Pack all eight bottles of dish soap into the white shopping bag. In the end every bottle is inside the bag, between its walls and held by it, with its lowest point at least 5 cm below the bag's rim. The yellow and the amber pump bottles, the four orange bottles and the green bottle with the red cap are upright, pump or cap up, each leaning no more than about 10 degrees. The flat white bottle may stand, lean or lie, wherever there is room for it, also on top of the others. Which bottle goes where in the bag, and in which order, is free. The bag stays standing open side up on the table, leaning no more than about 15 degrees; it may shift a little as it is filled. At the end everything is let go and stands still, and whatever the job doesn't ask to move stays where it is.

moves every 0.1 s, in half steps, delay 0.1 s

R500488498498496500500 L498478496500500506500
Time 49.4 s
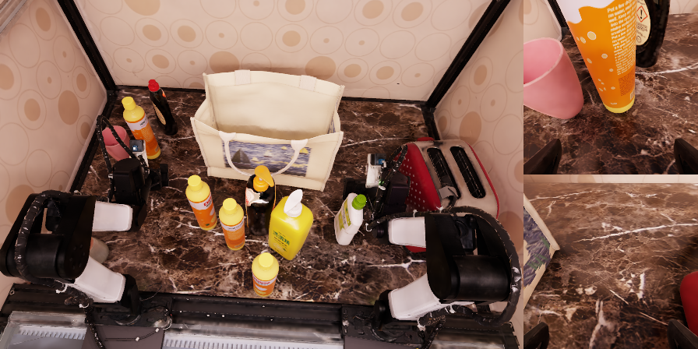C560 R575703367495552586600503503095 L418699377484545588598514510095

R498476496498494498500 L497456492501502510500
R496458494500492500500 L497408488509502515483
R498438498504492500500 L499366488519504521483
R500432502506494502500 L501334484526504524472
R498432500506494502500 L501320480528504526480
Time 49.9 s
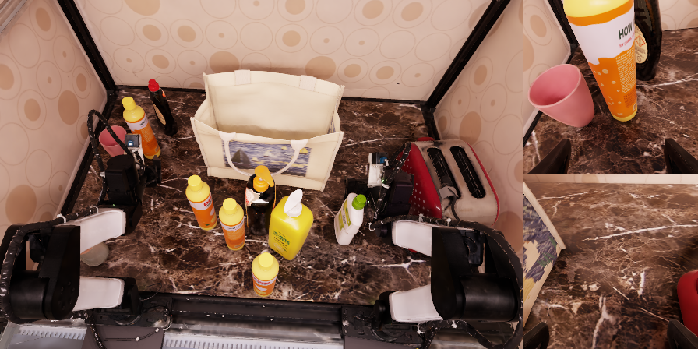C560 R574697366493552585600504506095 L418681374483535592597520510069

R498438498506494502488 L504320470526504526490
R498438496504494504488 L508326463524504526500
R498434496504496506480 L519338453520502523500
R496428496507496508486 L524346444517502519500
R496420494507496508478 L539358429513504507500
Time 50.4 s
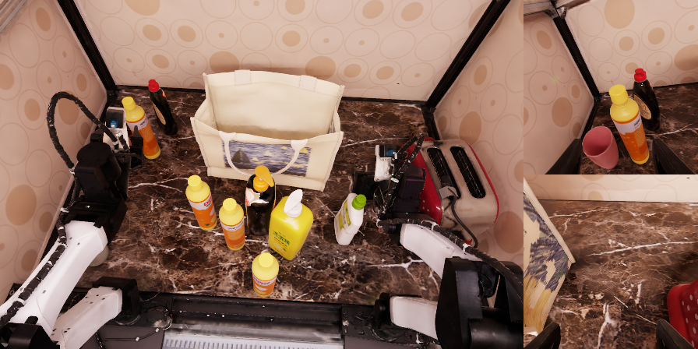C560 R574687365490549586600505508070 L422643368484511598595530512060

R495418492507498510485 L549368419510504497500
R495406486505498512492 L572398407503512488500
R495398482505498514500 L584426402495518482500
R496382474505498514500 L600472409483524481500
R496372466503496516500 L607498419477524482500
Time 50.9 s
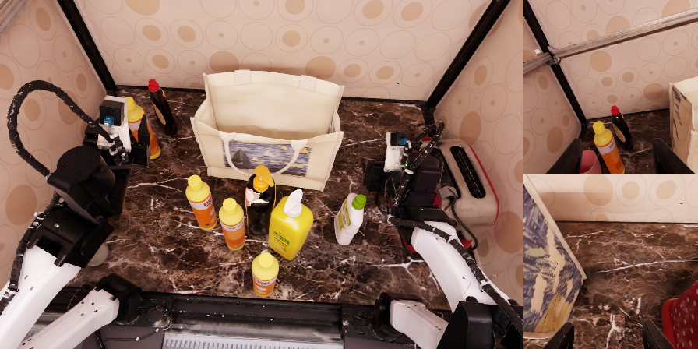C560 R574671363488545589599509509056 L439620351500503600597524499060

R497362452499496510500 L613518418473524486500
R498356442494494506500 L613526416473524488500
R504374434482496501500 L610526410477522487500
R509398427472500498500 L606522409479520487500
R518428417461502491500 L606528409481516489500
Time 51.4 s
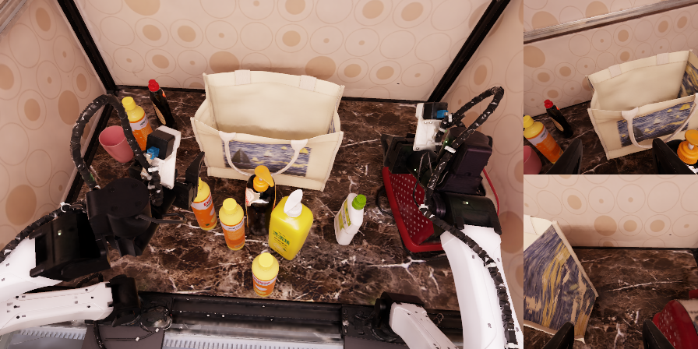C560 R576636355487541590599511509056 L473623329535518592592513463060

R524448408457506487500 L610532410481512489500
R526468408457506483500 L615552416475510492500
R524476410459506483500 L621566422471508492500
R521484430467504486500 L609580449468500494500
R519486449475504488500 L594588468468494496500
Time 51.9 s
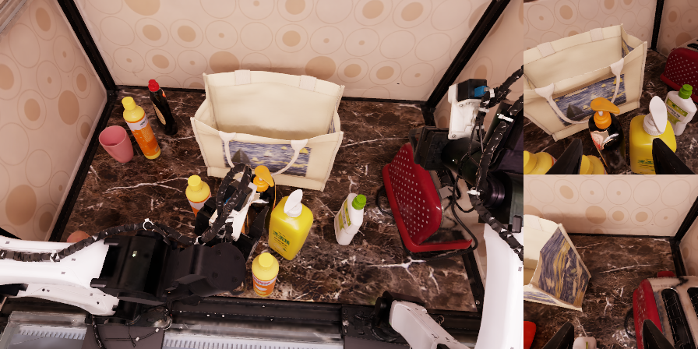C560 R581621342495556582600504504056 L502637311546532583585509449060

R510498465484502493500 L569570487472492494500
R505504478490500495500 L552554497478492495500
R503504484494500496500 L526522500485494493500
R503498490 L510500505491494493500
R504494494 L498490506496494494500
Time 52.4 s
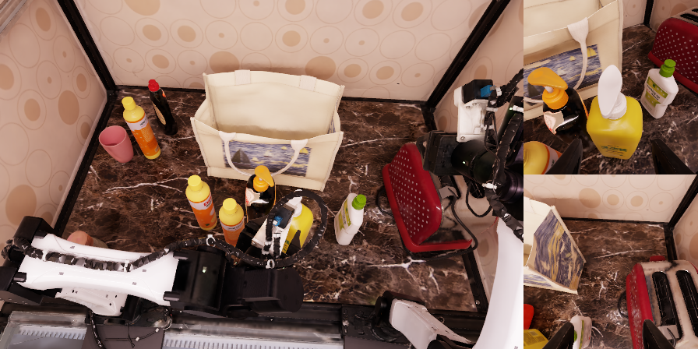C560 R582622338496563578600502503056 L513649308544543579586503450060

R504492496 L497488508498496496500
R504490496 L497490508
R502494498 L497492508
L496492506
L496494502
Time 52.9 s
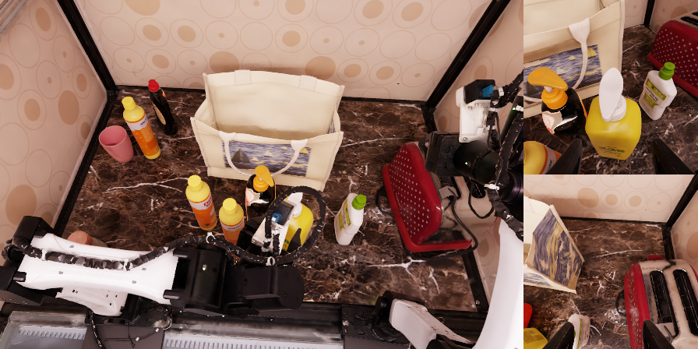C560 R582621338497563578600501503056 L513648309544543579587501451060

hold
hold
hold
hold
hold
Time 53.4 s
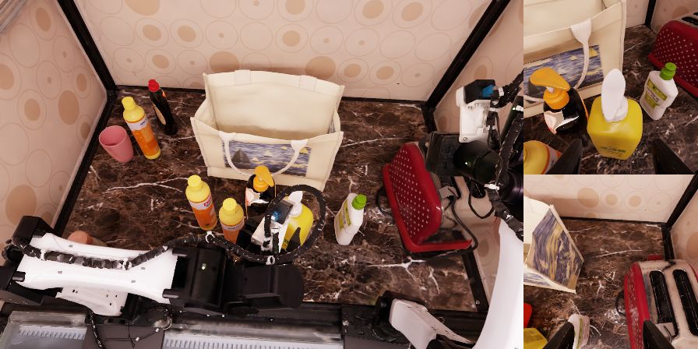C560 R582621338498563578600500503056 L512648309543543579587501451060

L505506512502502498500
L509514521504504498500
L516526533506506496500
L520532537506510496500
L531530542506512494500
L539526546505512490500
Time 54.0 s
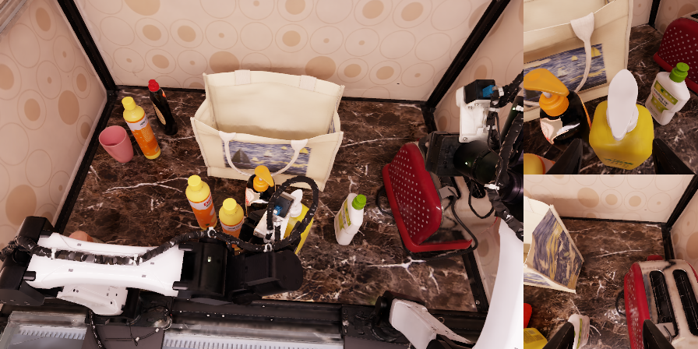C560 R582621338498563578600500503056 L514654317543542580587503452060

L543524541505512490500
L544528535506512494500
L537524518504510496500
L526516504502510498500
L516508497502508498487
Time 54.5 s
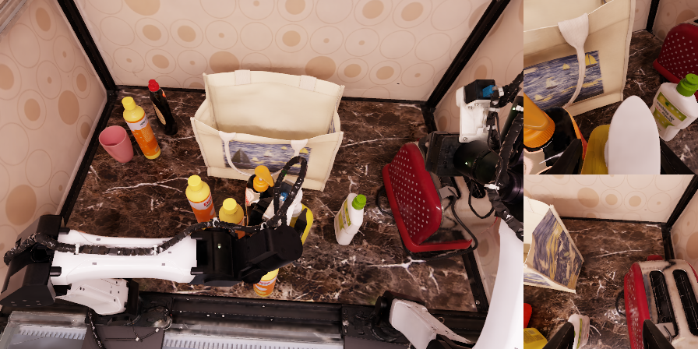C560 R582621338498563578600500503056 L519658324547539579586500449060

L510508497502506500487
L506512498502504502494
L504514498
L504512498
L504510498
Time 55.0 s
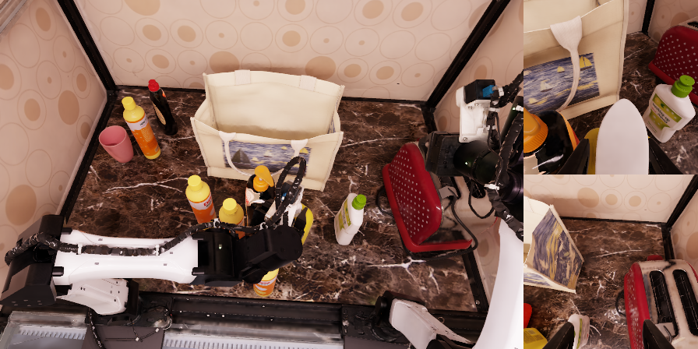C560 R582621338498563578600500503056 L520658324548538579585500448047

L502506498500502500472
L500504498500502500472
L500502498500500500484
L498502498500500500485
L498502498498500500485
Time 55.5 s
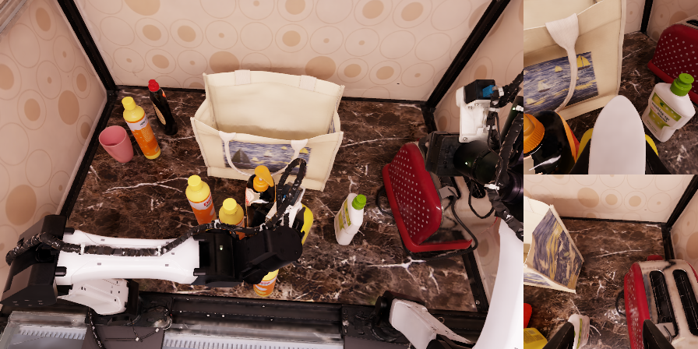C560 R582621338498563578600500503056 L520658323549538579585500447035

L500470502501498488490
L502438506504496476490
L501390508509494459490
L499344510512492443490
L504316506514504439490
L510288499516514435490
L523254488520534435490
L531220480523548430490
L541186483530564432490
L549156487534576432490
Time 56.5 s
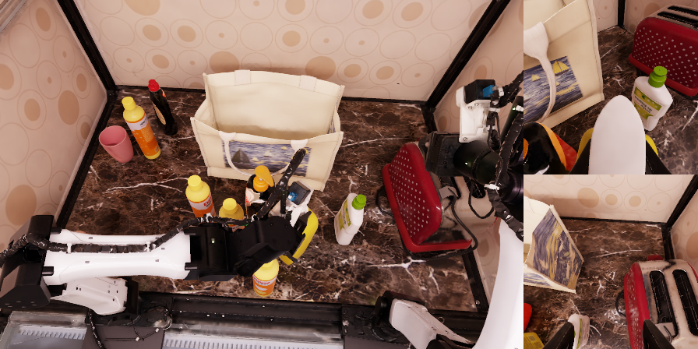C560 R582621338498563578600500503056 L524655321563542566572501430035

L538138493538580433490
L522130495542582435490
L508156497538576441490
L500194496535572452490
L494240506529558460490
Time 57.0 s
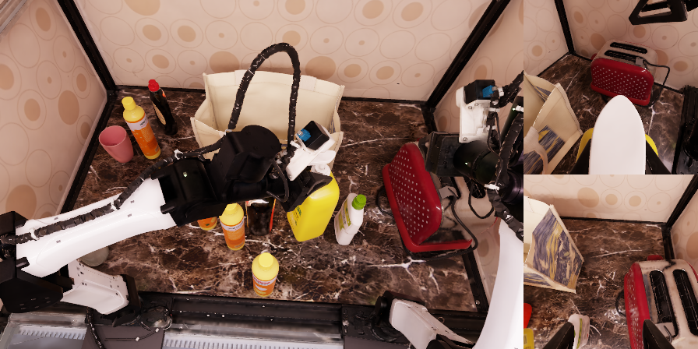C560 R582621338498563578600500503056 L531624327586539534538498407035

L487274513524546464490
L479282519525532458490
L472276524527522452490
L465252520540512439490
L459226517551506426490
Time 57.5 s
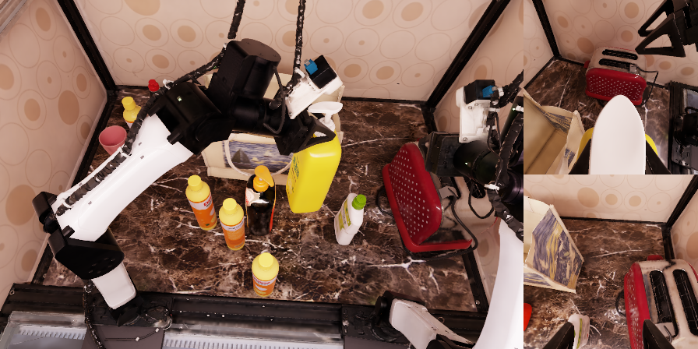C560 R582621338498563578600500503056 L531612341588544519524492403035

L463246490551506428490
L470270470548510435490
L477294453544514441490
L481306453542514443490
L481308453542514443490
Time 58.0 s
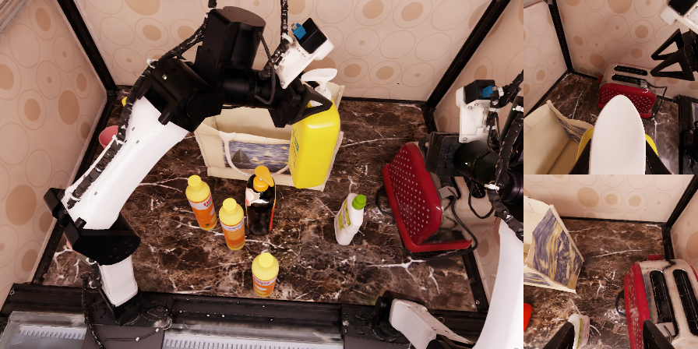C560 R582621338498563578600500503056 L529603347590538523527495404035

L481306453544512443490
L479308459544510443490
L478314465542508445490
L478330473541504449490
L483352481537502455490
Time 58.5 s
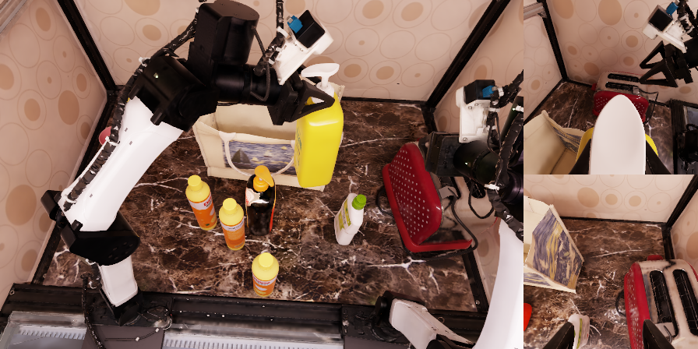C560 R582621338498563578600500503056 L528596344593531520522496403035

L491384493532500462490
L505420508526498470490
L517452521521496479490
L524476528515494485490
L522486531511494489490
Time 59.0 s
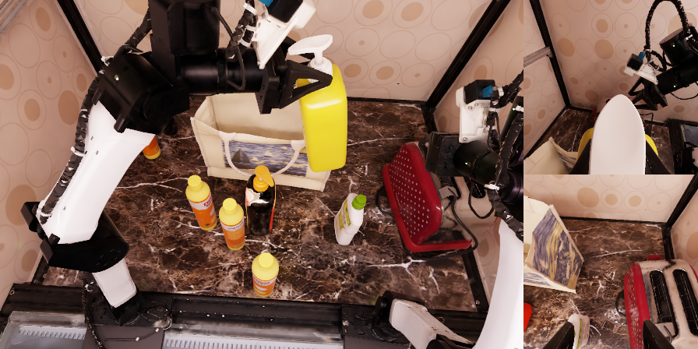C560 R582621338498563578600500503056 L524580339597514519519503402035

L520490531509494491490
L516486525509494491490
L515482519511496491490
L513480515511498489490
L509474509511500489490
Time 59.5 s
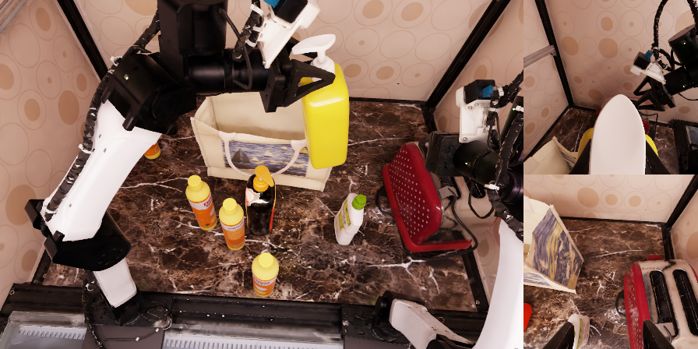C560 R582621338498563578600500503056 L525583342596516522522502403035

L506466504513500487490
L502458500515502485490
L500454498515502485490
L500452496515502485490
L500454496515502485490
L495456512517502487490
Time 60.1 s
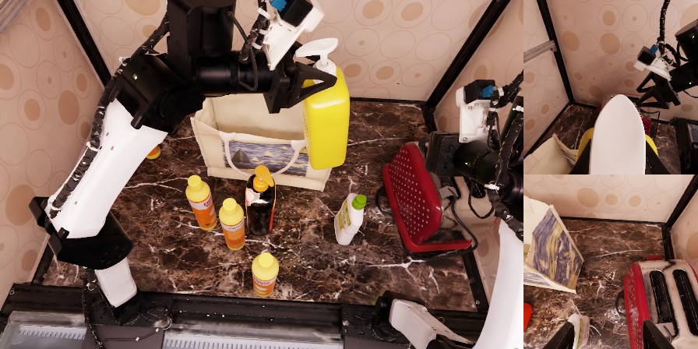C560 R582621338498563578600500503056 L526584343596518522522502403035

L490458531521502489490
L475448552525498486490
L455444575527492484490
L446454592525488486490
L446462598525488486490
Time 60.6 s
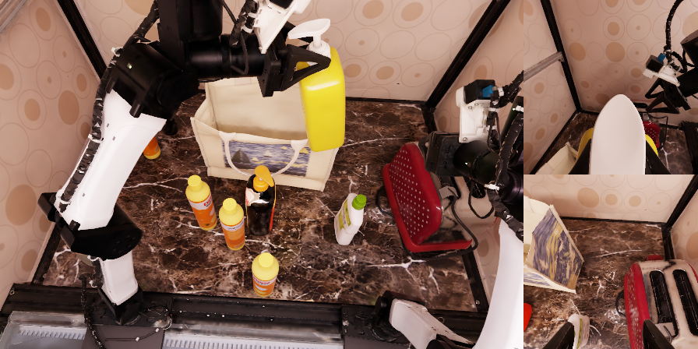C560 R582621338498563578600500503056 L522580350596512524523508403035

L466502594518496495490
L486540589508504501490
L507566574503512508490
L520586565497516510490
L530596552497520512490
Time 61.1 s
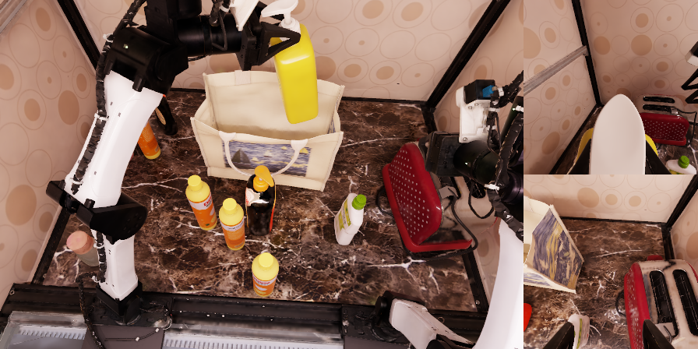C560 R582621338498563578600500503056 L515588370594516529528510405035

L531600542495524512490
L532594532499526510490
L534590526501528510490
L537592514499530508490
L542594503498534506490
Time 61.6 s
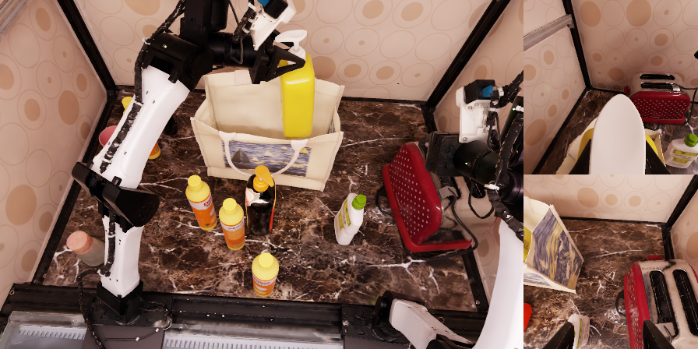C560 R582621338498563578600500503056 L522609379595527518517506402035

L544594491494536504490
L549592481492538503490
L549592479492538501490
L550596475492540501490
L554598470490538499490
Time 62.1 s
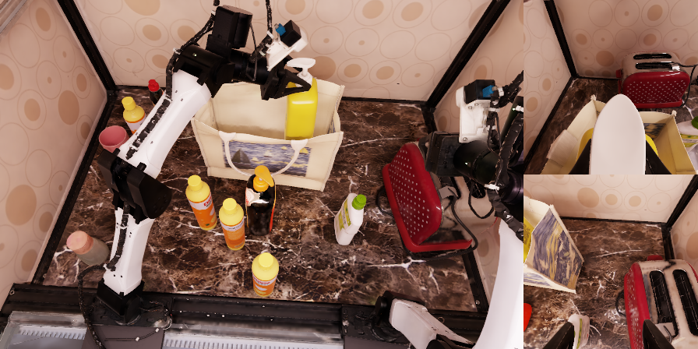C560 R582621338498563578600500503056 L528629382594533506505504400035

L554598466488536499490
L550598473486528499490
L549596479484522501490
L541582479482516501490
L533568480480512501490
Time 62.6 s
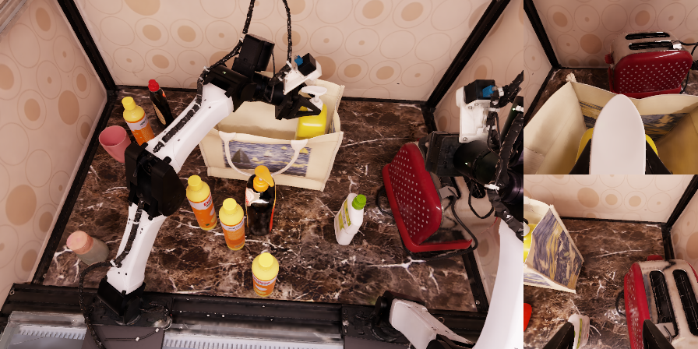C560 R582621338498563578600500503056 L538649383593537497497500400035

L519538487488506501490
L508512497496502500490
L502500496
L499496492496504498490
L499496486492506497490
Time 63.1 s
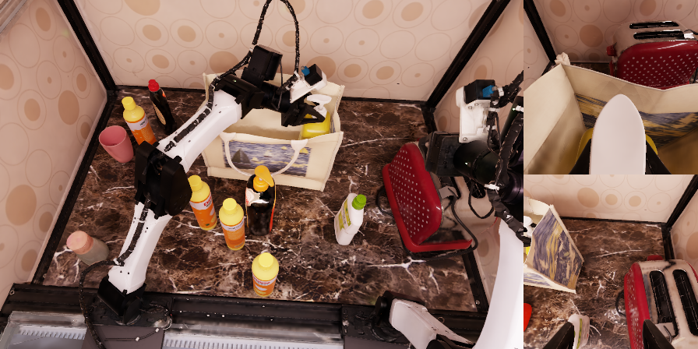C560 R582621338498563578600500503056 L540653385592539499499501400035

L499496482492508497490
L499496482490508497490
L499498480490508497490
L499500480490508499490
L499498480490508499490
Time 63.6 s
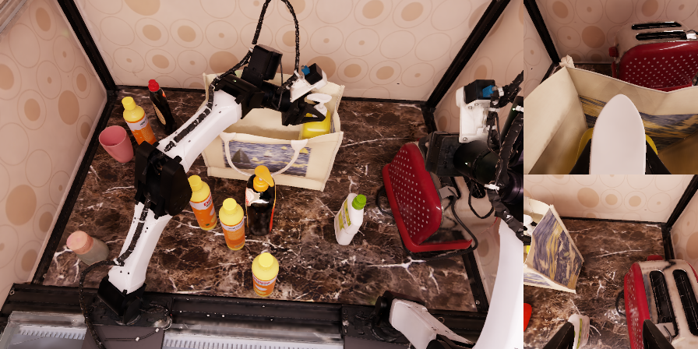C560 R582621338498563578600500503056 L540653385592538500499502400035

L499498482492508499490
L499500484492506499490
L499502488494504500490
L497504492
L498504496
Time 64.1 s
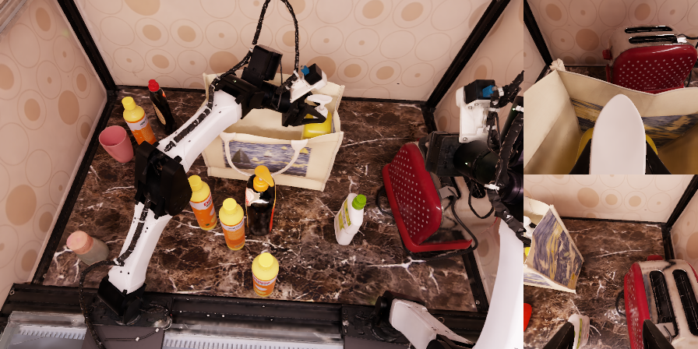C560 R582621338498563578600500503056 L541653383593536495495499400035

L498502496
hold
hold
hold
hold
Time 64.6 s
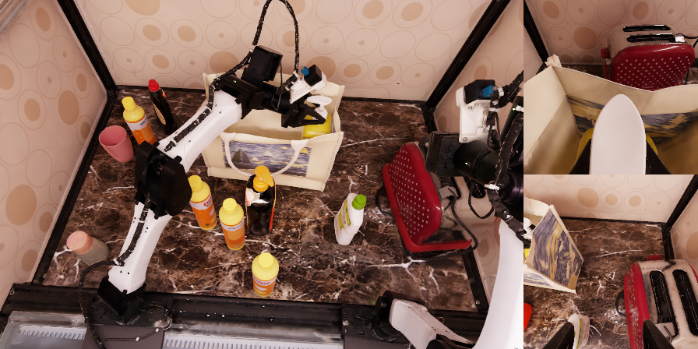C560 R582621338498563578600500503056 L540653382593537494495498400035

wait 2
L507498512506492502490
L517498521510486501490
L516502525510488501490
L516506527512490499490
L514516523510494499490
L514526523508494501490
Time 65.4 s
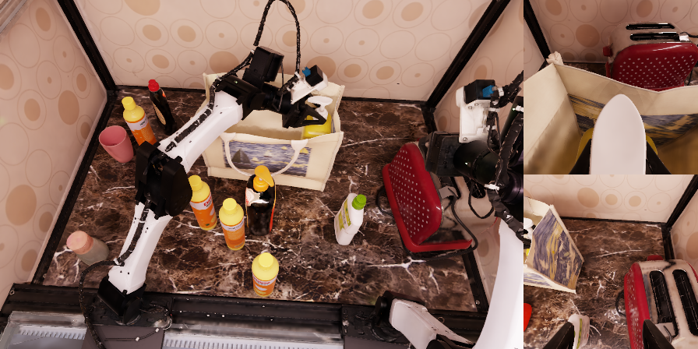C560 R582621338498563578600500503056 L541654383592538496497498400035

L516532523508496501490
L515538521506496502490
L511554521502494506490
L507564520499494510490
L497590516489490521490
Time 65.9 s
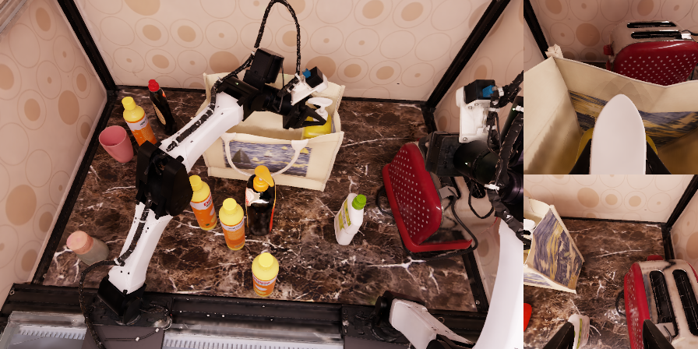C560 R582621338498563578600500503056 L541657383592539496497497400035

L489614515482488529490
L479642509472486538490
L468676506465484546490
L466670506463484547527
L464666504461484547527
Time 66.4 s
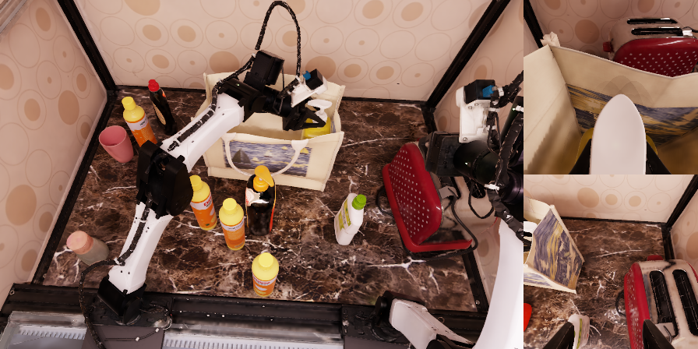C560 R582621338498563578600500503056 L541657383592539496497496400042

L458646501459484547519
L450626499459484545500
L438598506461482541500
L425580511460478539500
L407566516463470541500
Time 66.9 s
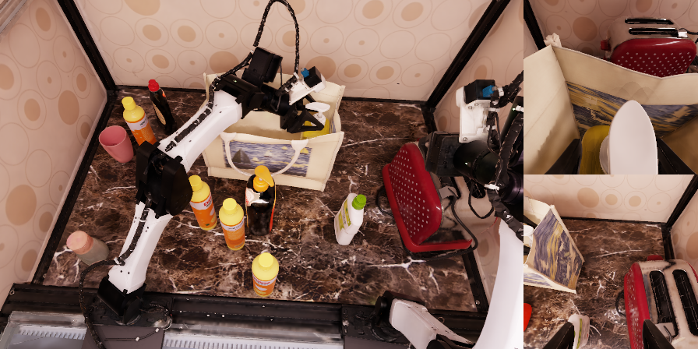C560 R582621338498563578600500503056 L538655383591541495498492400060

L397552517467464542500
L374528508467456542500
L358526501465448544500
R482504499504492498500 L337534495461440549495
R464508496508484493500 L325542492461434549495
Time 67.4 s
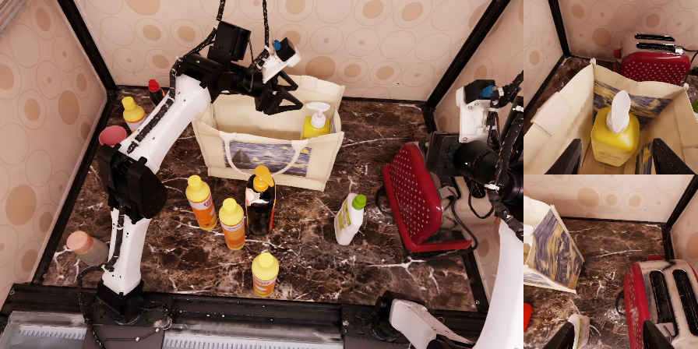C560 R582621338497563578600500503056 L521635383591540508512493401060

R427528493506468494500 L318558482457430551500
R403540492505456492500 L314572476455426551500
R379558492505444492500 L314582470455424547500
R367568493505440492500 L309590467455422545500
R359568493510438493500 L307596463455418541500
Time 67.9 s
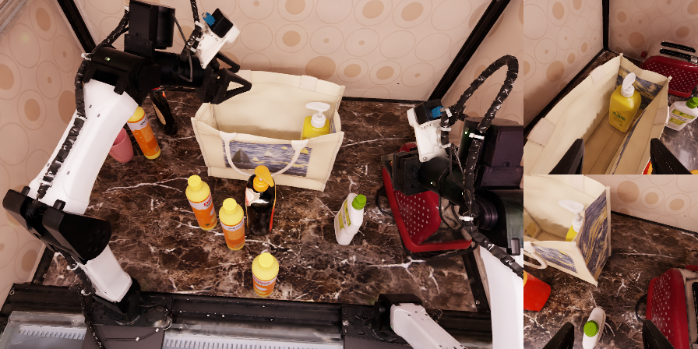C560 R563631335477563574595498531056 L489615373582543538544496410056

R355560496516438497500 L305596463454416537500
R352562502514444503500 L303602457456412533500
R348564506513448507500 L301602455458410529500
R352556506511458515500 L300618449456406525500
R360546505511464519500 L302626445453402521500
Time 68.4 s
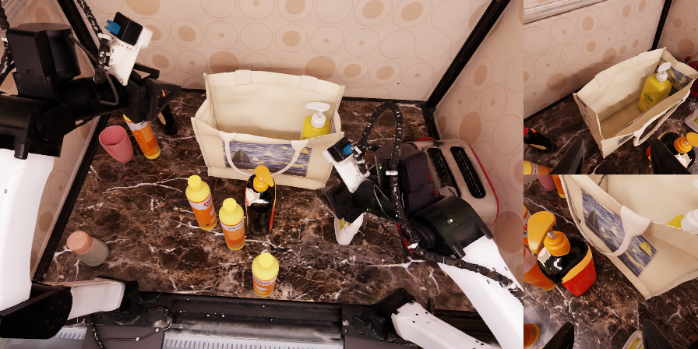C560 R530652330446563556570496572056 L453603355555539574580501440056

R392530503507476520500 L329648459443414520500
R416518504505484518500 L356662474435424520500
R450502505503492516500 L398660501433446516500
R470496504503496512500 L427658517433460513500
R486492503501500508500 L443646524437468510500
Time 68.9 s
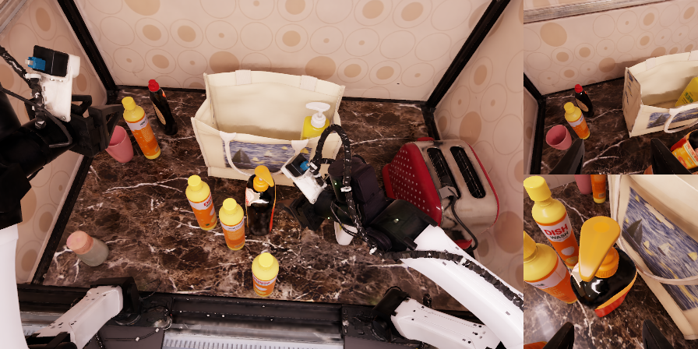C560 R516659330436559550561499579056 L435605344529538588594503467056

R488494501 L449636521441472510500
R492500499 L451632521443474512500
R492500499 L453630521443476512500
R494502498 L457620517447478510500
R496502498 L462594509456480509500
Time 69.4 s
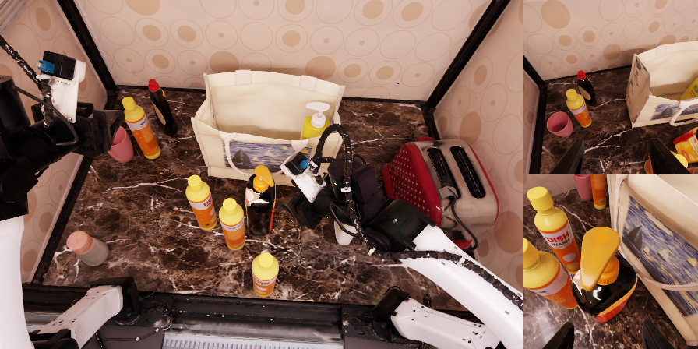C560 R514658330435557551561500579056 L432615348524550583596500472056

L472564494469484510500
L479538483480488507500
L489518481488494505500
L495510486494498502500
L499504492
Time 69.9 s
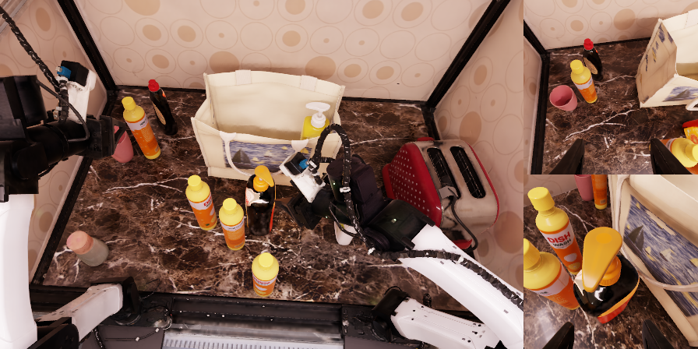C560 R514658330435557550561500579056 L428623349517562577598500479056

L500498496
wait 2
L502496504
L502496502
L502496502
L502496502
L502498502
L502496502
L502496502
hold
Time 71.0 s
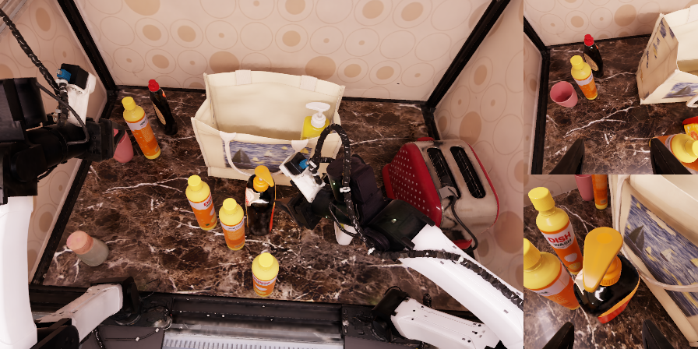C560 R514658330435557550561500579056 L428624348517563576598500479056

hold
R487506509
R471512518
R458516529
R450512537
R451502545506504506500
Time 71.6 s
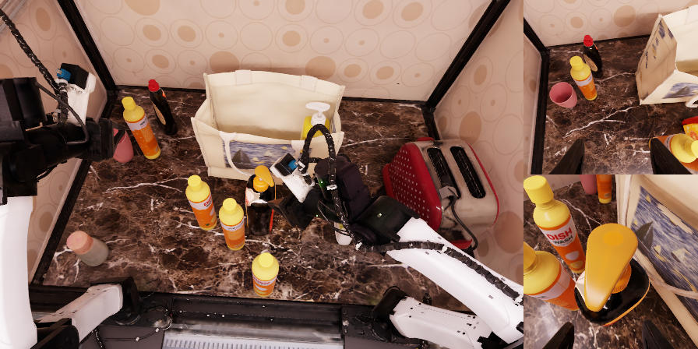C560 R510663332435560547559502581056 L428623348517562576598500479056

R449494549509506507500
R453482547511506509500
R459478543511506509500
R474474532509504507500
R483478521506504506500
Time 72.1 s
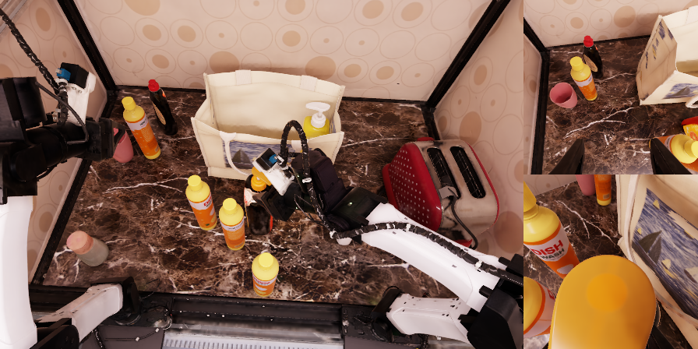C560 R501667339435559548560501580056 L428623348517562576598500479056

R491480513506504506491
R493482511504502506491
R492484507504502504495
R494488504
R494488504
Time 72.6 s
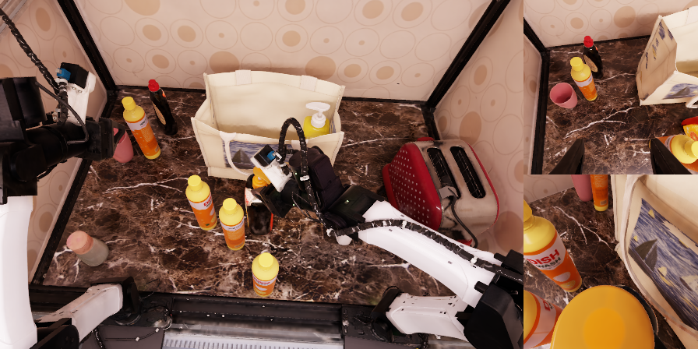C560 R500666340435558550561500579048 L428623348517562576598500479056

R494490502
R498492504502500502471
R502494504500502502471
R502498500500500500484
R502498500500500500484
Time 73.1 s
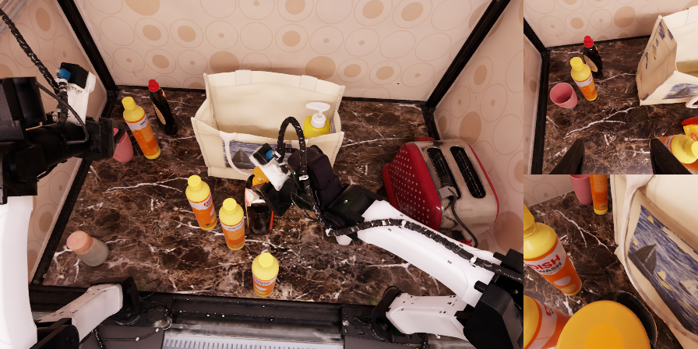C560 R500665340435557550561500579035 L428623348517562576598500479056

R502498500500500500484
R494466506509498509490
R489434511517498517490
R485402511526494524490
R481368511534490532490
R478344507536484534490
R478320503536478534490
R486292495536472530490
R491270491536470528490
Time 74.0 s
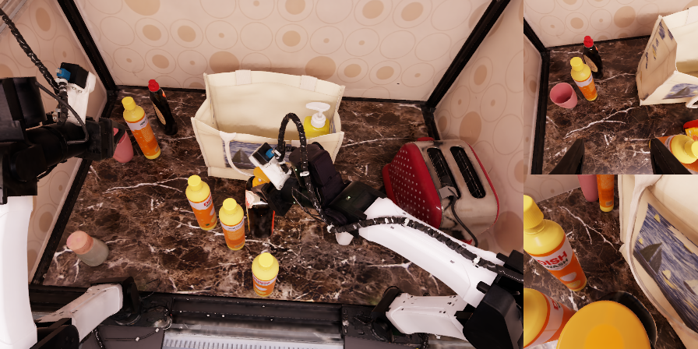C560 R500661338433560544556503583035 L428623348517562576598500479056

R497248486534468526490
R505248478528466522490
R506268476519470519490
R508298473511476515490
R505328482505486516490
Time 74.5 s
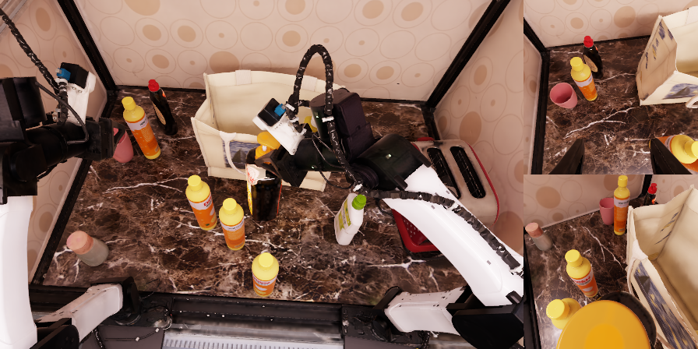C560 R501630338427557537546502589035 L428623348517562576598500479056

R503346492501494518490
R500342504510500525490
R499330514518506533490
R499308518535506546490
R499290520550508555490
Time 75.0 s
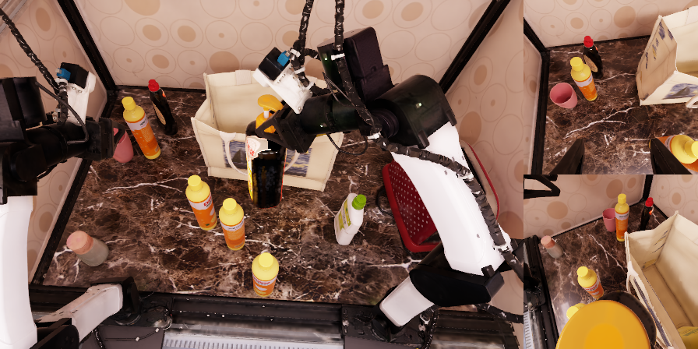C560 R501609341426558535548508587035 L428623348517562576598500479056

R501326512545504549490
R500360504539500540490
R498388500534498534490
R496398500532498530490
R498398498532498530490
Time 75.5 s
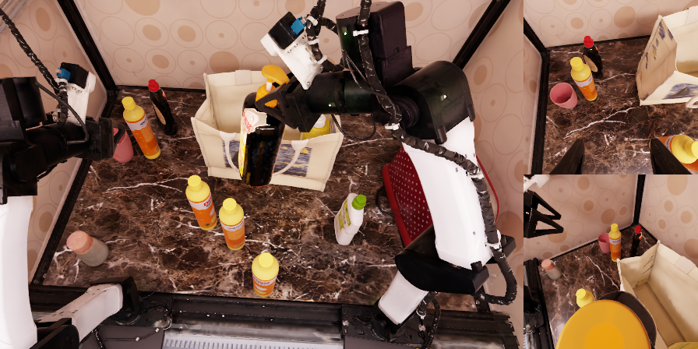C560 R502600343424550541551507586035 L428623348517562576598500479056

R498396498534496530490
R498396498534496530490
R498398498534496530490
R496404498534496528490
R494412500532498524490
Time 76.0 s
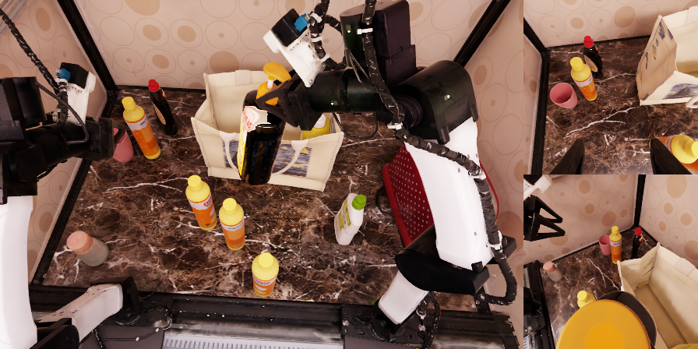C560 R502597343422546541550507586035 L428623348517562576598500479056

R494424502527498520490
R493442509523500516490
R491458513519500513490
R491474517515502509490
R489484517510502505490
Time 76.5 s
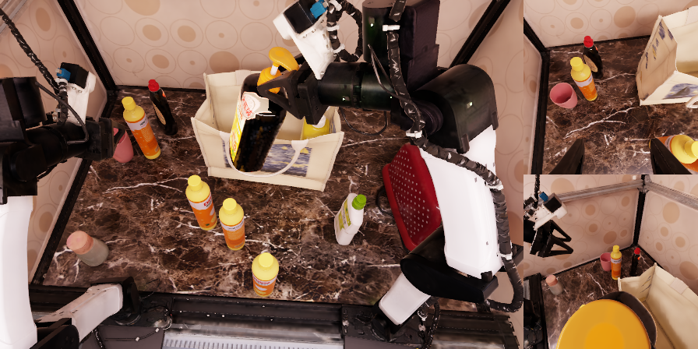C560 R502589341418536544548503587035 L428623348517562576598500479056

R491490517506502504490
R493488515506502504490
R493488516506502504490
R497494538506514502490
R500500560504528500490
R509486582508542503490
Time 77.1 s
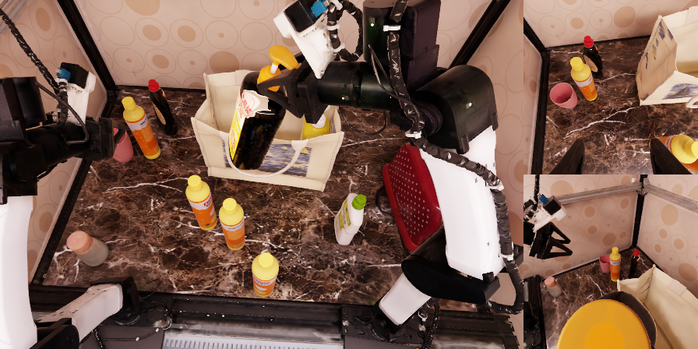C560 R503589343419536547551503586035 L428623348517562576598500479056

R518468595515550507490
R529454598519554513490
R537442600523556516490
R537448604523554518490
R531454610523552518490
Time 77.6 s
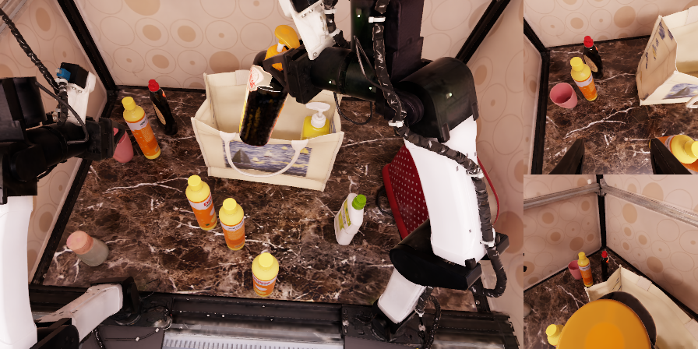C560 R506588357435535568572501569035 L428623348517562576598500479056

R518480615519544513490
R504506618512536505490
R487544611506524496490
R479568602499516488490
R474572584499506486490
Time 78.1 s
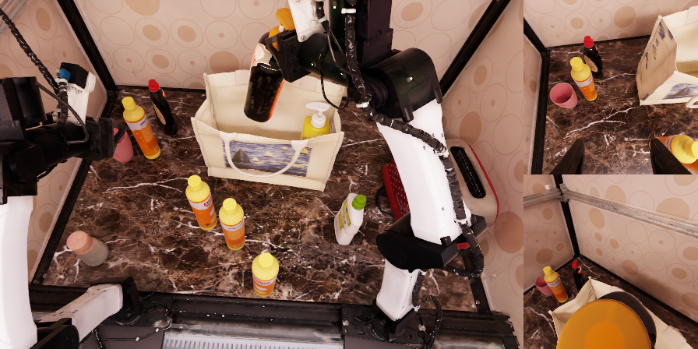C560 R506597375448537577583500556035 L428623348517562576598500479056

R469564570501500488490
R468560564503496488490
R466558560503494490490
R460558559505490492490
R458564555506488494490
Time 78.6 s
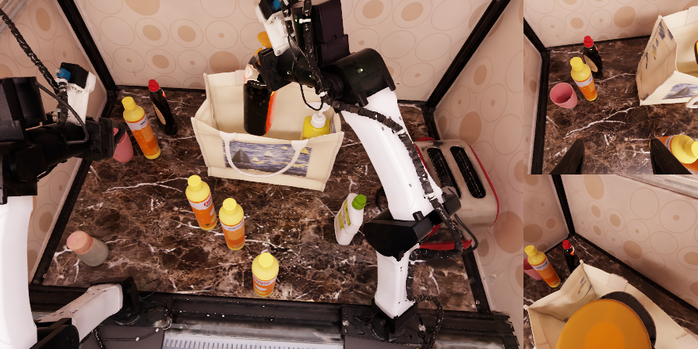C560 R499614384449548571580498560035 L428623348517562576598500479056

R453570549504486496490
R451570543504484496490
R446570538506480498490
R442568532506478500490
R439568524508480503490
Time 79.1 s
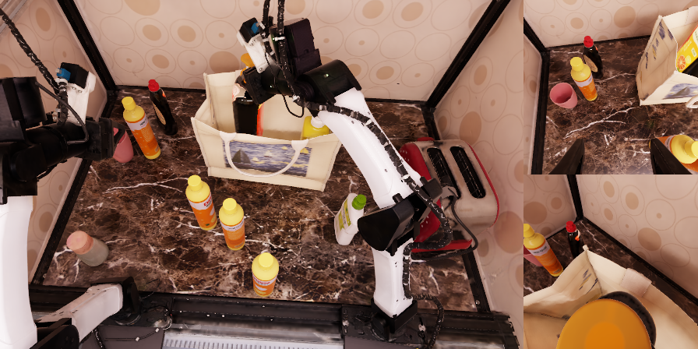C560 R492631388444554563574499567035 L428623348517562576598500479056

R435568522508480503490
R442568526508486505490
R444564526508492505490
R448558530508500503490
R456556531506506502490
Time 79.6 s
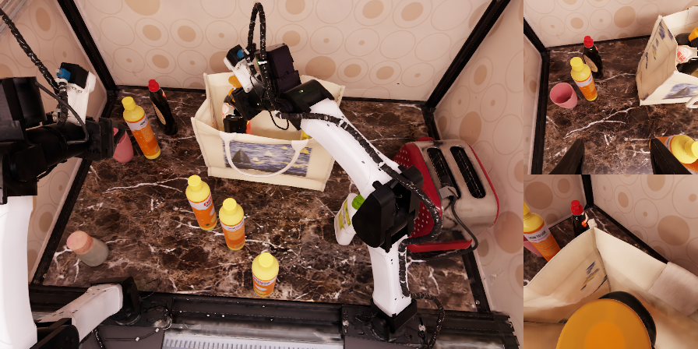C560 R484649392440556556569501573035 L428623348517562576598500479056

R464546528506508500490
R474540526506510500490
R485518517506506502490
R491498513508502503490
R495488508508502503490
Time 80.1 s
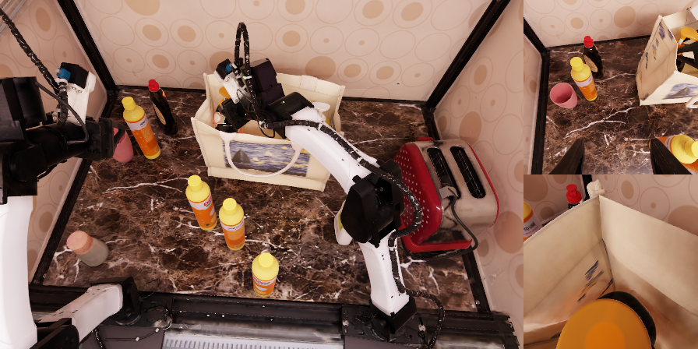C560 R478660395441557556569501572035 L428623348517562576598500479056

R495484508508502503490
R495486508506502504490
R496490506506502502490
R496488506506502502490
R496488506506502502490
R496490506506502502490
R496488506506502502490
R487494509506502504490
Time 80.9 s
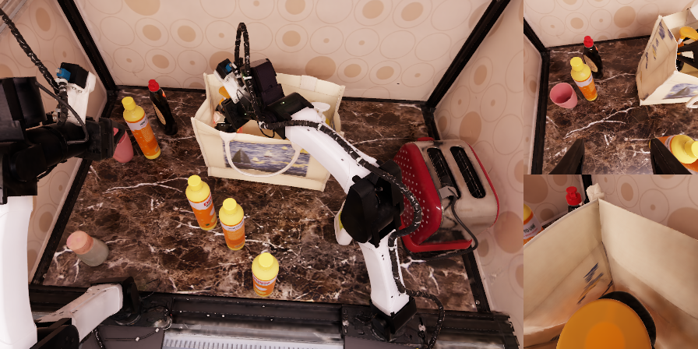C560 R478659395440556557570501572035 L428623348517562576598500479056

R475498510506502504490
R471508510506502504490
R471516510
R477514510504500504490
R480510507504498504490
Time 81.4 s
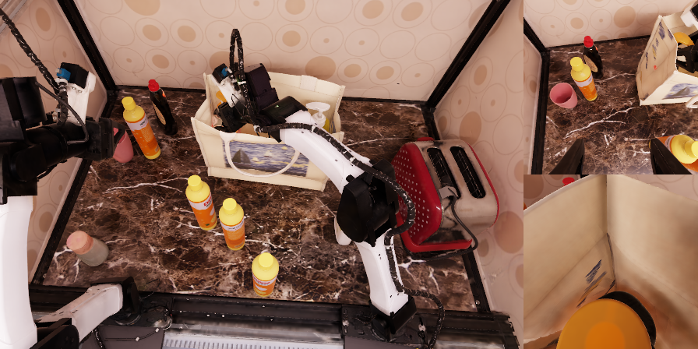C560 R476664395442558558571500571035 L428623348517562576598500479056

R482510505
R482514505
R488530501498498498490
R494546494492498495490
R511580481479498483490
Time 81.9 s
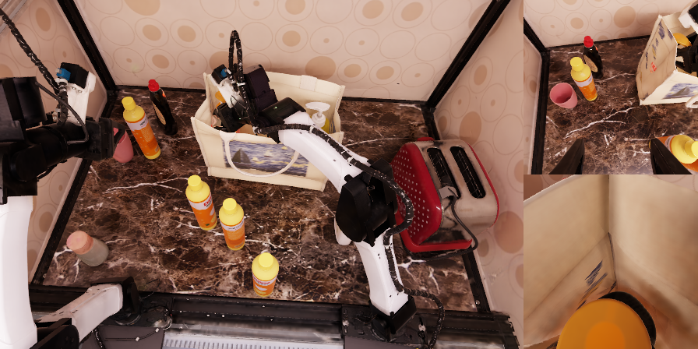C560 R475664396442557558571500571035 L428623348517562576598500479056

R528616466466498474490
R543656453454498465490
R558696438443498456490
R558694436443496456518
R556692434441494454518
R561676424439490452515
R567654415439488450500
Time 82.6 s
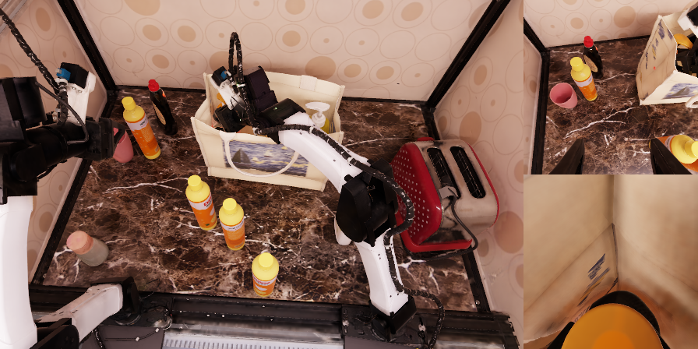C560 R475665395442559556570500572051 L428623348517562576598500479056

R570628411435492456500
R570604411433496462500
R571580415436500468500
R571560421440504472500
R586542432446510470500
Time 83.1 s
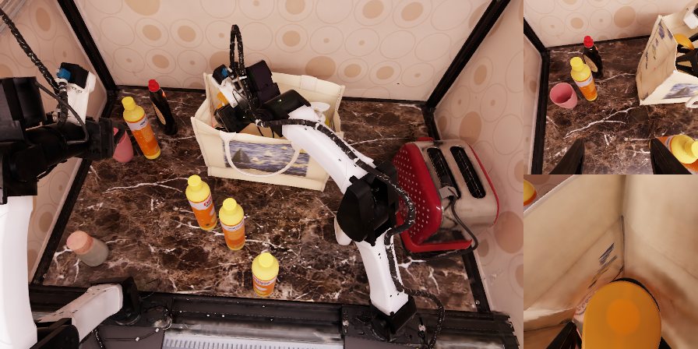C560 R478660391441564550567504574052 L428623348517562576598500479056

R598528439452516467500
R623510450460518467500
R643504456466522466500
R663510451466522468500
R669518447466520472500
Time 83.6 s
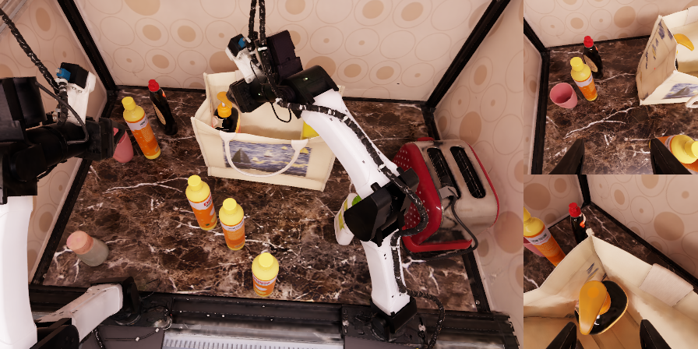C560 R492636391444558559574503567052 L428623348517562576598500479056

R672532432462518474500
R671550424458518475500
R667568413452518477500 L514496493508504503500
R662576407451520479500 L529490486516510507500
R658584397449522479500 L564502472523524509500
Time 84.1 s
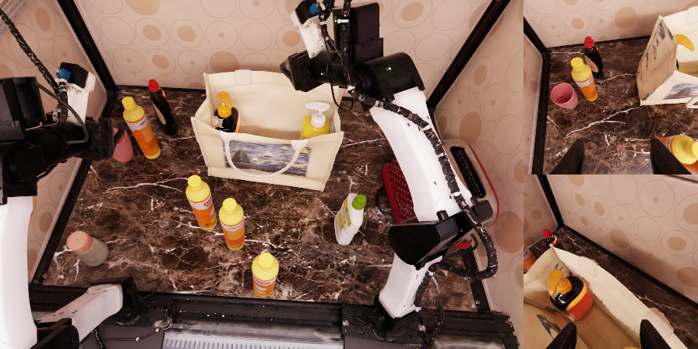C560 R520616386452550572583500555052 L429623348517561577598501478056

R655586391449522481500 L592516460525534508500
R651594384449526483500 L617532450522544505500
R646602380447528487500 L629538447522548501500
R642608372449532489500 L635550443516550495500
R640608370451536491500 L632558439511548489500
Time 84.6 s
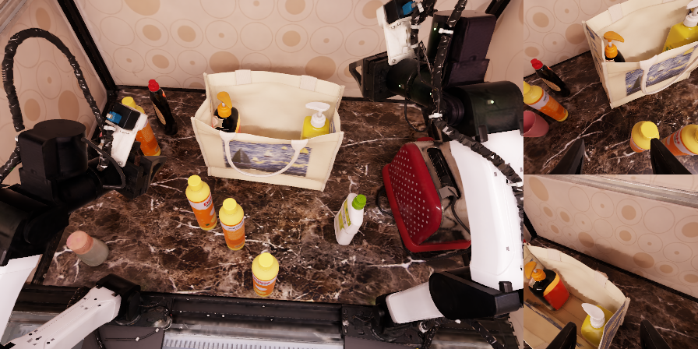C560 R552602368467542585593498537052 L452629334542552574584509446056

R633624365449540493500 L618574442497540488500
R627638363448542497500 L608578441489532489500
R598666383436538500500 L581568455485522493500
R574686405428532505500 L562562464484516495500
R537682447424516509500 L533538486490504497500
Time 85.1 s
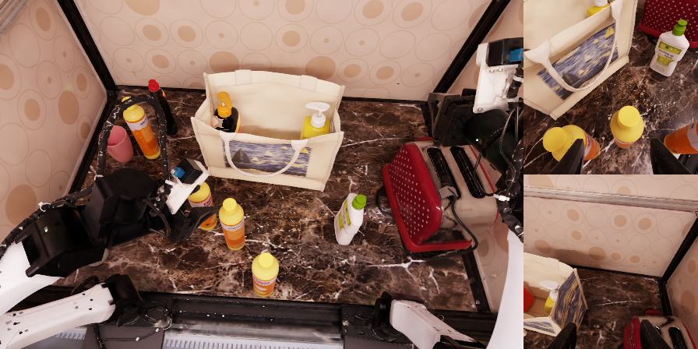C560 R579599341496533594600495506052 L477646319565555552560503420056

R520674475425508511500 L518522497494500496500
R507656485431502511500 L510508499
R503650490433500511500 L504504502
R503646488435500510500 L504508500
R503648488435500512500 L502508500
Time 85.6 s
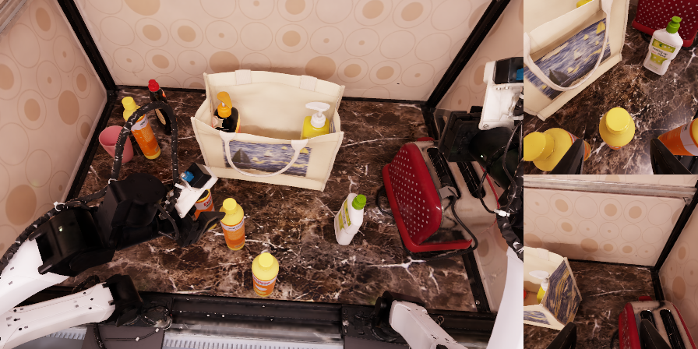C560 R581603340500539592600495503052 L479648319566555551561501421056

R501632480441500512500 L502508498
R496608472449500509500
R492580464460500509500
R489556459470500506500
R489542461476500506500
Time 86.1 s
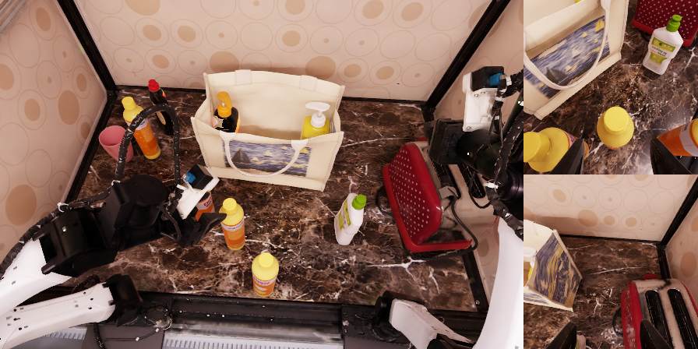C560 R583616342499554584600498503052 L479649319566556550561500421056

R492536466480500505500
R494530474482500503500
R495524482486500503500
R497518488490500503500
R500508494
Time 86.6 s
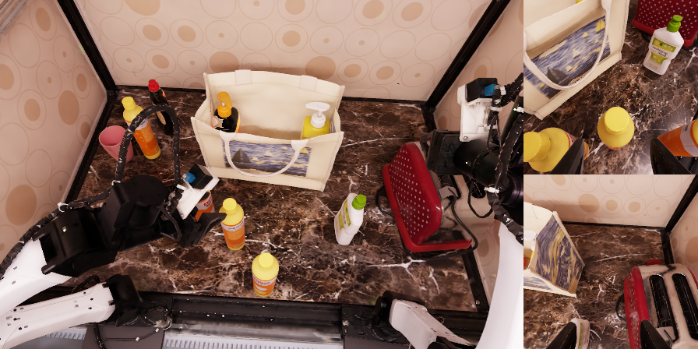C560 R582620338498561579600500503052 L479649319566556551561500421056

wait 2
R502496504
R502496504
R500496504
R500496504
R500496504
R502496504
R500496504
R502496502
R500494502
R502494502
R500496502 L511514507
R500496502 L519530515
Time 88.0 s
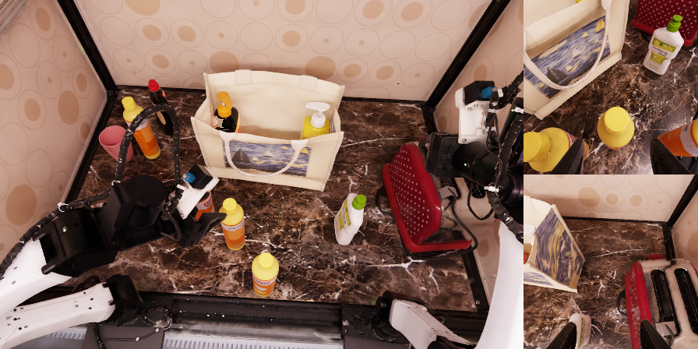C560 R582621337497562578600501503052 L479650319566556551561500421056

L530542522
L538546530
L540536529
L538524528
L525504520506500494500
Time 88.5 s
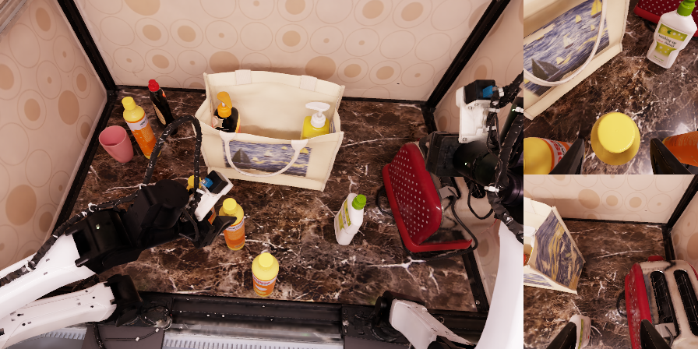C560 R582621338497562578600501503052 L484661322564560549561500421056

L515490513506500494500
L509484509506500494486
L506488506504502496486
L504492504502502498493
L502494504
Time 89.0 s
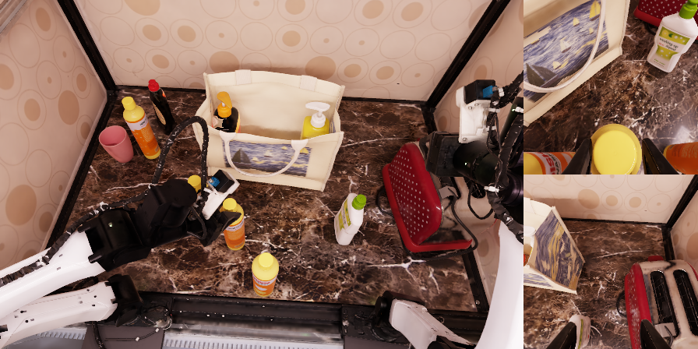C560 R582621338497562578600501503052 L486662324565558550561500421043

L502494504
L502494504
L500496504500500498472
L500494502500500498472
L500494500500500498485
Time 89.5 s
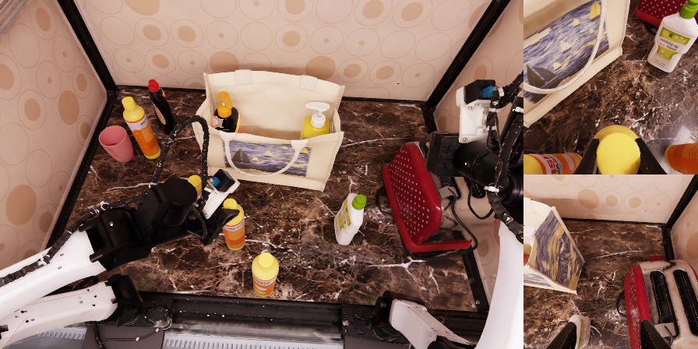C560 R582621338498562578600501503052 L486662324565558550561500421030

L502494500502500498485
L502494500502500498485
L504476504506500494490
L508458505509500487490
L511442507511500483490
L515424509515498479490
L513404511515498479490
L513382511516498477490
L513356515516500477490
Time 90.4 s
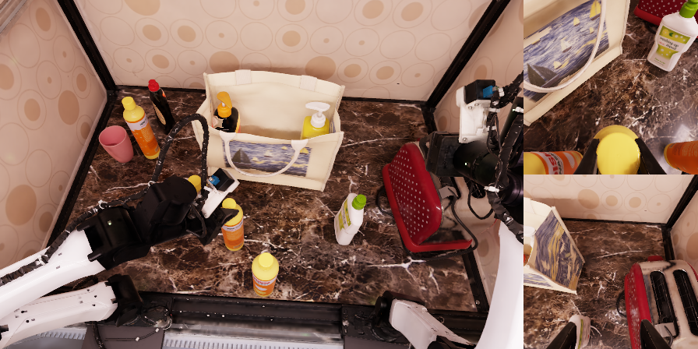C560 R582621338498562578600501503052 L486659324564559549561500421030

L511342515515500479490
L508326526513496483490
L506320532511494487490
L505324538509492489490
L503334538505492492490
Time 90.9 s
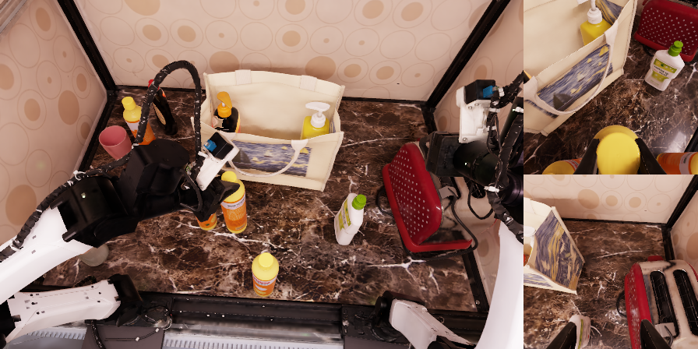C560 R582621338498562578600501502052 L488633329564556552563500422030

L498356534504494496490
L498372530502494498490
L500386530502494496490
L502392532504494494490
L504392536509494487490
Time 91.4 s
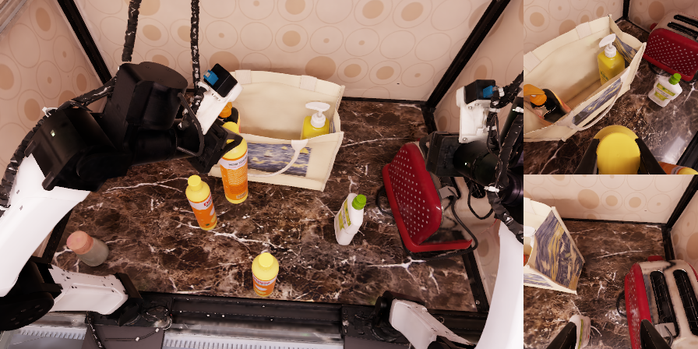C560 R582621338498562578600501502052 L490610338560559554567500426030

L506388536515494483490
L508378534524496474490
L508370532532496466490
L503396520528496470490
L501422510522498476490
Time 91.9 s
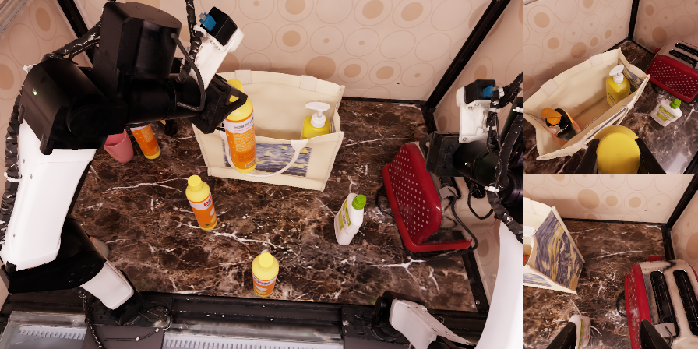C560 R582621338498562578600501502052 L491596344562551559569500428030

L504438506519500481490
L505446508517500483490
L504444506517500483490
L504442506517500481490
L502444506517498483490
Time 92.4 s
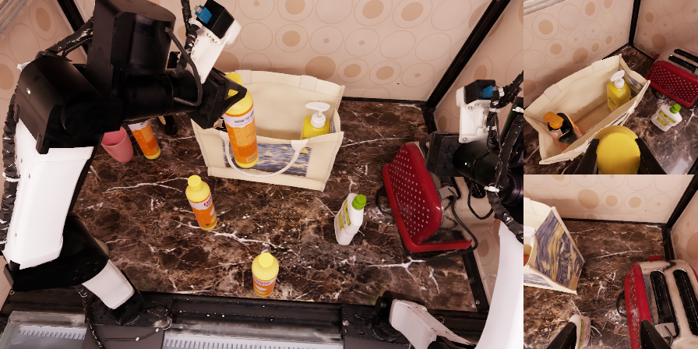C560 R582621338498562578600501502052 L491593345563549560569500428030

L504454506515498485490
L504458506513498485490
L504466506511500487490
L502472504509500491490
L500482500506498494490
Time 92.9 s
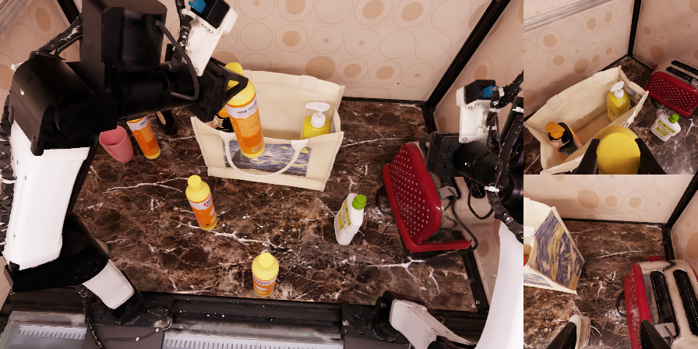C560 R582621338498562578600501502052 L492589346565543563569500428030

L496490498
L496494496
L496498494
L498500496
hold
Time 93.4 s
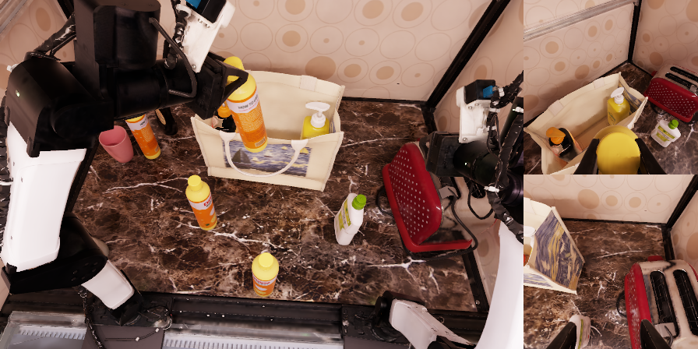C560 R582621338498562578600501502052 L492587345566540564570500428030

L502504500
L502504502
L502504502
L502504502
L500498528502492498490
L498490556506484496490
L502486586512480495490
L507484610518476495490
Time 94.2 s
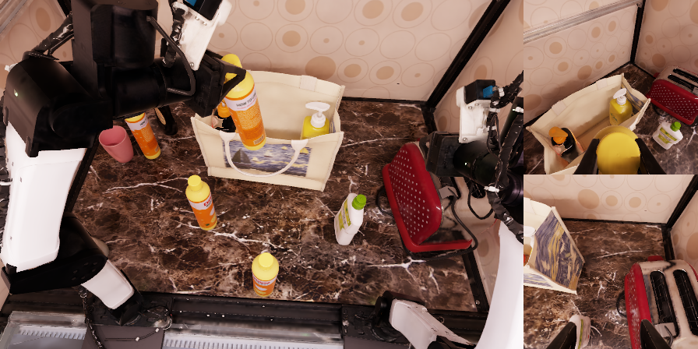C560 R582621338498562578600501502052 L491586349564538567573500431030

L526512613510486501490
L539538604502496506490
L546564589495502510490
L545578577489506513490
L544584563487508513490
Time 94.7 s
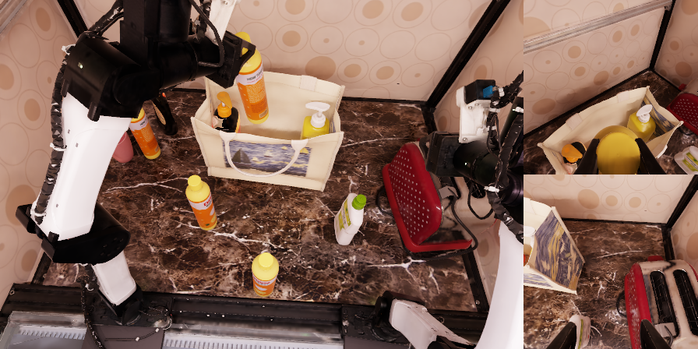C560 R582621338498562578600501502052 L496594368556541572578502438030

L544586559487510511490
L544590557487510511490
L544592555487512511490
L548594553489514509490
L547596551491514509490
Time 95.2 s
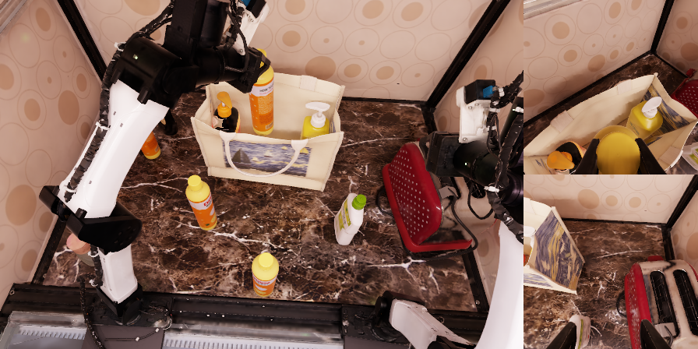C560 R582621338498562578600501502052 L503610378556551565576500435030

L547598547490514507490
L549594545492516505490
L549594545494516502490
L549594543496516502490
L549594541498518500490
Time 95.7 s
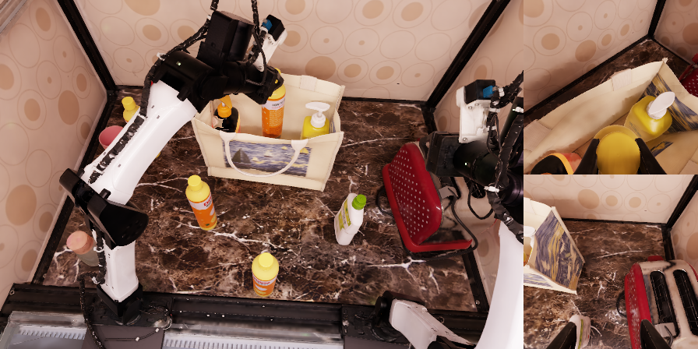C560 R582621338498562578600501502052 L510627384558556559572499431030

L551596539498518500490
L550596535498518500490
L552596533498518500490
L550596529498518500490
L550596525498518502490
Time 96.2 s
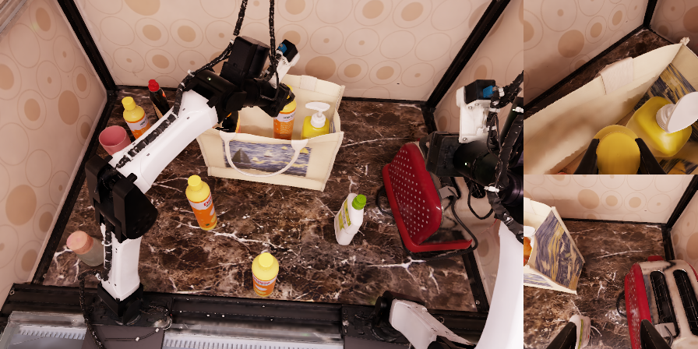C560 R582621338498562578600501502052 L519645391561557554567498426030

L541584517496516502490
L535574510496516504490
L522540507498510502490
L514514505502506500490
L508504501
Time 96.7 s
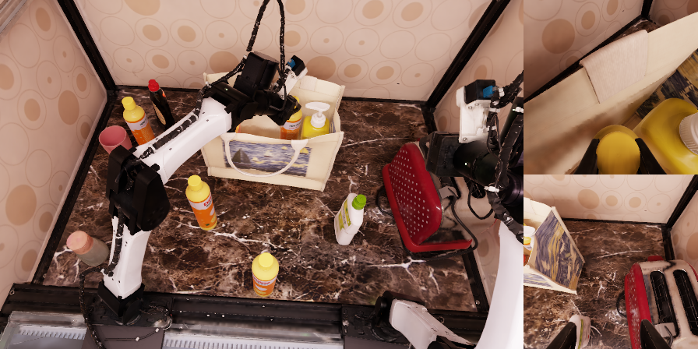C560 R582621338498562578600501502052 L524657395563558551564498423030

L506504502
L504508498
L504512496
L504514494496504504490
L504514496496504504490
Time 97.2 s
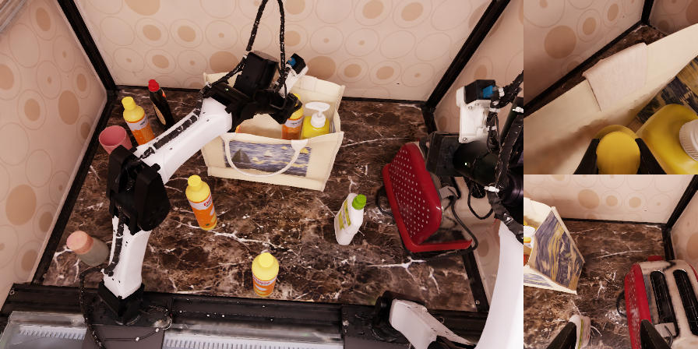C560 R582621338498562578600501502052 L524656396564556553564499423030

L502512496
L502512496
L502510496
L502504496
L502498496
L502494498
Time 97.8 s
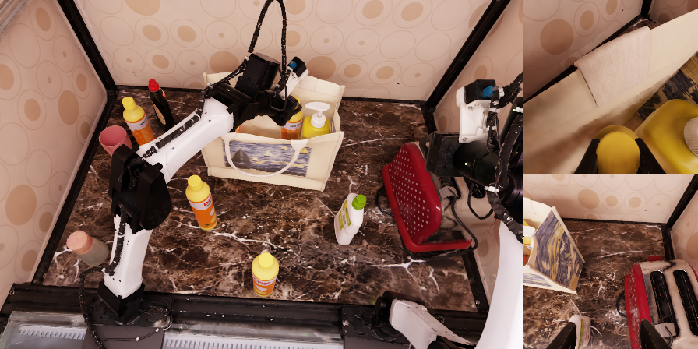C560 R582621338498562578600501502052 L524658396563559551563499423030

L500494498
L500496500
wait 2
L503502508502496498490
L507508516504492498490
L507514516504492500490
L505520516504494500490
L507528514502494500490
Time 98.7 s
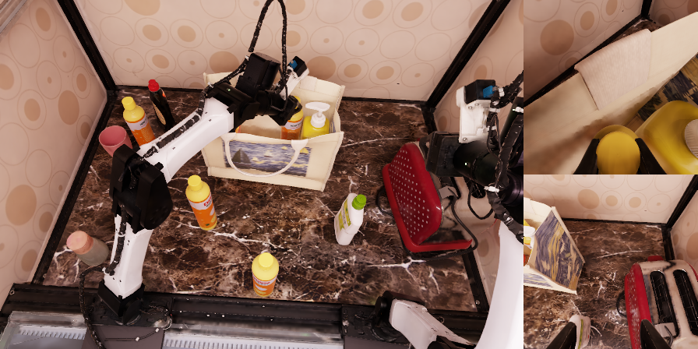C560 R582621338498562578600501502052 L525658396563558551564499423030

L507534512500496500490
L505542508498496502490
L500552504494496506490
L490560495489496511490
L481566483483496515490
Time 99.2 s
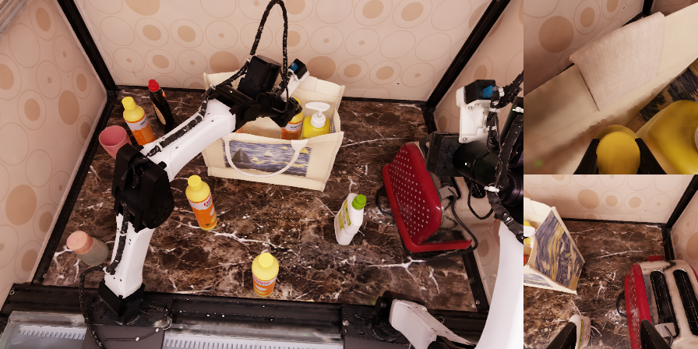C560 R582621338498562578600501502052 L525661397562559551564499423030

L472580476477494520490
L466596468472494524490
L468596468471494522515
L470596470469494520515
L468578472471494514512
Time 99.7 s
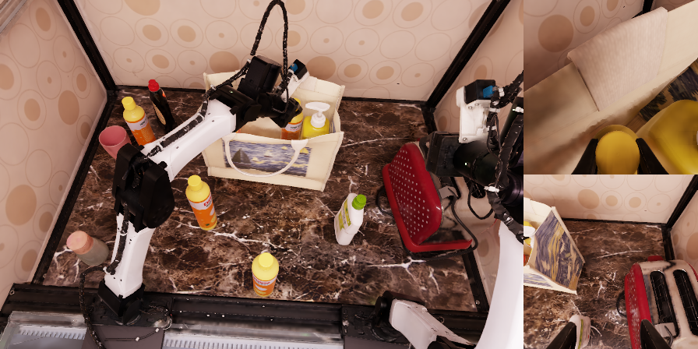C560 R582621338498562578600501502052 L525661397562559551564499423037

L468554474474494508500
L464534470478494503500
L460514467482492501500
L441492464490488503500
L425480463494484506500
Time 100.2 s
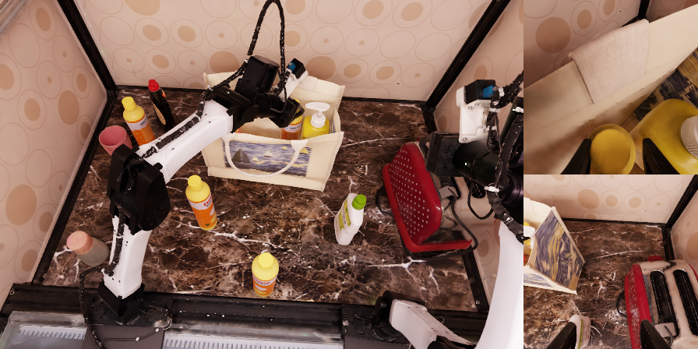C560 R582621338498562578600501502052 L524657395565556551564496423043

L408478450497484510500
L398480441499484512500
L385492422499484514507
L376498410499484516507
L369522392493482516508
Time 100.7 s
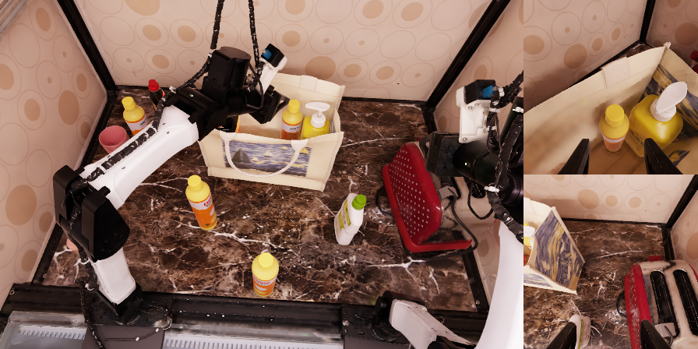C560 R582621338498562578600501502052 L508636381566545561567501426050

L364540383487482517500
L362572377479480517500
L361592375475478516500
L365616375471478516500
L369628376469478516500
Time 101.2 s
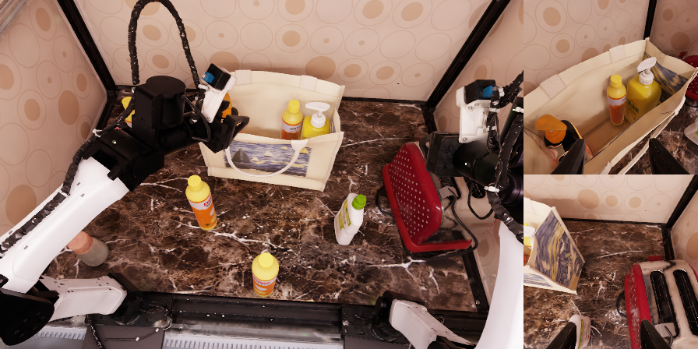C560 R582621338498562578600501502052 L487627358564537567571504430054

L376636382469480516500
L380646388467480518500
L402656410461480523500
L423662433458482527500
L450648465458486527500
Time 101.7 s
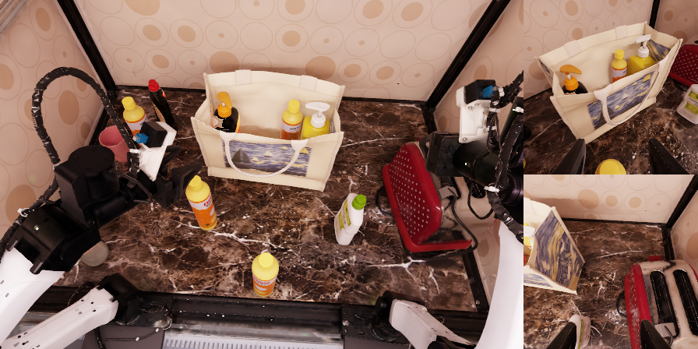C560 R582620338498562578600501502052 L466631335561531573576502435054

L469642488456488527500
L478622495462490525500
L480610497465490522500
L482608497465490522500
L482606497465490522500
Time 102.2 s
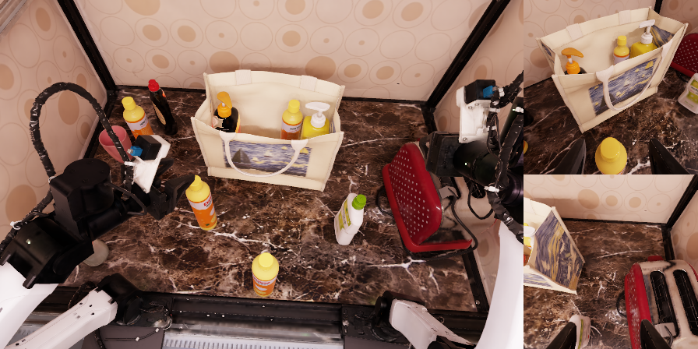C560 R582620338498562578600501502052 L463638332558537572578502437054

L484596497469492520500
L486570495477494516500
L489540493487496509500
L494516494492498505500
L498506496
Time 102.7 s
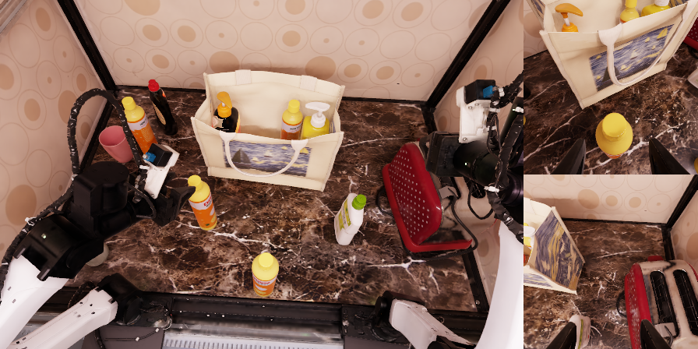C560 R582620338498562578600501502052 L461649332552551569580500440054

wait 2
L502496500
L502494500
L502494500
L502496500
L502494500
L500496500
L500496500
L500496500
L500496502
L500496502
L500496502
L500496500
L507512510
L513528519
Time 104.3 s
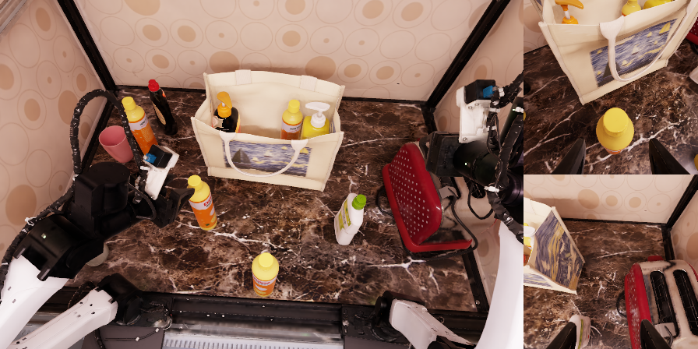C560 R582620338498562578600501502052 L460650332551552568580500440054

L522546531
L529562538
L529552538
L526538534
L517516521506500498500
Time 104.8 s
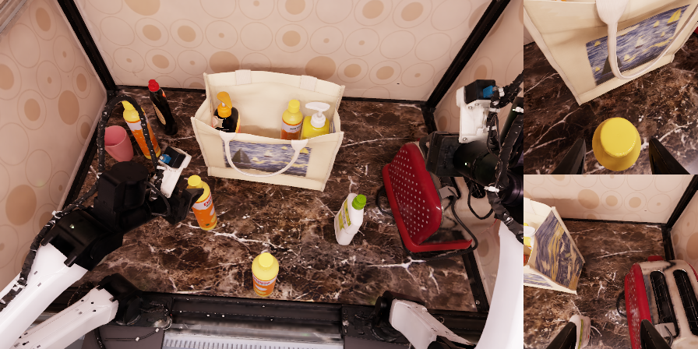C560 R582620338498562578600501502052 L464659337550554567580500440054

L511504511506500498500
L506500506504500498488
L504506504502500500488
L502508500500500500493
L504508498
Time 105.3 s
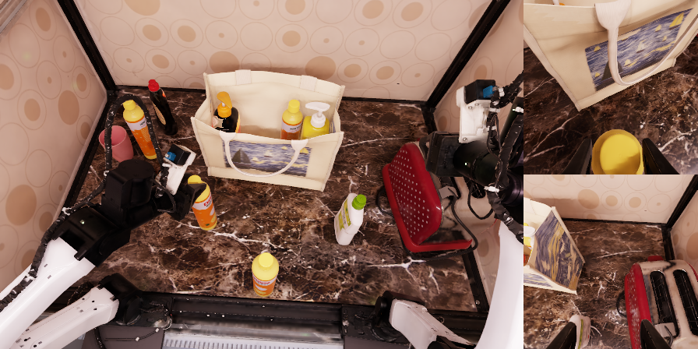C560 R582620338498562578600501502052 L466660339551552568580500440043

L500510500
L500510500
L500504500500500500472
L500502500500500500472
L500500500500500500484
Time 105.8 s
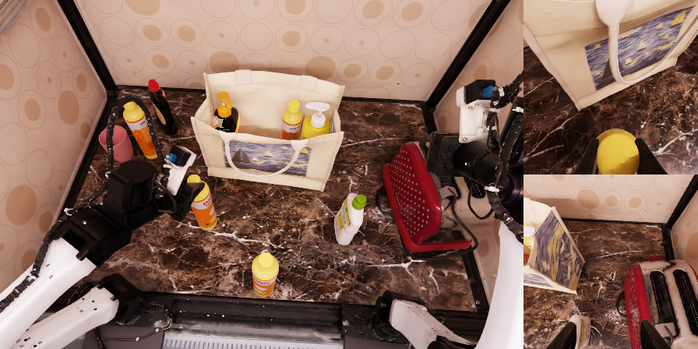C560 R582620338498562578600501502052 L465661339551553568580500440030

L500502500500500500485
L500500498500500500485
L502484502506500496490
L506468506512500493490
L507450508515500489490
L509432509519500487490
L511410509519504487490
L513388507521506487490
L516358505521508487490
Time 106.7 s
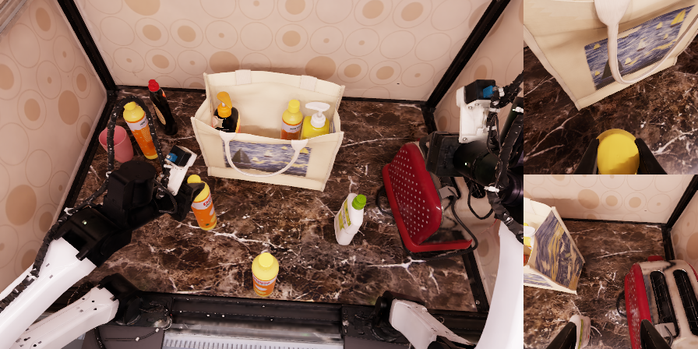C560 R582620338498562578600501502052 L465661339550555567580500440030

L522330505523512486490
L533298508523516486490
L541286507521522487490
L545292507517524489490
L542308503513524491490
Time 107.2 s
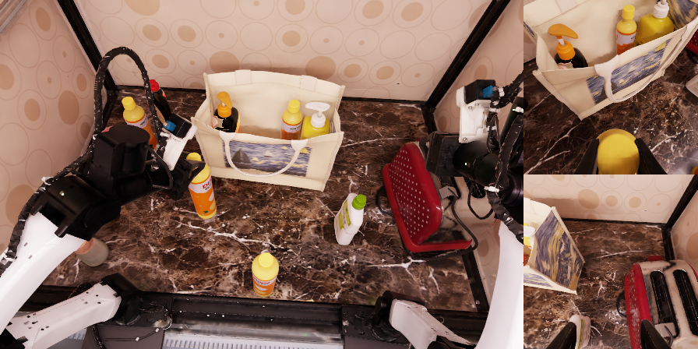C560 R582620338498562578600501502052 L470635342554555564577500436030

L538332497510524493490
L534348494506522496490
L532362498508520493490
L530366502509516491490
L529370508513512485490
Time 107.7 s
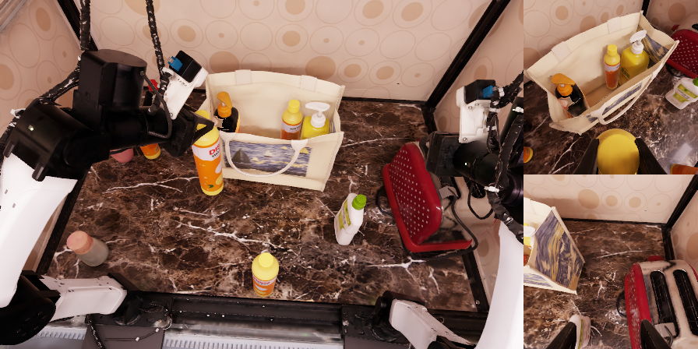C560 R582620338498562578600501502052 L477614346558558558571499430030

L527366510517508479490
L525360510528506472490
L521354511536506468490
L512382501532506472490
L508406493526506476490
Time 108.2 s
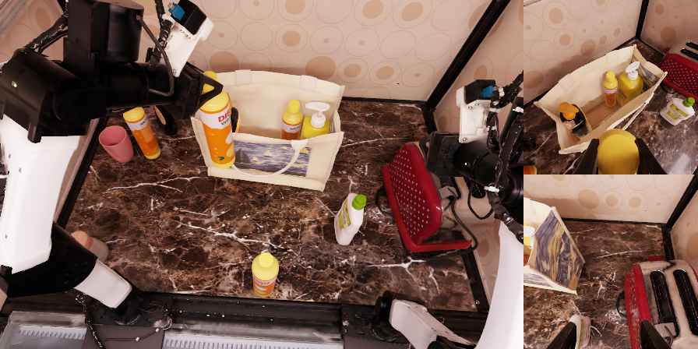C560 R582620338498562578600501502052 L482595351562550560570499429030

L503428490521504481490
L503434492521504481490
L503432492523504480490
L506428494523504480490
L504430494523504480490
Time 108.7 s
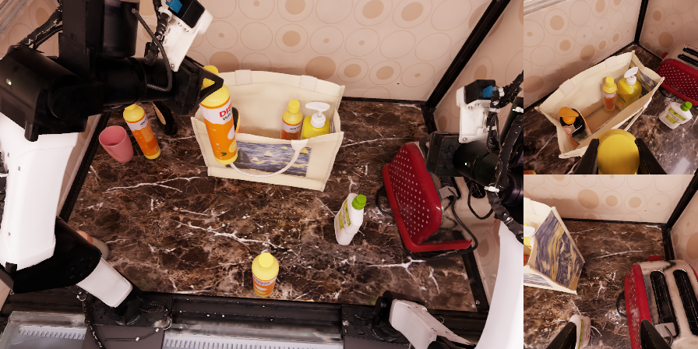C560 R582620338498562578600501502052 L482595351563550560570498428030

L504432494523504482490
L504446498519502485490
L500458500515502489490
L498468500512500493490
L500480500508500495490
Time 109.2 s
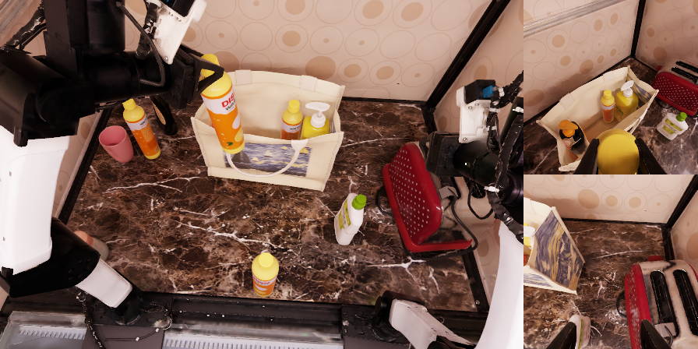C560 R582620338498562578600501502052 L482588350567541562568499427030

L500490500
L500500504
L500506504
L500508504
L500508504
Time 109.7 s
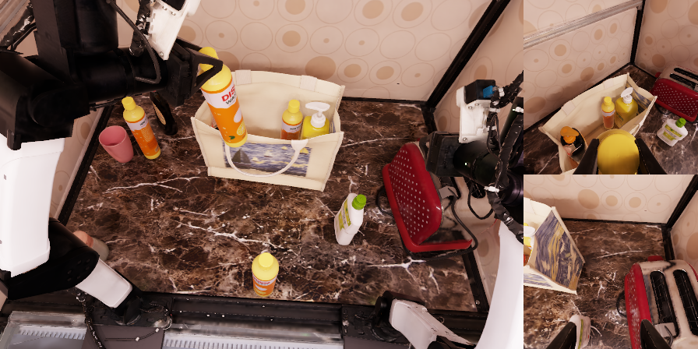C560 R582620338498562578600501502052 L482586350568537563568499427030

L500508504
L498506502
L498504502
hold
hold
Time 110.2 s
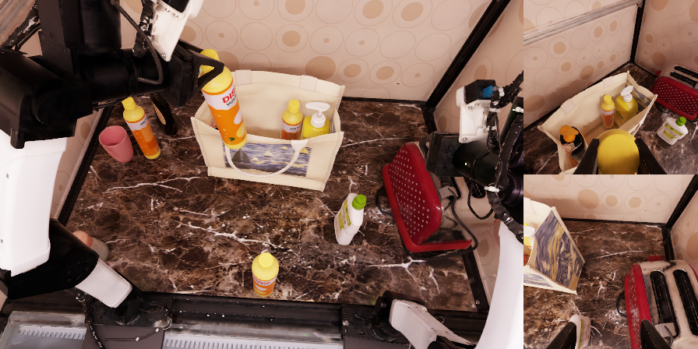C560 R582620338498562578600501502052 L483587350568539563568499427030

hold
L500490528504490498490
L504480554508482495490
L519476579514486495490
L536486596516494495490
L553528603506506504490
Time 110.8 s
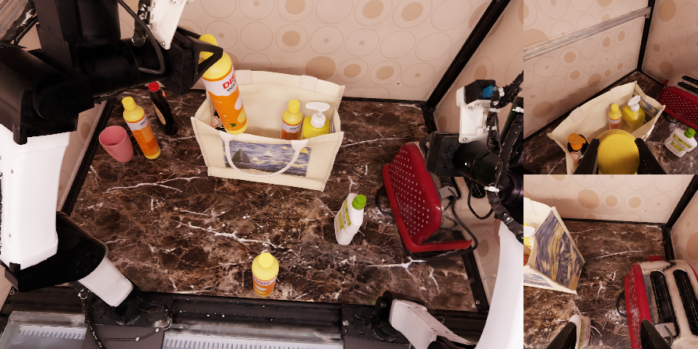C560 R582620338498562578600501502052 L484582357566532568572502430030

L555560603499512510490
L556580586493520515490
L555586571491526517490
L554590555491530515490
L553592547491534515490
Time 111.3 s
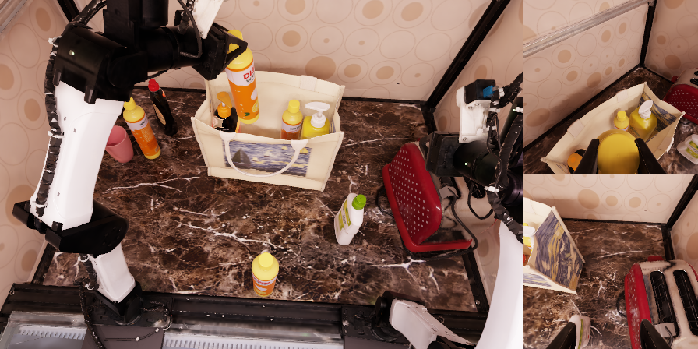C560 R582620338498562578600501502052 L493596373568540562566504425030

L553596539491536513490
L555600536493540513490
L556606530491542511490
L556610524491544509490
L555610516490546507490
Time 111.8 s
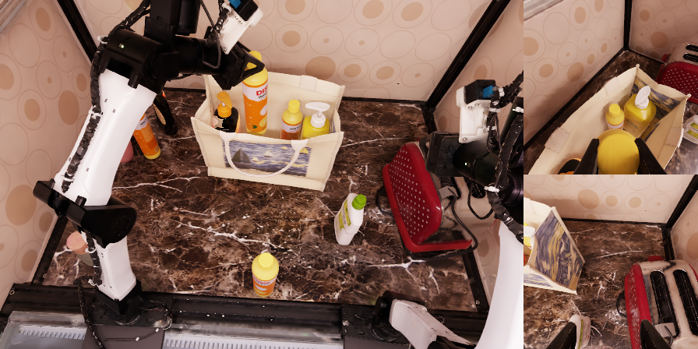C560 R582620338498562578600501502052 L501613379575549545550504413030

L555612506488548505490
L556610494488550501490
L559612484486552499490
L558612474484550497490
L560612466482550497490
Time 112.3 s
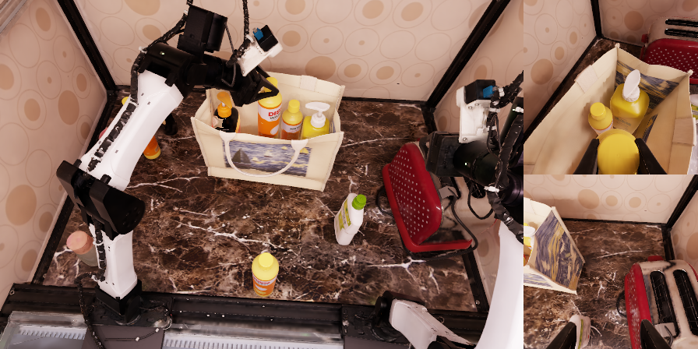C560 R582620338498562578600501502052 L510632381582552525528502404031

L560610464482548495490
L558608462480546495490
L558602462480542495490
L552596462480536497490
L542586463480530499490
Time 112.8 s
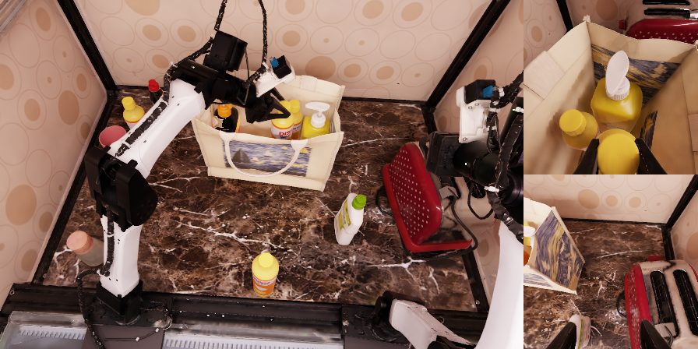C560 R582620338498562578600501502052 L519649380585553508510499400031

L532576466478524501490
L521550483486514501490
L512528497494506500490
L506518496494504498490
L503518490492506501490
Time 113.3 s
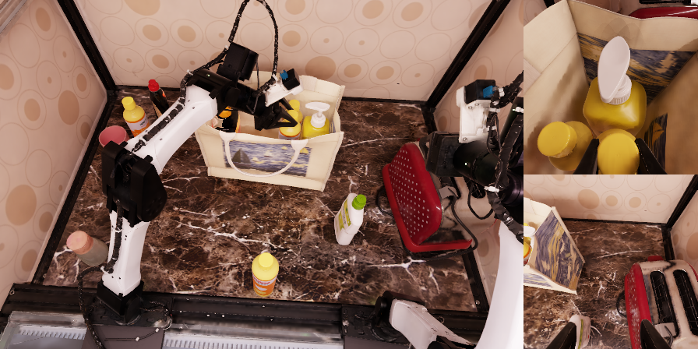C560 R582620338498562578600501502052 L523654381585553506506501400030

L501522484488506501490
L501522482488506503490
L501524482488506503490
L501522482488506503490
L501522482488506503490
L501520484488506501490
L501520484488506501490
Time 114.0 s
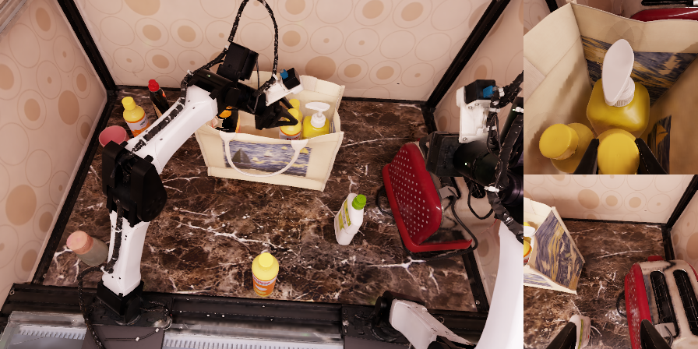C560 R582620338498562578600501502052 L523655382585552506506502400030

L501518486490506503490
L501514488492504503490
L499508490494502500490
L502498494
L502492496
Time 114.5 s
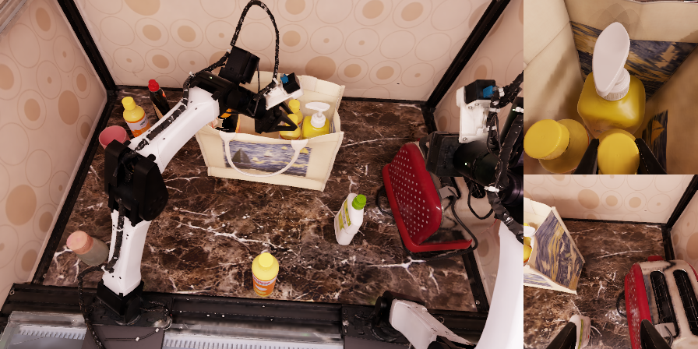C560 R582620338498562578600501502052 L523658380584554502504497400031

L502490498
L502490498
L508484505504498496490
L517478515508496495490
L519478517508496493490
L517480521508496495490
L511496521506496498490
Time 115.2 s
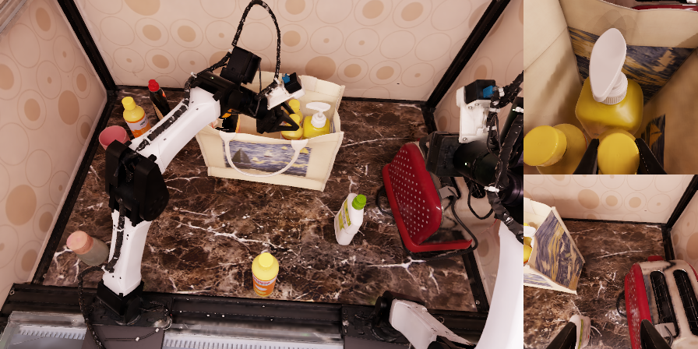C560 R582620338498562578600501502052 L524657380585553502504497400031

L511508517506498500490
L509522515
L511532515504498502490
L507538514500498504490
L505536510
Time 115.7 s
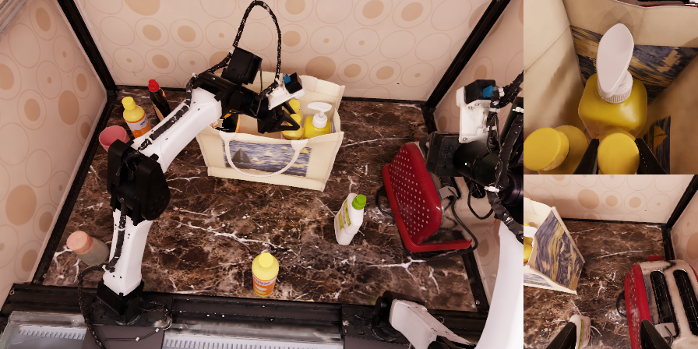C560 R582620338498562578600501502052 L525659381585553502504497400031

L496534500495498508490
L485534493493496513490
L479546489487494519490
L473560486482494523490
L475554486483494521523
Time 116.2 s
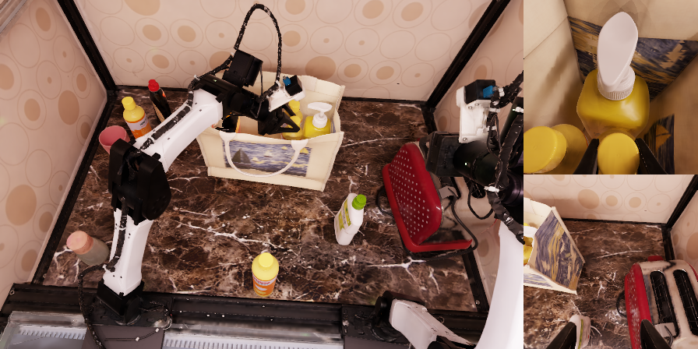C560 R582620338498562578600501502052 L525660381585553502504497400031

L477548487485494521523
L477528485487496517517
L477508485491496515500
L468484500501490514500
L457462513511486513500
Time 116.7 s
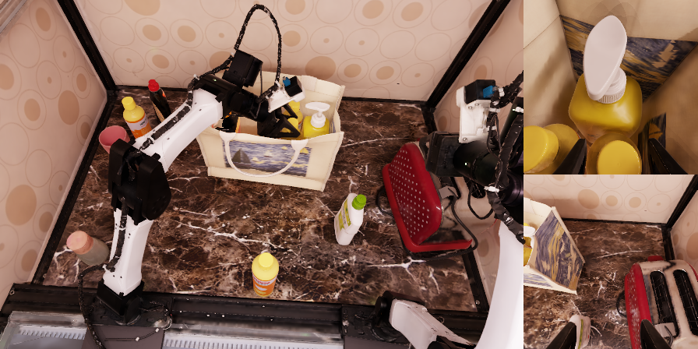C560 R582620338498562578600501502052 L525659379585552499502495400052

L432442533521476515500
L413430548527470516500
L381430574527454520500
L356438594524440522500
L336458603514430525500
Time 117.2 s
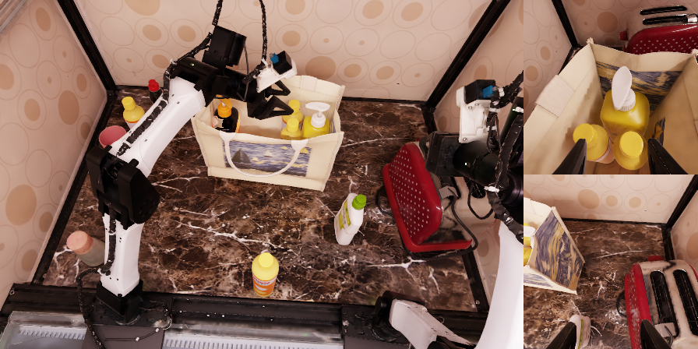C560 R582620338498562578600501502052 L514637386586547519514515402052

L329472606506424526500
L321502608492416525500
L315528609479410521500
L306550603467404518500
L300560596463400514500
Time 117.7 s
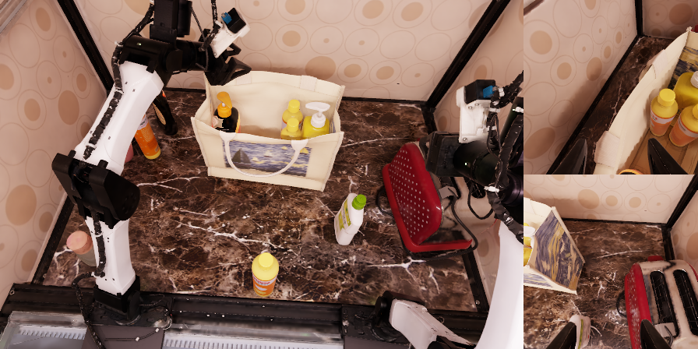C560 R582620338498562578600501502052 L489627403572547551547522414052

L295576584455396509500
L295602576446394506500
L298632560438394502500
L301652545432394503500
L309670523428398503500
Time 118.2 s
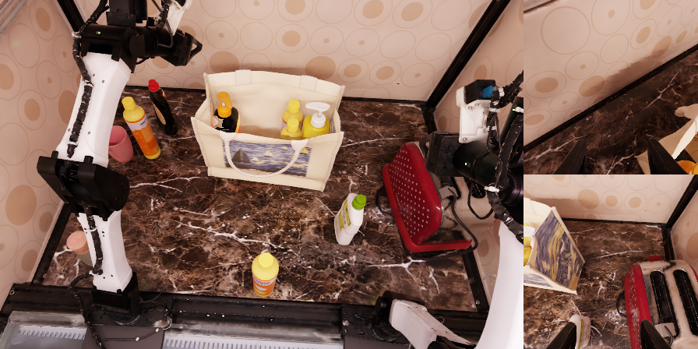C560 R582620338498562578600501502052 L457628416541554573585507447052

L316672508430402505500
L341664491435418510500
L362650481441432516500
L398618481455452517500
L426594479463466516500
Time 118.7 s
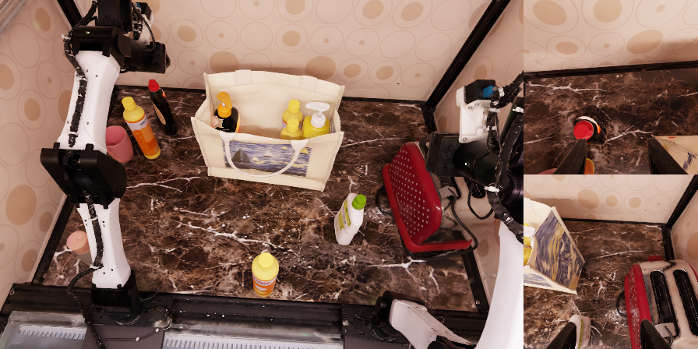C560 R582620338498562578600501502052 L433647420513574566599494488052

L443574480471474516500
L447570484473478516500
L449568485475480516500
L449568485475480518500
L453562485477482516500
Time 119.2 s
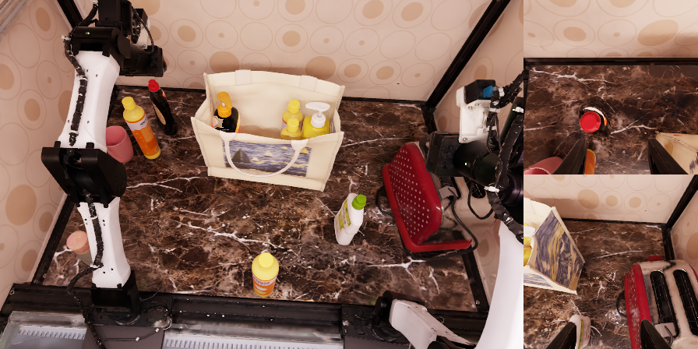C560 R582620338498562578600501502052 L430650419509577563600494493052

L461550487481486513500
L473532490487490511500
L484516493495494508500
L494504496
L498496500
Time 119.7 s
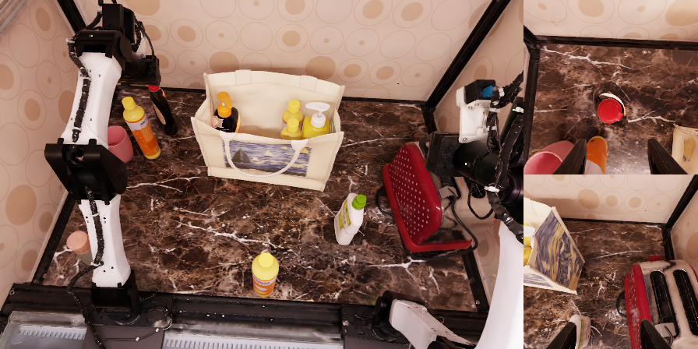C560 R582620338498562578600501502052 L425659417500584554600500499052

L502478504506500500500
L504474506508502499500
L504476504508502499500
L504492502
L504496500
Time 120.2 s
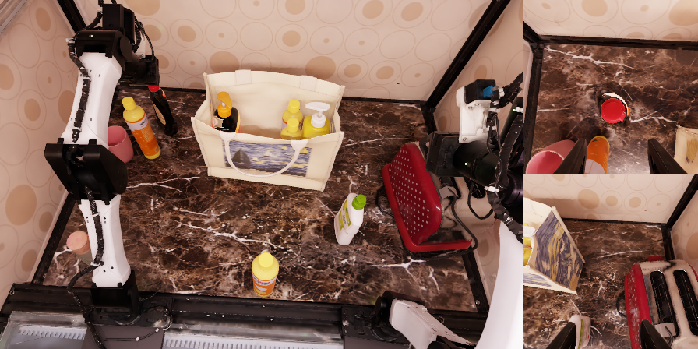C560 R582620338498562578600501502052 L425657417500583556600500500052

L504494500
L504494498
L504494498
L504494498
L502490498
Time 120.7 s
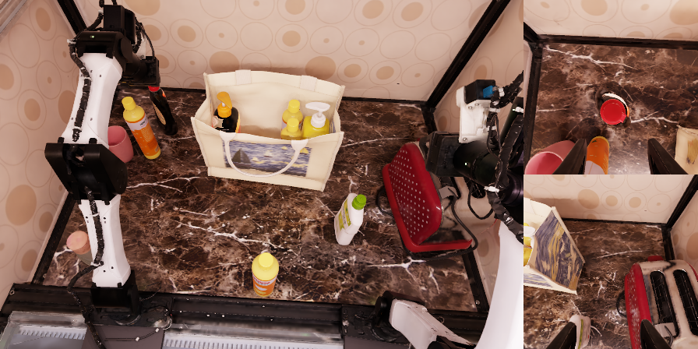C560 R582620338498562578600501502052 L425658417500583556600500500052

L502490498
L502490498
L502494498
hold
hold
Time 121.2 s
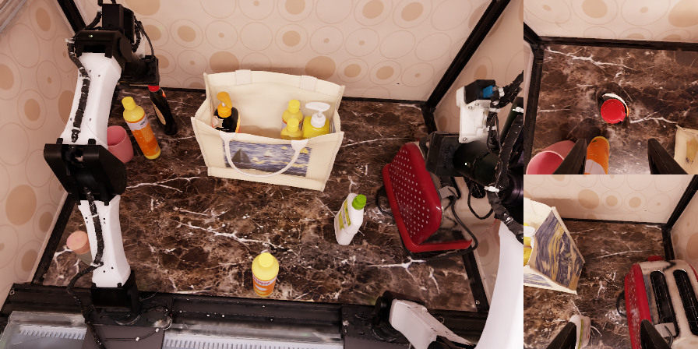C560 R582620338498562578600501502052 L425656417500582557600500500052

hold
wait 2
L497522510
L493540520
L494560532
L497568542502502500500
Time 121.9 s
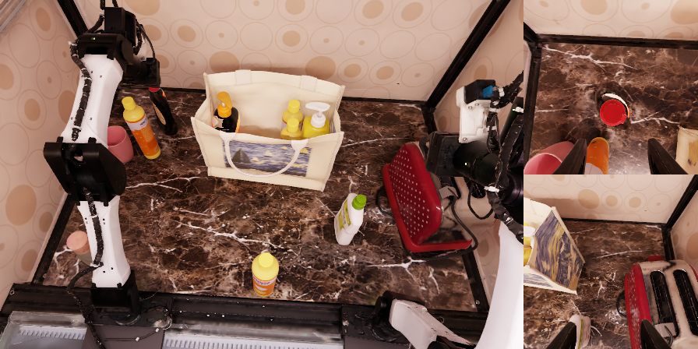C560 R582620338498562578600501502052 L425661418500583556600500500052

L497566544
L497568544
L496556534
L496546526
L495544518496502500485
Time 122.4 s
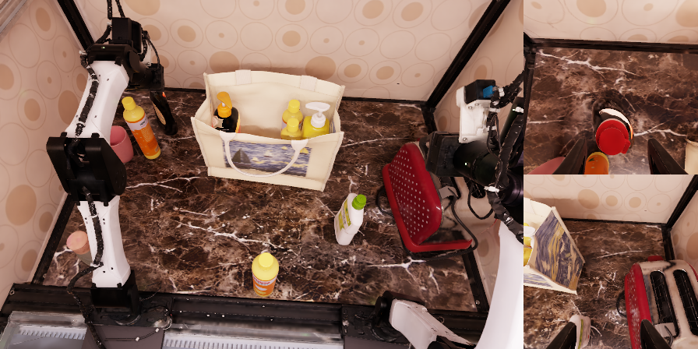C560 R582620338498562578600501502052 L425666423500581559600501499052

L495546514494502500485
L495548510492502501492
L497548508490502499500
L494544506490500499500
L496530504494500498500
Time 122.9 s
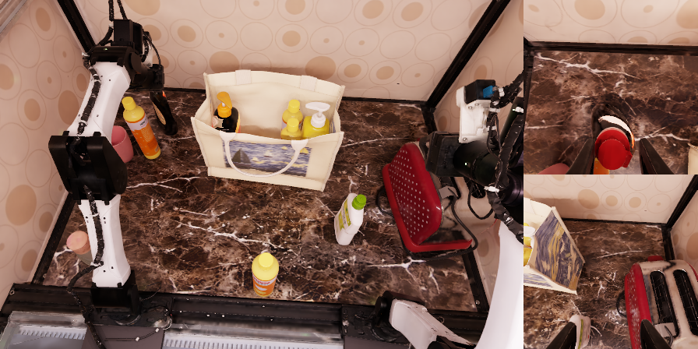C560 R582620338498562578600501502052 L425669424500581558600501499038

L498506500498500500472
L502490498502500500472
L504486500502500500481
L504486500502500500483
L504486500502500500483
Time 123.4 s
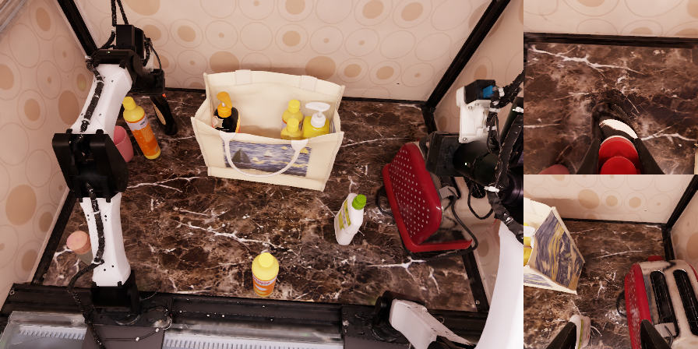C560 R582620338498562578600501502052 L424673425500583556600500499028

L504486500502500500483
L502470506508500499490
L503450512516500499490
L503436514520502501490
L505422516524504500490
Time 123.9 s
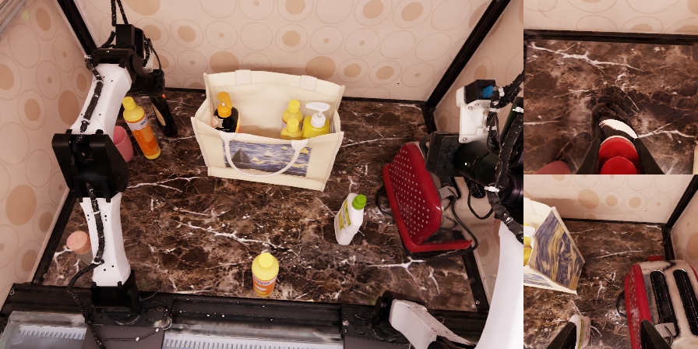C560 R582620338498562578600501502052 L424673424500584555600500499028

L507396510526510500490
L508368505528514500490
L523334484532520500490
L534318464532524500490
L547330427522524501490
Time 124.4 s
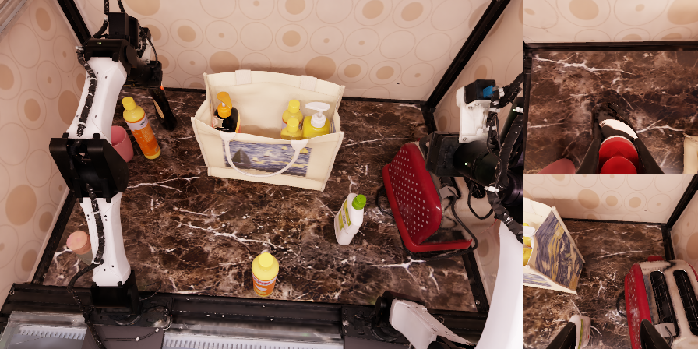C560 R582620338498562578600501502052 L426661422505581558600500491028

L555324392516524499490
L558316372518518499490
L561316362520514497490
L555326358522508497490
L545342359520504499490
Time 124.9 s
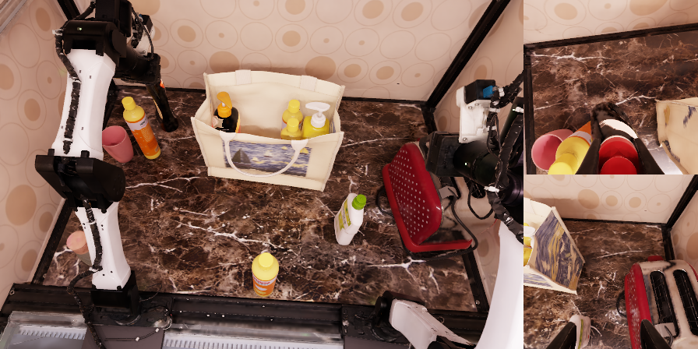C560 R582620338498562578600501502052 L434643403510583555598500481028

L543358367524504498490
L544368375526504498490
L549354393542508497490
L552338408554510496490
L548328441566512492490
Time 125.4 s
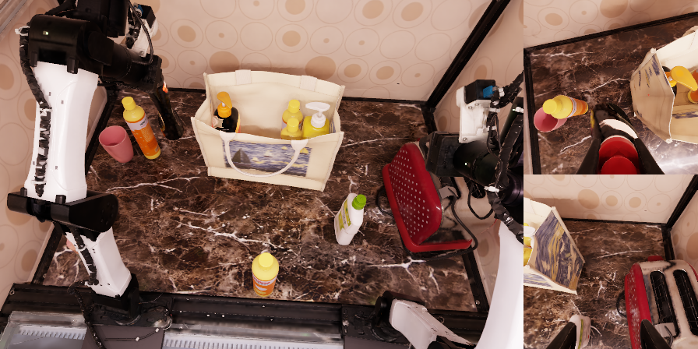C560 R582620338498562578600501502052 L448619376516577562596503471028

L544322467573512487490
L521358491561506488490
L507388508549500489490
L497410514542496491490
L497420516538496491490
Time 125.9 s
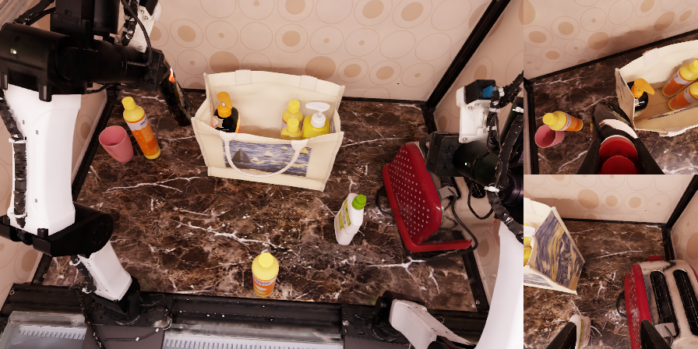C560 R582620338498562578600501502052 L453606370523565572593506465028

L499426516536496492490
L499426514536498492490
L499426514534498492490
L501430512532498492490
L503444516526498492490
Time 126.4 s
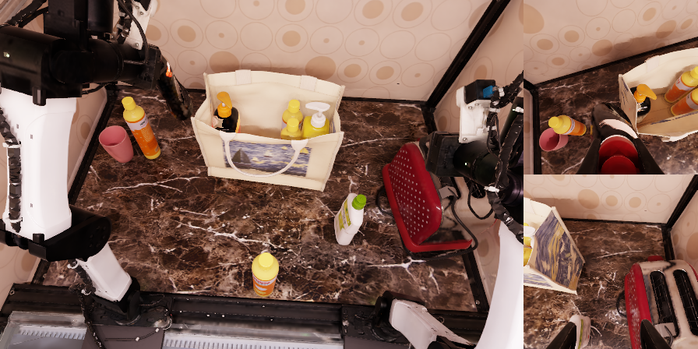C560 R582620338498562578600501502052 L453603370522562576594507466028

L505458516520500495490
L507470516514500495490
L507480514510502497490
L507488512506502498490
L507500514
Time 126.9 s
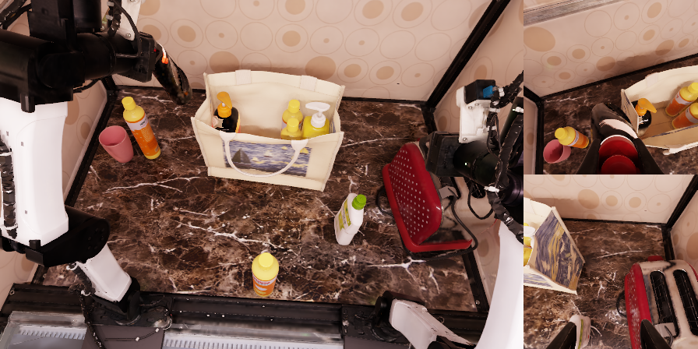C560 R582620338498562578600501502052 L452596371523552582594508468028

L507508510
L507510510
L505514508
L504512506
L502508502
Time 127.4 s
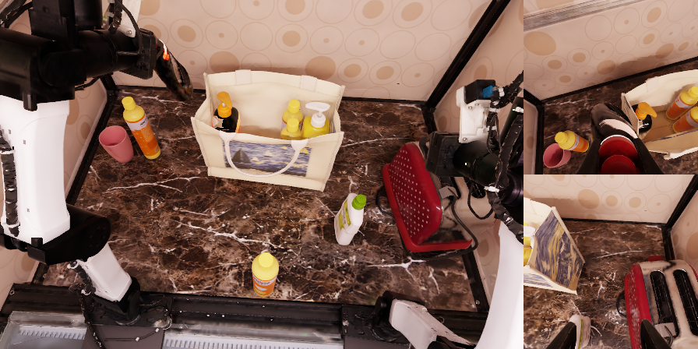C560 R582620338498562578600501502052 L453596372524552582594508468028

L500504500
hold
hold
hold
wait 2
L498502496
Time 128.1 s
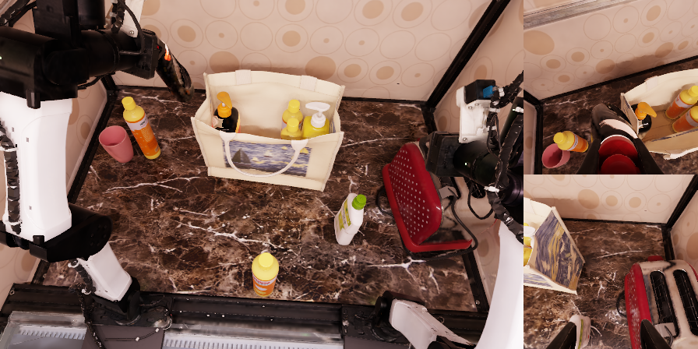C560 R582620338498562578600501502052 L453596373524553582594508467028

L498502498
L498504498
L498504498
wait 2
L517498485500504494490
L534494472501510488490
L559508460491518485490
L579508451489524483490
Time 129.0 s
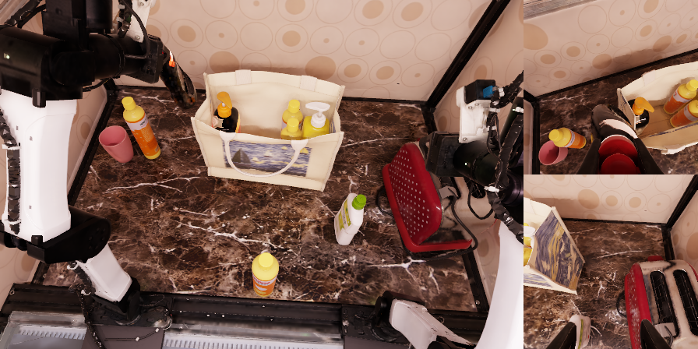C560 R582620338498562578600501502052 L457601371527558577593506463027

L594494460495530482490
L608498465497538486490
L607512485495538492490
L605528505496536498490
L598544530496530502490
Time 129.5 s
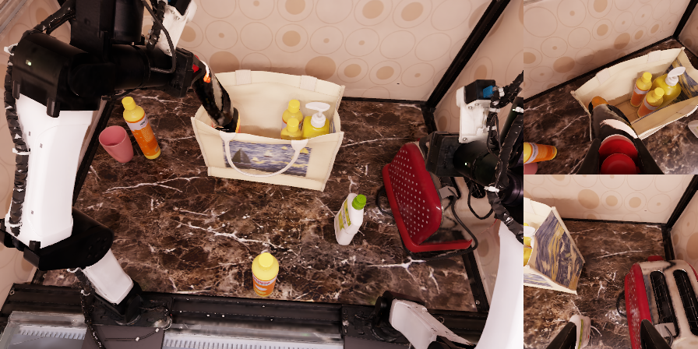C560 R582620338498562578600501502052 L476602365546558567582500443027

L591550538496526504490
L573560541495518508490
L559568544491510511490
L545578545489504515490
L537586546487500517490
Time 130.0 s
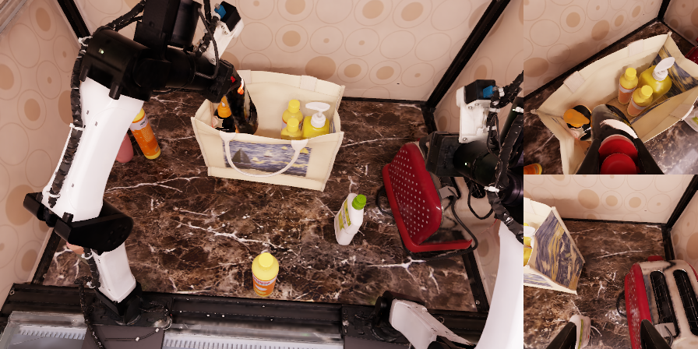C560 R582620338498562578600501502052 L489616372549566557576501434027

L533588544487500517490
L531590542487500517490
L530600536483498517490
L530606530479498517490
L532608526479496515490
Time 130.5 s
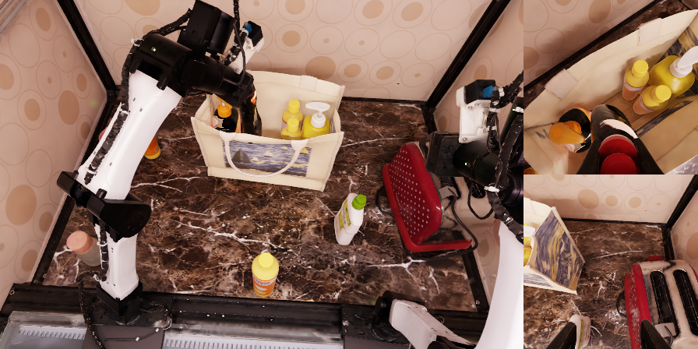C560 R582620338498562578600501502052 L495632381542575552576503435027

L530608522479494513490
L529606516479494511490
L531606512479494509490
L536606504478500507490
L540608497480506507490
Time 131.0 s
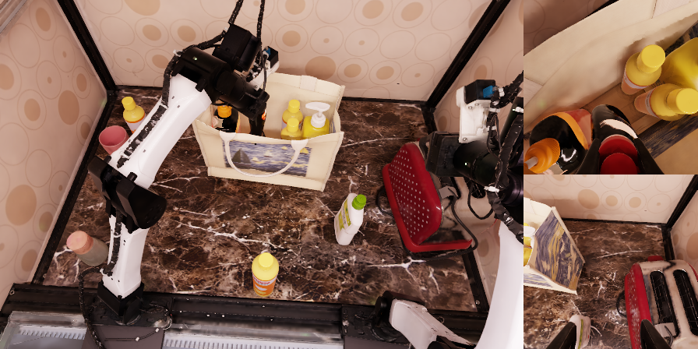C560 R582620338498562578600501502052 L502652386536582544576502435027

L540604491482512507490
L539602487482516505490
L533588486484518505490
L525576482484516505490
L517542491492510503490
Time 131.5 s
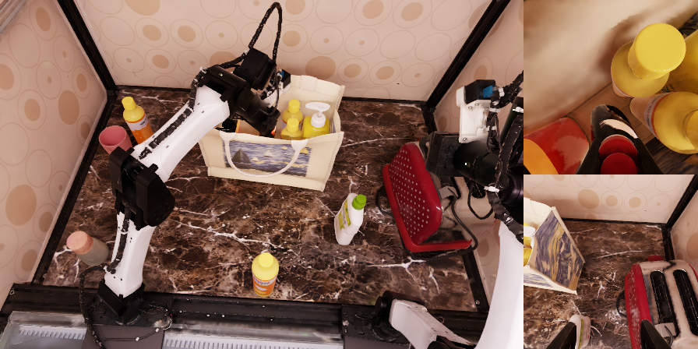C560 R582620338498562578600501502052 L508666387537585538571500430027

L512512501498504498490
L508500499
L504500498
L502504494
L499506490494502502490
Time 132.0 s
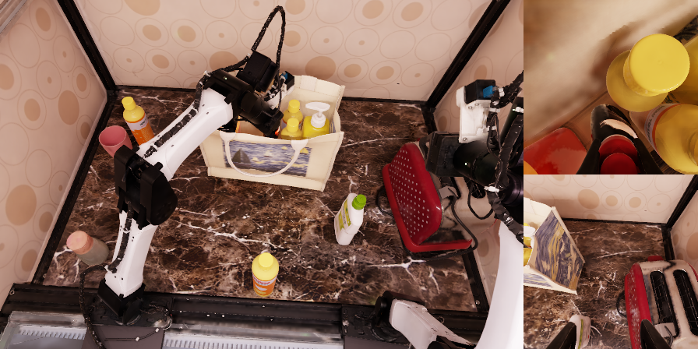C560 R582620338498562578600501502052 L510668389539583539570500428027

L497508490494502502490
L497506490494502502490
L497506490494500502490
L497506490494500502490
L495506490494500502490
L495506492
L498504494
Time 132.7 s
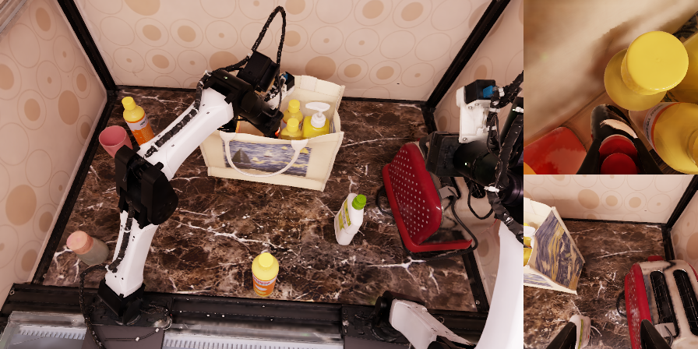C560 R582620338498562578600501502052 L510669388539584537569499428027

hold
hold
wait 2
L509498515506496496490
L516498531511492491490
L520494537513494491490
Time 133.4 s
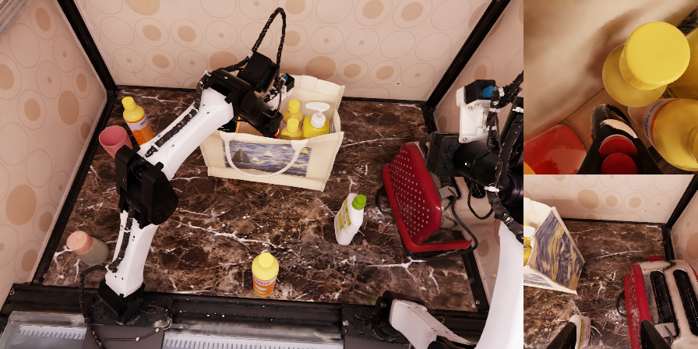C560 R582620338498562578600501502052 L510669388539585537570499428027

L521488539515494491490
L514500527510496495490
L505508518506496498490
L507514516504496498490
L507524516502496500490
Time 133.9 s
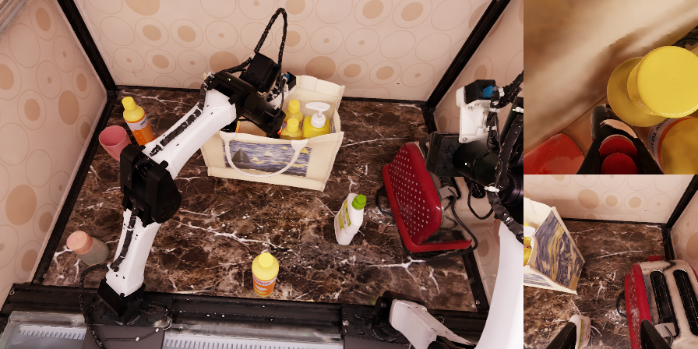C560 R582620338498562578600501502052 L512670391540583539570500429027

L505528512
L501530508500498502490
L491524493496498504490
L481528479491498509490
L474540470485498513490
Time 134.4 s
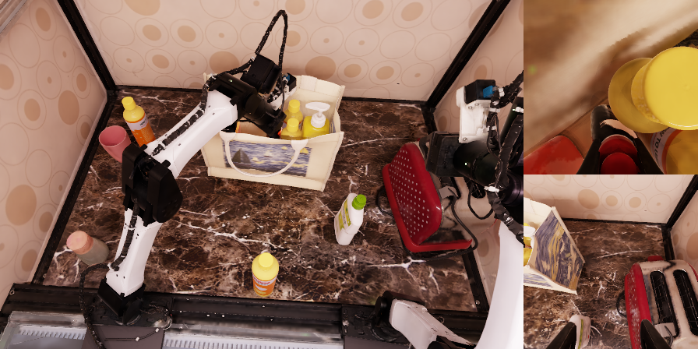C560 R582620338498562578600501502052 L512672392540583539571500429027

L467552462479498517490
L468546464479496517514
L468542464479496517513
L465526460479494517510
L465506462483494515500
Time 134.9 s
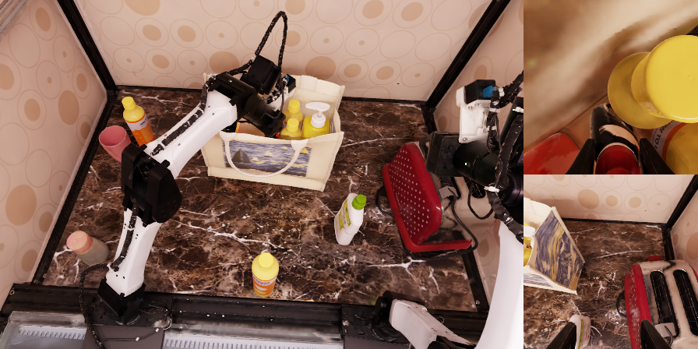C560 R582620338498562578600501502052 L511672390538585537571499429038

L462482468489494513500
L458470473493494513500
L448450477499494512500
L439430484507494510500
L422406497516490505507
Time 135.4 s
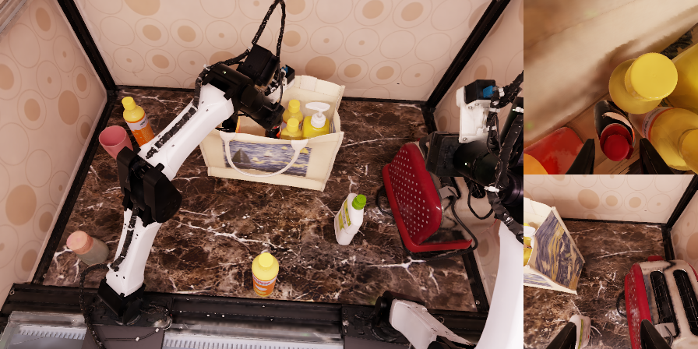C560 R582620338498562578600501502052 L510661390540582541572500430038

L404386508526486502507
L371376523530474498513
L350378530532464494509
L327410526526456492505
L317442522519450491500
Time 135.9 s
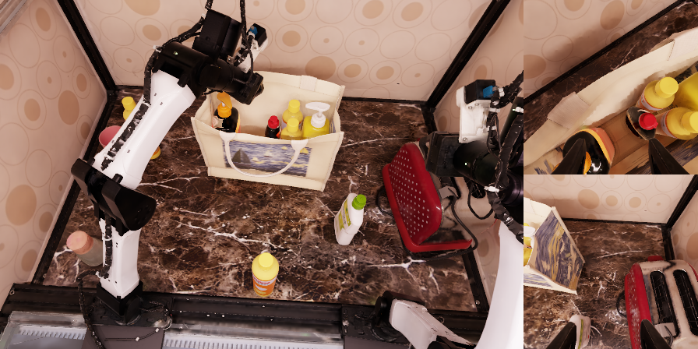C560 R582620338498562578600501502052 L489632394539566564581508442054

L311488517509444491500
L309516515505440490500
L312552505497440490500
L315574498495440490500
L325586492495444492500
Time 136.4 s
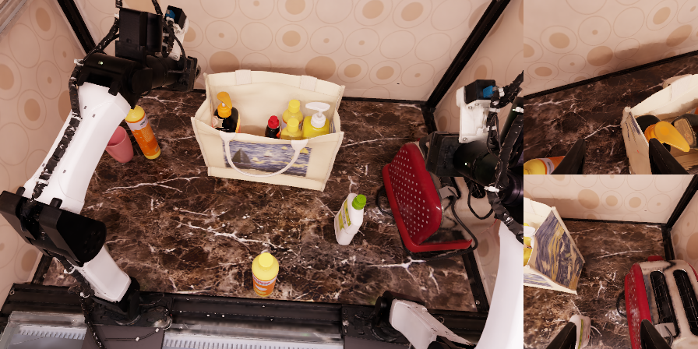C560 R582620338498562578600501502052 L456629395521559578596504471054

L333590487500448494500
L347590484504452496500
L356588482506456498500
L389574481504466500500
L415562482502474500500
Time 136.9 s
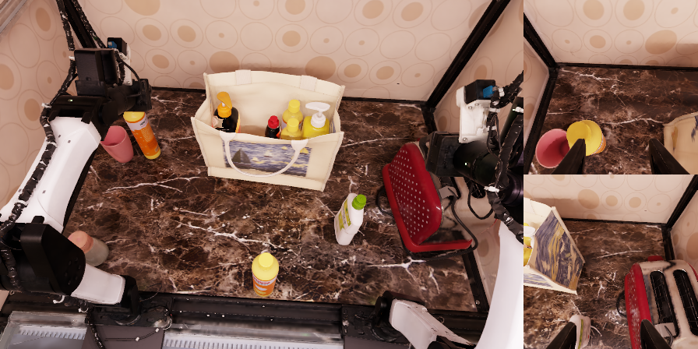C560 R582620338498562578600501502052 L425644393499557582600500501054

L449542485500484500500
L471534486496490500500
L483530487494492500500
L485534483492494501500
L485538481490494501500
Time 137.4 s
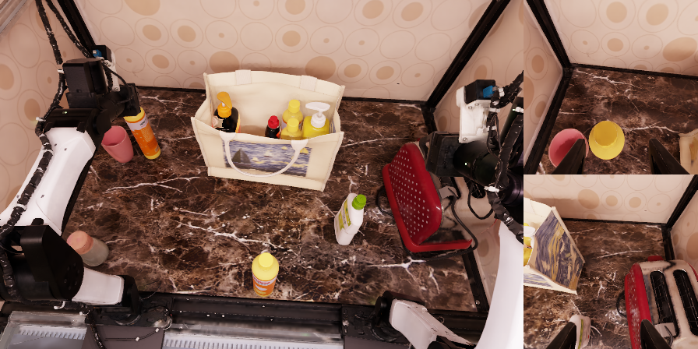C560 R582620338498562578600501502052 L418645393494553585600499507054

L485540481488494501500
L487536483488494501500
L489526489490494501500
L493520490492496501500
L495514492
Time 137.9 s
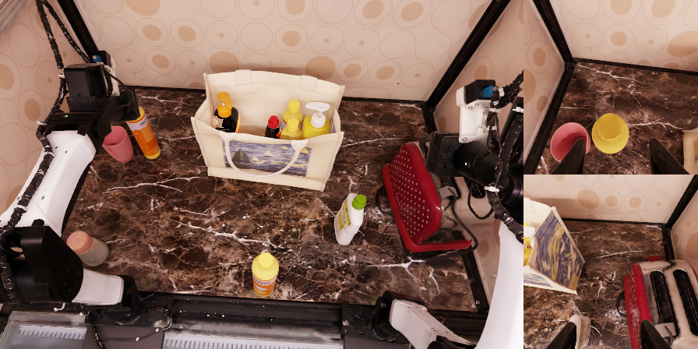C560 R582620338498562578600501502052 L417649391492555583600500509054

L498510496
L500504498
hold
hold
hold
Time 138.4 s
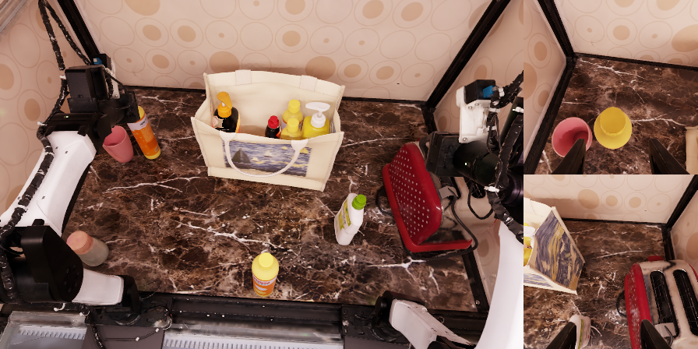C560 R582620338498562578600501502052 L416651390491557582599500511054

hold
L497512512
L493526522
L490542537502498502500
L491556549
L493556553
L493546549
L494524536
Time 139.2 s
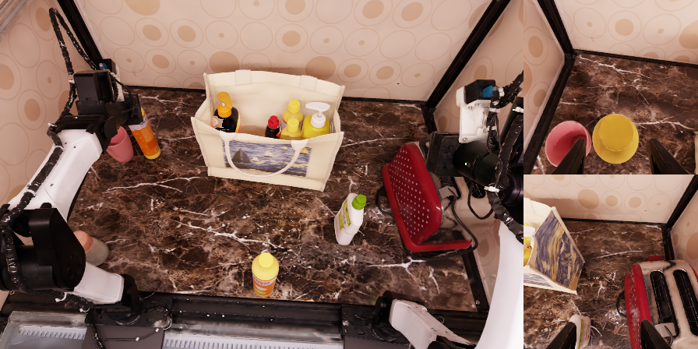C560 R582620338498562578600501502052 L415659396490558581599500512054

L496512524
L497508516504502502488
L499510514502502502488
L499512512500502500494
L501512512
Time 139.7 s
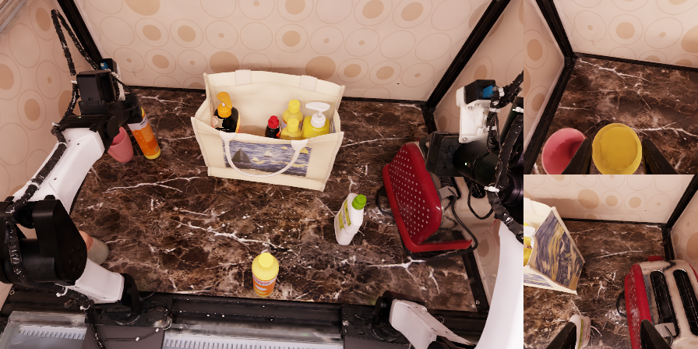C560 R582620338498562578600501502052 L415659398490556582599500512043

L501514510
L501510508
L500504504500500502472
L502500502500500502472
L502500500500500500485
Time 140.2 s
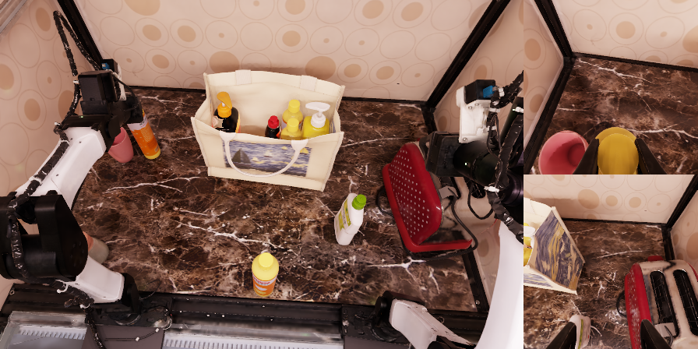C560 R582620338498562578600501502052 L414660399490556582599500512030

L502500500500500500485
L502500500500500500485
L502478504506500502490
L501456510514500501490
L501428510522500503490
L501400512528500504490
L502374506532500504490
L504346500534500506490
L513322487532500506490
L520300475534500504490
L537276455534504502490
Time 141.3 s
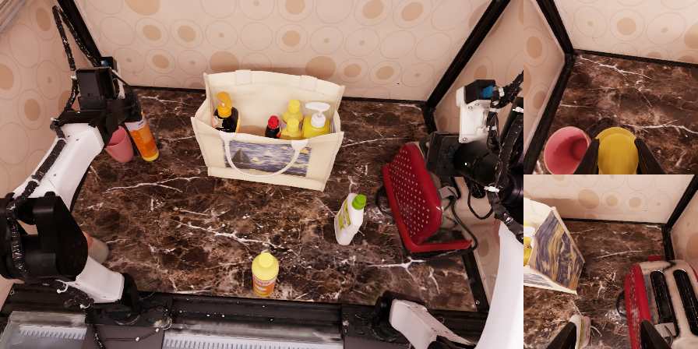C560 R582620338498562578600501502052 L415656397489560580599502512030

L556266436532508498490
L569278423526512496490
L573300417518512497490
L572326413512512497490
L570346409506512500490
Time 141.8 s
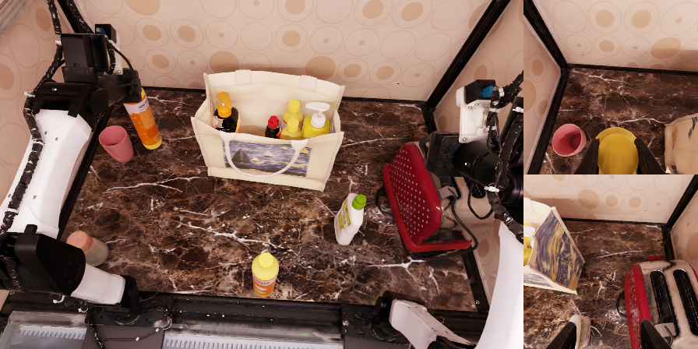C560 R582620338498562578600501502052 L429628387498558581600502501030

L570350413508516501490
L573352419512518503490
L572352431522520503490
L570350439530522500490
L557346450542518493490
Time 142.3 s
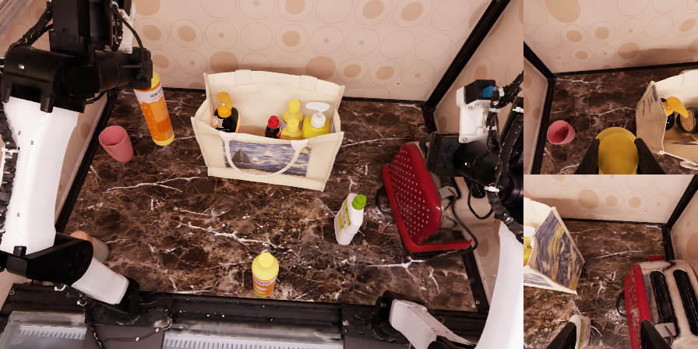C560 R582620338498562578600501502052 L447605374511557581599504484030

L546338461553516488490
L522374472545506489490
L505402484538500491490
L493422492530496492490
L492430495528496492490
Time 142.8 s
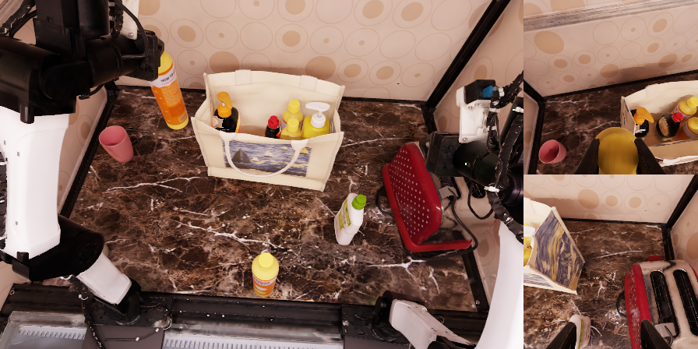C560 R582620338498562578600501502052 L453594370518549586597505477030

L491428493527498490490
L491422491529498490490
L493424490529498490490
L493430492527498490490
L498450498522498493490
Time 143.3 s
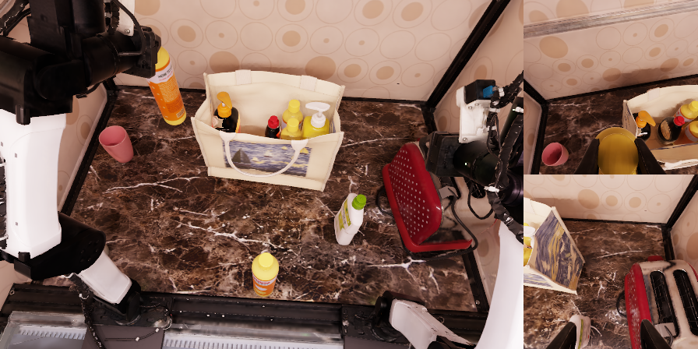C560 R582620338498562578600501502052 L452590369517544588597505478030

L502464498516500493490
L502474500510500495490
L504488502506502498490
L504498504
L504506506
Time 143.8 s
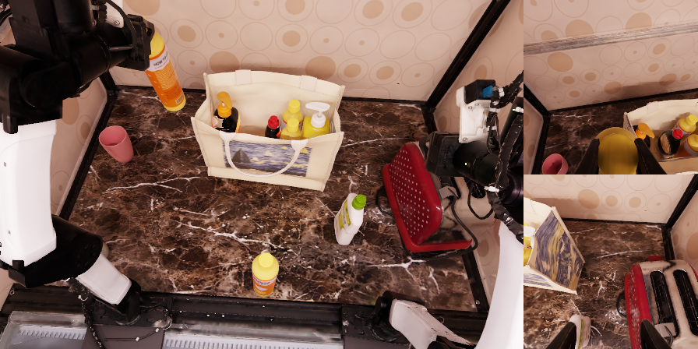C560 R582620338498562578600501502052 L452585369518536591598504479030

L502506502
L502504502
hold
hold
hold
L526494498502508494490
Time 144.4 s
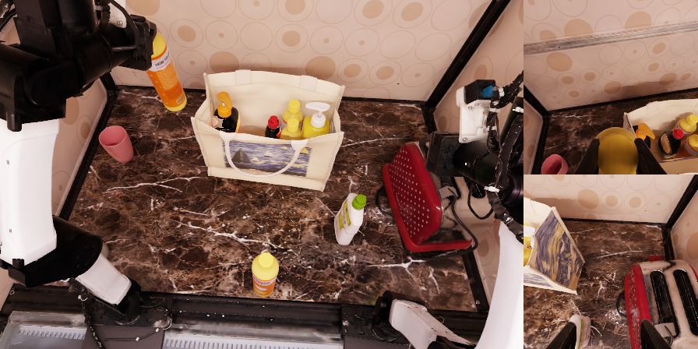C560 R582620338498562578600501502052 L452585370518537591598505478030

L552488499503516490490
L584484492503524486490
L604482489503528482490
L608496501499522482490
L605516515493516486490
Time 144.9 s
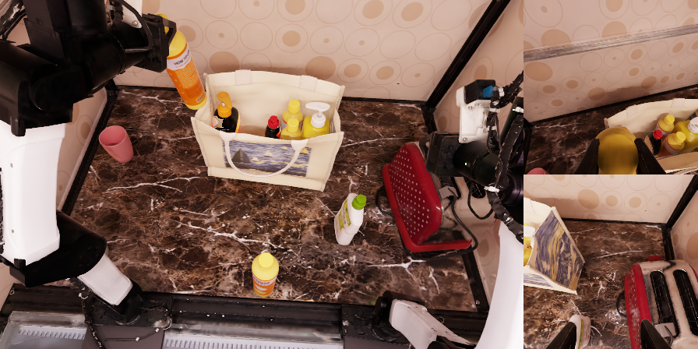C560 R582620338498562578600501502052 L466582366534532588593500464030

L600540531487506491490
L593552542485498493490
L578572551482488497490
L564586556478482501490
L548604563476472506490
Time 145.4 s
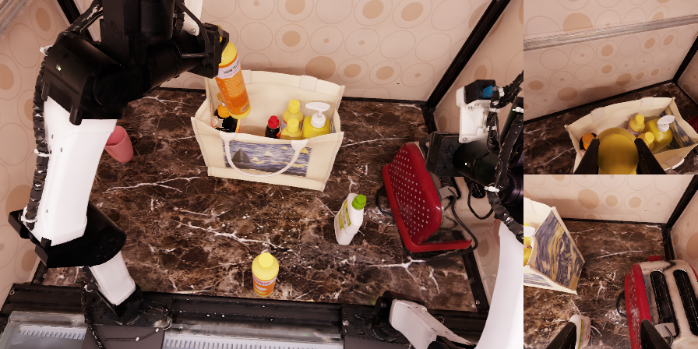C560 R582620338498562578600501502052 L484589369540537584591495459030

L541618567475466512490
L528622564477460514490
L520618561479456515490
L506618556483452515490
L495616552485448517490
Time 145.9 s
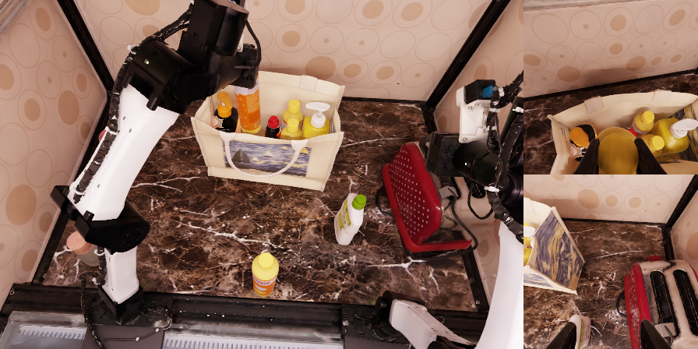C560 R582620338498562578600501502052 L494611381522551583597498476030

L485614545489444519490
L481614543493442520490
L477614540495444522490
L472612536495444522490
L466606534497446522490
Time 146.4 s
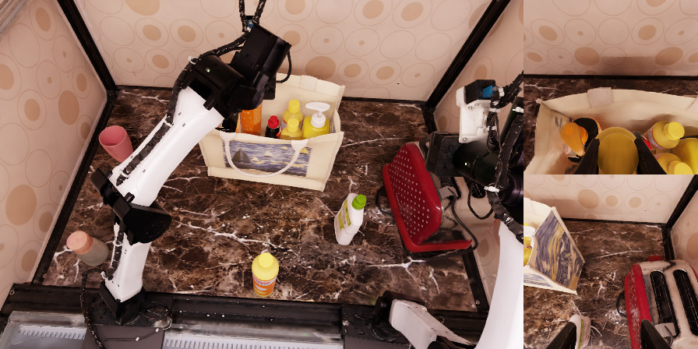C560 R582620338498562578600501502052 L496630389497555583600503502030

L462600531499448522490
L449592521499450522490
L439584516497452522490
L431584511496454524490
L426592505490456529490
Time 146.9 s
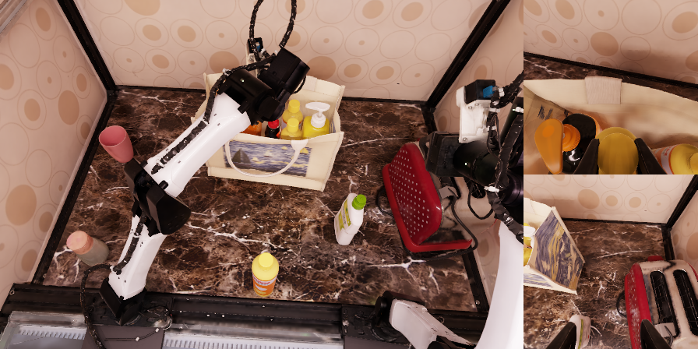C560 R582620338498562578600501502052 L496645395480555581597502523030

L424586503488460531490
L420580501486464535490
L448548507493476520490
L479516509502488506490
L482498505504490506490
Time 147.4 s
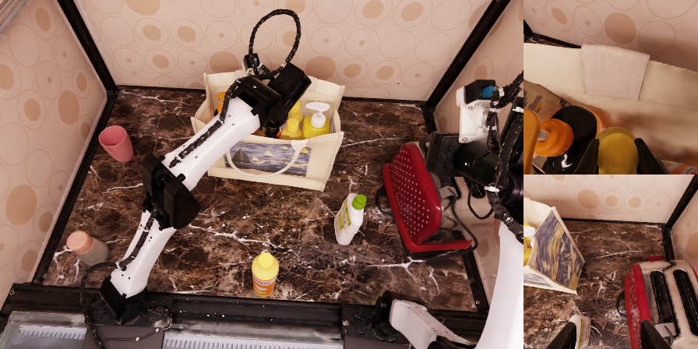C560 R582620338498562578600501502052 L494657399471558576594503533030

L480496499503492508490
L471504490497492514490
L467508488495490516490
L465508488495490516490
L465508488495490518490
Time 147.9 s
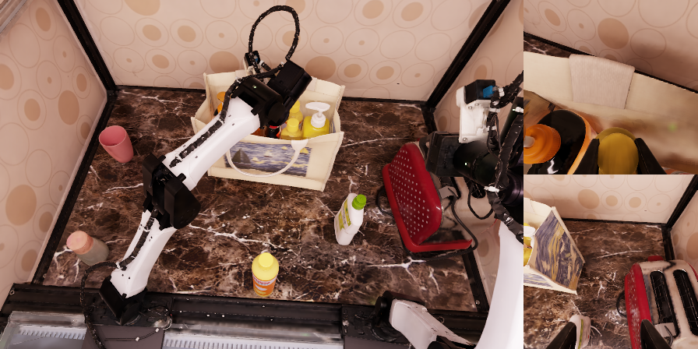C560 R582620338498562578600501502052 L496656400475557578594497533030

L465508486495490518490
L465506488495490516490
L469506488495492516490
L473506490495494514490
L481508491495496512490
L488508495495500508490
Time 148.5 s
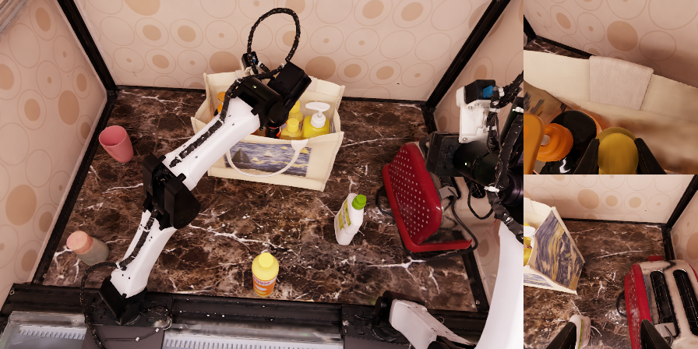C560 R582620338498562578600501502052 L493655399469555577593501537030

L490508495495500508490
L492506497495500508490
L492506497494500506490
L492506497494500506490
L494508498496500506490
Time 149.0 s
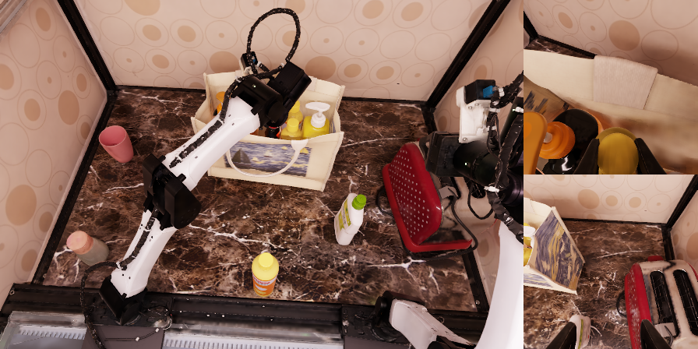C560 R582620338498562578600501502052 L493655399469556577593501537030

L494508498496500506490
L494508498496500504490
L515510515500504496490
L534512530503510486490
L532520528503508486490
L526522522501506486490
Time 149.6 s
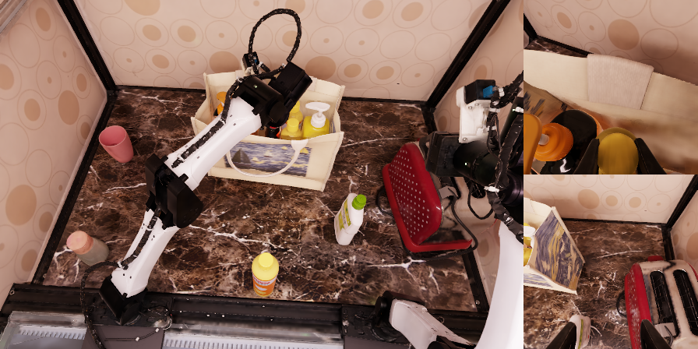C560 R582620338498562578600501502052 L493657400469556577593503536030

L523526518501502486490
L525532516501502486490
L525538514497502488490
L523540513497502488490
L522538503493504488490
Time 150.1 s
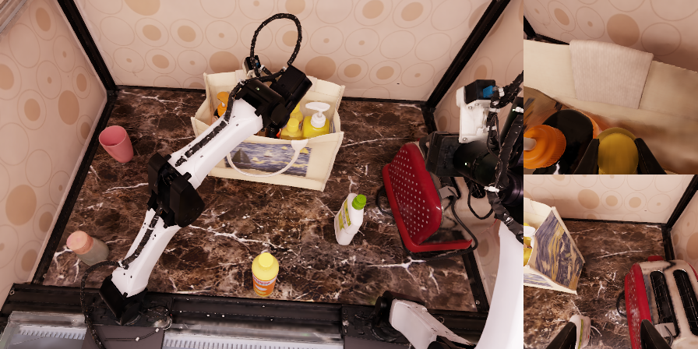C560 R582620338498562578600501502052 L494660401468556576593504536030

L520544495487506491490
L519552489482508493490
L519560483478508493490
L525558480478512495519
L529556480476514496519
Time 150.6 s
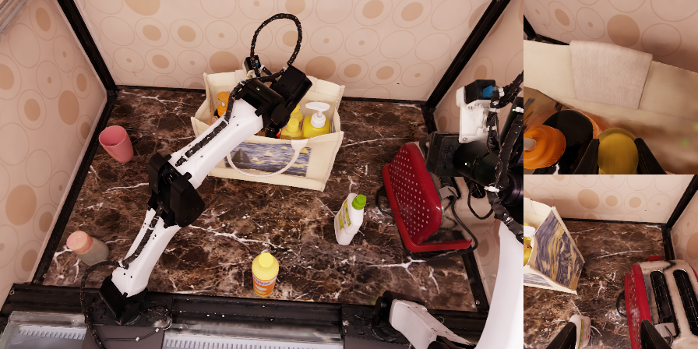C560 R582620338498562578600501502052 L493660401467556576593505536034

L536540470478520495514
L546512465483526491500
L549488455485534493500
L549456449487542493500
R483504487500496500500 L538432439488548499500
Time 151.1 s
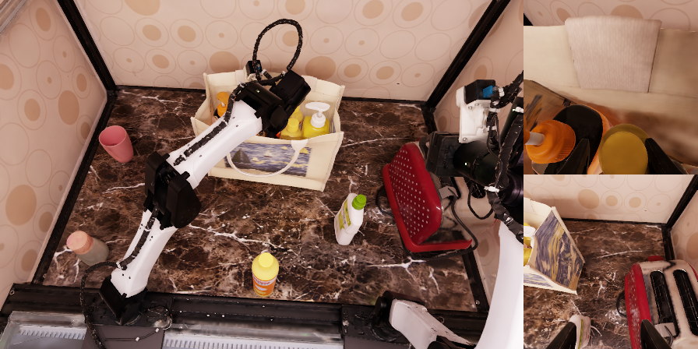C560 R582620338498562578600501502052 L492659397467558575594516529048

R466508472502492502500 L526424436488552503500
R435516460504480504500 L491424426482556507500
R415520454506472506500 L466430416477558510500
R392530447507460508500 L447446403472558504507
R382536444505452508500 L431460398468556500507
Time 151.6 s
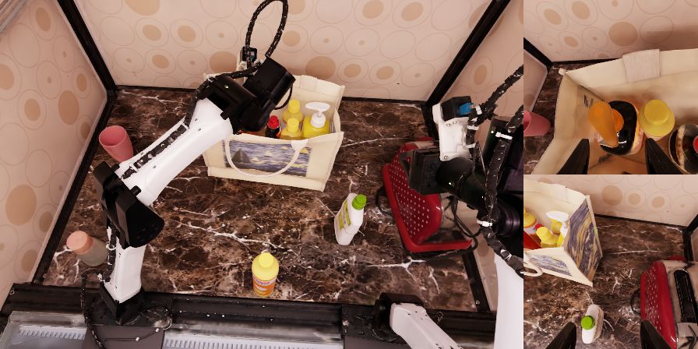C560 R566624329481560577597502522052 L481638383478557579595530505051

R376540438505446510500 L421480399467552490505
R375538436507442510500 L425490399469550484500
R377532434511440513500 L431504400470548476500
R375530436513440515500 L437508400472546470500
R375530430515440517500 L440510408478542463500
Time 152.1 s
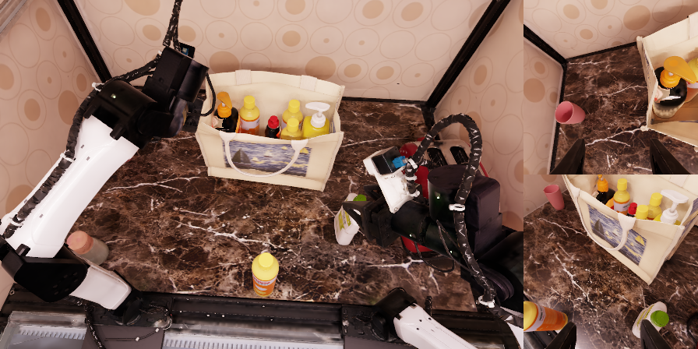C560 R539635311442557558574506567052 L451627364489564576595529490055

R375528424515440519500 L444506412483540459500
R381536428515446513500 L449502421493536456500
R387540435515452509500 L453498431501532454500
R411538452512466505500 L481502457503530458500
R431536464508476501500 L505504482505530460500
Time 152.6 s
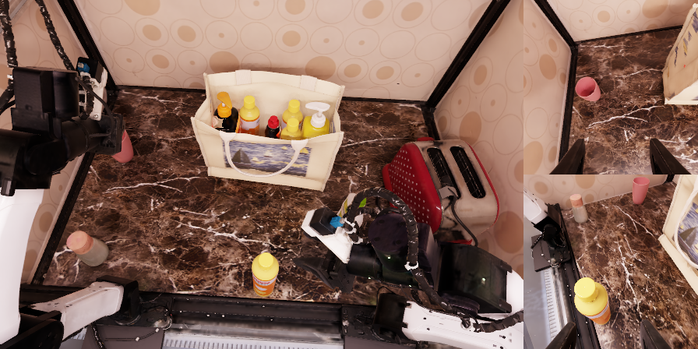C560 R516647292421554529536503593052 L422622347493564576599515496055

R459516487508490503500 L544510505504536466500
R478500499506496506500 L561514516502538470500
R491490509507502508500 L567510520502536474500
R495490508506502506500 L563506518502532476500
R496494506 L555506518503528478500
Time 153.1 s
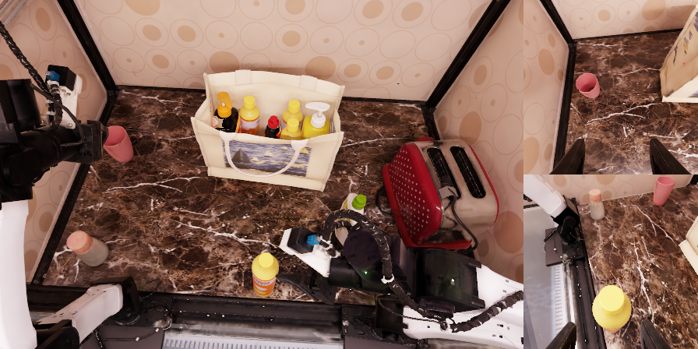C560 R511650290419554525531502595052 L421623345500564577599510492055

R496498506 L553506518503526478500
R496498506 L549504517503524480500
R498500504 L543498515505520482500
L539492509505518484500
L532492504503514488500
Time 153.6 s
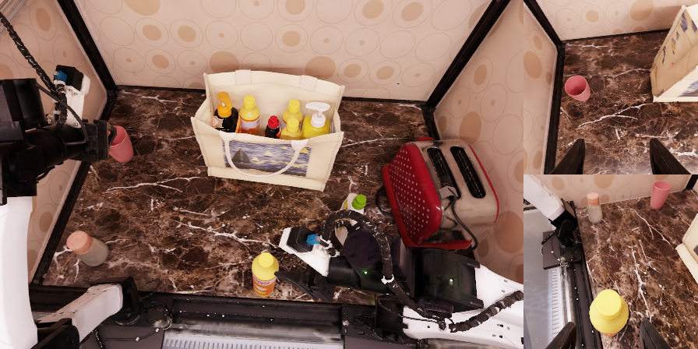C560 R510649291419552527532501595052 L424624347508564576599505486055

L526494500501512490500
L516498499501508492500
L510498497500504496500
L506498498
hold
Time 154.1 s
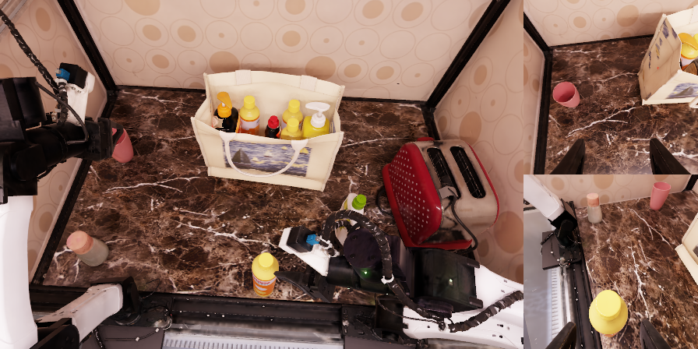C560 R510649291419552527532500595052 L427624348515563577598501480055

hold
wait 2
L498500496
L496500496
L496500498
hold
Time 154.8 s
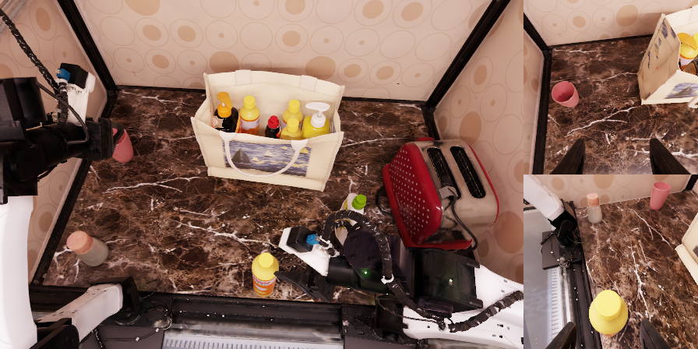C560 R510649291419552527532500595052 L427624348515563576598500480055

hold
hold
hold
R488514503
R476528508
R465542510
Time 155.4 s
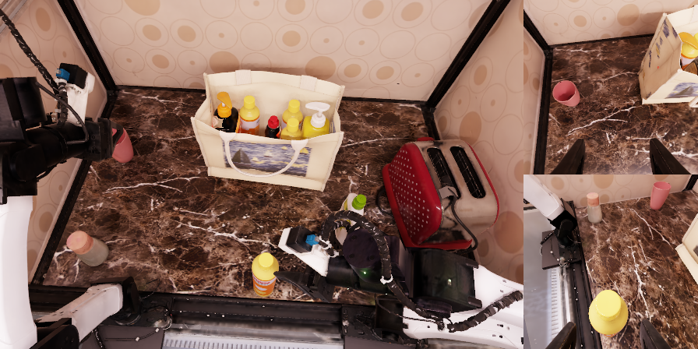C560 R510652291419552527532500595052 L427624348515563576598501481055

R457544513
R457534513
R461520513501500508500
R471502510503500510500
R482488507503500510500
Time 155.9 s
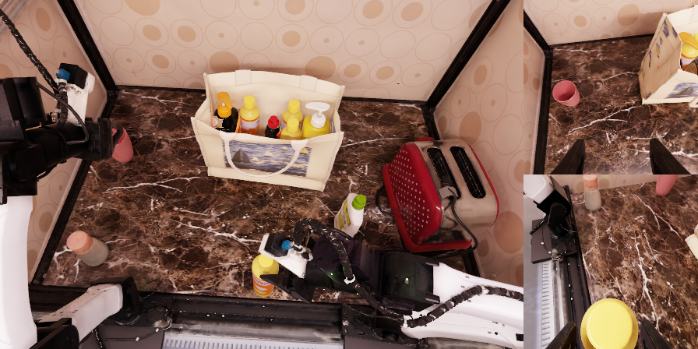C560 R503663293422556526532500595052 L427624348515563576598501481055

R488482505503500508489
R492486505500500506489
R494490502500500504494
R494492502
R496494502
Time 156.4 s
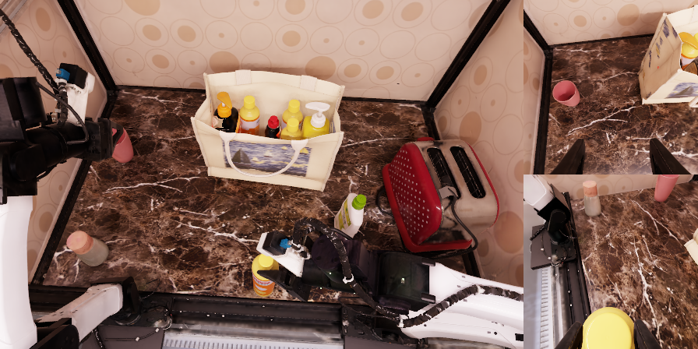C560 R502662293420554527532500595042 L427624348515563576598501481055

R498494500
R498496500500500500472
R498496498500500500472
R500496500500500500484
R500496500500500500484
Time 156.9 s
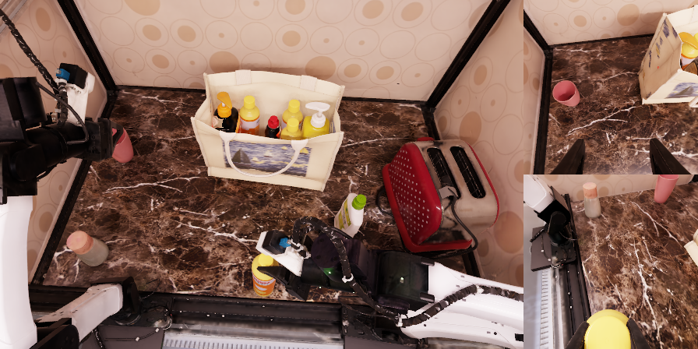C560 R502661294420553527532500595030 L427624348515563576598501481055

R500496500500500500484
R496478500502500506490
R492462503505500514490
R490444503505498518490
R486428503507496522490
R488406501508492524490
R486384501508490528490
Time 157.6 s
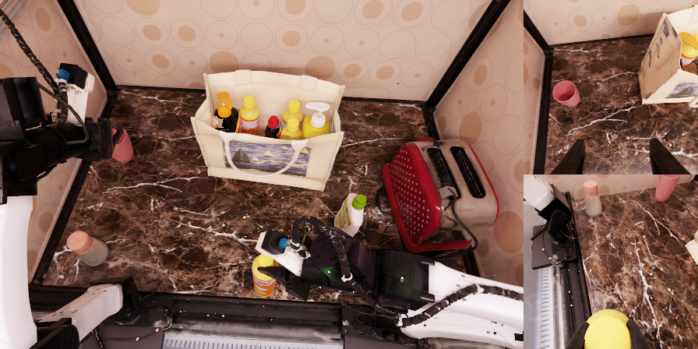C560 R502661293420555526531500595030 L427624348515563576598501481055

R489354517510496527490
R492332533510500527490
R496318560510510523490
R501314580511518519490
R506324594509524515490
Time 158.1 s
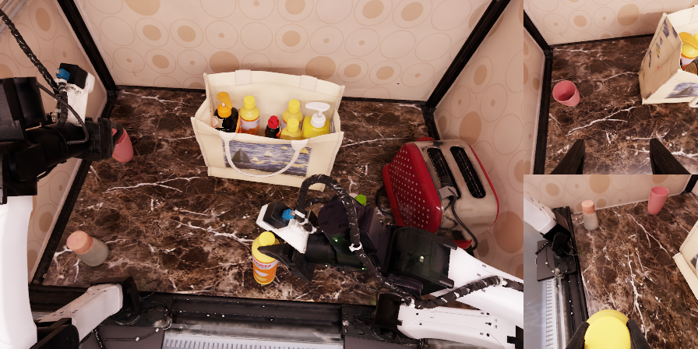C560 R502639302421553530536501593030 L427624348515563576598501481055

R511334598509526511490
R514348597507524510490
R516356593505522508490
R514368589503520510490
R510376586505520512490
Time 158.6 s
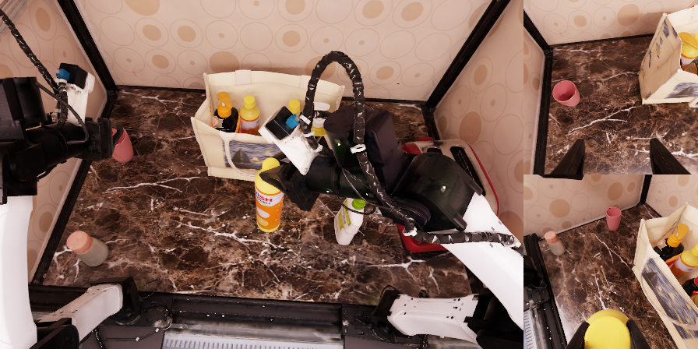C560 R504614325430555545555501584031 L427624348515563576598501481055

R507380578507518518490
R505380574512518523490
R504370564522514531490
R504360556531512538490
R504386532526506532490
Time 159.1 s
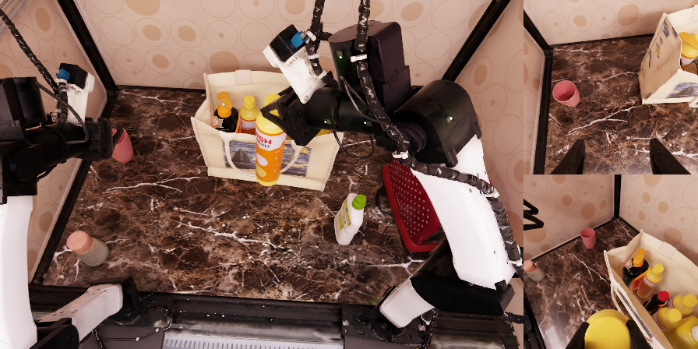C560 R504600342434551555564501577031 L427624348515563576598501481055

R503412512522502529490
R500434498516500523490
R498444494513498519490
R499434492517498521490
R500430494520498523490
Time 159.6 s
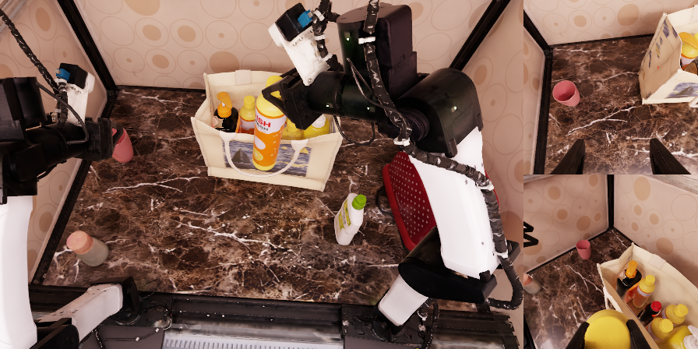C560 R505596345433547558566502575030 L427624348515563576598501481055

R500432496519500521490
R500434498519500521490
R502440498517500519490
R502446498517500515490
R500460500513500511490
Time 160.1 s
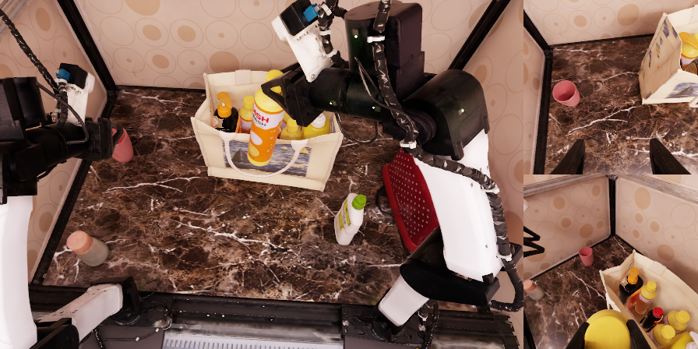C560 R505590344430540559565503576030 L427624348515563576598501481055

R498476504509500507490
R496490506
R496500506
R498506504
R498508504
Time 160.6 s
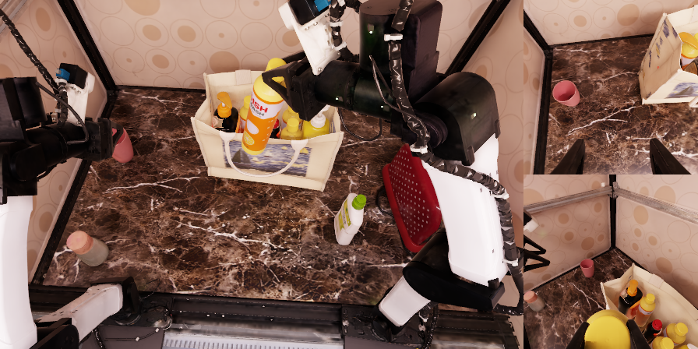C560 R504586344428534561565502576030 L427624348515563576598501481055

R500508502
R500506502
R500506502
R496500526504500500490
R493494549508498499490
R495490576514498501490
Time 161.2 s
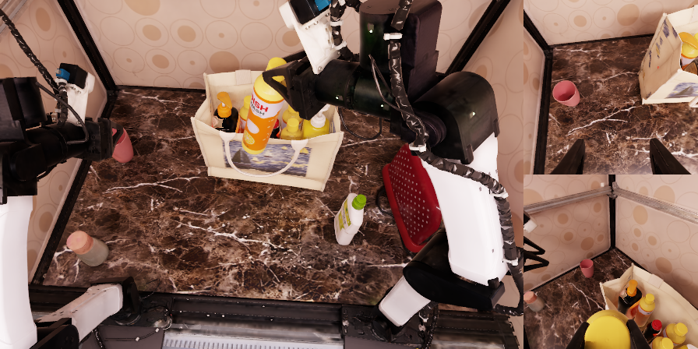C560 R505586346428534561566503575030 L427624348515563576598501481055

R495492599518498501490
R489526601512494493490
R482546597505490490490
R472574584497484484490
R467594572491480483490
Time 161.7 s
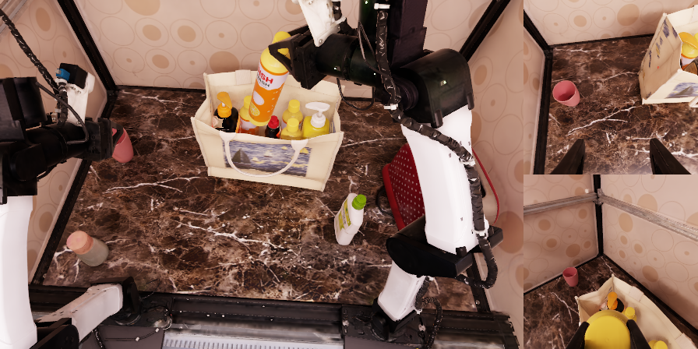C560 R507589364430532564567499574030 L427624348515563576598501481055

R464602557489476481490
R461606549489474483490
R459608545487472485490
R457612543487470485490
R458612539485470489490
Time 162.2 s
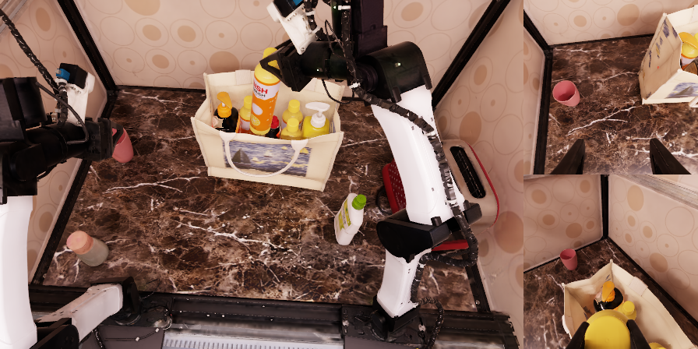C560 R503606375428543554559499581030 L427624348515563576598501481055

R460616531483470491490
R463616520482470493490
R463612513482468497490
R464608504484468499490
R466604498486468499490
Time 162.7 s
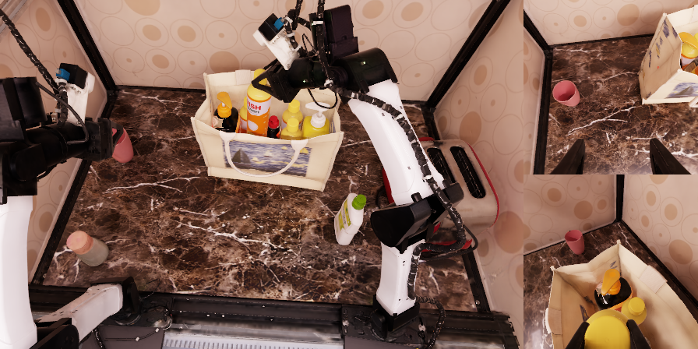C560 R498627381423551539548505588030 L427624348515563576598501481055

R469600490488468499490
R471594484492470499490
R467600480492470497490
R466604478494472496490
R467596482494478494490
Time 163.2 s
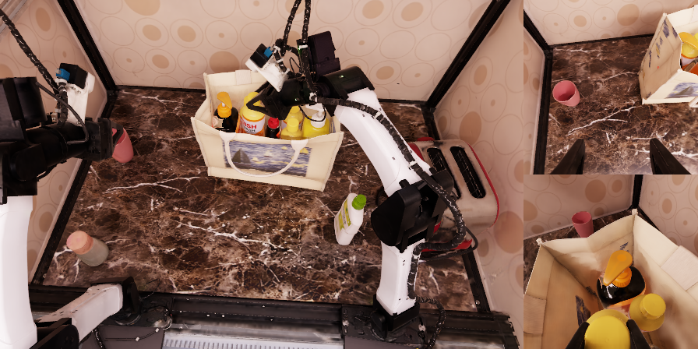C560 R495643382421554529538506592030 L427624348515563576598501481055

R467596490496484494490
R467584490492488495490
R467582490490492495490
R476552496494496496490
R484526503500498498490
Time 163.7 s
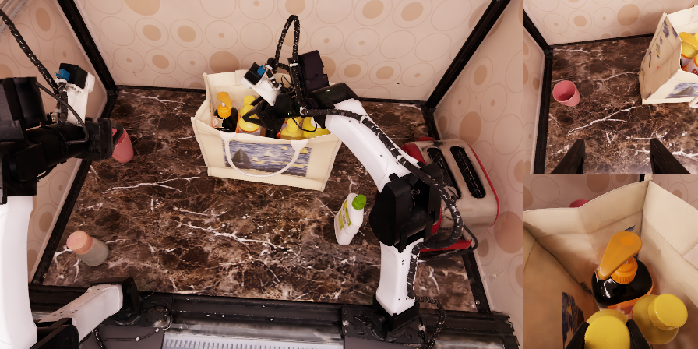C560 R492655384421554528535502594030 L427624348515563576598501481055

R488516501
R488518495496496498490
R489524491492496497490
R489526489490496497490
R491526489490496497490
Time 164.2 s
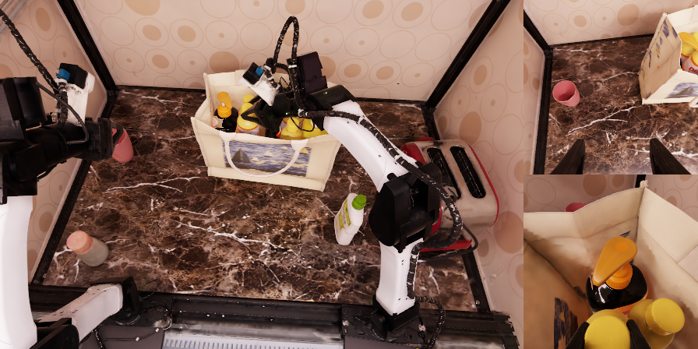C560 R491654385420552531536500593031 L427624348515563576598501481055

R491526489490496497490
R491526489490496497490
R491524489490496497490
R495520490492496497490
R499510492494498498490
R504500494
R502494494
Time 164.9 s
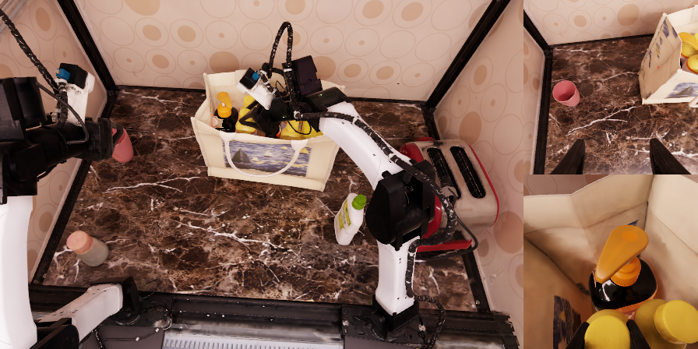C560 R490658384421555528535503594031 L427624348515563576598501481055

R502492494
R502492496
R498490506504498502490
R493490516510498501490
R493498516510498501490
R495510512506498500490
R495526512
R493536513
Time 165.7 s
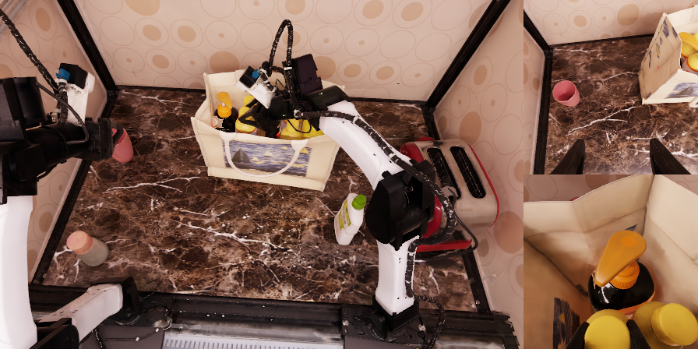C560 R490657385421554528535502594030 L427624348515563576598501481055

R495542510500498496490
R498546506498500496490
R506550496491500491490
R515552483487502487490
R519562479481504483490
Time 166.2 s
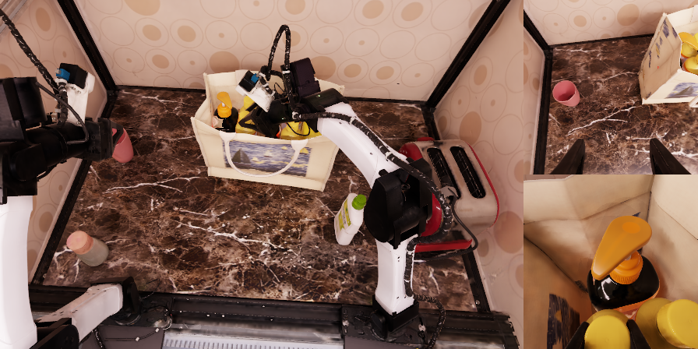C560 R490660385421555527534503594030 L427624348515563576598501481055

R524580472475504480490
R524576472473506480518
R522570472471508482518
R524552476469512484514
R525530480469516488500
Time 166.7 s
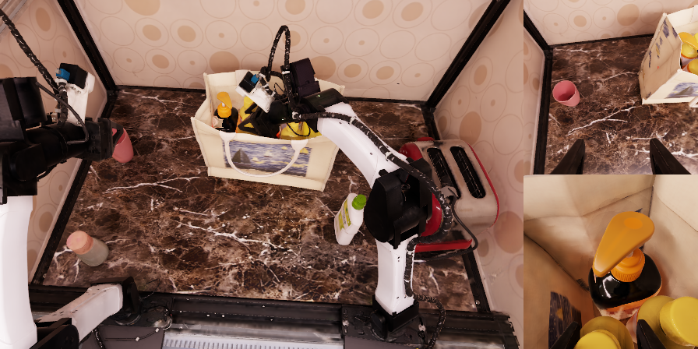C560 R490661384422557526535505594047 L427624348515563576598501481055

R535502484469524490500
R545482487469530492500
R570478471467536488500
R589480458467542484500
R624480442467548480505
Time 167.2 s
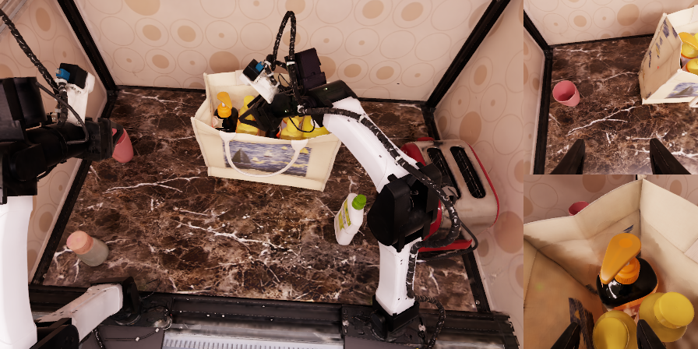C560 R494648381422555530544513589047 L427624348515563576598501481055

R648484432468554476505
R665496423470558474506
R673506418472560472500
R677518416472560472500
R677524416474562474500
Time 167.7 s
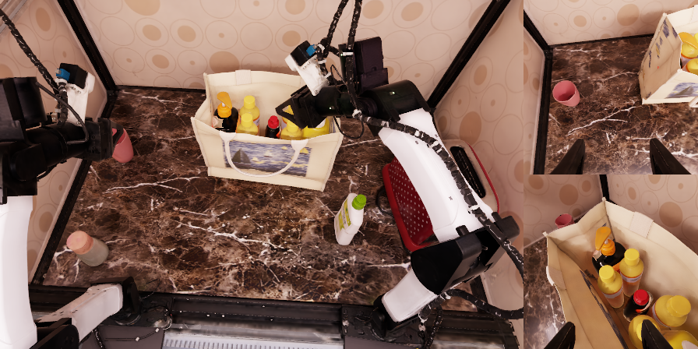C560 R517629369433556549565512575054 L427624348515563576598501481055

R677532418474564476500
R677536416476564478500
R679534420479566481500
R679534422481568483500
R675540424479572485500
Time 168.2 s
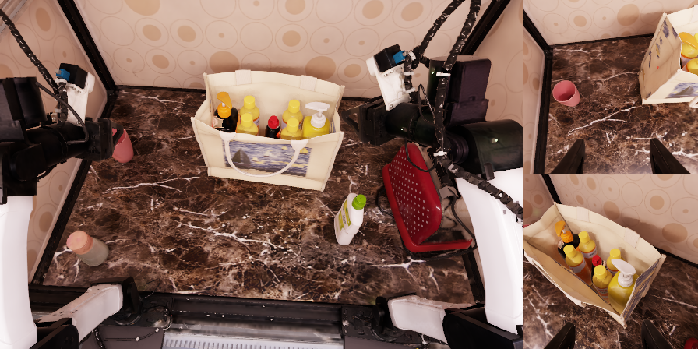C560 R552615351459552575589505544054 L427624348515563576598501481055

R671546426477572485500
R650566436469566488500
R629582445463560488500
R582588468461540493500
R551588485462524495500
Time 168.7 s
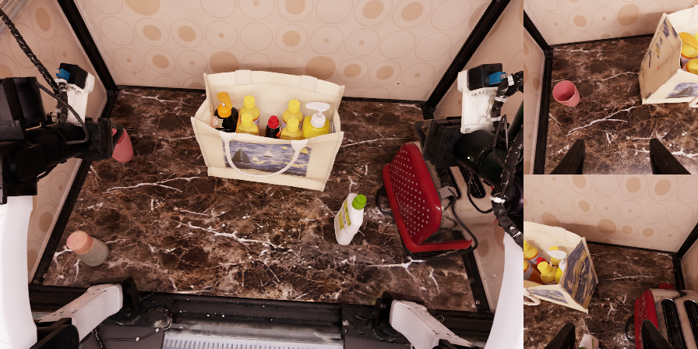C560 R578610338491550586600501509054 L427624348515563576598501481055

R532584494464516498500
R528580496466514498500
R526578498468512498500 L510502497500498500500
R526576498468512498500 L522506495500496502500
R522564499472510498500 L558520496496500502500
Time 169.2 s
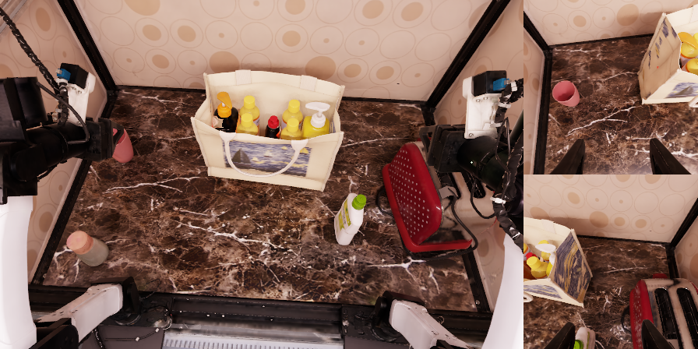C560 R580615338494556583600502506054 L429624348516563576598501479055

R516540497482508497500 L580534497492502505500
R508520493490504497500 L610540495494506504500
R504506494 L622540494496506506500
L634542491498506506500
L638540493502502506500
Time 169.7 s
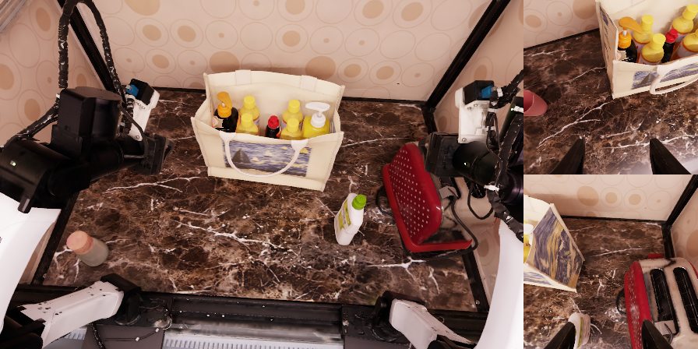C560 R582621337498563577600501502054 L455630344528567569592503461055

R498496502 L640532491506498502500
R498496502 L644524490510496499500
R498494502 L644520490514492495500
R498496502 L648518488516490493500
R498496502 L650514488519488489500
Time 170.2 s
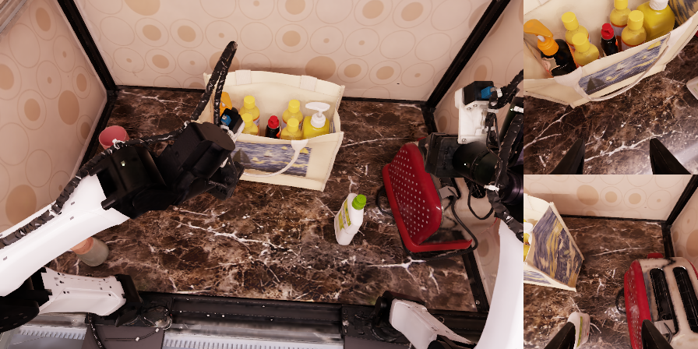C560 R582621337498564577600500502054 L492642336534569564585508447055

R498496502 L652512488521486485500
R498496502 L652514488521484483500
R498496502 L654516488521484481500
R498496502 L658524488519486479500
R498496502 L657532486516488477500
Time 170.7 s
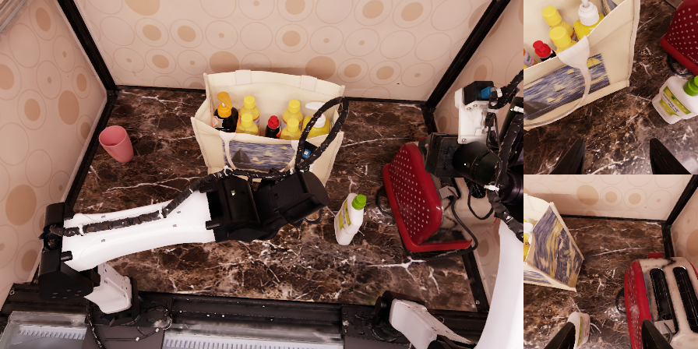C560 R582621337498564577600500502054 L527651329538561569584508447055

R498496502 L648540490515488477500
R498496502 L638544491513490477500
R500496500 L606538497509490481500
L580530501505492486500
L542508505505492490500
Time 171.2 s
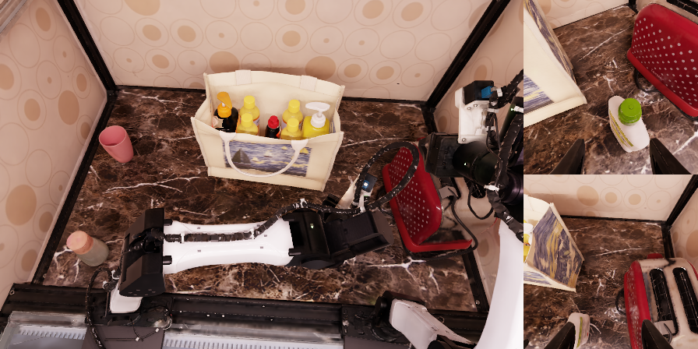C560 R582621337498563577600500502054 L554664325543555571585502447055

L518494507505492492500
L502488506506492496500
L498490504506492498500
L498492504504494500500
L496496504504494500500
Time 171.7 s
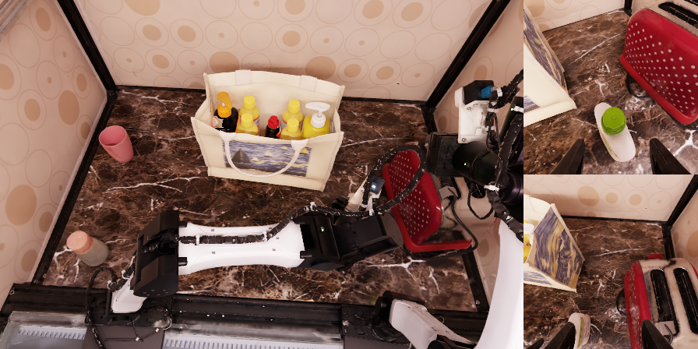C560 R582621337498563577600501503054 L556663326544553572585499448055

L496498504504494500500
L496506502
L498508500
L500508500
L500504500
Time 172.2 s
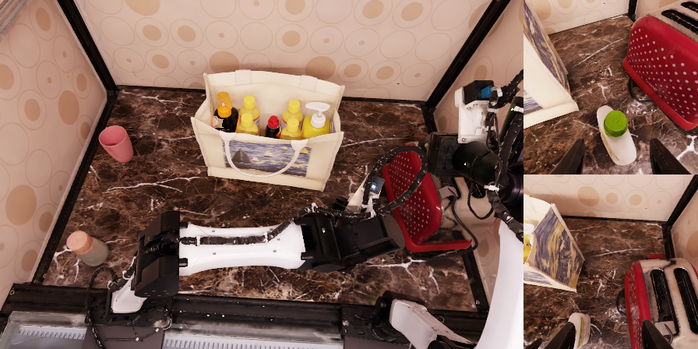C560 R582621337498563578600501503054 L556662326543551574587500450055

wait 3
L505514510
L511528521500502500500
L518544533500504500500
L524558536498506502500
L521562541498506502500
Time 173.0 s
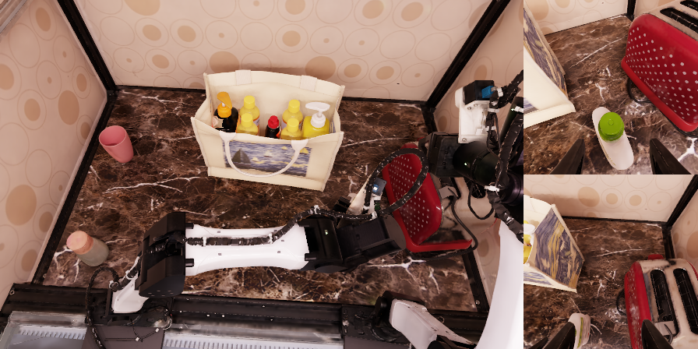C560 R582621337498563578600500503054 L559666328544551574586499450055

L519558539498506502500
L512538523
L509522511
L506512506498504500486
L502512506498504500486
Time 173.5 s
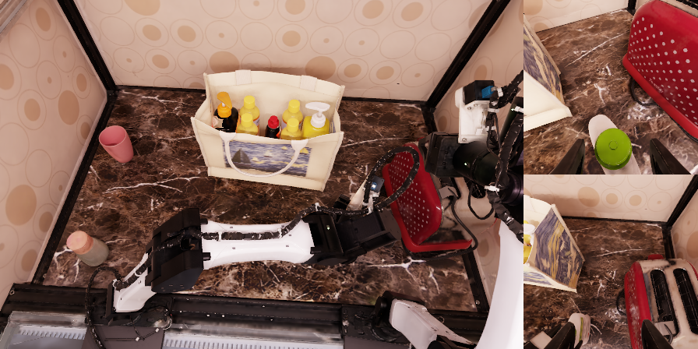C560 R582621337498563578600500503054 L561672332544551574586500449052

L502512506498504502492
L502512506
L500512506
L498512506
L498510504500500502472
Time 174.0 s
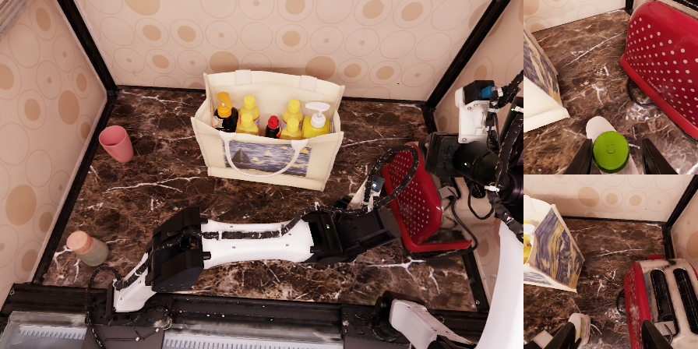C560 R582621337498563578600500503054 L561673333545552573585499448042

L498506500500500502472
L500504498500500500485
L500504498500500500485
L500502498500500500485
L502486500502500496490
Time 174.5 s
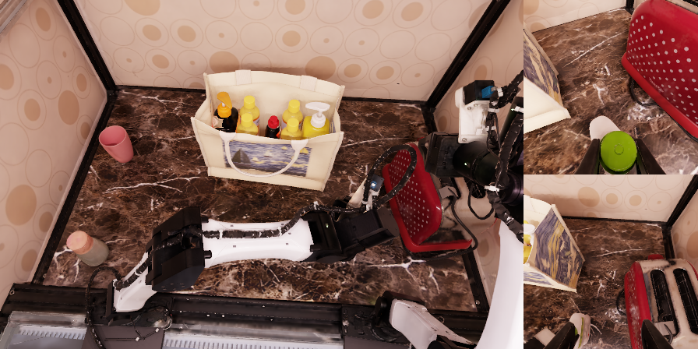C560 R582621337498563578600500503054 L561673333545552573585500448029

L504468500503498490490
L502438502505498484490
L500410504507498480490
L498384504509504477490
L498358502509510477490
L482330503507512480490
L464300504507514480490
L435264510507510480490
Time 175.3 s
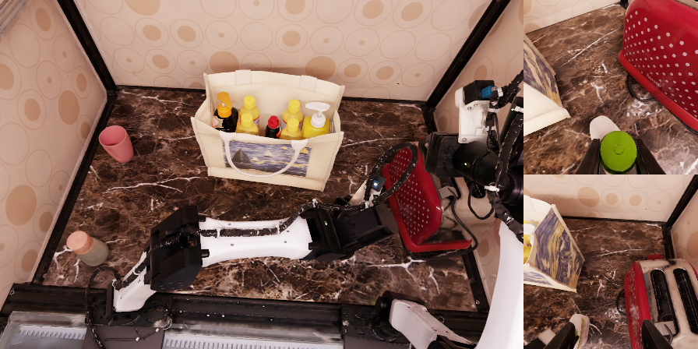C560 R582621337498563578600500503054 L560672332546556568581504442029

L413234516507508478490
L395220519506504476490
L383226516506502476490
L379248518507502478490
L377274520505502480490
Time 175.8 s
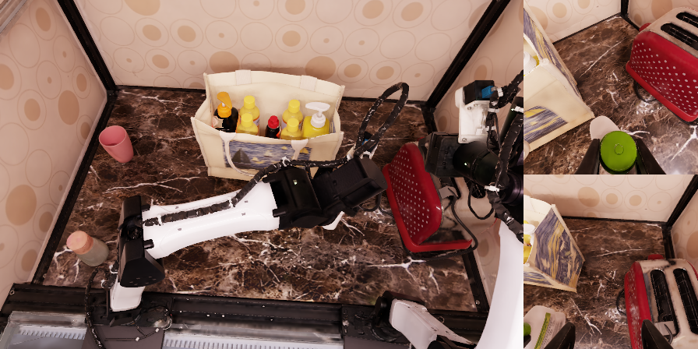C560 R582621337498563578600500503054 L545640336549558565579501439029

L385282526508502473490
L390282527512502465490
L407282524519500453490
L425286519524498444490
L448330505521500451490
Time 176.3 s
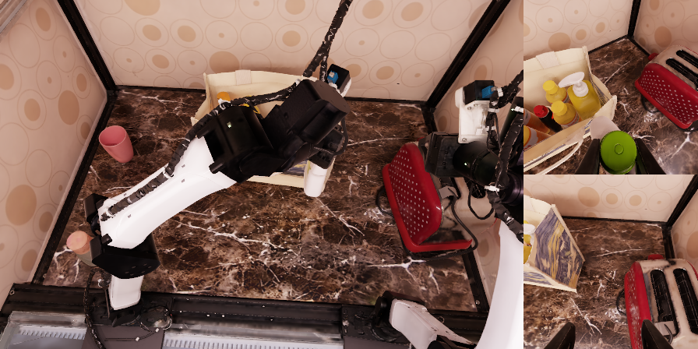C560 R582621337498563578600500503054 L531615345554553566579495440029

L461358493517500459490
L467374486518500463490
L469376486518500463490
L473384488518500465490
L473384488518500465490
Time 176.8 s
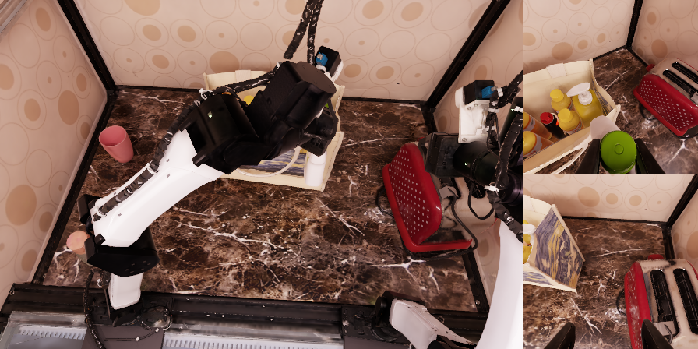C560 R582621337498563578600500503054 L530611346556551566579493439029

L473388490516498467490
L477398491516498469490
L486420495512498473490
L494460500507498485490
L508494505
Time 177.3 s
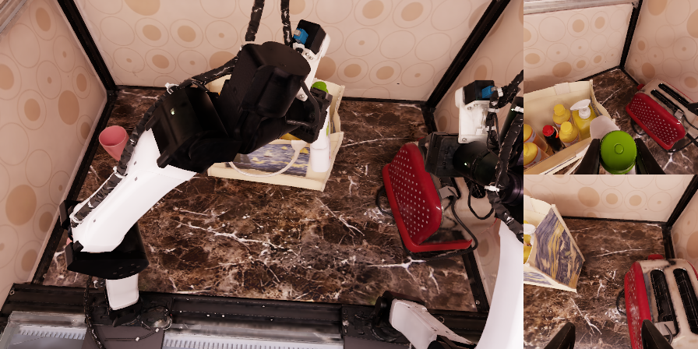C560 R582621337498563578600500503054 L525596344562537569577485438029

L519522511
L521530509496500506490
L521528509496500506490
L518526507496500506490
L514520505
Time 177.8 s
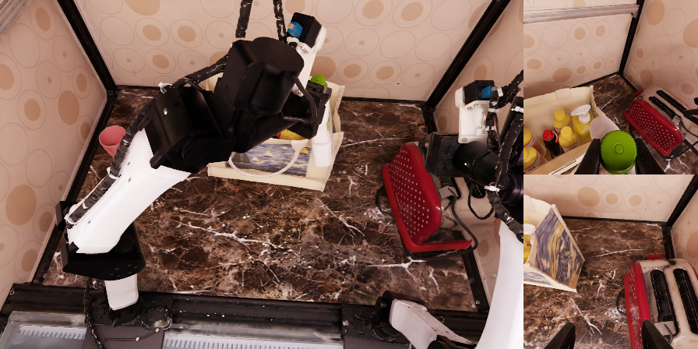C560 R582621337498563578600500503054 L525595344562536570577485439029

L502506502
L492492497
L488486495
L490486495
L479478517506490494490
L470468538509480489490
L456468563507466485490
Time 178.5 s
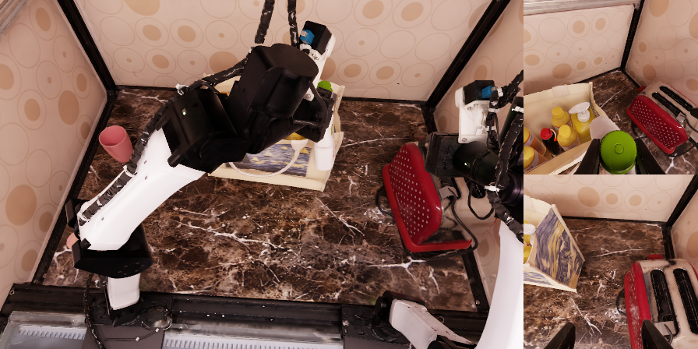C560 R582621337498563578600500503054 L527599346560538570578487440029

L444468586505456480490
L434490591494450474490
L438524590482448475490
L449556578470452476490
L452566563466454472490
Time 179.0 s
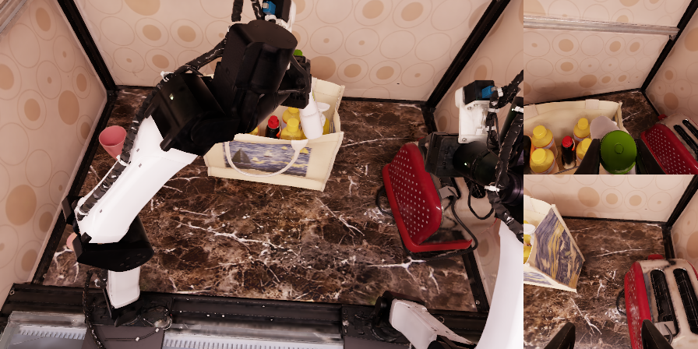C560 R582621337498563578600500503054 L514595361543532585590473465029

L455568549464460468490
L456568539462462464490
L452560527459466461490
L443542514461466454490
L447544510461468453490
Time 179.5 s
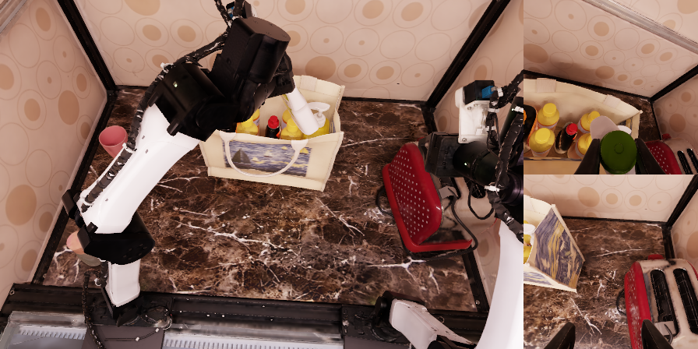C560 R582621337498563578600500503054 L506604369530542586587450494029

L450550503459468455490
L452556499455470455490
L456558497455470455490
L457564493453472455490
L459566489451474457490
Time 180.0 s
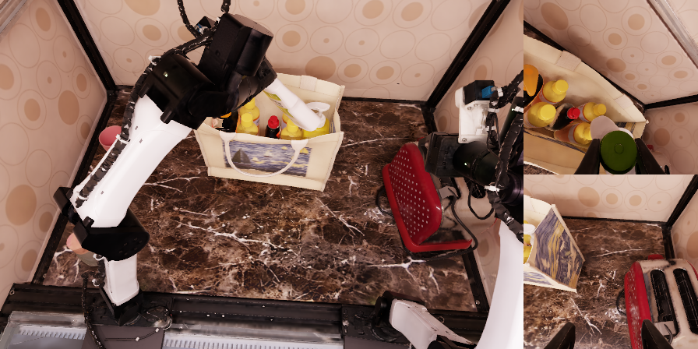C560 R582621337498563578600500503054 L498613372525554580570433523029

L465566484449476455490
L471564480449476455490
L479560481449480451490
L489554483451484449490
L493554480451488449490
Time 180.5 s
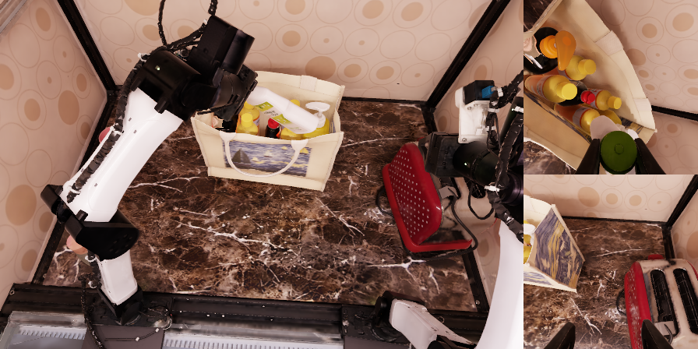C560 R582621337498563578600500503054 L492624373527567569551429549029

L494556476451490449490
L498556476453496451490
L503552478455498451490
L505546482461500456490
L505542484465502460490
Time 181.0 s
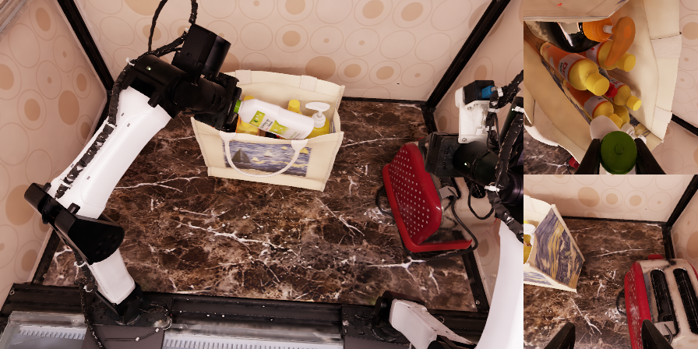C560 R582621337498563578600500503054 L487638373538576552529437572029

L506524494482502475490
L504508502495500486490
L508494497499502490490
L507494491497502492490
L505498488495502492490
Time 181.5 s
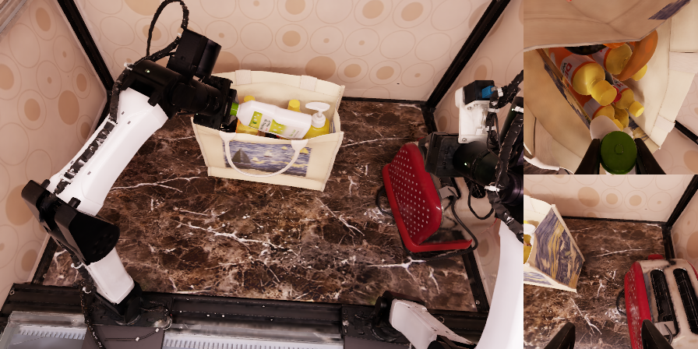C560 R582621337498563578600500503054 L486641375542576550524438574029

L505500486493502492490
L505500486493502492490
L505500486493502492490
L505500486493502492490
L505500488494502494490
L503500490496502494490
L501500492
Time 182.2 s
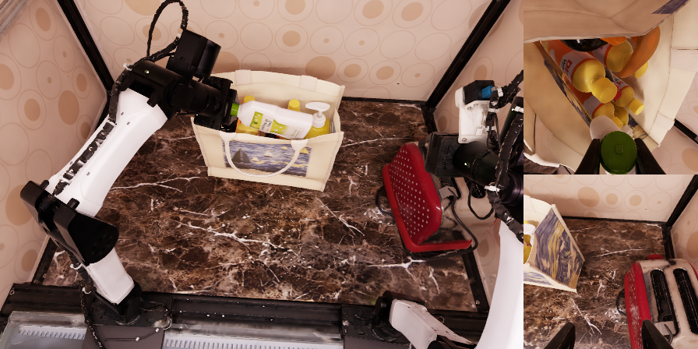C560 R582621337498563578600500503054 L487641374544575549523438575029

L500500494
hold
hold
hold
hold
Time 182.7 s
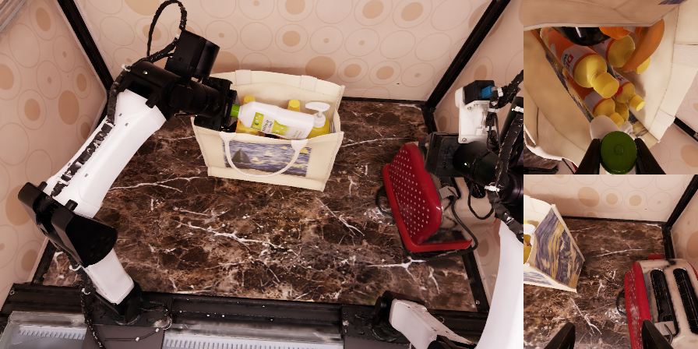C560 R582621337498563578600500503054 L487641374545575548522438576029

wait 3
L501516508498502504490
L501530514496506506490
L501538516497506508490
L503548516497506508490
L507556514495504510490
L507558512493504511490
L505554510493504511490
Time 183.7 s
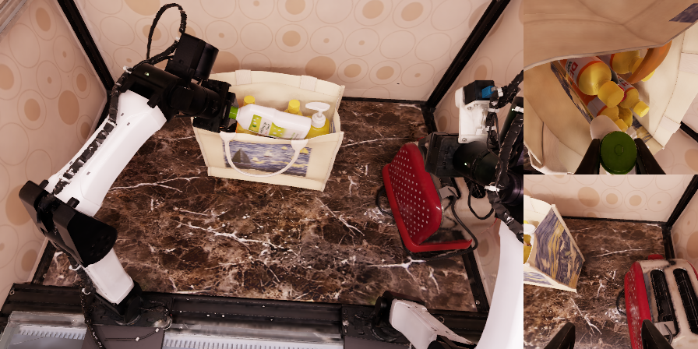C560 R582621337498563578600500503054 L486644375544576547524439576029

L502560506489504513490
L494568498483504519490
L485574489480502523490
L479582483476502528490
L472588478472502532490
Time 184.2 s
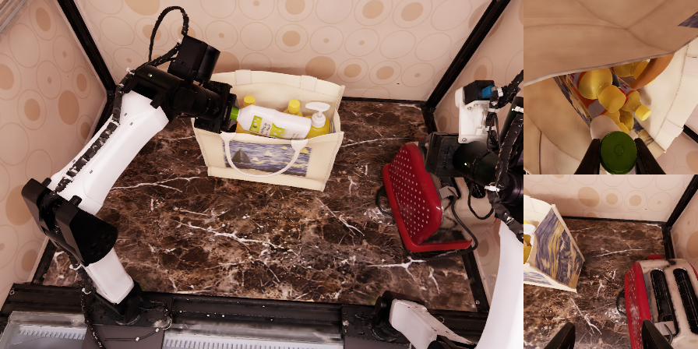C560 R582621337498563578600500503054 L486645375544577547524440576029

L472580470472504530515
L469572462472506530515
L463558452474512530512
L455544449480514529500
L440526442490524535500
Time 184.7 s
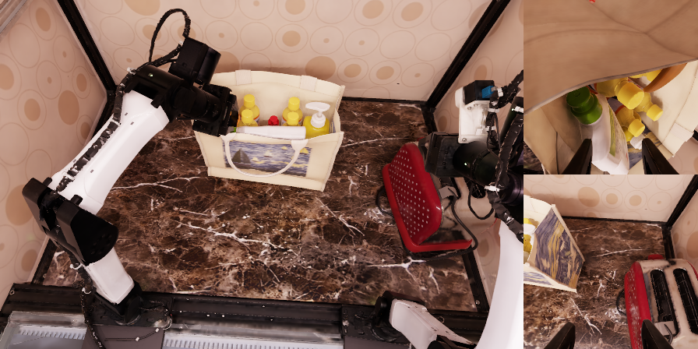C560 R582621337498563578600500503054 L485647373542580543527444578043

L426512439499532538500
L410510438509542547500
L402518440516548555500
L392526441522554567505
L386524445529560574505
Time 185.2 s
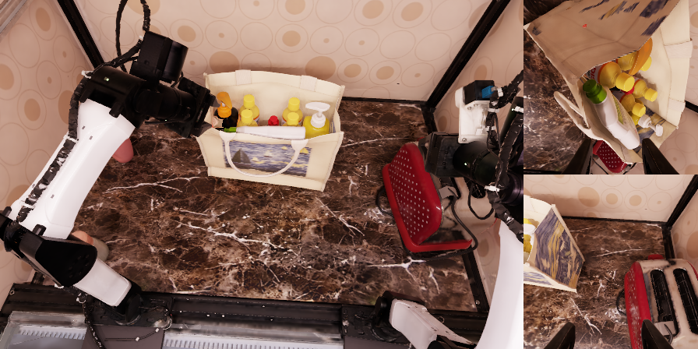C560 R582621337498563578600500503054 L472634365542574552548433557045

L389516455537562578507
L393508465543560579505
L400510469544558583506
L404510472542556583500
L404512474540550588500
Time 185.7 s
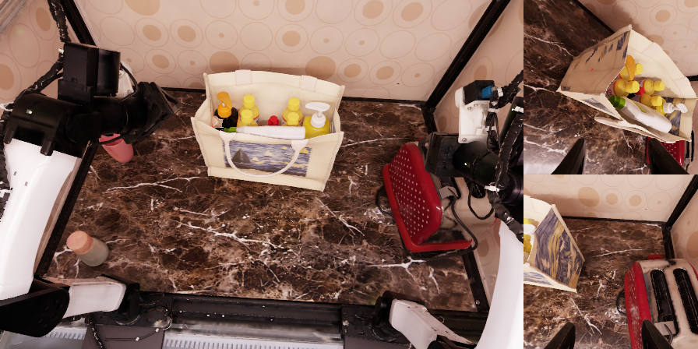C560 R582621337498563578600500503054 L452623357536563569581442511055

L406512476538544588500
L412520472530540588500
L414526472522534587500
L426550473503526574500
L434574474484518563500
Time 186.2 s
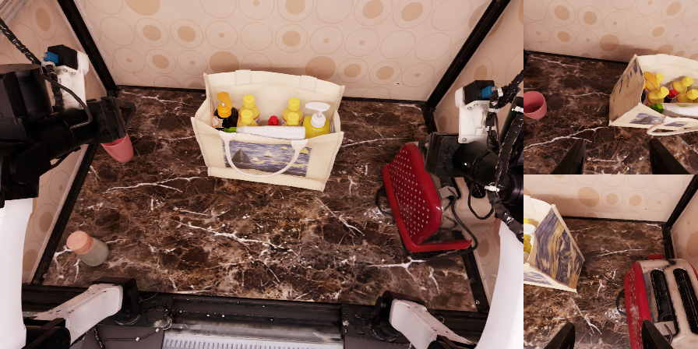C560 R582621337498563578600500503054 L434614350524550583597479485055

L461584489473512544500
L480586497468508528500
L492582501467508518500
L492578503467504514500
L492574503469502512500
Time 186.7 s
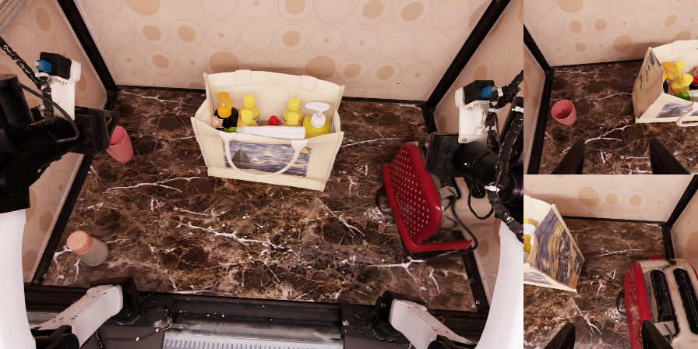C560 R582621337498563578600500503054 L429614347519550584598498480055

L490574503469500510500
L490564501472500508500
L492548499478498505500
L494530498486498503500
L496514496492498503500
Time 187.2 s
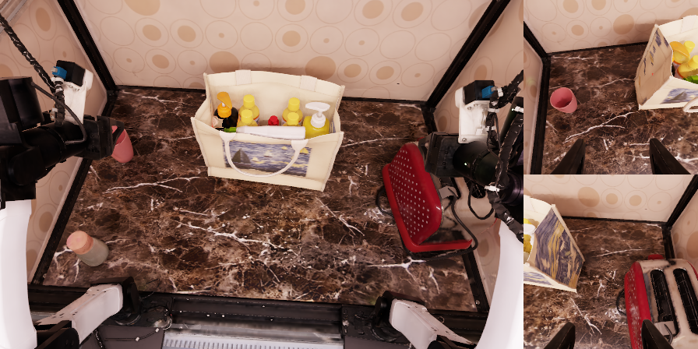C560 R582621337498563578600500503054 L428623348517562577598499479055

L500500494
L502494496
L502492498
L502490500
L502490500
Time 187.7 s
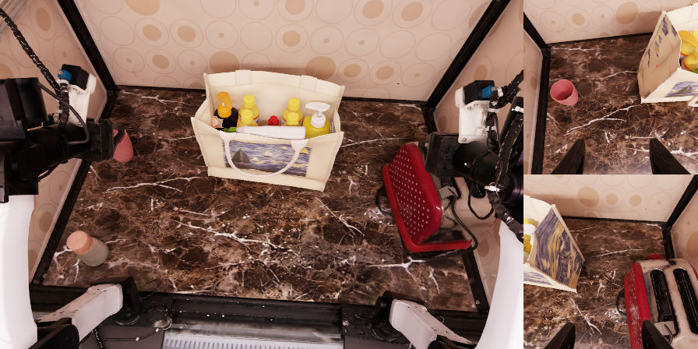C560 R582621337498563578600500503054 L427624348516563576598500480055

L502492500
L502492500
L500492500
L500492502
L500494502
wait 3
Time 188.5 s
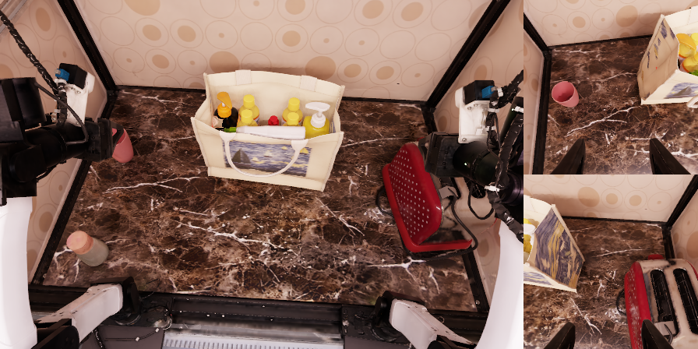C560 R582621337498563578600500503054 L427623347516562577598500480055

hold
hold
hold
hold
hold
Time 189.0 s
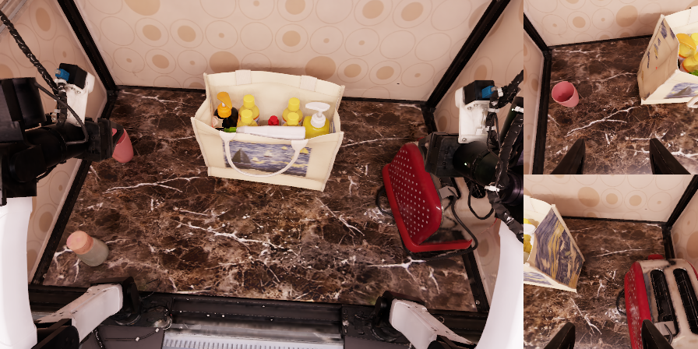C560 R582621337498563578600500503054 L427623347516562577598500480055

hold
hold
hold
hold
hold
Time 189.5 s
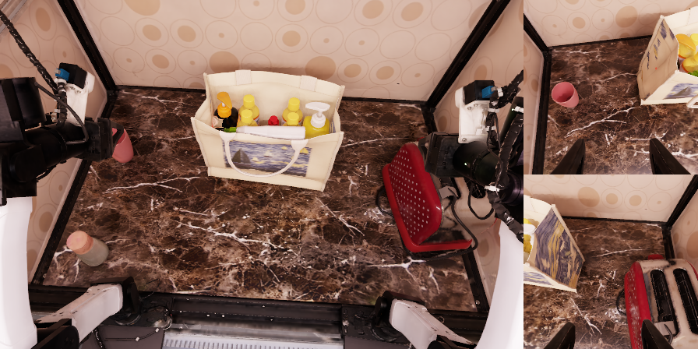C560 R582621337498563578600500503054 L428623348516562577598500480055

done
